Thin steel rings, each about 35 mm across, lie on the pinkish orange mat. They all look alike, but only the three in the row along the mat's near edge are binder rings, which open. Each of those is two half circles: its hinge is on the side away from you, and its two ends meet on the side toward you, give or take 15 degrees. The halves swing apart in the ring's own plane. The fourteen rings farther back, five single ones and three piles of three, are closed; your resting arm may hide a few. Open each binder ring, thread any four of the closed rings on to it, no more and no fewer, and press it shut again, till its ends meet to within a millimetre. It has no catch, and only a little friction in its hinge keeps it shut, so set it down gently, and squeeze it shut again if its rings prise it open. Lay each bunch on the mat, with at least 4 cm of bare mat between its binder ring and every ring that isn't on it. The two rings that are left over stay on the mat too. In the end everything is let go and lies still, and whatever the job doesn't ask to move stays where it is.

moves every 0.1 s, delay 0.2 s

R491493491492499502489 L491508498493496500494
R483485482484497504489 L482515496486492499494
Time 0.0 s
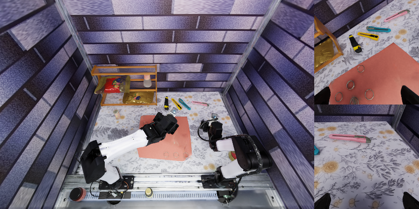C551 R599703373526536590596492475094 L517665357526554580582531452094

R475480474480497505483 L473521495481489499491
R472486469478497506489 L469521495480487498494
R476508465474499504494 L473517494483489498500
R479521458471500503489 L473517492483490497494
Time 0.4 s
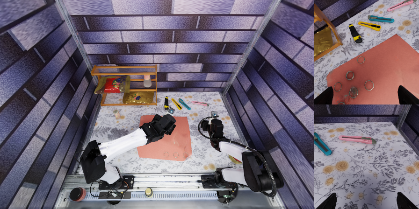C551 R593694369520542588598494480076 L512670356520563575585526454085

R479516457474501502489 L472516491484490497494
R477506458477501503494 L470516491484490497500
R477502460480502503488 L469518489484490497494
R478502460481503502488 L468520487484490498494
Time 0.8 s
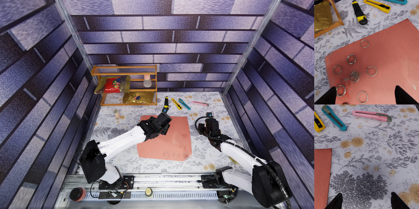C551 R583697359513563576599494488064 L504677355513575565590519460078

R479504459481503502494 L467523486483490498500
R488503468485504501500 L475517488487493499500
R488502470486504501489 L476517488487493499494
R484503469486503501489 L475517488487493498494
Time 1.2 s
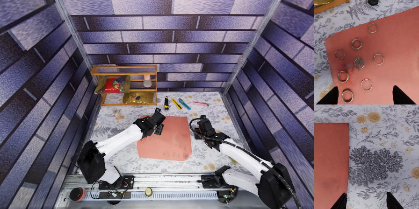C551 R572697348508577563600496493052 L494683354508583554594512468072

R476504465484501502494 L471521488485492498500
R484503473487503502500 L476516489488493499500
R484505472486503502488 L479517488487493499494
R481507470485502502488 L479519488486493498494
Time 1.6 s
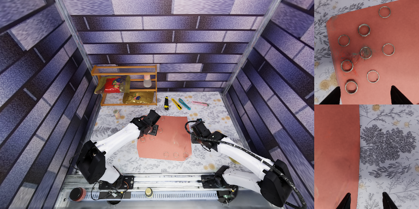C551 R565699339505585552600497495042 L487689353505589544596507474067

R474509465483500503494 L474525488484491499500
R474510465482501504489 L473529487482491499493
R478510468482502504489 L478530486481492500494
R481509473484502503494 L482528486482492500500
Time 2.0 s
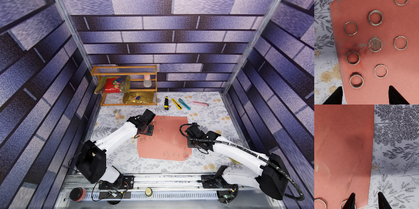C551 R557702330502592539600499497028 L480694351504594535598502481059

R485507478487501503500 L487523487485494500500
R488506482488501502489 L489519487486494500494
R490505486489501502489 L491516488487495500494
R491504488490500502495 L491515489488495500500
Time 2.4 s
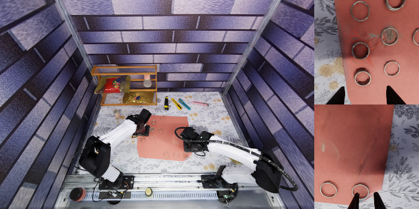C551 R551706322499597525600502498018 L475702350503598522599500489054

R492503490492500501500 L492512491490495500500
R493502491493499501500 L493509491491495500500
R494502492493499501500 L494509491491496501500
R494502492493499501500 L494509492490496501500
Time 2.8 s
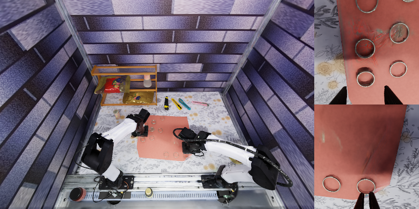C551 R549708319497599516600504498009 L473705350503599515600498493050

R494502492494499501500 L494509492491496501500
R495500495496500500500 L495505494493496500500
R497498497 L497500495495497500500
R498497499 L497499496496498500500
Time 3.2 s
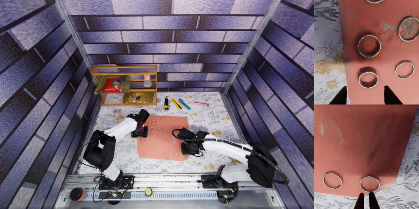C551 R547710317495599510600505498009 L472709348502600509600498496050

R498496500 L497499496496498501500
R498496500 L497499496496498501500
R499496500 L497499496496499501500
R500497499 L498499497497499501500
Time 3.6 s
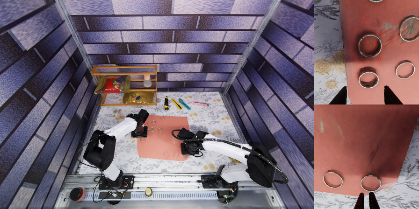C551 R547710317495599509600506498009 L472709348503600508600498497050

R502499498 L498499498
R502500498
R502500499
hold
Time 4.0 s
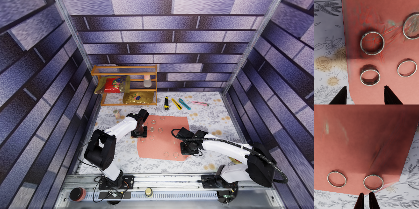C551 R546709317494599509600506498009 L471709347502600506600498498049

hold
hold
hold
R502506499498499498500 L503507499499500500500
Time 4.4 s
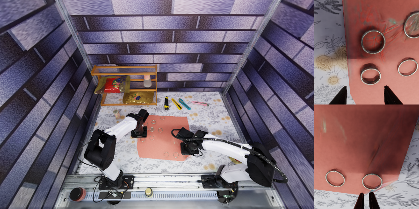C551 R546709317495600508600505498009 L471709347501600505600499498049

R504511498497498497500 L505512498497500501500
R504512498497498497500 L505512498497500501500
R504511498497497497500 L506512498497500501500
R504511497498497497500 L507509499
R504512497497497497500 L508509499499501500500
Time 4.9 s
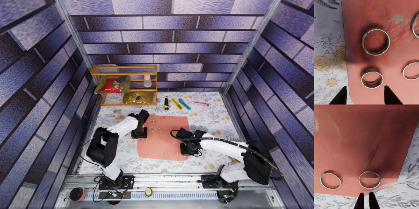C551 R547711316498600506600502498009 L471712346500600501600500499049

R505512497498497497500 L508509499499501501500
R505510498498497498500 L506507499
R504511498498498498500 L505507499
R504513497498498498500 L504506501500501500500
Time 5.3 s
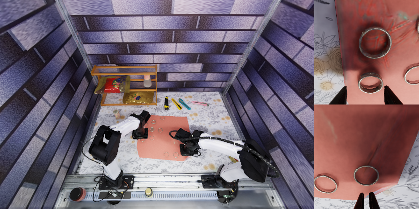C551 R547714316501600504600499500009 L472715346499600498600501500049

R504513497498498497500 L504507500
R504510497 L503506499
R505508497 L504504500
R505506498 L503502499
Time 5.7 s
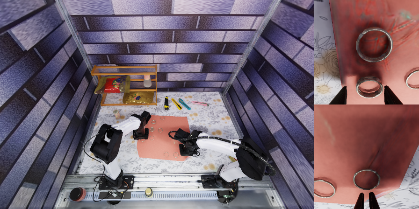C551 R547715316502600502600498501009 L472716346498600497600502500049

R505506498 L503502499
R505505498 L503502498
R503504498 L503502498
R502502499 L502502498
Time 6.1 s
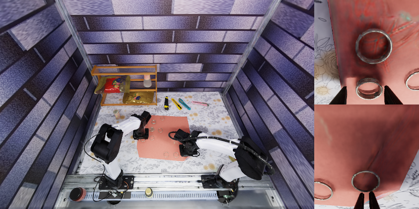C551 R548716316503600502600497502009 L472717346498600498600502500049

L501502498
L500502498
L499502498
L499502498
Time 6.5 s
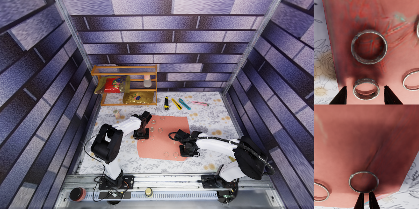C551 R548717315503600501600497502009 L473716346499600498600501499049

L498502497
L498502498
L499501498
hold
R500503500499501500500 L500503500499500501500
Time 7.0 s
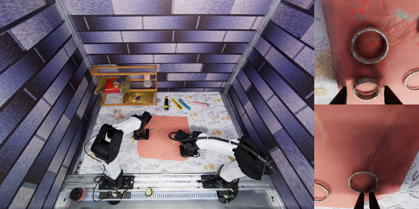C551 R548717315503600502600497502009 L473717346498600498600502499049

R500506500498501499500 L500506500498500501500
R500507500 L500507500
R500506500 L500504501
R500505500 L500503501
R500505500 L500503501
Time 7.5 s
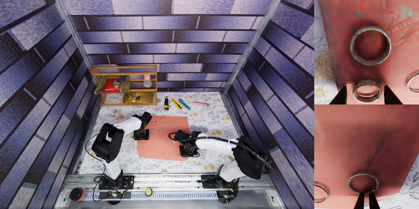C551 R548718315504600501600496502009 L473718346498600496600502499049

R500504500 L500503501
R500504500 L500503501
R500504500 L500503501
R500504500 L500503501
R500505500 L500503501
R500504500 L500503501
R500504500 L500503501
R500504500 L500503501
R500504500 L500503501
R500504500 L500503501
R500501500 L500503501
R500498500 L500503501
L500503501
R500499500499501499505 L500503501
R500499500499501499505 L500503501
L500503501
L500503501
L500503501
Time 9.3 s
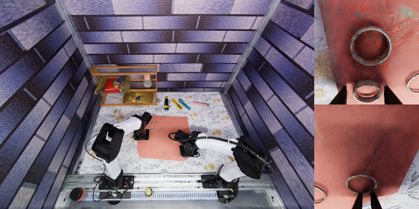C551 R549718315505600501600495502013 L473718346498600496600502499049

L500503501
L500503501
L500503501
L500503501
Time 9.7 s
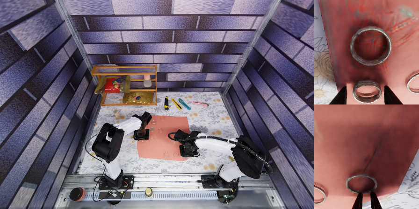C551 R549718315505600501600495502013 L473718346498600496600502499049

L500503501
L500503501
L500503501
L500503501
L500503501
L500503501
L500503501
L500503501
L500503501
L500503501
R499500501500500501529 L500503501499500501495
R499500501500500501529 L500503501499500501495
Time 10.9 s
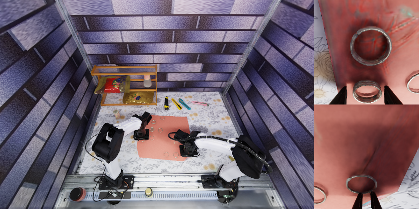C551 R549718315506600500600494502013 L473718346498600496600502499049

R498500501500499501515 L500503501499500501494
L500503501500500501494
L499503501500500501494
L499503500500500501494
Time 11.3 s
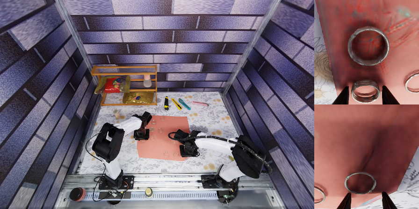C551 R549718315506600499600494501041 L473718346498600496600502499043

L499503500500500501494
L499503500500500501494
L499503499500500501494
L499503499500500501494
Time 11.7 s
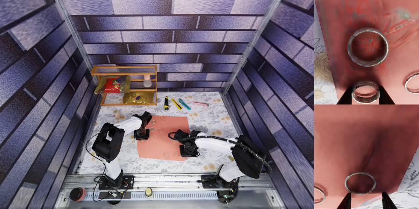C551 R549718315506600499600494501041 L473718346498600496600502499035

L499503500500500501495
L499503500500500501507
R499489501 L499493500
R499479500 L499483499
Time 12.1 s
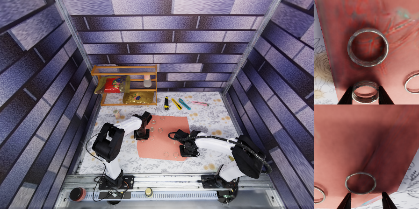C551 R549718315506600499600494502041 L473718346498600496600502499034

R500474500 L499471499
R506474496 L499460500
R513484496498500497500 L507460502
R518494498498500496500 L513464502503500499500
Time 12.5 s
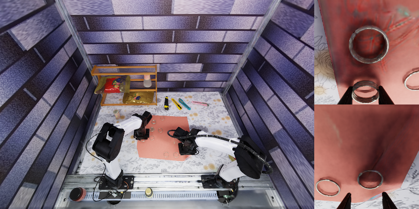C551 R546713317502600501600498502041 L473716346497600494600502499034

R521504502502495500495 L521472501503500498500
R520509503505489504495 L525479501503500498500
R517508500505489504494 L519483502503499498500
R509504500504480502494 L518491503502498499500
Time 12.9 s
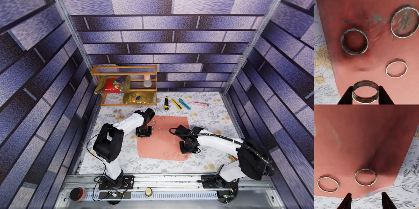C551 R549712319501600502600499504039 L478710347498600496600502497034

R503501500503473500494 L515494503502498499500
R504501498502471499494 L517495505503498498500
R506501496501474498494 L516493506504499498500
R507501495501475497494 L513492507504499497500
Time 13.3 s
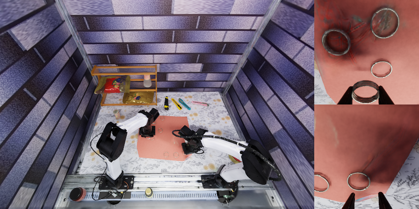C551 R551713320497600506597502522031 L484710347498600496600502497034

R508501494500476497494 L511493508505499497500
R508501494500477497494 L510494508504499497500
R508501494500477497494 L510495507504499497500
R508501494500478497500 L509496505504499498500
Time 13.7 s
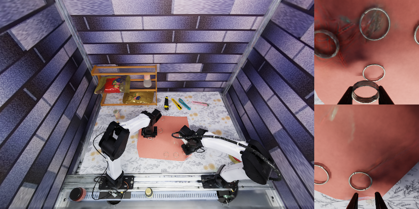C551 R550713320496600507589501546022 L487712347498600497600501498034

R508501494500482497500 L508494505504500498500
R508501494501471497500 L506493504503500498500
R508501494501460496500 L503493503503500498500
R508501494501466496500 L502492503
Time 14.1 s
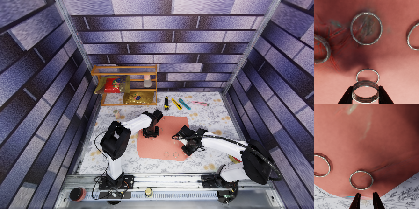C551 R550713320495600508577499563018 L489713348500600498600500498034

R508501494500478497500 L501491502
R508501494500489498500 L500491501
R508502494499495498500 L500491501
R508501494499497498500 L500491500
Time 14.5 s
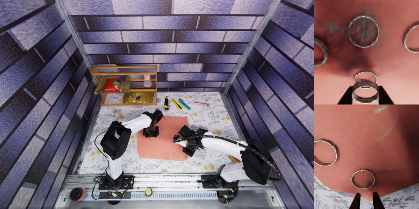C551 R550713320494600508556497583018 L490714349500600499600500498034

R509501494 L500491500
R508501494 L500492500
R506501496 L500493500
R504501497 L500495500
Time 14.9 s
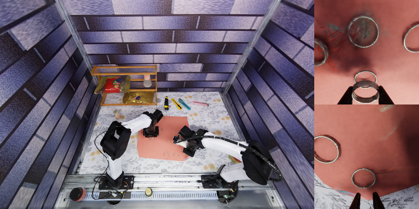C551 R551713320494599508552497585018 L490713349501600500600499498034

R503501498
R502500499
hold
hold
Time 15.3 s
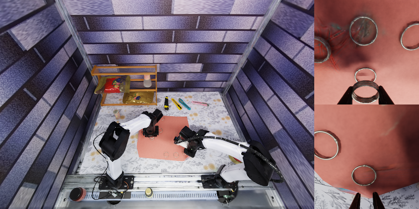C551 R552713319494600507552497585018 L490712349501600500600499498034

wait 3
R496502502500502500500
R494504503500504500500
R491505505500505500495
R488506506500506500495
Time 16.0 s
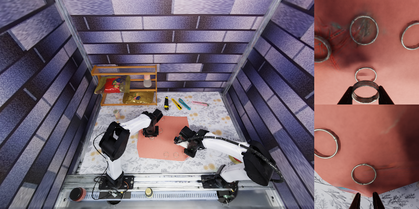C551 R552713319495600507553497585018 L490712349501600500600499498034

R488504506501505501500
R485501508501504502500
R484500509502504502500
R484501510502504502500
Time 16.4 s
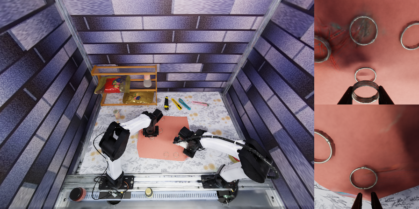C551 R552716318498600505557497582014 L490712349501600500600499498034

R486503508501503501500
R488504507
R490503506
R490501506
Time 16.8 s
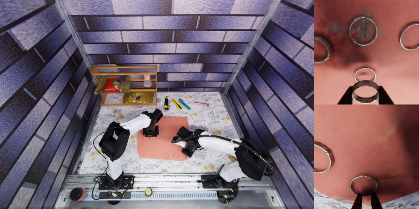C551 R551717320498600505560498580014 L490711349501600501600499498034

R491500505
R491500505
R491500505
R491500505
R491500505
R493500504
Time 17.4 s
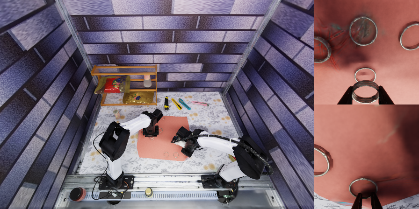C551 R550717320499600504560497580014 L490711349501600501600499498034

R495500503
R496500503
R497500502
R498500502
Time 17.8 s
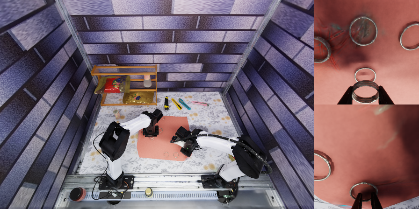C551 R549718320498600505561497580014 L490711349501600501600499498034

R498499501
hold
hold
R504500497
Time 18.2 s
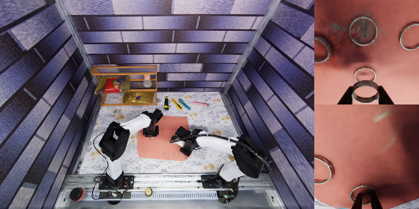C551 R548718321497600507560496580014 L490711349501600501600499498034

R504500497
R504500497
R503500497
R503503498498500498500
R503506498497500497500
R502506498497500498500
R502504499
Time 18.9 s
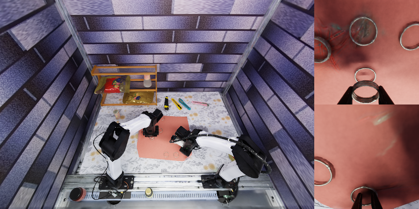C551 R548718322497600507560496580014 L490711349501600501600499498034

R503504498
R502504498
R501504498
R501504498
R501504498
R501504498
R502504498
R502504497
R502504497
R502504497
R502504497
R502504497
R502501497
R502498497
R502498497
R501499498
R501499498
R501499498
R501499498
R501499498
R501499498
R501499498
R501499498
R501499498
R501499498
hold
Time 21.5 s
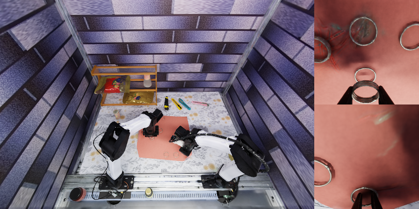C551 R548718321498600505560497580014 L490711349501600501600499498034

hold
R501499502
hold
R500499502
R499499502
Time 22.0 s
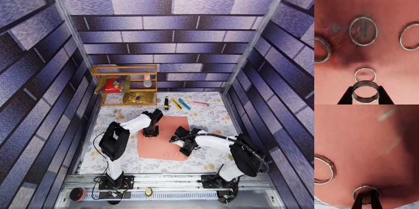C551 R548718321499600504560498580014 L490711349501600501600499498034

R499499503
R498499503
R499499502502500500529
R499499503502500500529
R499500502502500500516
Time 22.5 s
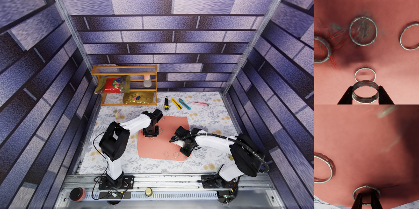C551 R548718320499600503560498580020 L490711349501600501600499498034

hold
hold
hold
R501491499
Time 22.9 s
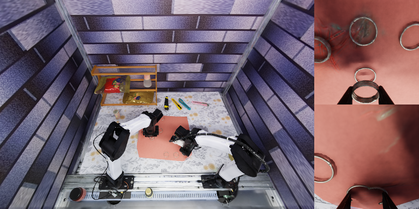C551 R548717321498600504560498580041 L490711349501600501600499498034

R501481499
R501476500
R499472500
R499481504
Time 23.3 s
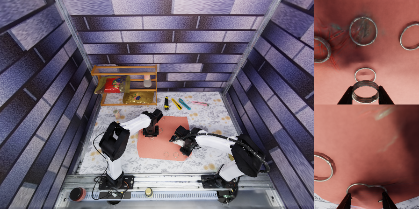C551 R548716321499600504560497580041 L490711349501600501600499498034

R501490506
R501495506
R501499506499497500495
R500502506499495500495
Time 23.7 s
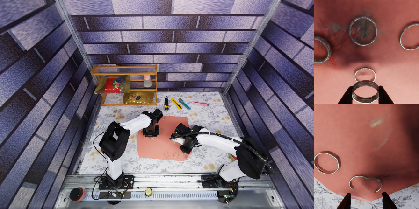C551 R547711323498600506560497580041 L490711349501600501600499498034

R499504507500492501494
R498505508501491502494
R497505508502491502494
R498504505501476501494
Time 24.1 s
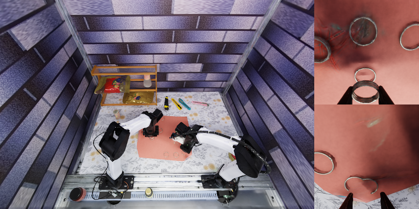C551 R548712324498600505557497582035 L490711349501600501600499498034

R500505501501462499494
R502504499500450497494
R502504498500444497494
R502503498500441496494
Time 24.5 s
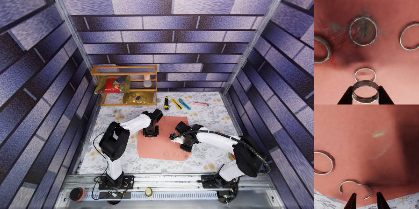C551 R547712326495600508537495593027 L490711349501600501600499498034

R502503498501439496494
R502502498500456497500
R502502498499472498500
R502502497499486499500
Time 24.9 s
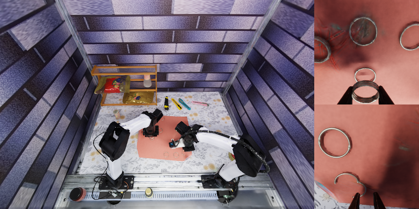C551 R547713327494600507484492598019 L490711349501600501600499498034

R502502497498492499500
R502502497498496500500
R502502497498498500500
R502502497
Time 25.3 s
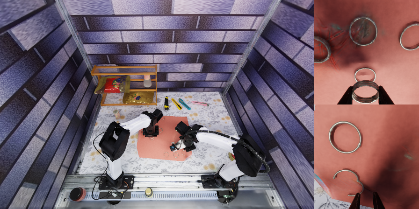C551 R547713327493600507467491594018 L490711349501600501600499498034

R502502496
R501502496
R501501497
R500500498
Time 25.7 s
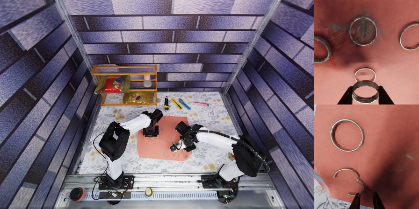C551 R548713327494600507466491594018 L490711349501600501600499498034

hold
hold
hold
R503505500498502498500 L500505500499500501500
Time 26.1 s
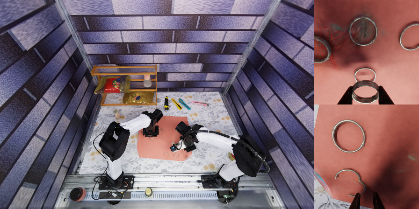C551 R548713327493600506466492594018 L490711349501600501600499498034

R504508502498503497500 L500509500498500502500
R505509503497503497500 L500511500
R503508503498503498500 L500511500498500502500
R501507503 L500509500
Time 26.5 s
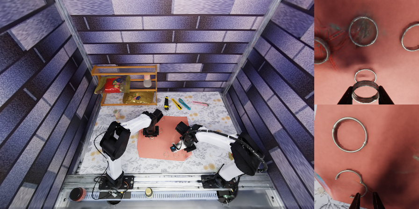C551 R548715327495600503467495594018 L490713349500600499600500498034

R499505502500501499500 L500507500499500501500
R498506502 L500508500498500501500
R498507502500501499500 L499510499
R497506503 L499509499498500502500
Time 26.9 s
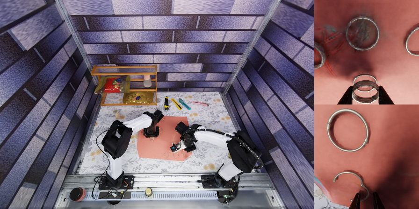C551 R550717327497600501468498595018 L490715349499600498600501498034

R497504503 L500505499
R497503503 L499503499
R497503503
R497503503
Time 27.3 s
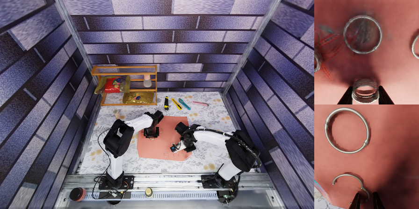C551 R550718326498600500468499595018 L490717349498600497600502498034

R498503503
R498503503
R498503503
R498503502
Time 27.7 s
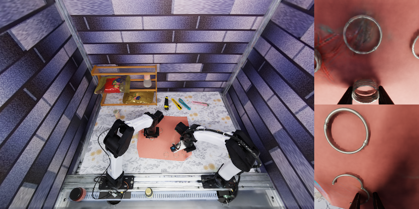C551 R550718326498600500469499595018 L490717349498600497600502498034

R498503502
R499503502
R499503503
R499503503
R499503502
R498503502500500500495 L500500499500499500514
R498503502500500500495 L500500500500499500511
R498503502500500500494 L500500500500500500505
R499503501500500500495
R499503500500500500495
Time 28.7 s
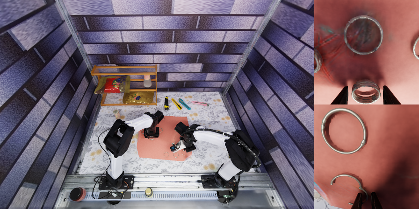C551 R549718327498600501469499595014 L490718349498600497600502499046

R499503499500500500495
R499503499499500500495
R500503498
R500503498
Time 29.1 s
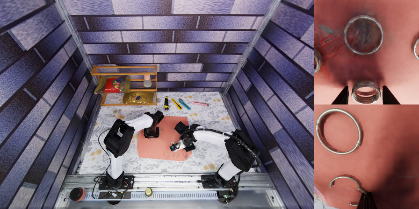C551 R549718328498600502469497595004 L490718349498600497600502499045

R500503497
R500503497
R500495497499500500507 L500503499
R500488498 L500507499
R500479498 L500507499
R500471498 L500507498
R498471499496506504500 L499507497
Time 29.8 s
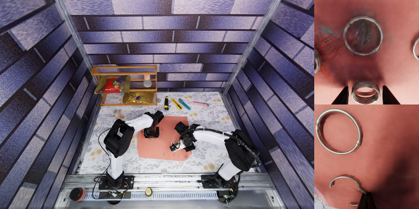C551 R549718328498600501469498595003 L490718349498600497600502499045

R497473500494512508500 L498506496
R497476500492518510500 L497506496
R496477501491520512500 L497505496
R492476502490521513500 L498504497499500501495
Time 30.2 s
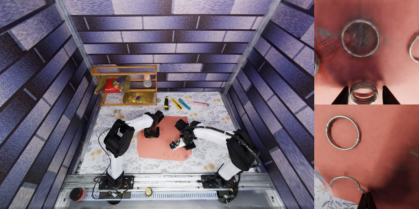C551 R549714328496600497475502597003 L490718350498600498600502498045

R490476502490521513500 L498503497499500500495
R487477504490521513500 L498503497499500500494
R487480503489521513500 L498503497499500500494
R486482504488521513500 L498503497499500500494
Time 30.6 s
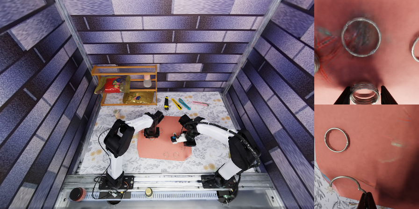C551 R548710330484598490496510599003 L490718349498600498600502498040

R486482506488522514500 L498503497499500500494
R484482507489522514500 L498494497499500500494
R483482509489522514500 L498485497498500500495
R481482511490522514500 L498474497498500500495
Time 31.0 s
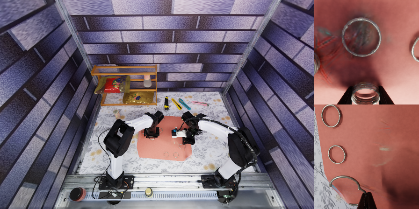C551 R545708331470594484516522596003 L490718349498600498600502498035

R480482514491522515500 L499463498498500500507
R480483515491522515500 L505456498504499493500
R480483516491522515500 L509453496508498487500
R481485516491522515500 L518455488511497482500
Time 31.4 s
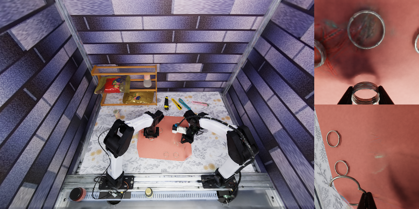C551 R542706333457588481534535587003 L489715348496600495600504498034

R481485515491522515500 L528460484511496479500
R482487514491522515500 L540468484511496478500
R484489512490522514500 L546472486511495477500
R487489509493516512500 L537477494509495482500
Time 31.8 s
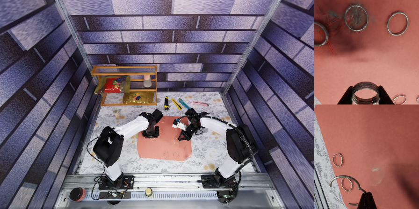C551 R538705337443581484547548574003 L493705344509599504600491499034

R487488511494516512500 L539476496510494481500
R487487512495516512500 L541475498511493480500
R490487510496514511500 L536477498510494482500
R490485511497514511500 L536475501510495481500
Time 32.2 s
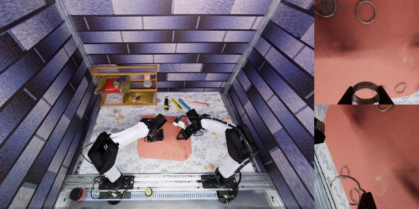C551 R535705339434574487555559559003 L503702338523597511597477500034

R490483512498513511500 L534475506510494482500
R491482511499512510500 L532476506510495483500
R492480511501510510500 L529476505510496484500
R493479511502510509500 L524476508510496485500
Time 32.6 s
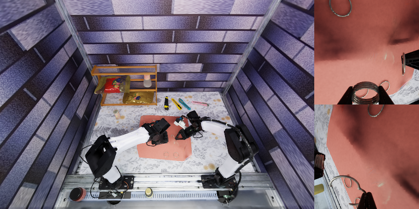C551 R533707340429569490559567546003 L511701335534593517594466501034

R494479511502509509500 L521475510509496486500
R494479510502508509500 L520475511509496486500
R494479510503507508500 L519475510509496487500
R495480509503507508500 L518476509508497487500
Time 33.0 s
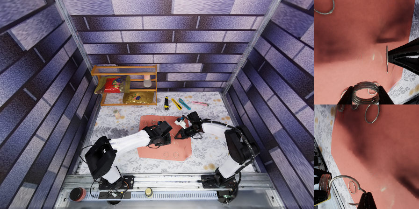C551 R532707341425566494560571536003 L517700334541589521591458501034

R495480509503507508500 L518475509508497487500
R495480508504505507500 L516475509508497488500
R496480508505503506500 L513476508507498490500
R496480508506502506500 L511476508507498491500
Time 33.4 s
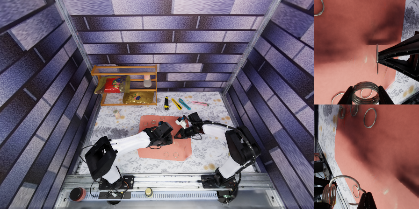C551 R531706342423563498560574529003 L520700335545586525588453501034

R497481506506501505500 L509477508506498492500
R498481505506500505500 L507478507506498493500
R498484505506500504500 L507478506505499493500
R499490503504500502500 L506481505504499494500
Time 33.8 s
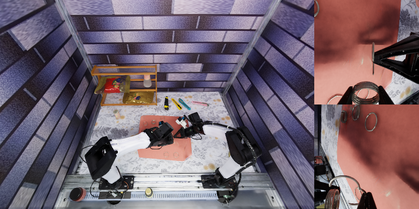C551 R530705343421561500559576528003 L521699336547584527587450501034

R499497502 L505488504503500496500
L503494503
L502497502
L502498501
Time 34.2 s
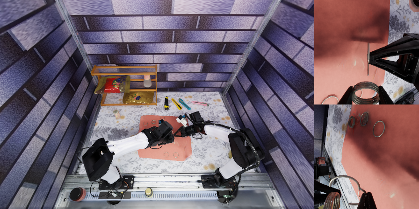C551 R530701344419559503557576531003 L522695337551580530584446500034

L501498501
L501498501
L501498501
L501498501
L501498501
L501499501
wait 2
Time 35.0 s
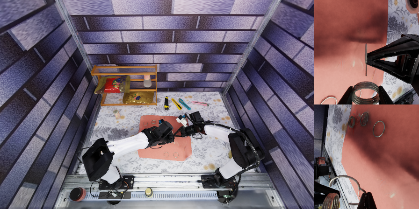C551 R530701344419559503557576531003 L523694337552580531584446500034

hold
L503505503
L506509506
L509513508
L509516507
L508515505
L507512503
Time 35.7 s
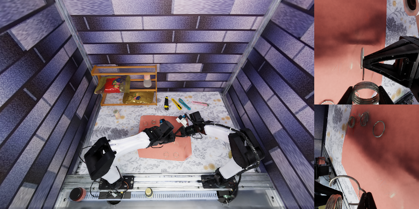C551 R530701344419559503557576531003 L524696338552579531584445499034

L507511502
L506511501
L506512500
L505512497
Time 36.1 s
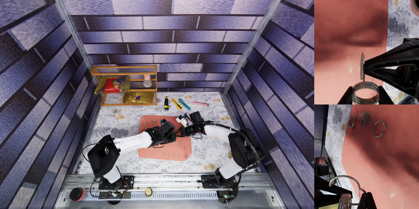C551 R530701344419559503557576531003 L526698339552579531584445499034

L504511497
L502510497
L500511498
L499511498
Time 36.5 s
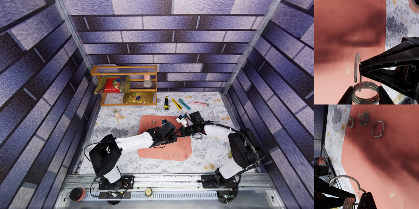C551 R530702344420559503557576531003 L528699339553579531583444498034

L499511498498499502500
L499511498498499502500
L498510498
L498507498
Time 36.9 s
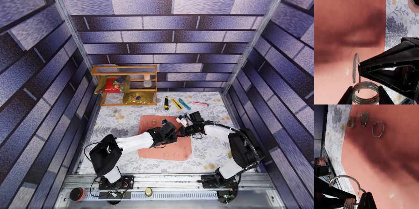C551 R530702344420559503557576531003 L528699339553579532583444499034

L498505498
L498505499
L498504499
L498504499
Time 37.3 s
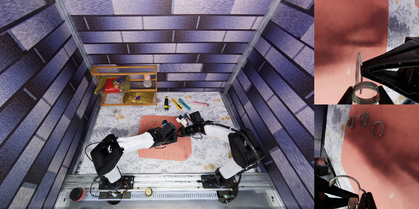C551 R530702344420560503557576531003 L528700339553579531583445500034

L498504498
L498503499
hold
hold
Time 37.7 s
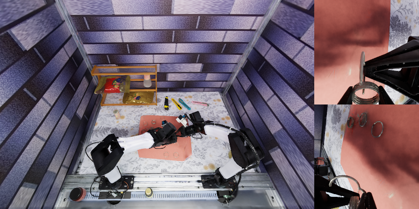C551 R530702344420560503558575531003 L528701339552580531584445500034

hold
L500499500500500500514
L500499500500500500512
L500499500500500500506
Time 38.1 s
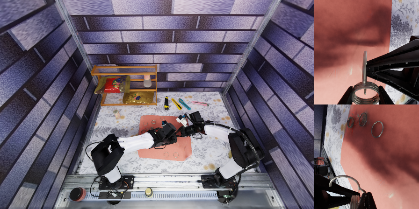C551 R530702344420560503558575531003 L527702339552580531584446500037

L501498501
L501498501
L501498501
L500496498
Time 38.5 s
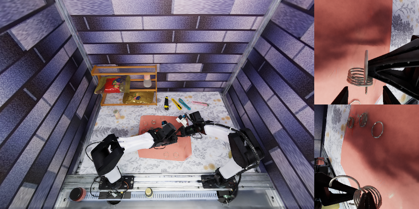C551 R530702344420560503558576531003 L527702339551580531584446500046

L499494496
L496491496
L493487496
L490483511500500500495
L489481526500500499495
L491482531501500499495
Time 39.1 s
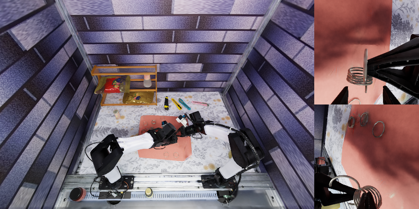C551 R530701344419559503557576531003 L527701338551580530584446500045

L493484532501502500494
L496492523499504501494
L497497518498504502494
L496497516498504501500
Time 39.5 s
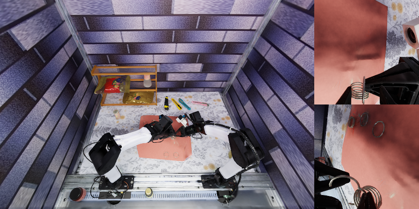C551 R530701344419559503557576531003 L524695348552579534583445502036

L497496512499504501500
L498496510499504501500
L501498507499503501495
L503501506499503500495
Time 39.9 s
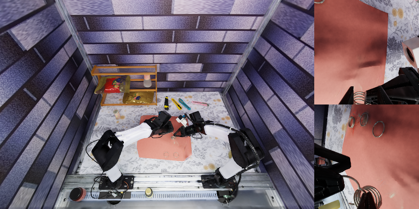C551 R530701344419559503557576531003 L523695354551579533584445501032

L503504506
L503504507
L504502508
L505497507
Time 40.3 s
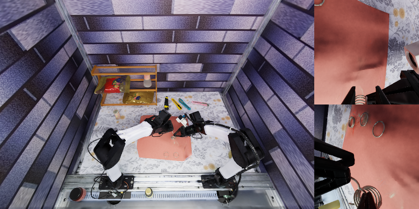C551 R530701344419559503557576531003 L523696355551580531584446501027

L505494506
L504493505
L504494505
L503494505
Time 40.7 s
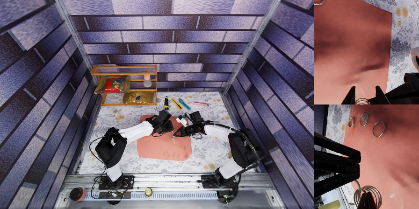C551 R530701344419559503557576531003 L523698356550581530585447501027

L503495504
L502497502
hold
hold
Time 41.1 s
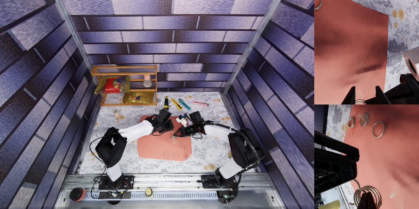C551 R530701344419559503557576531003 L524696357552580531584446500027

hold
hold
hold
L500500500500499500474
L500500500500499500474
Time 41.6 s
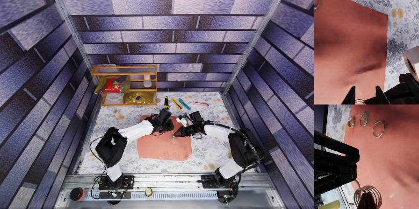C551 R530702344420559503557576531003 L524696357552580530584445500027

L500500500500499500491
hold
hold
hold
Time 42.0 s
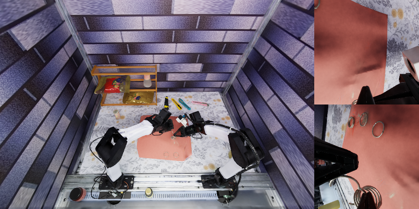C551 R530702344420559503557576531003 L524696357552580530584445500000

L500501496
L501502492
L500501487
L498501483
L496501484
L496499484
L496498485
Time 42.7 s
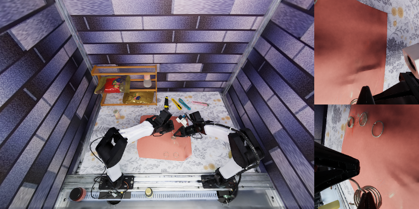C551 R530702344420560503557576531003 L525697356552580530584445500000

L496498486
L496498486
L496499486
L497499485
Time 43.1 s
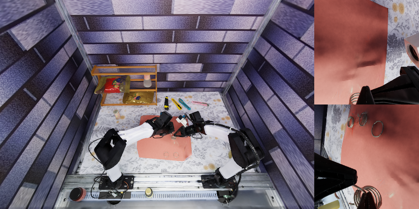C551 R530702344420560503558576531003 L525697353552580530584445500000

L497500485
L497499489
L496499490
L496499490
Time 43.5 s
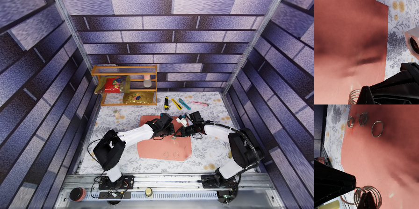C551 R530702344420560503558576531003 L525697351552580531584445500000

L496499490
L496499489
L497499489
L497500491
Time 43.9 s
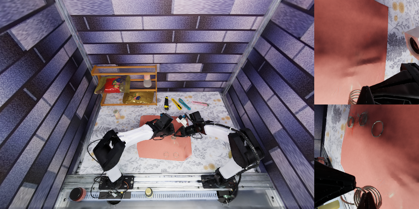C551 R530702344420560503558576531003 L525697351552579532584445501000

L498502493
L499504495
L499504496
L499503497
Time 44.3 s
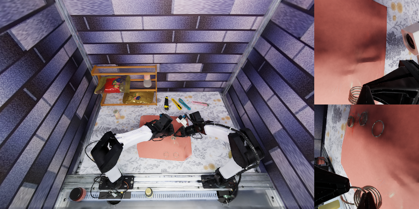C551 R530702344420560502557576531003 L525696349552579533583445500000

L499503497
L499503497
L499503497
L499503497
L499503497
L499503497
L499503497
L499503497
L499503498
L499503498
L499503498
L500503498
L500502499
L500502499
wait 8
L498498503
L495494506
L486489505
L477485503
R505502507499499498500 L467489510499501508514
R511505511496499495500 L461494518497503513510
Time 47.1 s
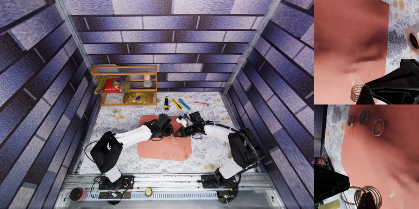C551 R530702344420560502557576532003 L523696349552580529583445502000

R512508506493499494500 L471491526501501511507
R516515500490498492500 L474492538503501511508
R518520496487497491500 L475497542503502513509
R520520499487497491500 L474500547502502513505
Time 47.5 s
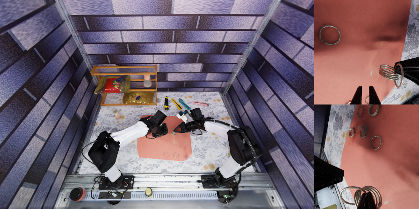C551 R531699351420559506557574535003 L513698348544588518589455505013

R522521500487497490500 L471502552503502514510
R522520497487497490500 L471503552503503515510
R522520497486497490500 L473504553502504515505
R518518491487497491500 L478501544504503512500
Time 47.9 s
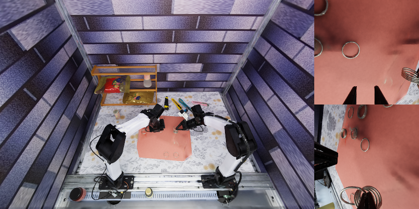C551 R535701356423563503561573533003 L506701357533594510594467505027

R518519491487497491500 L476503543504502513510
R517519490486497491500 L475504541504502514510
R518519493486497492500 L475506547504502515505
R517518491486497492500 L474506544505501514500
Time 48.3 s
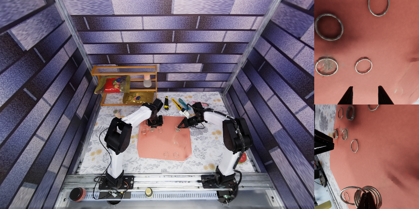C551 R540704361426567500564570531003 L502705365525597502597475502036

R515516487487497492500 L475506537504501514510
R512515485487497493500 L477504532505501514510
R511514484487498493500 L480502531506501513505
R510514484487498494500 L480502529506501511500
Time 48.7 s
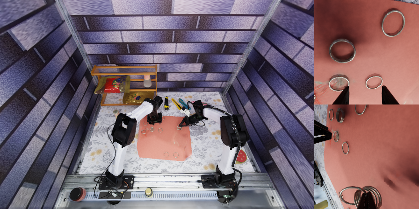C551 R543706365429570498566568530003 L499709373516599498599484501046

R510514484487499494500 L480501528506501510500
R509513484487499494500 L480500528506500510500
R509513484487499495500 L481500529507500510500
R509512484488498495500 L481501529507500510500
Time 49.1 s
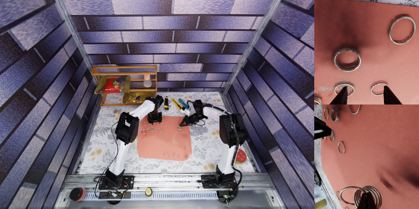C551 R544707366431572496568567530003 L498711375509599494600491499048

R509512483488498495500 L482500527507500509500
R508511482488498495500 L483498525507500507500
R506510481488499496500 L484496523508499506500
R506510481488499496500 L485495523509499506500
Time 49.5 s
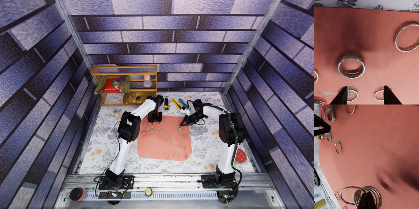C551 R545708367432573495569566529003 L497713377505600492600495498048

R506510481489499497500 L486495524509499505500
R506510481489499497500 L486495524509499505500
R505508482489499497500 L488496521508499505500
R504506484491500497500 L491499515506499504500
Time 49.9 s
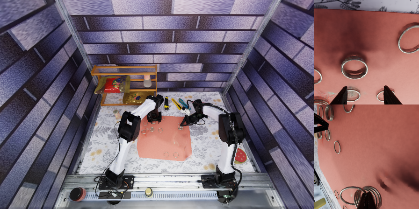C551 R545709366433574494569566528003 L496713378504600494600496498048

R503502488493500498500 L495501509504500503500
R501500492496500499500 L499501505
R500499495 L500500503
R500500498
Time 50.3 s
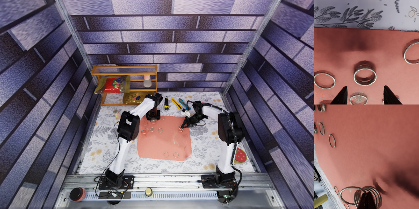C551 R547710363434575488571566524003 L493712382500600499600500498048

L502499501
hold
hold
hold
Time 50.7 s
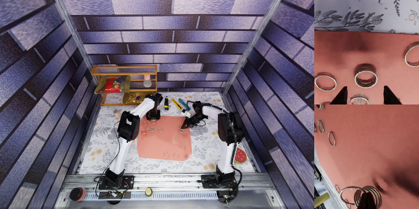C551 R547710362435575487571566523003 L493712383499600500600501498048

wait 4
R501506504502500500500
R502512508503501500500
R504515514505502499500
R506516517506502498500
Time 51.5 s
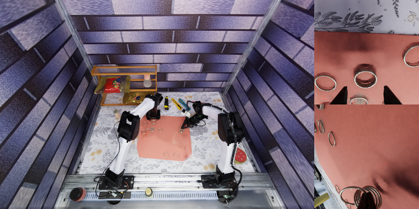C551 R547711362434575488571566523003 L493712383499600500600501498048

R508513521507503497500
R509510522507503497500
R508508522506503497500
R507506521506503497500
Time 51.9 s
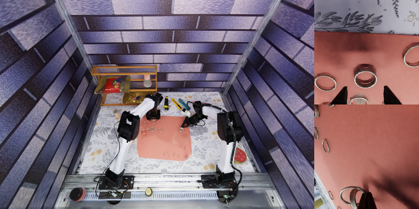C551 R548714367435576493572564526003 L493712383499600500600501498048

R505503521506503498500
R504501519506503498500
R504501519505503498500
R505501518505502498500
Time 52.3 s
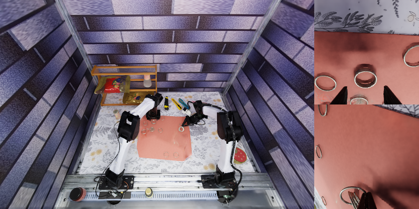C551 R550716370437578497574561528003 L493712383499600500600501498048

R505501518505502498500
R504501516504502499500
R503500513503502499500
R502500510503502499500
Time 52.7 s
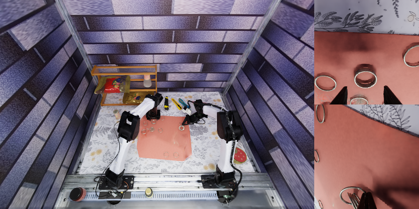C551 R551716373438579500575559529003 L493712383499600500600501498048

R502500509
R501500508
R501500507
R501499506
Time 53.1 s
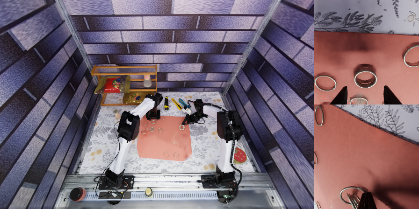C551 R551716374439579501576558529003 L493712383499600500600501498048

R501499505
R501499504
R500500502
hold
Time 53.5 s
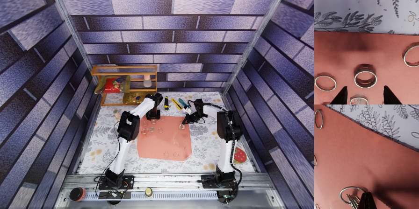C551 R551716376439579503576558529003 L493712383499600500600501498048

hold
hold
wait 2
R500500499499499500514
R500500499499499500509
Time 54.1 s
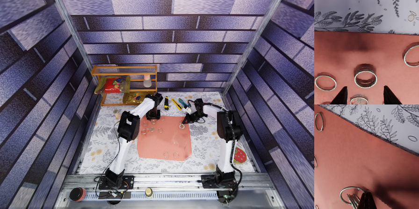C551 R551716376439579504577558529003 L493712383499600500600501498048

hold
hold
hold
hold
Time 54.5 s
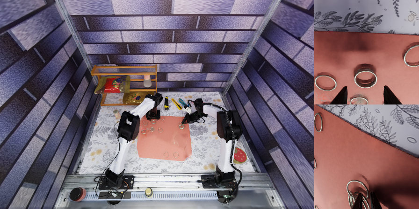C551 R551716377439579504577558529013 L493712383499600500600501498048

hold
R502495501
R505492502
R509487504
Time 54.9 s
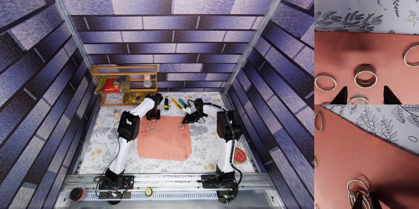C551 R551716376439579503576558529013 L493712383499600500600501498048

R512484504
R508486501499504494500
R502489499497507488500
R496492496496510483506
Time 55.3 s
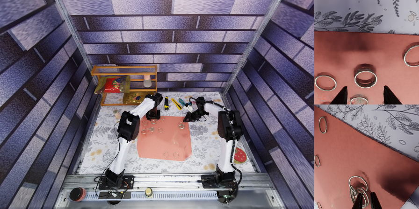C551 R554713379439579504577557529013 L493712383499600500600501498048

R492488497497512480506
R491486498499514479512
R493486499500515478509
R496489499500517478512
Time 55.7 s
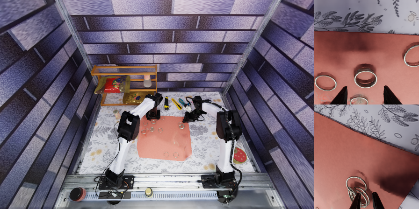C551 R553714377453588502586546521019 L493712383499600500600501498048

R497491499500516479508
R500491500500514484500
R501492501501513484508
R501495500500513483508
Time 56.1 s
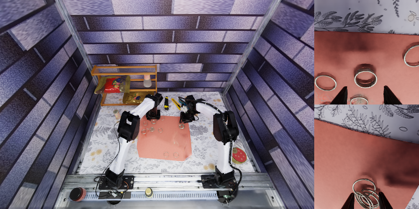C551 R549713376472596504595528511033 L493712383499600500600501498048

R501498499499512485500
R499503497498513483508
R501508495497514480508
R503508495497512483505
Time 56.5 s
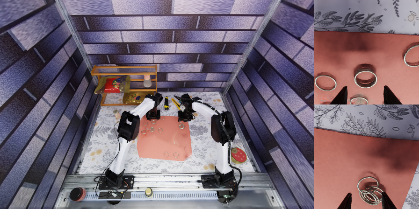C551 R547710376485599507599515502042 L493712383499600500600501498048

R505505496498508489500
R508501497499506493500
R507500499500505495500
R506500501501504496500
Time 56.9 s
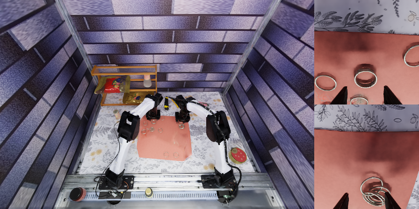C551 R545712375497600504600503495048 L493712383499600500600501498048

R505500501501503497500
R503500500501502498500
hold
hold
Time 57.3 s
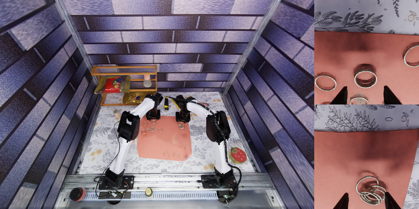C551 R547712375500600504600500492048 L493712383499600500600501498048

hold
hold
hold
R500503499500494500500
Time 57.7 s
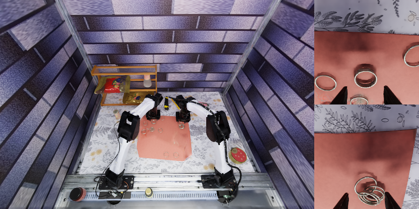C551 R547712375501600504600499491048 L493712383499600500600501498048

R500506500499488500500
R500508500499482499500
R499510501499479499500
R499513501499484499500
R499515501498489499500
R499513501498493499500
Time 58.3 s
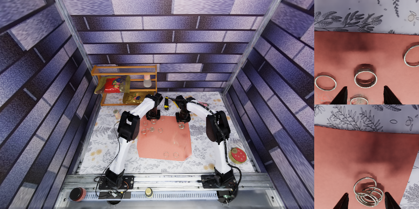C551 R547713375501600504600499504048 L493712383499600500600501498048

R500513501498495499500
R499512501499497500500
R499510502
R499508501
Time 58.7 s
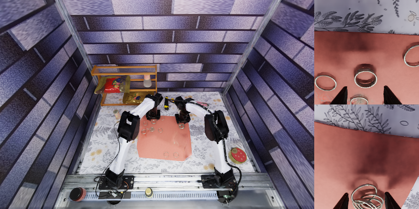C551 R547716375502600502599498510048 L493712383499600500600501498048

R499508500
R500507499
R500507499
R500507499498497500500
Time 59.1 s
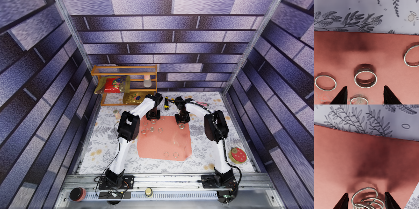C551 R547717375502600503599498510048 L493712383499600500600501498048

R500506499
R499504500
hold
hold
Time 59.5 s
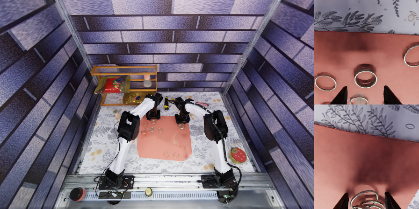C551 R547718375502600502599498512048 L493712383499600500600501498048

hold
hold
R500501500500501500495
R500501500500501500495
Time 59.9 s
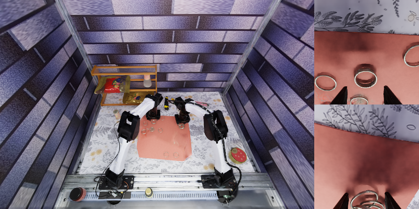C551 R547718375502600502599498513048 L493712383499600500600501498048

R500501500500501500494
R500502500500501500494
R500501500500501500494
R500501500500501500494
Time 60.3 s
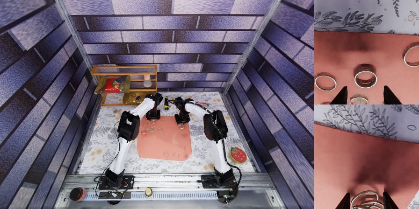C551 R547718375502600502599498513042 L493712383499600500600501498048

R501501499500501500494
R501501499500501500494
R501502499500501500494
R501502498499500499494
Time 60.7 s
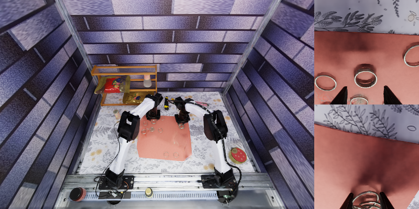C551 R547718375502600502599498513034 L493712383499600500600501498048

R501502498499500499495
R501501498499500500495
R500500499500500500507
R500498499
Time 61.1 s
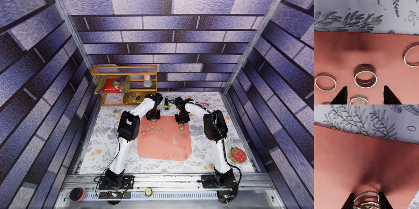C551 R547718375502600502599498513032 L493712383499600500600501498048

R501499499
R501499498
R501499498
R501498498
R501499498
R501499498
R500499499
R500499499
R500499499
R500498499
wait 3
R500498499500500500514
R500498499500500500506
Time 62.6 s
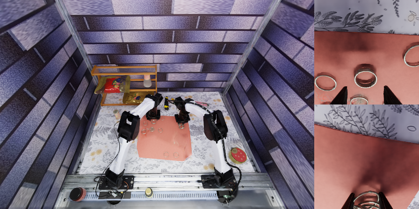C551 R547718375502600502599498513032 L493712383499600500600501498048

R501498499500500500514
R504498500500501499509
R504498500500501498507
R507498500
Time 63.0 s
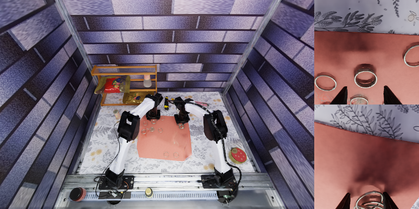C551 R546718375500600502599500513046 L493712383499600500600501498048

R507498500
R507498500
R507486500502501498500
R507473501505501500500
R506459501508501501500
R504444502510500503500
R494438493510501505495
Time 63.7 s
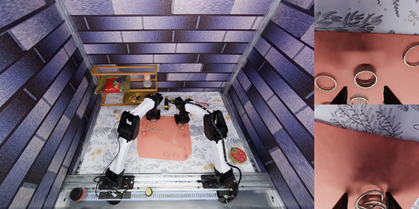C551 R547718375501600502599498513049 L493712383499600500600501498048

R487441483508501506495
R483453469505502505490
R480465459503501504493
R481474461502501504500
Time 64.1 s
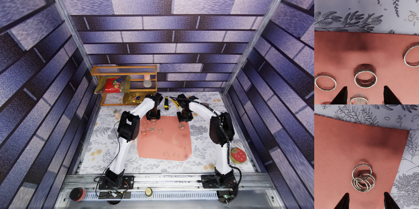C551 R549706372501600507600498509044 L493712383499600500600501498048

R481478463503502505493
R481480465504503505493
R480481463504503506500
R477483464505502507494
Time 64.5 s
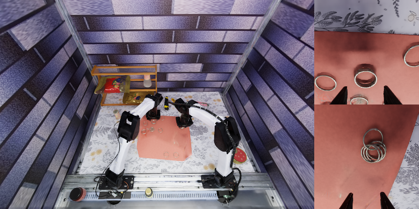C551 R546703358503600504600497508035 L493712383499600500600501498048

R477486464505503507494
R477489464505503507500
R479488477505503507500
R479490478505503508493
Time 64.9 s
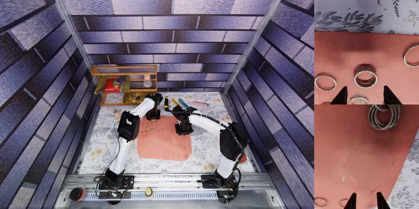C551 R543703343504600502600496506028 L493712383499600500600501498048

R479493475505503508493
R479497467504503508500
R477499466504503508493
R477499472505503508493
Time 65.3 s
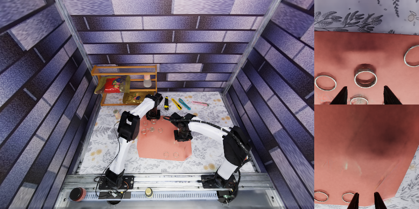C551 R540706333505600502600495504022 L493712383499600500600501498048

R478499478504504509500
R479497485504503509500
R480496490504503509494
R481495492504502509494
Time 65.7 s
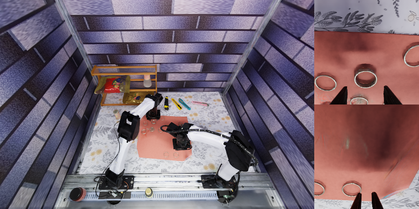C551 R538710322506600501600494502015 L493712383499600500600501498048

R482495493504501509500
R483493494503501509500
R483492495503501509500
R482492495503500509500
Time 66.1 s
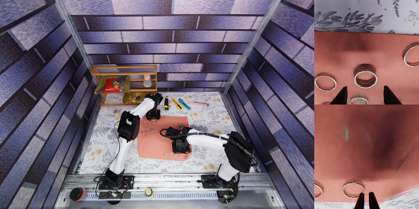C551 R537713319505600502600495499009 L493712383499600500600501498048

R483492494503500508500
R483492494502499508500
R484490497502499508500
R485489499502499508500
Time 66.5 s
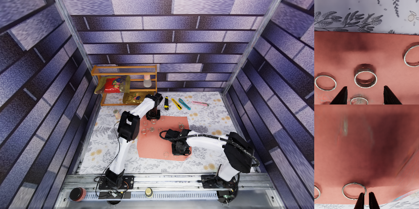C551 R536715317505600502600495497009 L493712383499600500600501498048

R485488499502499508500
R486488499502498508500
R486488499502498507500
R486488499502498507500
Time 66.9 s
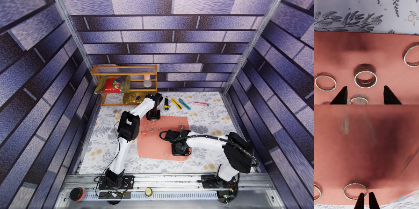C551 R536715317505600503600496496009 L493712383499600500600501498048

R487489499502498507500
R490491501501499505500
R493495501501500503500
R496498501
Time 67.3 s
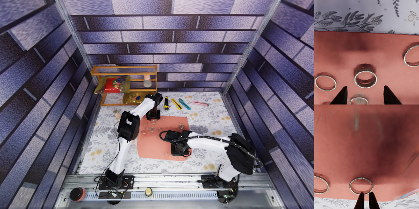C551 R534713316500600504600500498009 L493712383499600500600501498048

R496498502
R497498502
R498498502
hold
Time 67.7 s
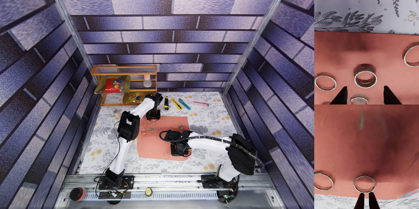C551 R533713316499600504600502498009 L493712383499600500600501498048

hold
hold
R501505500499505499500 L500506499499500501500
R501509500498509498500 L500511498498500501500
R501511500497511497500 L500514498497500501500
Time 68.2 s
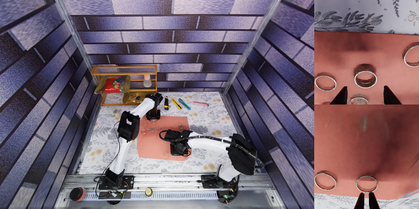C551 R532712316498600505600502497009 L493712383499600500600501498048

R502514499497508496500 L500516498497500501500
R501514499497505496500 L500516499497500501500
R501511500498503497500 L500513499
R501511500498501497500 L500512500
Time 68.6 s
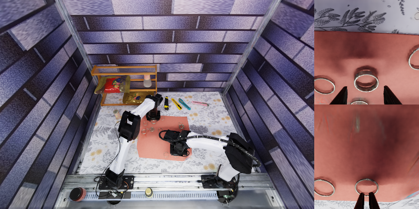C551 R532714316500600503599500489009 L493714382498600498600502498048

R501511500498501497500 L501512500499500501500
R501511499498500497500 L500513499
R502509499 L499513498
R502507499 L499510499
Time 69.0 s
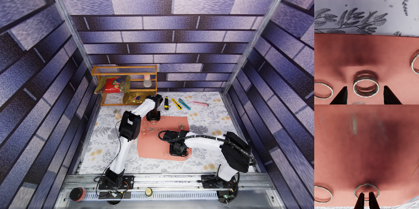C551 R532717316502600502599498488009 L493716382498600497600502498048

R502506499 L499508499
R502505499 L499507498
R503505499 L499507498
R503505499 L499507498
R502505499 L499507498
R502503499 L499505498
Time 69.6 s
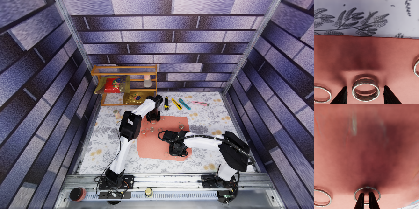C551 R532718316503600502599498488009 L493718383498600497600502498048

R502503499 L499504498
R502502499 L499503498
R502502499 L499503498
R501502499 L499503498
R501502499 L499503498
R501502499 L499503498
R502502499 L499503498
R501502499 L499503498
R501502499 L499503498
R501502499 L499503498
R501500499 L499502498
R501498499 L499501498
R501498499500500500506 L499501498
R501498499500500500506 L499501498
R501499499 L499502498
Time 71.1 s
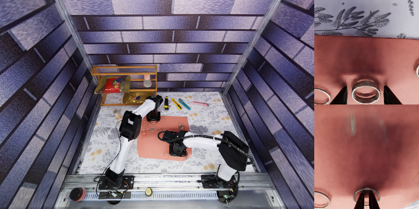C551 R532718316503600501599497488009 L493718383498600497600502498048

R500498500 L499501498
L499501498
L499501498
L499501498
L499501498
L499501498
L499501498
L499502498
L499502498
L499501498
L499501498
L499501498
L499501498
L499501498
L499502498
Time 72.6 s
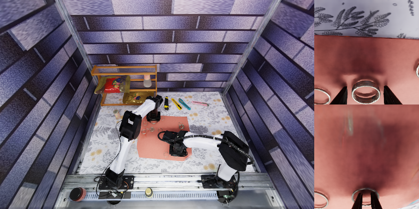C551 R532718316504600501599496488013 L493718383498600497600502498048

L499501498
R500499501500500500529 L499501498499500500495
R500500501500500500529 L499501499499500500495
R501500500500500499515 L499502498498500500494
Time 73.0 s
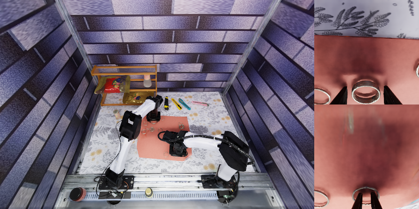C551 R532718316503600501599497488020 L493718383498600497600502498048

R502502499 L499502498499500501494
R502502499 L499502498499500501494
R502502500 L499501498499500501494
R502502500 L498501499499500501494
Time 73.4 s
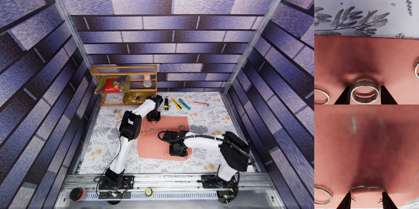C551 R532717316502600501599498488041 L493718383498600497600502498040

R501502500 L498501499499500501494
R501502501 L498501499499500501494
L499501498499500501495
L499501498499500501495
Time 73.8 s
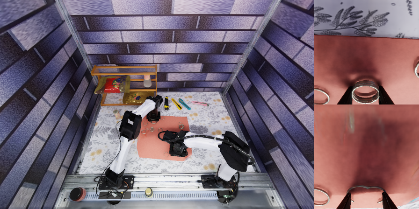C551 R532717316503600501599497488041 L493718382498600497600502498035

R500491501 L499491498499500501507
R500481500 L498481499
R500475501 L498470499
R498473502 L499458500
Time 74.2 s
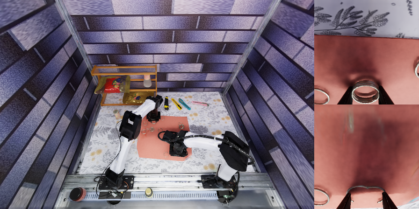C551 R532717316504600500599496488041 L493718382498600496600502498034

R503480504 L507456495503500498500
R507487506 L513461488504500497500
R510495509504494505495 L519472476504500497500
R511502511506489508495 L526471472507500496500
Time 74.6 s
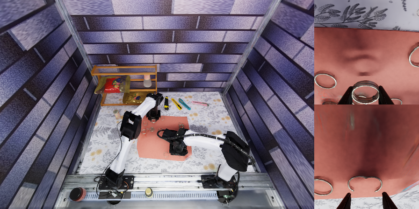C551 R533713316506600499599494488041 L493713381496600492600504498034

R508502508506489508494 L525467483509500494500
R500498508505480507494 L525469492512499492500
R493494509505474506494 L523474498512498492500
R493494507504471505494 L519479495511498493500
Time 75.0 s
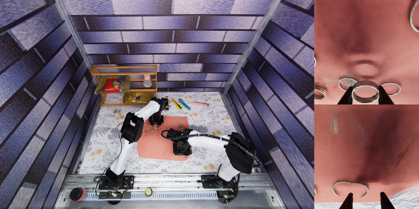C551 R538714317504600500600496496035 L498714370492599488600507496034

R495494506504474505494 L519478499511498492500
R495494506504475504494 L520478501511499492500
R496494505504477504494 L518477505511499492500
R496494505503479504494 L516477507511499492500
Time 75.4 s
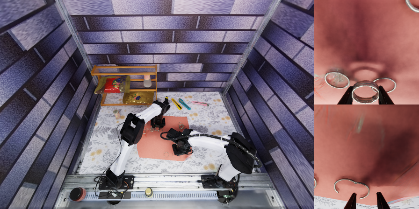C551 R537715317502600502598498522027 L500716365492599489600507497034

R496494505503481504494 L514477506511499492500
R496494505503482504500 L515477505511500492500
R496494504503482504500 L515478504510500492500
R496494504503485504500 L515479505509500493500
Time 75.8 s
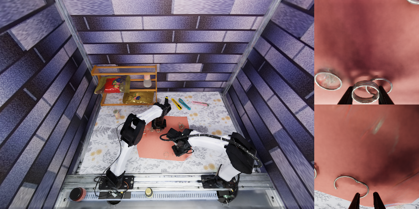C551 R537715318501600503591498541019 L502717364494599491600506498034

R496494504503473504500 L514479506508500493500
R496494504504460504500 L514478506508501493500
R496494504503467504500 L513478506508501493500
R496494504503478504500 L513478506507501493500
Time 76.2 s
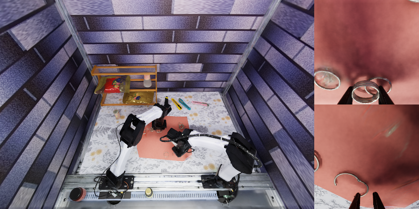C551 R537715318501600503581498559018 L502717363494600493600506499034

R496494504503489504500 L513478506507501493500
R496494504503495504500 L512479506507501494500
R496494504502498504500 L507481506505500495500
R496494503502499505500 L503488504503499497500
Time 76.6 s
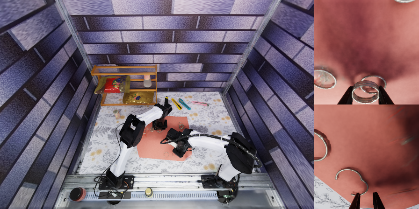C551 R537715318500600504565497576018 L504716363496600496600504498034

R496495503502500504500 L500497502
R497496501501500503500 L499501501
R498499500 L498502501
L499502501
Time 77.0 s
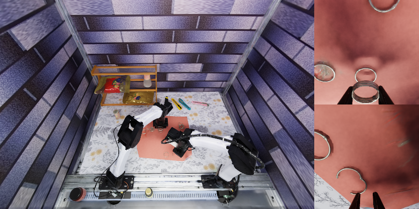C551 R537713319498600506564497577018 L506712364500600500600500498034

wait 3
R501505499499501499500 L500506500
R502509499498502498500 L500509500499500501500
R503511499497502497500 L500511500498500502500
R502512499497502497500 L500514499498500502500
R502514498497502496500 L499517499497500502500
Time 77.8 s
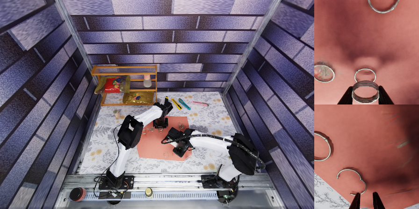C551 R537713319497600506564497577018 L506712365500600500600500498034

R501511498497501497500 L499516499497500502500
R501511498497501497500 L499517499497500503500
R501512498497501497500 L499518499497501503500
R500511498498501497500 L499516500497500502500
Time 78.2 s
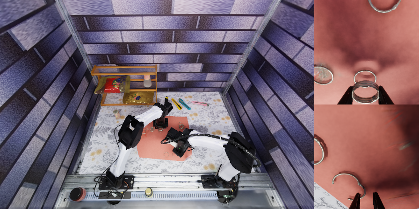C551 R537716319499600504565497576018 L506713365500600499600500499034

R501509498498501498500 L499513500
R501506498 L500510500
R501505498 L501509500
R501505498 L500509500
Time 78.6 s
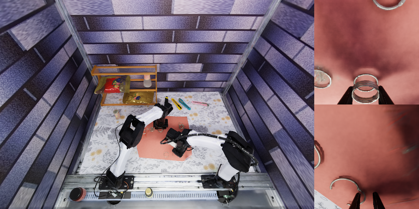C551 R537717319500600504565497576018 L506715364499600498600501499034

R501505498 L500509500
R501504498 L500508500
R501503498 L500505500
R501503498
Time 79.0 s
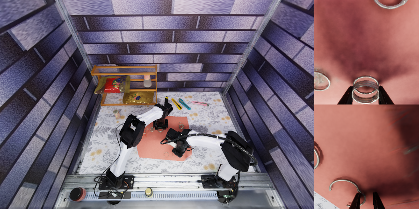C551 R537718319500600503565497576018 L506717364498600497600502499034

R501503498
R501503499
R501502499
R501502498
R501502499
R501502499
R501502499
R501502499
R501502499499500499495 L501500501501501500514
R501502499499500499495 L501500501501501500511
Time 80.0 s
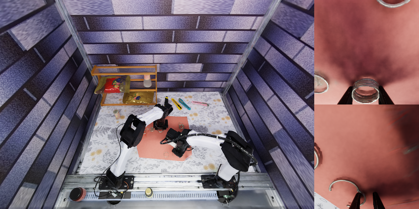C551 R537718319500600503565497576018 L506718364498600496600502499034

R501502499499500499494 L500500500500500500505
R501502499499500499495
R501502499499500499495 L499500499
R501503499499500499495 L499500498
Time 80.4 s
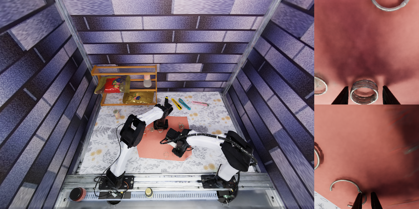C551 R537718319500600503565498576012 L506718365498600497600502499045

R501503499500500499495 L499500498
R501502499500500499495 L498500498
R501502499 L498500498
R501502499 L499500498
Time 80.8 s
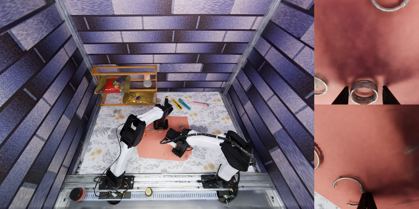C551 R537718319500600503566498575003 L506718365498600497600502499045

R501502499 L499500498
R501502499500500499507
R501495499 L499503499
R501487499 L499507499
R501479499 L500507499
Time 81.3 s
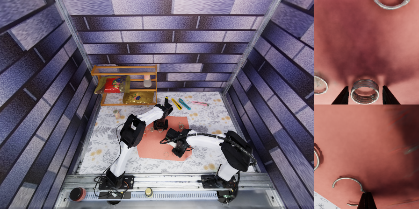C551 R537718319500600503566498575003 L506718364498600497600502499045

R501471499 L500507499
R500467502499503507500 L499507499
R499466505498506515500 L499506499
R499466509498509522500 L499505499
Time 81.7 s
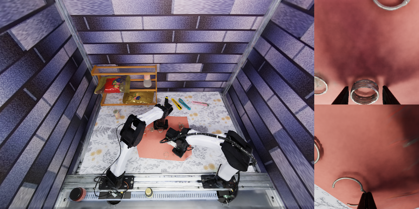C551 R538716318503600500566498575003 L506718364498600497600502499045

R497467512498510525500 L499505499
R494473515497508525500 L499504499500500501495
R489476519497508526500 L499503499500500501495
R485478523498507527500 L499503499500500501494
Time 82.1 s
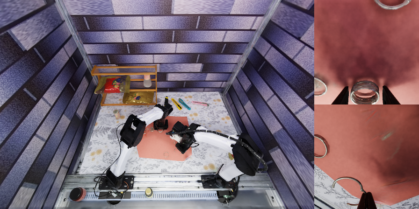C551 R540709321487599496575512565003 L506718364498600497600502499044

R483479525499507528500 L499503499500500501494
R481480526500506529500 L499502499500500500494
R480481528500507529500 L499502499500500500494
R479484528500507528500 L498494499500500500494
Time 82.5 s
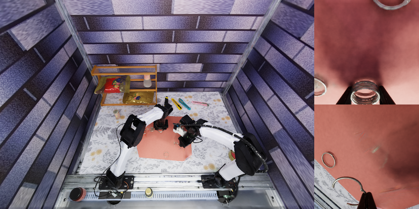C551 R539706328465593494578533553003 L506718364498600497600502499036

R478485528500507528500 L499485499500500500495
R478484527500508528500 L499473499500500501495
R478482526500509529500 L499462499500500500507
R478480525500510529500 L500457495504499494500
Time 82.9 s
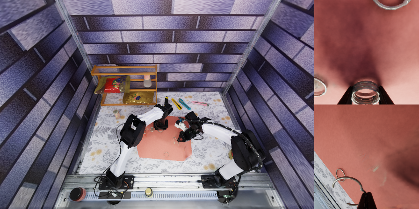C551 R536706336444583495574553542003 L506718364498600496600502499034

R478478523500510529500 L498458489507498488500
R481478518502506523500 L501457478510497483500
R485478514505503516500 L511453477514497478500
R489478511506500511500 L523454478517496475500
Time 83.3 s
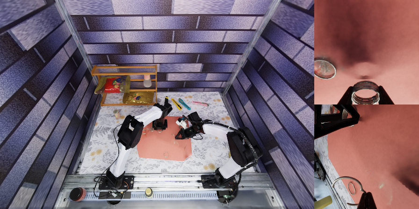C551 R532707341427568498565570529003 L503713360499600496600501499034

R493481508506500507500 L531459477517496474500
R495483506506499506500 L537465475517495474500
R496485506506499505500 L537468478515495475500
R497486505506499504500 L531470489513495479500
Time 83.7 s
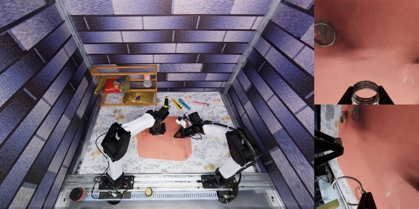C551 R530705343422562500560575527003 L505705349516598507599483501034

R498488504505500503500 L531470496512495480500
R499490502504500502500 L529471497512495481500
R499493502 L526472494511496482500
L523472496510496484500
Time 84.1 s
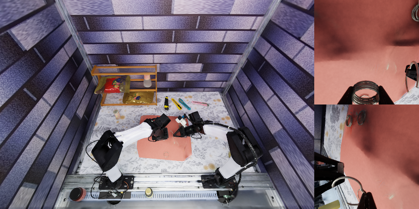C551 R529702344420560502557576530003 L511703341530594515595469502034

L522470502511496484500
L520472505510496485500
L518473505510496486500
R501502499 L517473506510497487500
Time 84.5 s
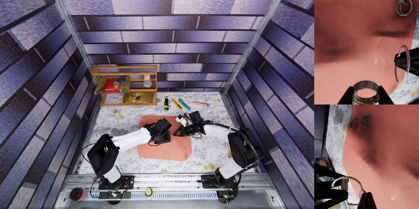C551 R529701344419559503556576532003 L516702337539590520592460502034

L517472505510497487500
R500502499 L518471505510497487500
L515472506509497488500
L512473507508498490500
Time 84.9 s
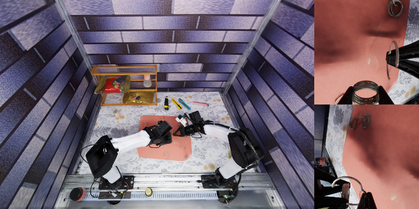C551 R529701344419559503556576532003 L519701336544587523589454502034

L509474508507498491500
L508475507507498492500
L507476506507498493500
L506476506506499493500
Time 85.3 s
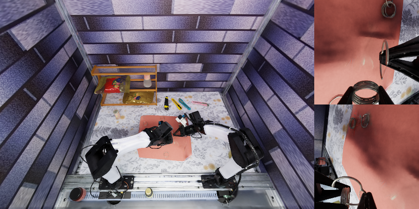C551 R529701344419559503557576531003 L520700336547584525587451502034

L506479505505499494500
L504486504504499496500
L503494503
L502497501
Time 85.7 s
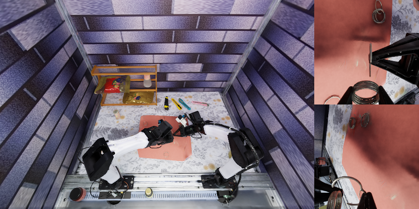C551 R529701344419559503557576531003 L521695337551581530584447500034

L501498500
hold
hold
L504503502
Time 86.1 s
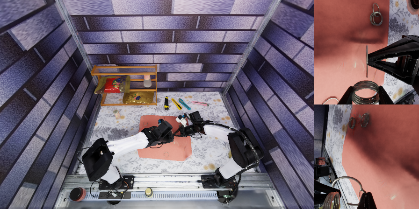C551 R529701344419559503557576531003 L522695338551580531584446500034

L508507505
L510511506
L511515507
L510515506
L509513505
L509511504
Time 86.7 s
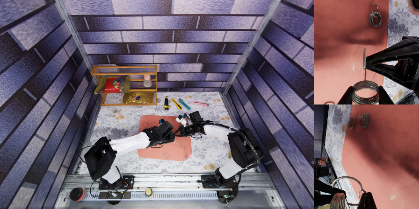C551 R529701344419559503557576531003 L524697339552579532584445500034

L508510503
L508511501
L507511499
L505510499
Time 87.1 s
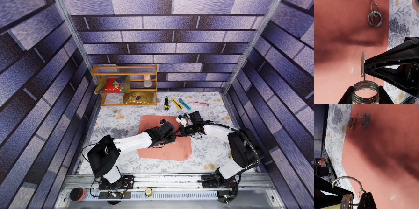C551 R529701344419559503557576531003 L526699339552579532583445500034

L503510500
L500510501
L500510501
L500511501498500502500
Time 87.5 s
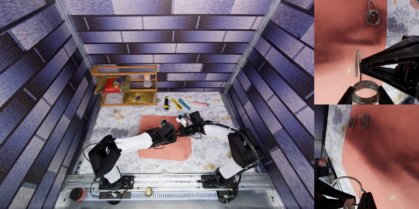C551 R529701344419559503557576531003 L527699339553578532583444499034

L500511500498500503500
L499510500498500502500
L499505500
hold
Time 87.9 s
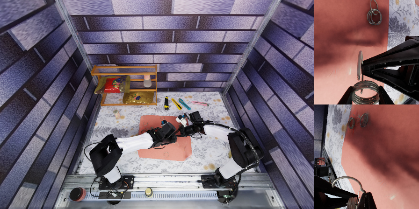C551 R529702344420559503557576531003 L527701339552579532584445500034

hold
L500500500500501500514
L500500500500501500512
L500500499499501500506
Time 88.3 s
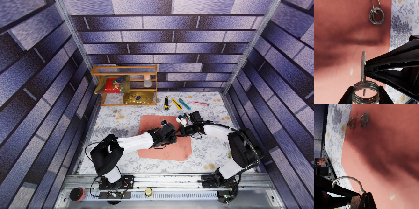C551 R529702344420559503557576531003 L527701339552580531584446500037

hold
hold
hold
L500497498
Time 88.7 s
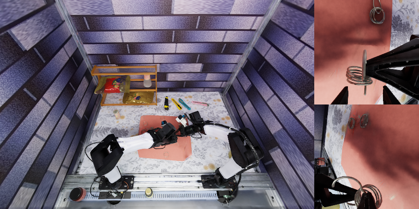C551 R529702344420559503557576532003 L527702339551580531584446500046

L498496495
L495492496
L492488497
L489485512501500500495
L489482525501500500495
L490483531501500500495
L492487530501501500494
L494497521499503502494
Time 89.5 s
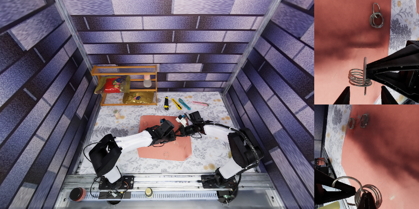C551 R529702344420559503557576532003 L525698343552579532583445501041

L493502517498503503494
L494501514498502503495
L495499512499502502500
L496499508
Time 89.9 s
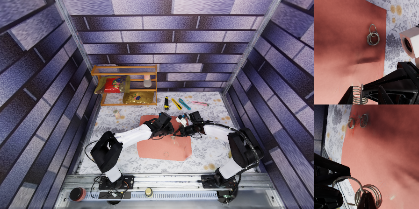C551 R529702344420559503557576532003 L524695352552579533583445501032

L497503506
L499506505
L501508506
L501508507
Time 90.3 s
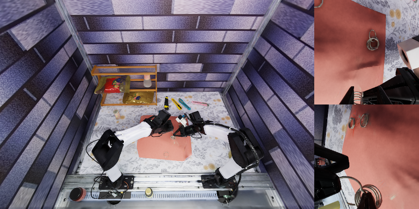C551 R529701344419559503557576531003 L523694355552579532583445500031

L501506507
L501502506
L501500505
L501498504
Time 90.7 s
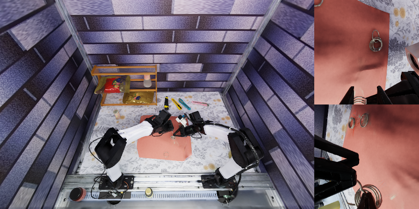C551 R529701344419559503557576531003 L524697356551580531584446500031

L500498504
L500499504
L500499503
L500499503
hold
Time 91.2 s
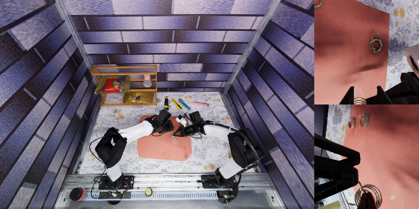C551 R529701344419559503557576531003 L524697357551580531584446500031

hold
hold
hold
hold
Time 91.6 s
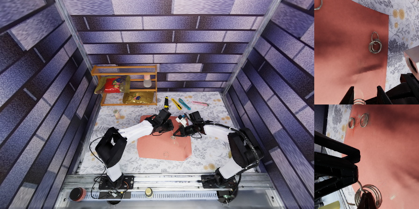C551 R529701344419559503557576531003 L524696357552580531584446500031

L500500500500500500470
L500500500500500500470
L500500500500500500490
hold
hold
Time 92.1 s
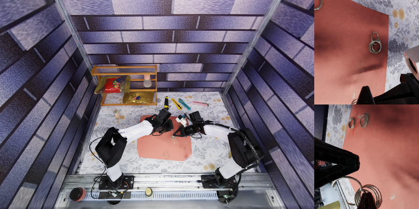C551 R529701344419559503557576531003 L524696357552580531584446500000

hold
L500501496
L501502492
L500501487
L498501484
L497502480
L497499480
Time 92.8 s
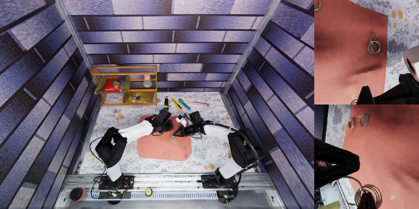C551 R529702344419559503557576531003 L524697357552580531584446499000

R500499502 L497498482
R500499502 L497499484
R500499502 L497500484
R499499502 L497500484
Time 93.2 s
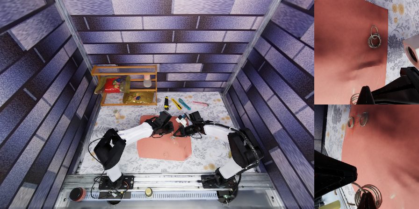C551 R530702344420560502557576531003 L524697354552580530584446498000

R499499502 L497499484
L497498487
R499499502 L496498490
L496499491
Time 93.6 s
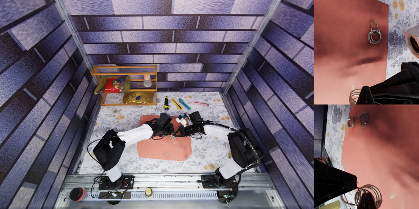C551 R529702344420559502557576531003 L525697351552580530584446498000

L496499490
R500499502 L497499490
L497499490
L497499491
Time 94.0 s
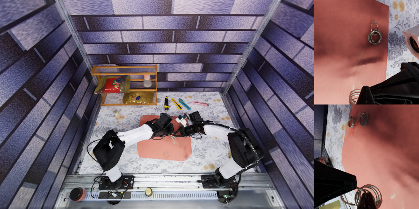C551 R529702344420559502557576531003 L525697351552580531584446499000

L498501493
L499503495
L499504496
L499504496
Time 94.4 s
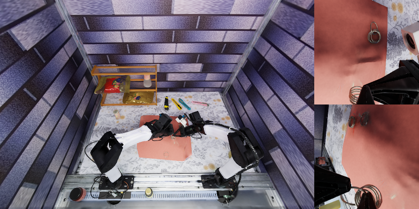C551 R529702344419559502557576531003 L524696350552579533584445500000

L499504496
L499504496
L499503496
L499503497
L499503497
L499503497
L499503497
L499503497
L499503497
L500503498
L500502498
L500502498
L500502498
L500502498
L500502498
L500502498
L500502498
L500502498
L500502498
L500502498
L497498502
L495494506
L486490504
L477485502
R496502504498499498500 L466489503498501506514
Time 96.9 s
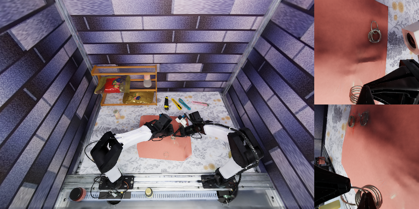C551 R529702344420559502557576531003 L524696349552579532584445500000

R493507504495499495500 L460495506497502511509
R491514501491498492500 L457499517498501514513
R492525493486498489500 L454497528501500514505
R495528484484497490500 L465491531505500510500
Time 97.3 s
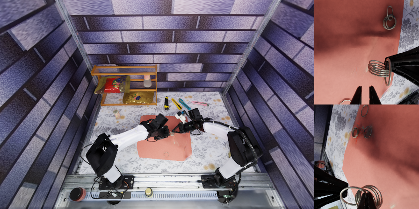C551 R527698351419559507557574536003 L514698344546587519588453503012

R496528482483497490500 L466495532505501510509
R496528483483498489500 L464500533504502511509
R495526484483498489500 L464501536505501511500
R495527483483498489500 L462502538505502512508
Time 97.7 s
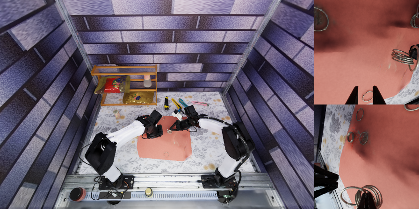C551 R523700355423563504561572535003 L502700345535593511593465504022

R496528482482498489500 L460504539505503513508
R498529480482498489500 L462504540506502512500
R499528479482498489500 L462506539506502513508
R501527477483498489500 L465506537506502513508
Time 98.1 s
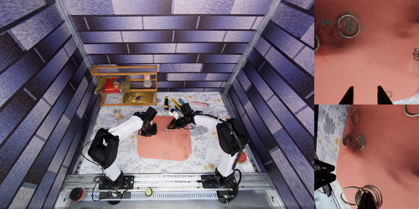C551 R519703358426567501564570532003 L492704348525597503597475503032

R502526477483498489500 L467506537507502513505
R504525476484498490500 L470504536508502512500
R506523474485498491500 L474503535508501511509
R507521473486498493500 L477502534509501511508
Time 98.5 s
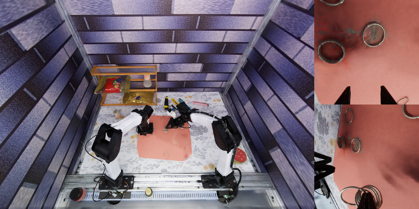C551 R517705360430571498567568530003 L484708351517599497599483501040

R507519473487498494500 L479501534509500510500
R506518474487498494500 L480501532509500510500
R506518474487498494500 L480500533509500509500
R505516476488498495500 L480501533509499509500
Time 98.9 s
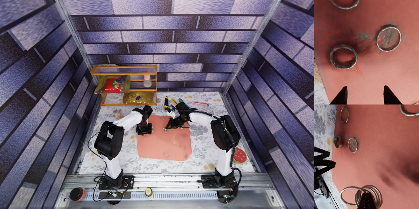C551 R517706360431573496569567528003 L480711352510599494599490499048

R505512481491499496500 L480501533509499509500
R505507487494499498500 L482500532509499508500
R504505491496500499500 L484498531510499507500
R502503494 L486496531510499505500
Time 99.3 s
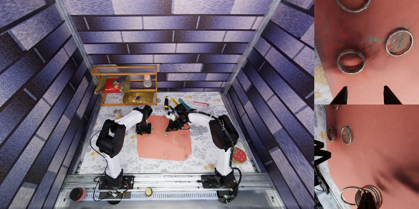C551 R518709356434575489571566524003 L478713353505600492600494498048

R501501497 L486495531511498505500
L487495530510498505500
R499498500 L488495530510498505500
R499498500 L489496526509499504500
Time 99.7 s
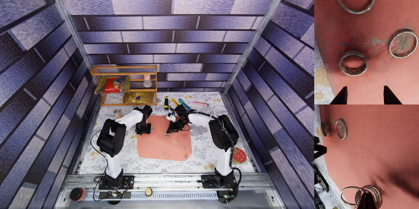C551 R519711354435575487572566522003 L477713354504600492600496497048

R499498501 L492498518507499503500
R499498501 L496499510505500502500
R499498502 L499500506503500501500
R499498502 L500500503
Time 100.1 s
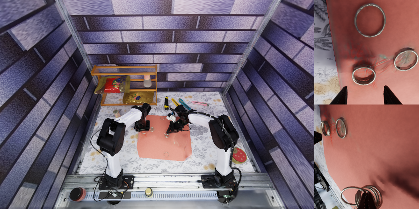C551 R519711353435575487572566522003 L474712360501600499600499498048

R499498502
R499498502
R499498501
R500498501
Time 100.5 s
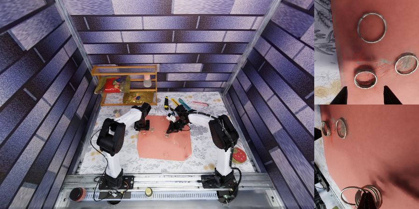C551 R519711353435575487572566522003 L474712361500600502600500498048

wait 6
R501505504502500500500
R502511508503501499500
R504514514505501499500
R506516518506502497500
R510517523507503496500
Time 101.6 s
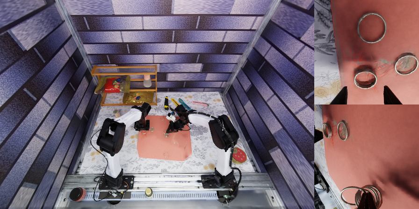C551 R518711354434574488571566523003 L474712361500600502600500498048

R512518525507503495500
R511517524507502495500
R509515522507502495500
R507512521507501495500
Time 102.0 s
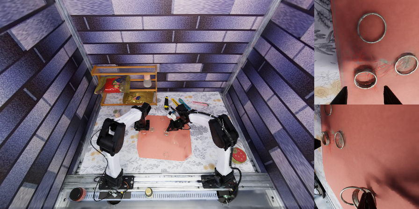C551 R520712359434575494572565525003 L474712361500600502600500498048

R506509521507501495500
R506509521506501496500
R506509520506501496500
R506510519505501496500
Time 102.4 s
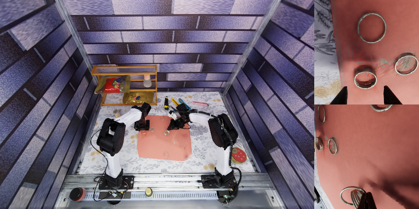C551 R521714362436577498574562527003 L474712361500600502600500498048

R506509517505501496500
R504509515504501497500
R504508512503501497500
R503508511503501497500
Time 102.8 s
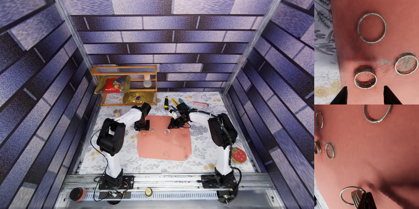C551 R522714365437578500575560528003 L474712361500600502600500498048

R503508511503501497500
R503508511503501497500
R503507509
R503504506
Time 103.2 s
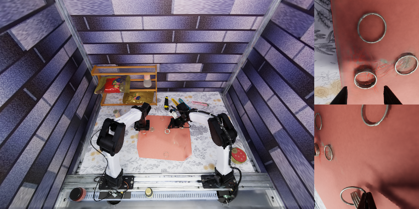C551 R522715366438578502576559528003 L474712361500600502600500498048

R501501503
hold
hold
hold
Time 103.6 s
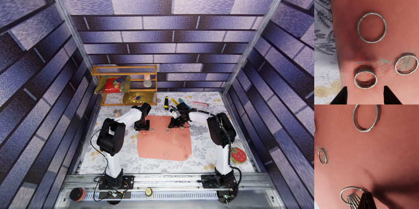C551 R523716368439579504577557528003 L474712361500600501600500498048

hold
R499500499499499500514
R500500499499499500509
hold
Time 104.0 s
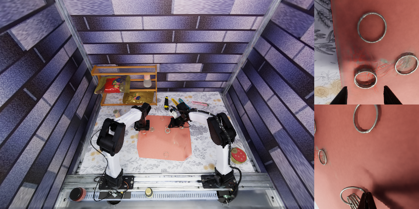C551 R523716368439579504577557529005 L474712361500600501600500498048

R501501496
R501502496
R501501496
R500501497
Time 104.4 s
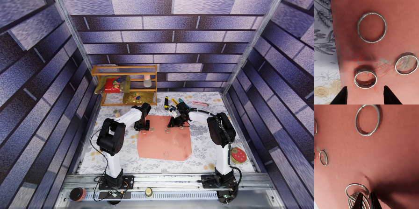C551 R523716369439579504577557530012 L474712361500600501600500498048

R503497499
R505492501
R509486503
R511480506
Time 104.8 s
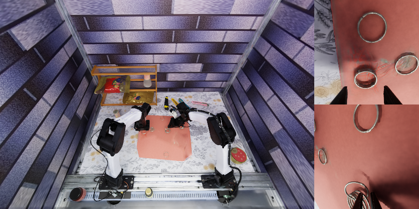C551 R524716368440580503577557529012 L474712361500600501600500498048

R506481504500504495500
R501481502499507490500
R496484499499510484507
R493485498498512481507
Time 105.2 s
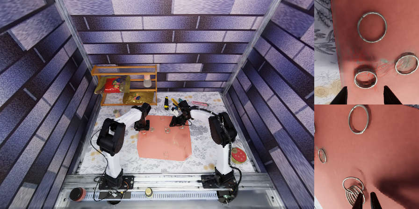C551 R527714370442581502579555526012 L474712361500600501600500498048

R493489496498514479511
R496493496497515478508
R499500495496516476512
R501507495495516476508
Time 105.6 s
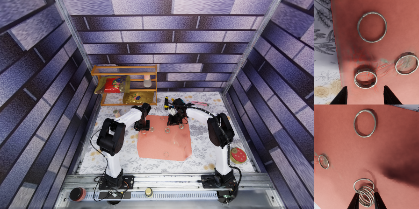C551 R522710369456590505588542520023 L474712361500600501600500498048

R505510494495514481500
R507509493496514481508
R506507494496514481508
R503504498498512483505
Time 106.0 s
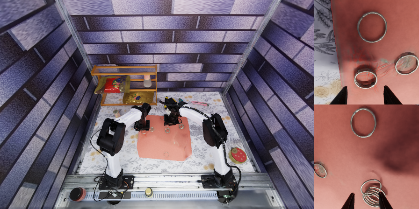C551 R519710368473596505596526509034 L474712361500600501600500498048

R502505496498512482508
R505506493497513479508
R507505494498511483505
R509504494498508487500
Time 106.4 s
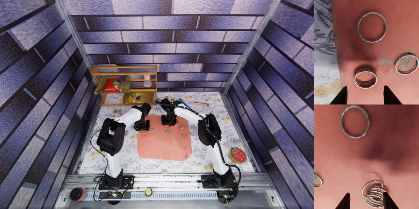C551 R517711368487599505599513499045 L474712361500600501600500498048

R512501494499506491500
R509500498500504494500
R507500499501503495500
R506500500501503496500
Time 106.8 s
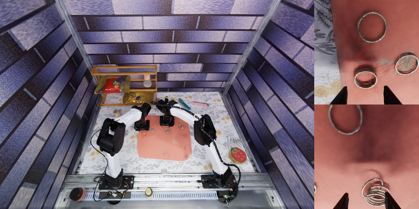C551 R517712367497600503600503494048 L474712361500600501600500498048

R504500500501502497500
R503499501
R501499500
hold
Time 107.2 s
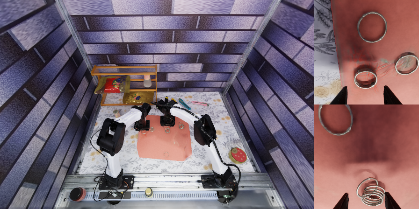C551 R519712367500600503600500492048 L474712361500600501600500498048

hold
hold
R500504500499493500500
R500509500499487499500
R500511499498485498500
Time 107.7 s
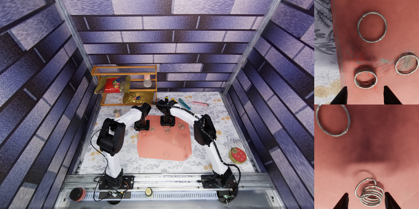C551 R519712367501600503600499491048 L474712361500600501600500498048

R499513499498488498500
R500512500498492499500
R500509500499495499500
R499508500499496500500
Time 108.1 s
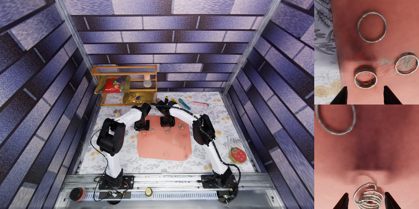C551 R519715367502600502600498501048 L474712361500600501600500498048

R499510500499497500500
R499510500
R499509500
R499507500
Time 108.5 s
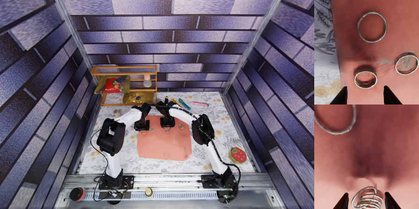C551 R519717366503600501600497503048 L474712361500600501600500498048

R499506500
R499506499
R499506499
R500506499
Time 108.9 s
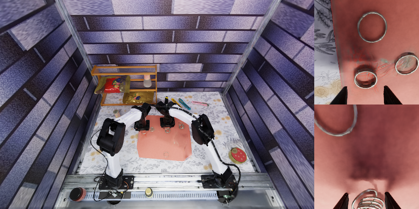C551 R519717367503600501600497503048 L474712361500600501600500498048

R500505498
R501504498
R500502498
R500502498
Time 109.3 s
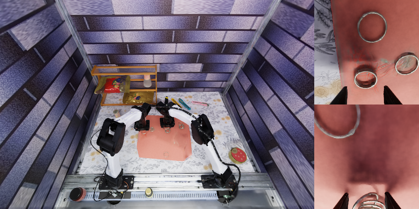C551 R519718367503600502600497505048 L474712361500600501600500498048

R500502498
R500502498
R501502498
R501502498
R501502498
R501502498
R501502499
R501502499
R501502499
R501502499499500499495
R501502499499500499495
R501501499499500499494
R501502499499500499494
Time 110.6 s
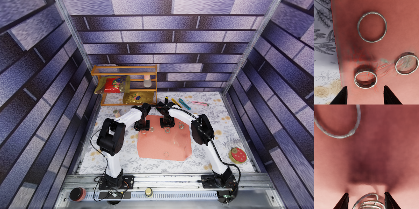C551 R519718367502600502600497505046 L474712361500600501600500498048

R502502499499500499494
R501502499499500499494
R501502499499500499494
R501502498499500499494
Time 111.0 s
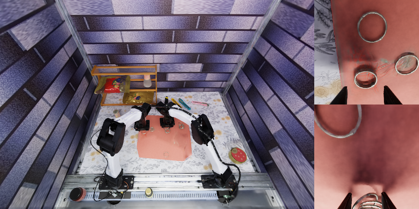C551 R519718367502600502600498505038 L474712361500600501600500498048

R501502499499500499494
R501501499499500499494
R501502499499500499494
R501502499500500499495
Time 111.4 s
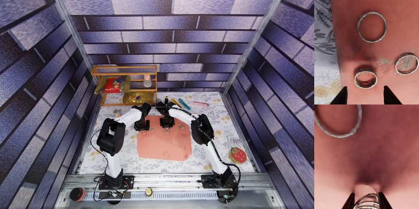C551 R519718367502600501600498505031 L474712361500600501600500498048

R502502499500500499495
R502501499500500499495
R502500499500500499507
R502498499
R502498499
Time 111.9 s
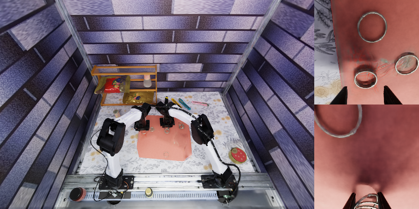C551 R519718367502600501600498505030 L474712361500600501600500498048

R502498499
R502498499
R502498499
R502498499
R502498499
R502498499
R502498499
R502498499
R502499499
R501498499
R502498499
R502499499
R501498499500500500514
R501497500500500500509
R500497500499500501516
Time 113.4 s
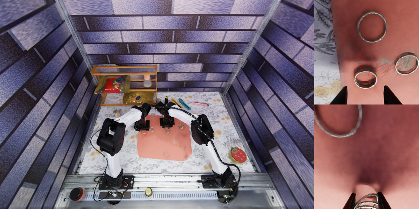C551 R519718367503600501600497505032 L474712361500600501600500498048

R497498500499500502510
R495498499499500503507
R493498500499500504500
R493498499499500504500
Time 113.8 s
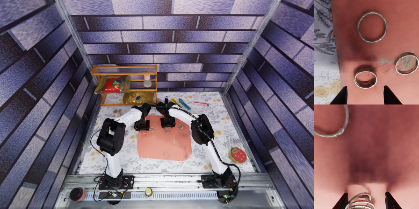C551 R521718367507600502600493505049 L474712361500600501600500498048

R493498500499500504500
R493486500501500505500
R493474501504500507500
R494459506508500508500
R493445509513500509500
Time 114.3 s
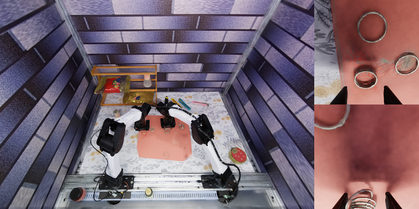C551 R521718365505600498600495505049 L474712361500600501600500498048

R493439499512501509494
R493441488511501507494
R493456474508502505489
R494470466506503503492
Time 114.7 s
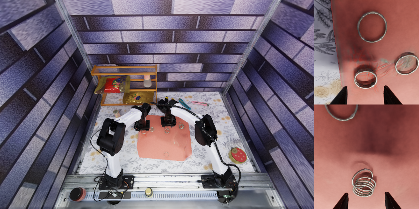C551 R520708363501600501600499505046 L474712361500600501600500498048

R495478470505504503495
R494483472506505504492
R493485473507505505492
R492487471508505506500
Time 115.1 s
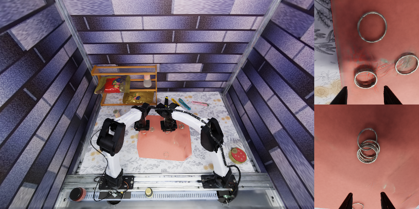C551 R519702350502600499600498507035 L474712361500600501600500498048

R488490471509505507493
R487493473509506508493
R486496475509506508500
R486500478509506508492
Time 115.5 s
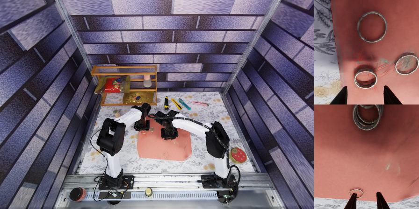C551 R520704335505600497600495506025 L474712361500600501600500498048

R485502482509506509492
R486502487508506509495
R485498493508506510500
R484497498508506510493
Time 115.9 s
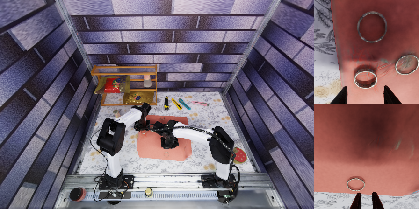C551 R520708323507600497600493504016 L474712361500600501600500498048

R485496501508505510494
R485496503508504509500
R486495504508504509500
R486494505508503509500
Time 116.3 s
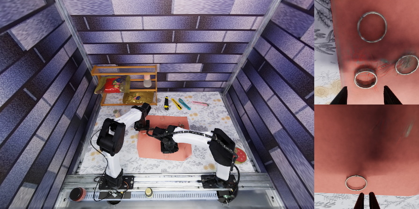C551 R520712318506600497600494502009 L474712361500600501600500498048

R487495504507503509500
R487494505507503509500
R487493505507503509500
R487491507507503509500
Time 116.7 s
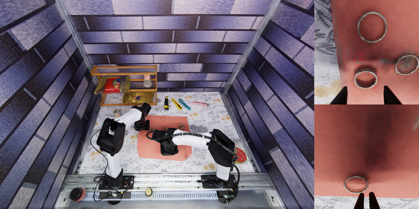C551 R519714316506600497600494501009 L474712361500600501600500498048

R487489508507502509500
R487488509507502508500
R488487509507502508500
R488487509507502508500
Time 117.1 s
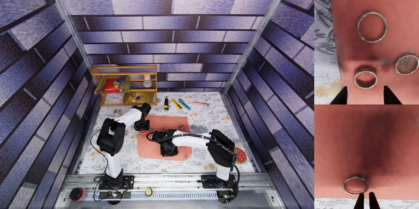C551 R519715315506600497600494500009 L474712361500600501600500498048

R488487510507502508500
R490489509506501507500
R494494507505501504500
R498499504503501501500
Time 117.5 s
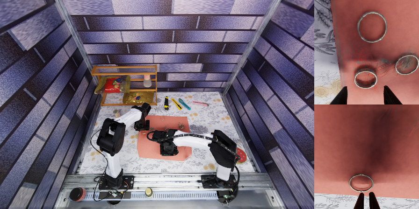C551 R517713316501600500600499499009 L474712361500600501600500498048

R500501502
hold
hold
hold
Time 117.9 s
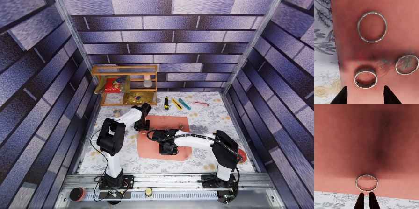C551 R516712317499600503600501498009 L474712361500600501600500498048

hold
R501506499499502499500 L500505500499500501500
R501510499498504497500 L500509500498500501500
R501512499498505497500 L500511500497500501500
R501515499498504496500 L501514499497500501500
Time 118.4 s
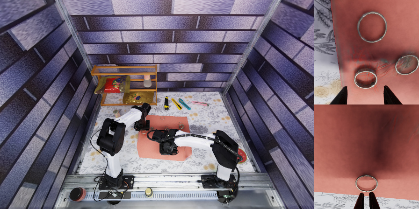C551 R516712317499600504600501497009 L474712361500600501600500498048

R501516499498502496500 L501515500497500502500
R500514499498501497500 L501513501
R500514500498501497500 L500514501498500501500
R501515500498501497500 L501514502498500501500
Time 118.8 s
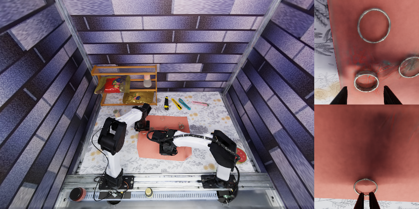C551 R516714317501600503600499493009 L474714360499600499600501498048

R501514499498500497500 L501513501
R501512499498500497500 L501511501
R501509499 L501508501
R502508499 L500507501
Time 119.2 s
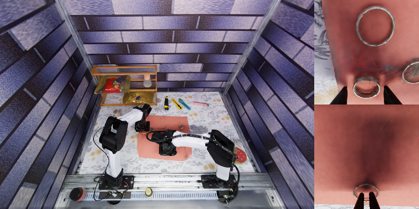C551 R516716317502600502600498493009 L474717360498600497600502498048

R501508499 L500507500
R501507499 L500507500
R501506499 L500506500
R500503500 L500505499
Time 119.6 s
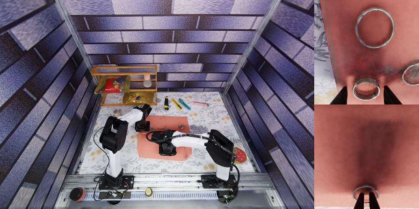C551 R516717317503600502600497493009 L474717361498600497600502498048

R500503500 L500502499
R500503500 L500502500
R500503500 L500502500
R500503500
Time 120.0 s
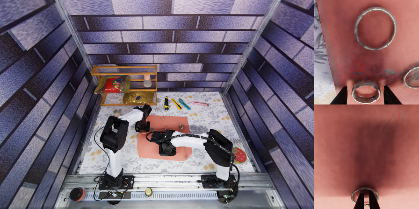C551 R516718317504600501600496493009 L474718361498600497600502498048

R500502500
R500502499
R500502499
R500502499
R500502500
R500502500
R500500499
R500498499
R500498499500500500505
R500498499500500500505
hold
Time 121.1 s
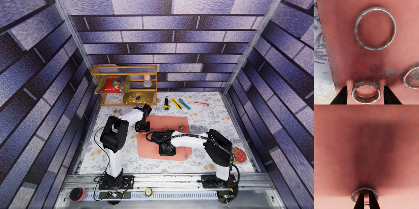C551 R516718317504600501600496493010 L474718361498600497600502498048

R499498500
R498498500
R498498500
R498498500
R499498500
R498498500
R499499500
R499499500
R499499500
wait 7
R499499500500500501529 L499501500499500500495
R499499500500500501529 L499501500499500500495
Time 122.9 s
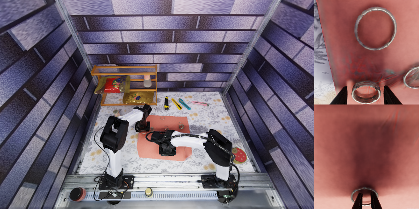C551 R517718317505600501600495493013 L474718361498600497600502498048

R497500500500500501516 L500502500499500500494
L500502499499500500494
L500502499499500500494
L500502499499500500494
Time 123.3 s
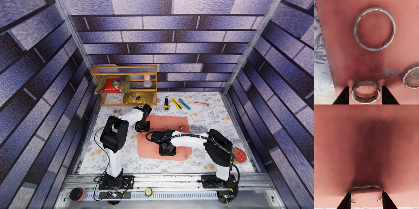C551 R517717317505600500600495493041 L474718361498600497600502498042

L500502499499500500494
L500502499499500500494
L500502498499500500494
L500502498499500500495
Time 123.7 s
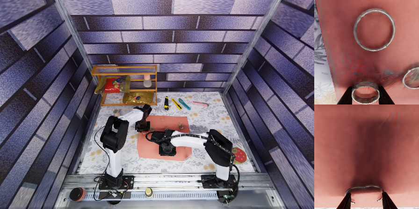C551 R516717317505600500600496493041 L474718361498600497600502498035

L499502498499500500495
R500490500 L499492498499500500507
R500480500 L499481498
R500475500 L500470498
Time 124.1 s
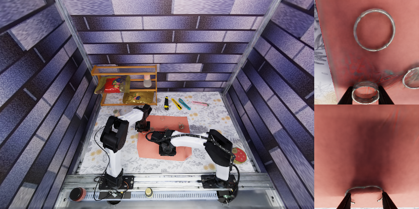C551 R516717317504600500600496493041 L474718361498600497600502498034

R503473499 L500458498
R511480500 L502457508
R516486502 L502460515503500499500
R519493506502494502495 L502470524503500499500
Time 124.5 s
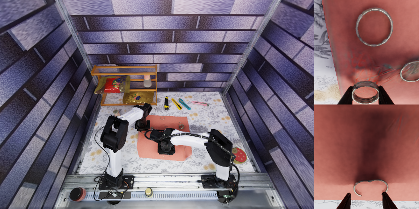C551 R514714318503600501600497493041 L474714361497600495600503498034

R520498508503488504495 L500480528
R518498507503488504494 L498486520
R508494506503479504494 L498490517501501499500
R502491504503473504494 L499489515
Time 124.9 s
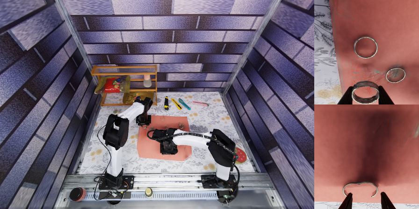C551 R519715318503600501600497497037 L476709370498600497600502499034

R503490502503470502494 L501489519503501498500
R505490501502472501494 L500489518504501498500
R506490501502473501494 L499489513504501499500
R507490501502475501494 L500489512504501498500
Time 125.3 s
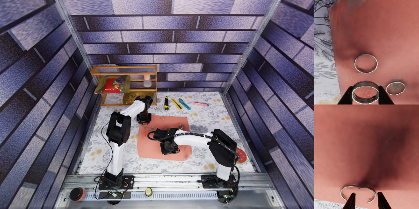C551 R518716319500600503598500519029 L476712374498600496600502499034

R507490501502477501494 L501489513505501498500
R507490500502478501494 L502489514505501498500
R507490501502478500500 L501489515505501498500
R507490501502479500500 L502489515505501498500
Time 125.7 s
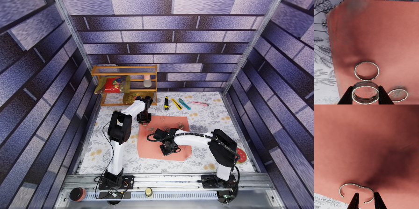C551 R518716319499600503591500541020 L476714376497600495600503499034

R507489501502467500500 L501487513505501498500
R506489501503456500500 L501485510505501498500
R507490501502464500500 L501483509505501498500
R507490501502476500500 L500482509505500498500
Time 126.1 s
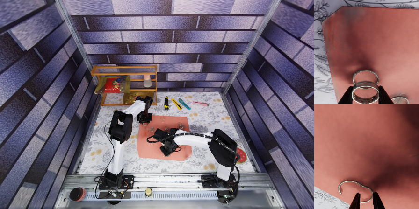C551 R519716320498600504579499561018 L476716377497600495600503498034

R507490501502487500500 L500482508505500498500
R507490501501493501500 L500482508505500498500
R507490501501496501500 L500483507505501498500
R507490501501497501500 L501484506504501498500
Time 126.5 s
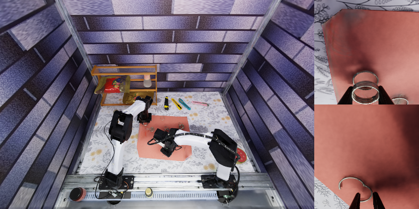C551 R519716320497600504563499578018 L476716378498600496600502499034

R506491500 L501486503503501498500
R505495499 L501487502503500499500
R505499498 L500491500
R504501499 L500496499
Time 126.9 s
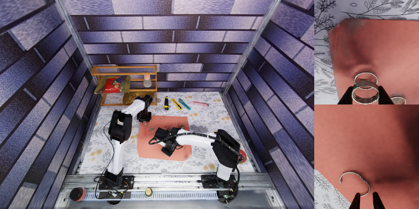C551 R519713320495600505560499580018 L476714380499600499600501498034

R502501500
L500503498
L500503498
L500503498
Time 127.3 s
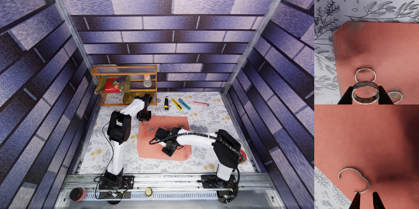C551 R520713320496600504560499580018 L476711380499600501600501498034

L500502499
L500503499
L500502499
L501502499
L501502499
L500502499
L500502500
L500502500
R499503501500496499500 L500505500
R499505502500492499500 L500507500499500500500
R499508504500488499500 L500510500
R499510505500486498500 L500512500498500500500
R499512504500489498500 L500515500497500501500
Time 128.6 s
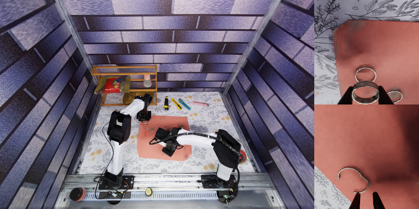C551 R520713320496600504557498582018 L476711380499600500600501498034

R498512503499493498500 L500518500497500501500
R497509502500496500500 L500517500497500501500
R497509502499497500500 L500515501
R497510502499498499500 L501514502498500501500
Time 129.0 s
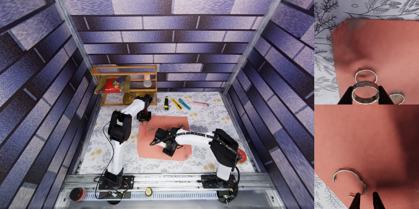C551 R521716320499600503550498587018 L476713379499600498600501498034

R499510501 L501514502
R498508501 L501513501
R497504502 L500509502
R497503502 L501506502
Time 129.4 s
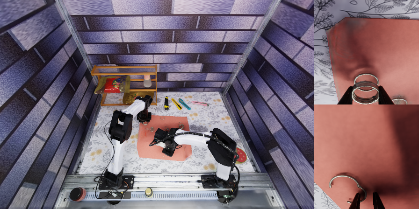C551 R521718320500600503549498587018 L476716379498600497600502498034

R497503502 L501506502
R497503502 L501506502
R497503502 L500506502
R498503501 L500505502
R498503501 L501502501
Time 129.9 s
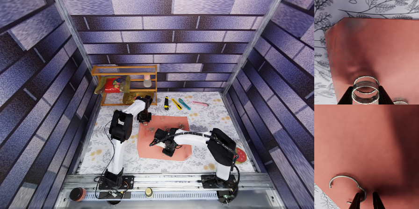C551 R521718320500600503548498588018 L476717379498600496600502498034

R498503501
R498503501
R498503501
R498503501
R498503501
R498503501
R498503501
R498503501
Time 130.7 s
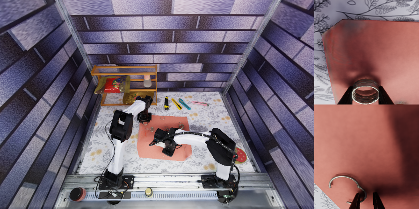C551 R521718321500600502548498588018 L476717380498600496600502498034

R498503501
R498502501
R498501501
R498501501501500501495 L499500500500500500514
R498501501501500501495 L499500500500500500511
R498501501501500501494 L499500500500500500505
R499501500500500501495
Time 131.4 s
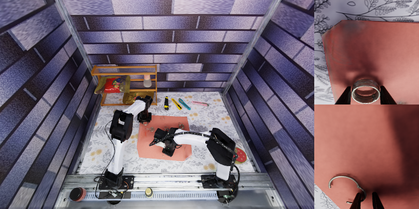C551 R521718321500600502548498588016 L476717380498600497600502498043

R499502500500500501495
R500501499500500501495
R501501499500500500495
R502501498
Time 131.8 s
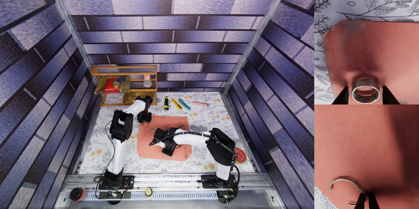C551 R520718321499600503548498588007 L476717380498600497600502498045

R503501498
R503501498
R503501498
R503494498500500499507 L500504499
R503486498 L500508498
R503478498 L500508498
R502470498 L499507496
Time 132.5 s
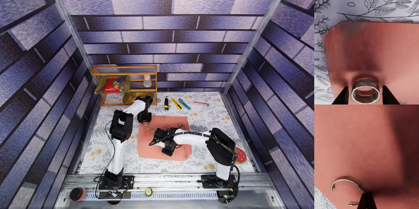C551 R520718321499600503548498588003 L476717380498600497600502498045

R502466500497505506500 L499505496
R502465502495509512500 L499504496
R504466505493513517500 L498503496
R505469504492514519500 L498503496
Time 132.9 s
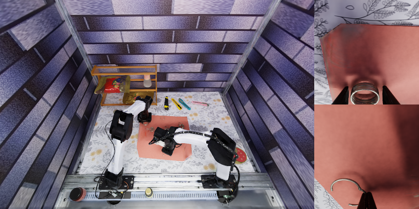C551 R520715322497600503549499587003 L477718380498600498600502498045

R504473505491514520500 L498503496498500500495
R501475506491514521500 L499503495498500500495
R500475510491514522500 L499503495498500500494
R500476511492513523500 L499503496499500501494
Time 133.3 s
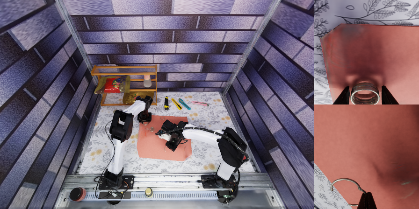C551 R523710326482598497561513578003 L477718380498600498600502498042

R500477513492513523500 L498503496499500501494
R499477513492513524500 L498503496499500501494
R498477515493513524500 L498494496498500500494
R498477515493513525500 L499484496498500500495
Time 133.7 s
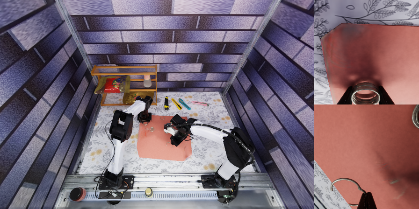C551 R527708332463593494568531566003 L476718380498600498600502498035

R497477515493513525500 L499473496498500500495
R496477515493512526500 L499462497499500501507
R495477515494512526500 L507456493504500495500
R495476515494512526500 L513455484508499489500
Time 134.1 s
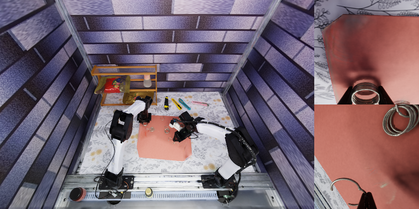C551 R529708338445584495570549551003 L476717379497600495600503498034

R494476513495512524500 L520458473510498486500
R494475512495511523500 L530460474512497484500
R493476509497508520500 L534466484513497485500
R492476506499505515500 L538472485512497485500
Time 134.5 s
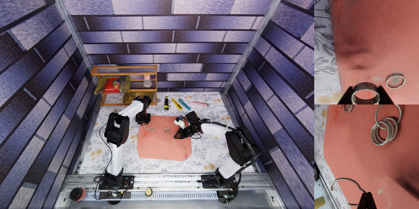C551 R531707342430571499566566537003 L477709371503600496600497500034

R492477503500502511500 L537476484512496485500
R493478501501500508500 L537475482512496484500
R495480500501499506500 L541473482513496484500
R496482499501499505500 L543472484513496483500
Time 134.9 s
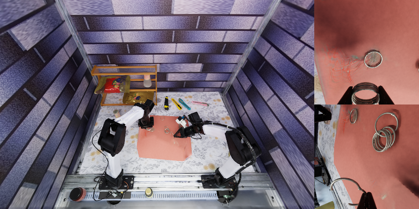C551 R530706344423563502561573531003 L485705361513599502599487501034

R496483499501499504500 L544473484513495483500
R497485500501500504500 L533476493510496486500
R498489500 L533476494510495486500
R499494500 L536476493511495485500
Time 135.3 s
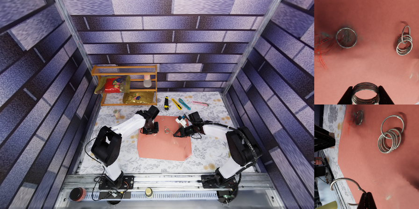C551 R530704344421561502558575531003 L495703350523597509597477500034

R500498501 L539476486511495484500
L543473485513496483500
L541472492513495483500
L536473497512494484500
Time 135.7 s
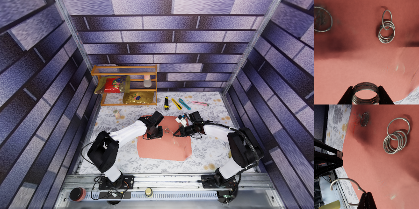C551 R529702344419559502557576531003 L504702343531594513595468501034

L531474502511494486500
L527475505511494487500
L524475507511495487500
L522475507510496488500
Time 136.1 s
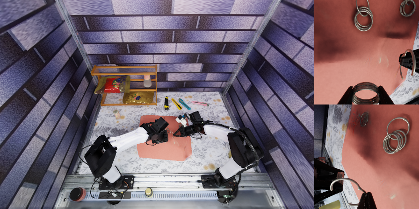C551 R529702344419559502557576531003 L513701337540590518591460501034

L520474507510497488500
L519473507510497489500
L518474507509497489500
L518474507509497489500
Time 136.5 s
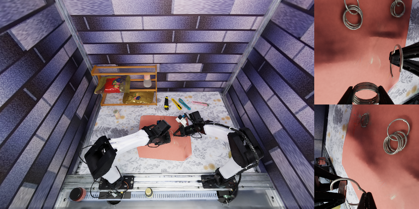C551 R529701344419559502557576531003 L517701336544587522589455502034

L517475507509497490500
L514475507508498491500
L512475508508498492500
L510476509507498492500
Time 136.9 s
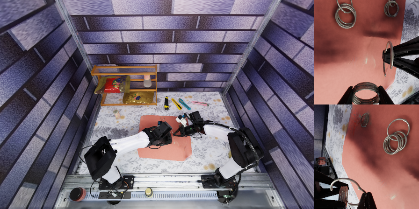C551 R529701344419559502557576531003 L519700335546585525588452502034

L509476508507499493500
L509477507506499493500
L509477507506499493500
L508479507506499494500
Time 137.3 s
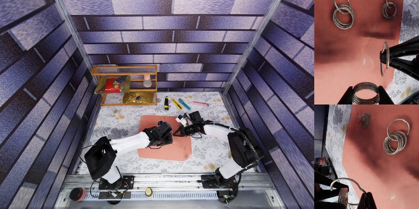C551 R529701344419559502557576531003 L520700336547584526587451502034

L507485505504500495500
L505491504503500497500
L503495503
L502496502
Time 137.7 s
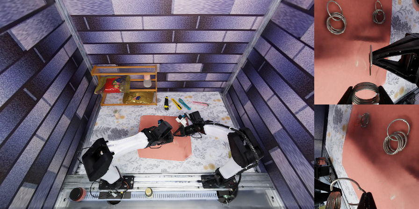C551 R529701344419559502557576531003 L521695337551581530584446500034

L502497501
L502497501
L501497501
hold
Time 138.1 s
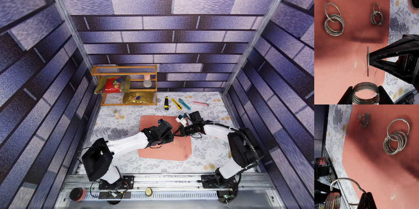C551 R529701344419559502557576531003 L522695337552580531584446500034

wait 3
L503504502
L506508505
L508512506
L509517506
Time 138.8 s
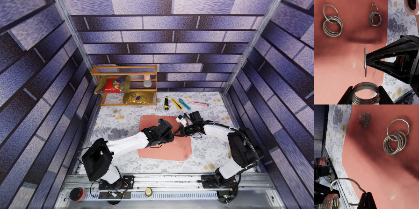C551 R529701344419559502557576531003 L522694338552579531584445500034

L508519505
L507518504
L507516502
L507515501
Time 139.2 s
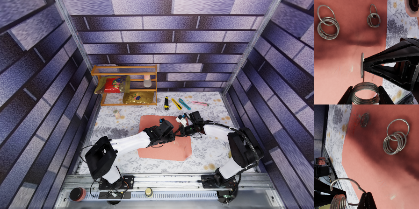C551 R529701344419559503557576531003 L524696339553579532583445500034

L506515499
L505515498
L502514499
L501514499498499502500
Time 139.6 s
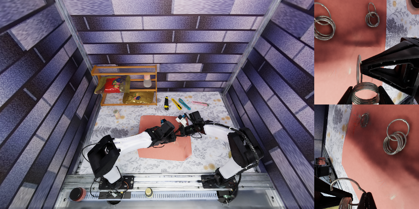C551 R529701344419559503557576531003 L526698340553578532583444499034

L499514500498499503500
L499514500498499503500
L499514499498500503500
L499513499498500503500
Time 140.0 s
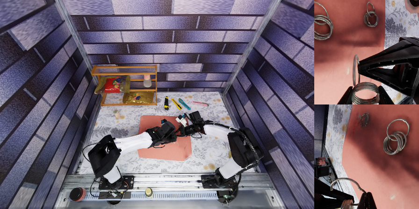C551 R529701344419559503557576531003 L527698339554578532583444499034

L499511499
L499507499
L499503499
hold
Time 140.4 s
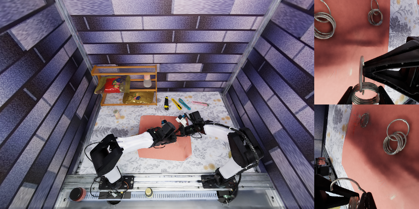C551 R529701344419559503557576531003 L527701339552580531584445500034

hold
L499502500
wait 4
L499501500500500500514
L499501500500500500512
L499501500500500500506
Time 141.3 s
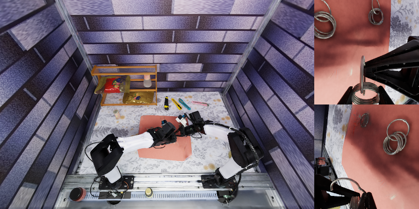C551 R529701344419559503557576531003 L527701339552580531584446500037

R498499498
R498499498
R498499498
L498499497
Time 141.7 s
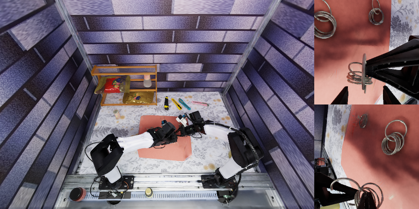C551 R530702345420559503557576531003 L527701339552580531584446500046

L497497495
L494492495
L492487496
L490482510500500500495
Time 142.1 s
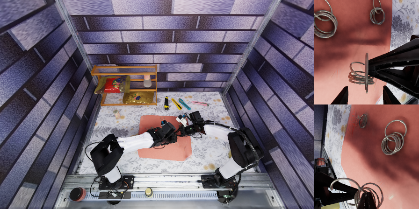C551 R530702345420560503557576531003 L527702339552580531584446500046

L488481523500500500495
L490482527500500500494
L494481528500502499494
L498487521499504500494
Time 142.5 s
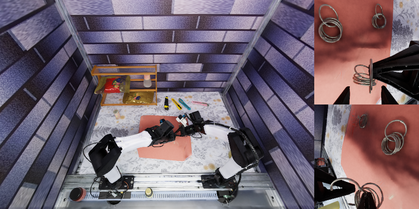C551 R530702345420559503557576531003 L524699343551580532584446502041

L498492517498504501494
L497493514498504501500
L498492510499504501500
L500492507499504500500
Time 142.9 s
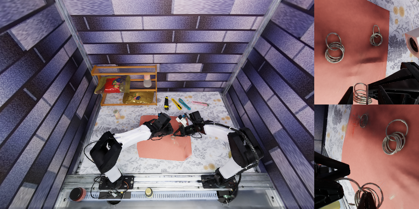C551 R530701345419559503557576531003 L522695352551579534584445502032

L502495505499504500495
L504498505499503500495
L505500506499503500500
L505500507
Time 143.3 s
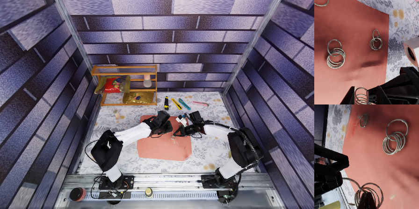C551 R530701345419559503557576531003 L522695354551580533584446501028

L506498507
L505495506
L505492505
L505490504501502498500
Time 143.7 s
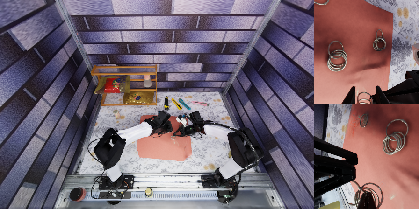C551 R530701345419559503557576531003 L522698355550581531585447502027

L505490504501502498500
L505491504
L503493503
L501498501
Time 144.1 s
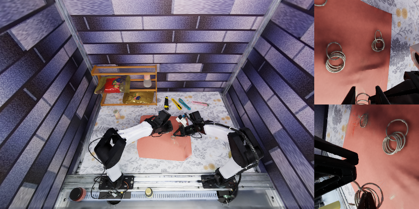C551 R530701345419559503557576531003 L523697356551580532584446501027

hold
L499502498
L499502498
hold
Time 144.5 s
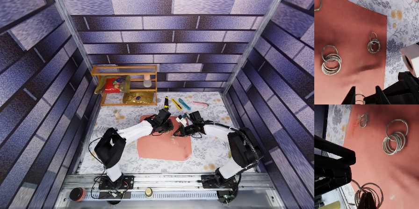C551 R530701345419559503557576531003 L524695357552579531584445499027

hold
hold
L500499500500500500474
L500499500500500500474
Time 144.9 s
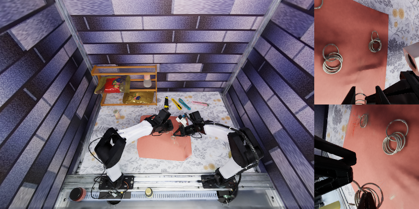C551 R530701345419559503557576531003 L523696357552580531584446500027

L500499500500500500492
hold
hold
hold
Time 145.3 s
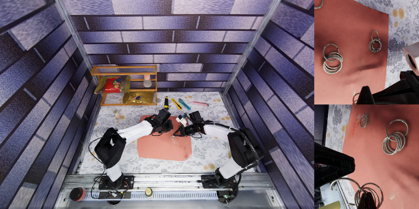C551 R530701345419559503557576531003 L523696356552580530584446500000

L501500496
L501501492
L501501489
L499501486
L499501484
L498499484
L499497488
L499497489
L499498489
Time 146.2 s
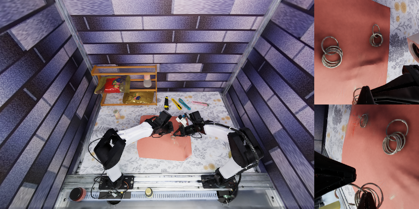C551 R530701345419559503557576531003 L524697353551581529585447499000

L500499487
L500498488
L499498491
L499498492
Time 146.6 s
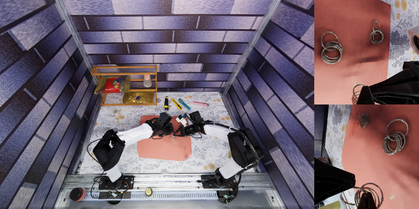C551 R530701344419559503557576531003 L524697351551581530585447499000

L499498492
L499498492
L499498492
L499498492
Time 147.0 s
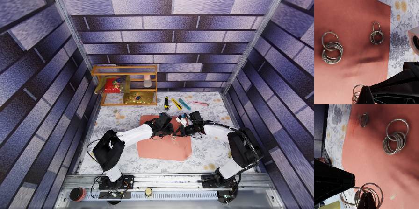C551 R529701344419559503557576531003 L524697351551581531585447500000

L500499494
R501500502 L501501496
R501500502 L501501497
L501501497
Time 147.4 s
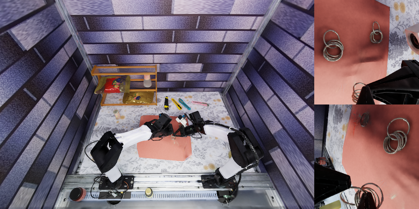C551 R529701344419559502557577531003 L523696350551580532584446500000

L501501497
L501501497
L501501498
L501501498
L501501498
L501501498
L501501498
L501501498
L501501498
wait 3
L501501497
L501501496
L501501496
L501501496
R499499502 L501500496
R499499502 L501500496
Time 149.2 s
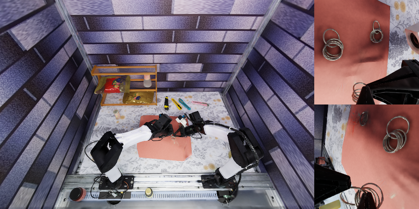C551 R530702344420559502557576531003 L523697350551580532584446500000

R499499502 L501500497
R500499502 L501500497
R500499502 L501500497
R500499502 L501500497
R500499502 L501500497
R499499502 L501501497
R500499502 L501501497
R500499502 L501500498
R500499502 L501501498
R500499502 L501501498
R500499502 L501501498
R500499502 L498497501
R500499502 L496493505
R500499502 L487489503
R500499502 L478485502
R503503495499500496500 L465483501499501504523
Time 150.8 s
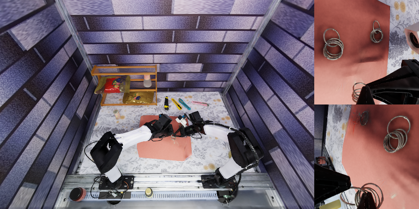C551 R529702344419559501557577531003 L523696349551580532584446500000

R506508486495499493500 L453487504499500510523
R507510478491498492500 L456494515502497512516
R508514469488497491500 L450493523504494514525
R510516463486496491500 L448487526506494514524
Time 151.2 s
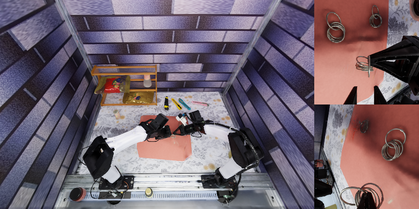C551 R529701347420560507558574534003 L518692342553582521584447498023

R511518459485495490500 L444478528508494514512
R512521454484495489500 L442473529509495514524
R512523452483495489500 L443475528508496514524
R513523452483495489500 L446480526507496514512
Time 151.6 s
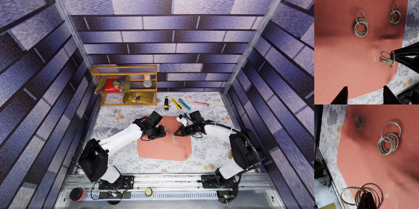C551 R531702345423564506562571533003 L506690341544588517589455499053

R513523454483496490500 L451485524507496514500
R513522456483496491500 L457489522507496513524
R512521458484496491500 L461492523508496513524
R511520460484496492500 L464492525509495512512
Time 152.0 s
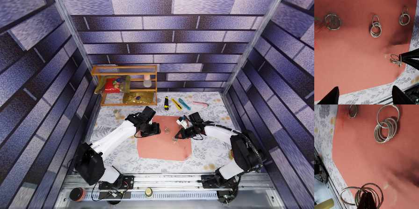C551 R532704340427568502565569531003 L495686342537591515593462498076

R510519461485495492500 L466492527509494511500
R510518462485496492500 L468491529510494510500
R510518462485496492500 L469491530511494510500
R510518462484496493500 L469491529511494510500
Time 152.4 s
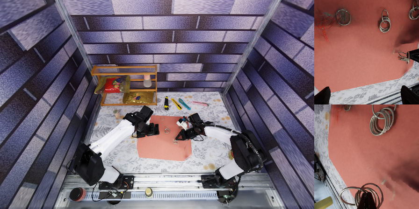C551 R533706339429571500568568529003 L491686340533594512594467497094

R510518462484496493500 L469491529511494510500
R510517462484496493500 L470491529511493510500
R509517463485496493500 L473490530511493509500
R509516464485496494500 L476490530511493508500
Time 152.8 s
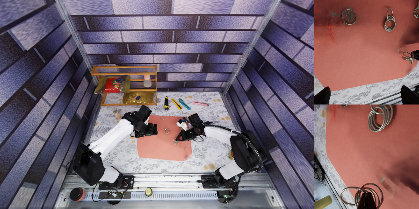C551 R534707338431572499569567529003 L488686340531594511595469496094

R509516465486496494500 L477490530511493508500
R509515466486496494500 L478491530511493508500
R509515466486496494500 L478491530511493508500
R508513469486497495500 L481494526510494507500
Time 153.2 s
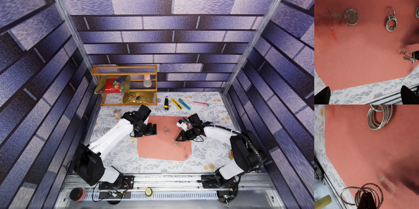C551 R534707337431573498569566529003 L487686341530595511595470496094

R507510476489498496500 L485498518507495507500
R505506483491499497500 L490501512505497505500
R503504488493500498500 L494501508504498504500
R502502493495500499500 L497501506502499502500
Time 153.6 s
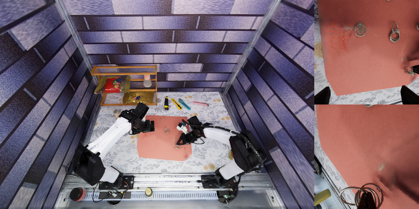C551 R535710331434575491571566526003 L483684346526595519597474498094

R501501496 L498501503
hold
hold
R499499501
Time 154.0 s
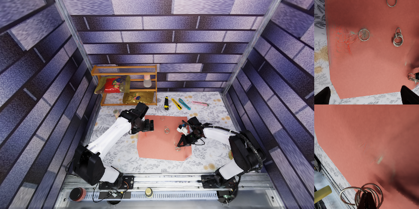C551 R536711328436575487572565523003 L481683348523595522597477499094

R499499502
R499499502
hold
R499499502
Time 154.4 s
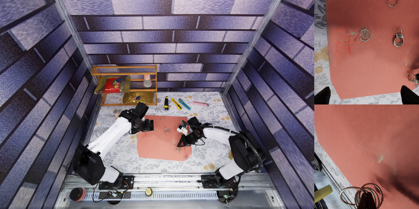C551 R536711328435575487572566522003 L481684348523595522597477499094

R499500502
R499499502
R499499502
R501506506502501500500
R502512509504501500500
R504514515505502499500
R507513518507502498500
R509510523509503497500
R510507525510502497500
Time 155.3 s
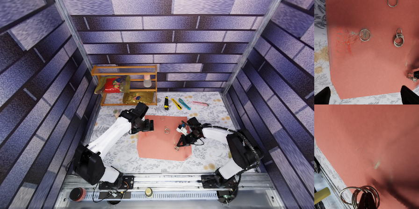C551 R536713330435575488572566523003 L481684348523595522597477499094

R509506523510502496500
R509505522509502496500
R507503521509501496500
R507502520508501496500
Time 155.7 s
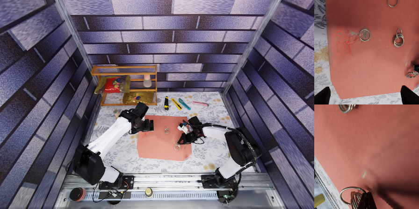C551 R538715335435576494573564524003 L481684348523595522597477499094

R506501520508501496500
R506500520508501497500
R506500519507501497500
R505500518507501497500
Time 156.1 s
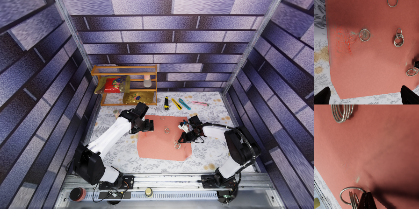C551 R539716338437577497574562526003 L481684348523595522597477499094

R504499515506501497500
R503499512505501497500
R503498511505501498500
R503498510505500498500
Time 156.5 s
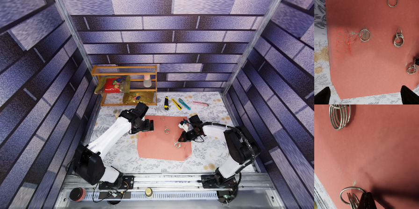C551 R540717340438578500575560527003 L481684348523595522597477499094

R503498510504500498500
R502498509504500498500
R502499506
R501501501
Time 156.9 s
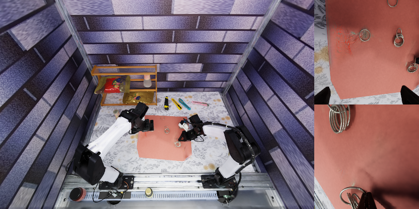C551 R540716342438579502576559528003 L481684348523595522597477499094

hold
hold
hold
R500500499499500501514
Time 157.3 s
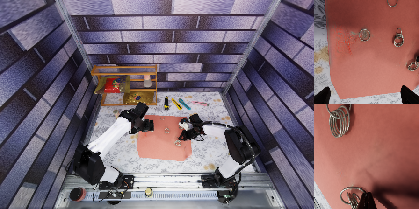C551 R540716343439580503577557529003 L481684348523595522597477499094

R500500499499500501509
hold
hold
hold
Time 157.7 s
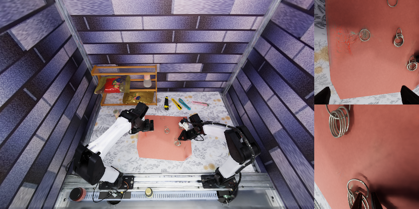C551 R540716343439580503577557529013 L481684348523595522597477499094

hold
hold
R502496500
R505492502
R509486503
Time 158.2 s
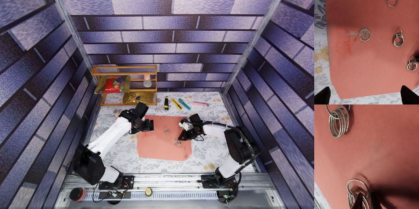C551 R540716343439579503576558529013 L481684348523595522597477499094

R510481503
R506482501499503494500
R501484498498506488500
R497487497498510482506
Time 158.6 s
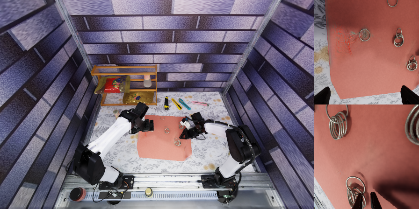C551 R543714345439579503577558527013 L481684348523595522597477499094

R495490496497512479506
R497494496497515477512
R499497497497517477508
R500499497497518476512
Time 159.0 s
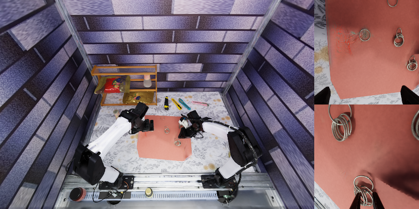C551 R540711344451587504585547523019 L481684348523595522597477499094

R501502497497517477508
R504504498497515481505
R507506497497514481508
R507506497497514481508
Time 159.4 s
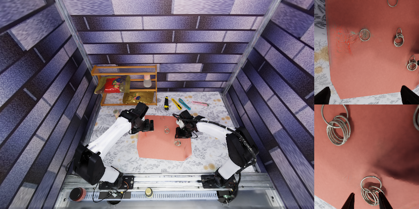C551 R536710343468595506594531512032 L481684348523595522597477499094

R504504498498512482500
R504504497498513481508
R506505496498514479508
R507503497499512482505
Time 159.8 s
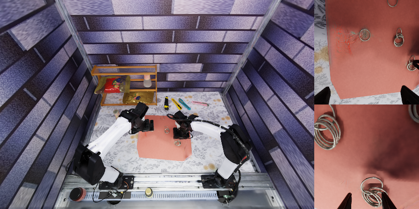C551 R535711342482598505598518502041 L481684348523595522597477499094

R509502497500508487500
R512499497501506491500
R511499499501504493500
R509498499501503494500
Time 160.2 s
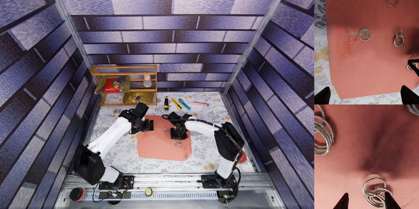C551 R533713342494600503600506494047 L481684348523595522597477499094

R508498500501503495500
R505498500501502496500
R503498501
hold
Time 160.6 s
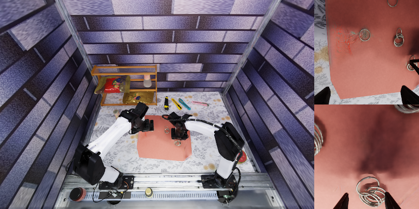C551 R535713342498600504600502492047 L481684348523595522597477499094

hold
hold
hold
hold
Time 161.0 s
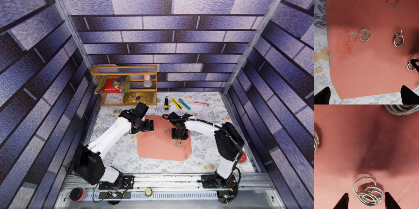C551 R536712342500600504600500490047 L481684348523595522597477499094

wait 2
R499505500500493500500
R499509500499487499500
R499511500499484498500
R499514500498488498500
R499513500498492499500
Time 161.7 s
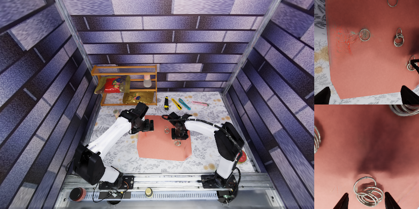C551 R536713342500600504600500496047 L481684348523595522597477499094

R499510501499495499500
R498510502499497500500
R499511502
R499511502499498500500
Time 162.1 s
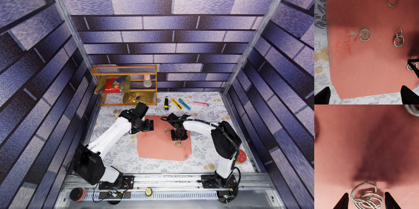C551 R536716341502600502600498503047 L481684348523595522597477499094

R499508501
R500506500
R500505500
R500505500
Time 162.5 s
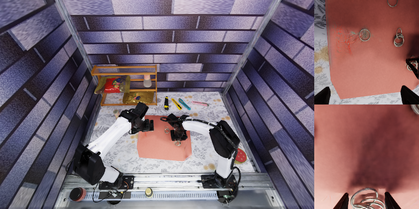C551 R536717342503600501600497503047 L481684348523595522597477499094

R500505500
R500504500
R500504499
R501503498
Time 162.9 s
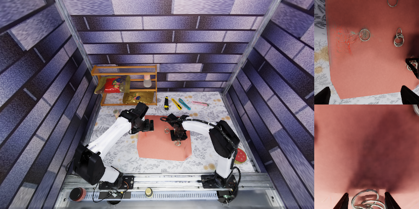C551 R536718342502600502600498504047 L481684348523595522597477499094

R501503498
R501503498
R501503497
R501502497
R501502498
R502502498
R502502498
R501502498
R501502498500500499495
R502502499500500499495
R502502499499500499494
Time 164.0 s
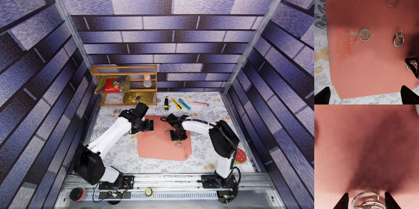C551 R536718342502600502600498505047 L481684348523595522597477499094

R502502499499500499494
R501502498499500499494
R501502499499500499494
R501502499499500499494
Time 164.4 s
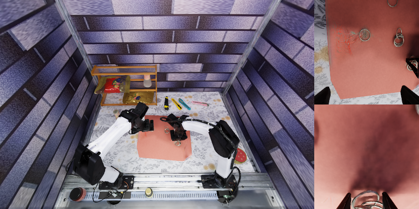C551 R536718342502600502600498505041 L481684348523595522597477499094

R501502499499500499494
R501502499499500499494
R501502499499500499494
R501502499499500500494
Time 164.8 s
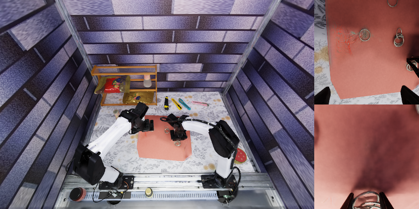C551 R536718342502600502600498505034 L481684348523595522597477499094

R501502499499500500495
R501502499499500499495
R501500498500500499507
R501498499
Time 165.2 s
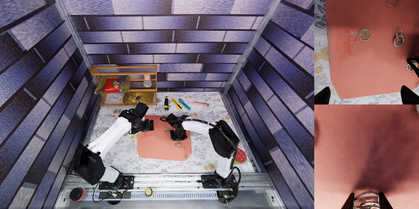C551 R536718342502600502600498505033 L481684348523595522597477499094

R501498499
R501498499
R501498499
R501498499
R501498499
R501498499
R501498499
R501498499
R501498499
R501498499
R501498499
R501498499
R501498499
R501498499499500500514
R501497499499500500506
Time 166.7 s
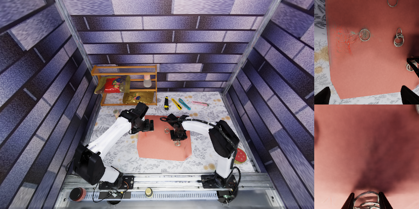C551 R536718342502600502600498505033 L481684348523595522597477499094

R500497499499500500513
R497498500500500502508
R496498502501500502507
R494498503501500503500
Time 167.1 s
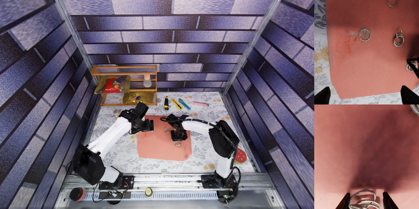C551 R537718341505600501600495505046 L481684348523595522597477499094

R494498503501500503500
R494498503501500503500
R494486503504500505500
R494473504506500507500
R496459506510500509500
R499447507513501510500
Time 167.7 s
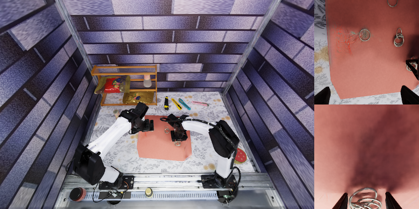C551 R537717340503600499600497505049 L481684348523595522597477499094

R508447505510501506509
R518454504505502501509
R531460503501503497514
R542462504499503495510
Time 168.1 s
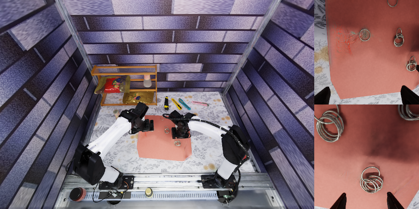C551 R535704341494600507600506505055 L481684348523595522597477499094

R550465503499502495514
R551469501500501496509
R544476500500500496505
R542484499500499496510
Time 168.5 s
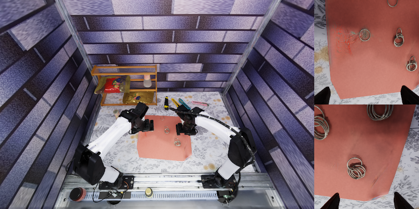C551 R546695342497600504600503500073 L481684348523595522597477499094

R538490499500498496510
R536493500501499497505
R531495499501498497500
R526499498501498497509
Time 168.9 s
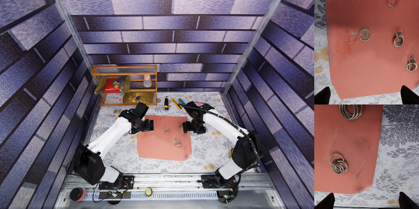C551 R557691342498600502600502498084 L481684348523595522597477499094

R521502499501498497509
R519503498501499497505
R517502500502499497500
R516501501503500497500
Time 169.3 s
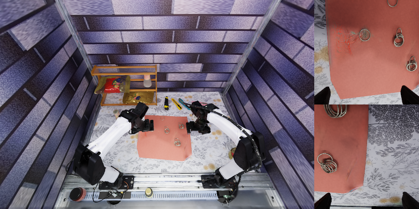C551 R563692342499600500600501498093 L481684348523595522597477499094

R515501502503500497500
R516501503504500497500
R514500504504500498500
R512499504504500498500
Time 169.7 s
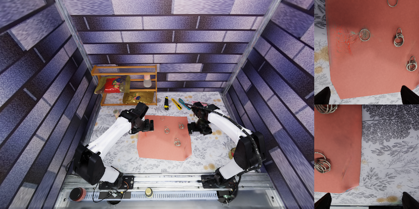C551 R566694341500600497600500498093 L481684348523595522597477499094

R510497504505500498500
R508497503505499498500
R508497503505499498500
R508496503504500498500
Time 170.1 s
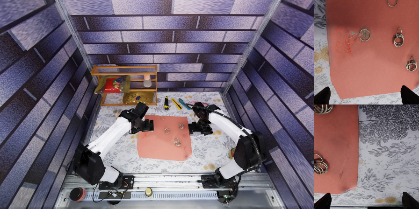C551 R567695341500600497600500498093 L481684348523595522597477499094

R508496504504500498500
R506498503502500498500
R503500502
hold
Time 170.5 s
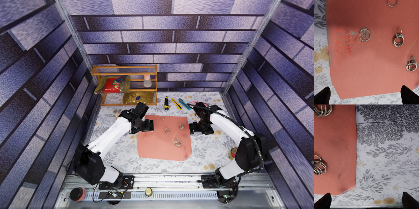C551 R569694341501600500600499498093 L481684348523595522597477499094

hold
hold
hold
hold
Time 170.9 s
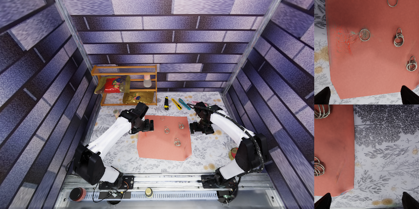C551 R569694342502600501600498498093 L481684348523595522597477499094

hold
hold
hold
hold
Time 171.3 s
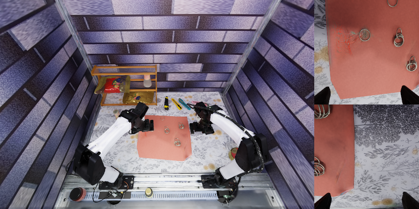C551 R569694342502600501600498498093 L481684348523595522597477499094

hold
hold
hold
hold
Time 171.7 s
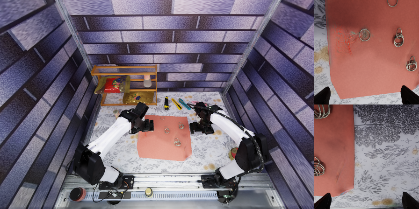C551 R569694342502600501600498498093 L481684348523595522597477499094

hold
hold
hold
hold
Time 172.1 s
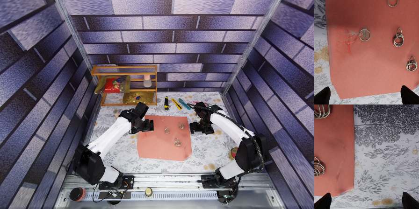C551 R569694342502600501600498498093 L481684348523595522597477499094

done
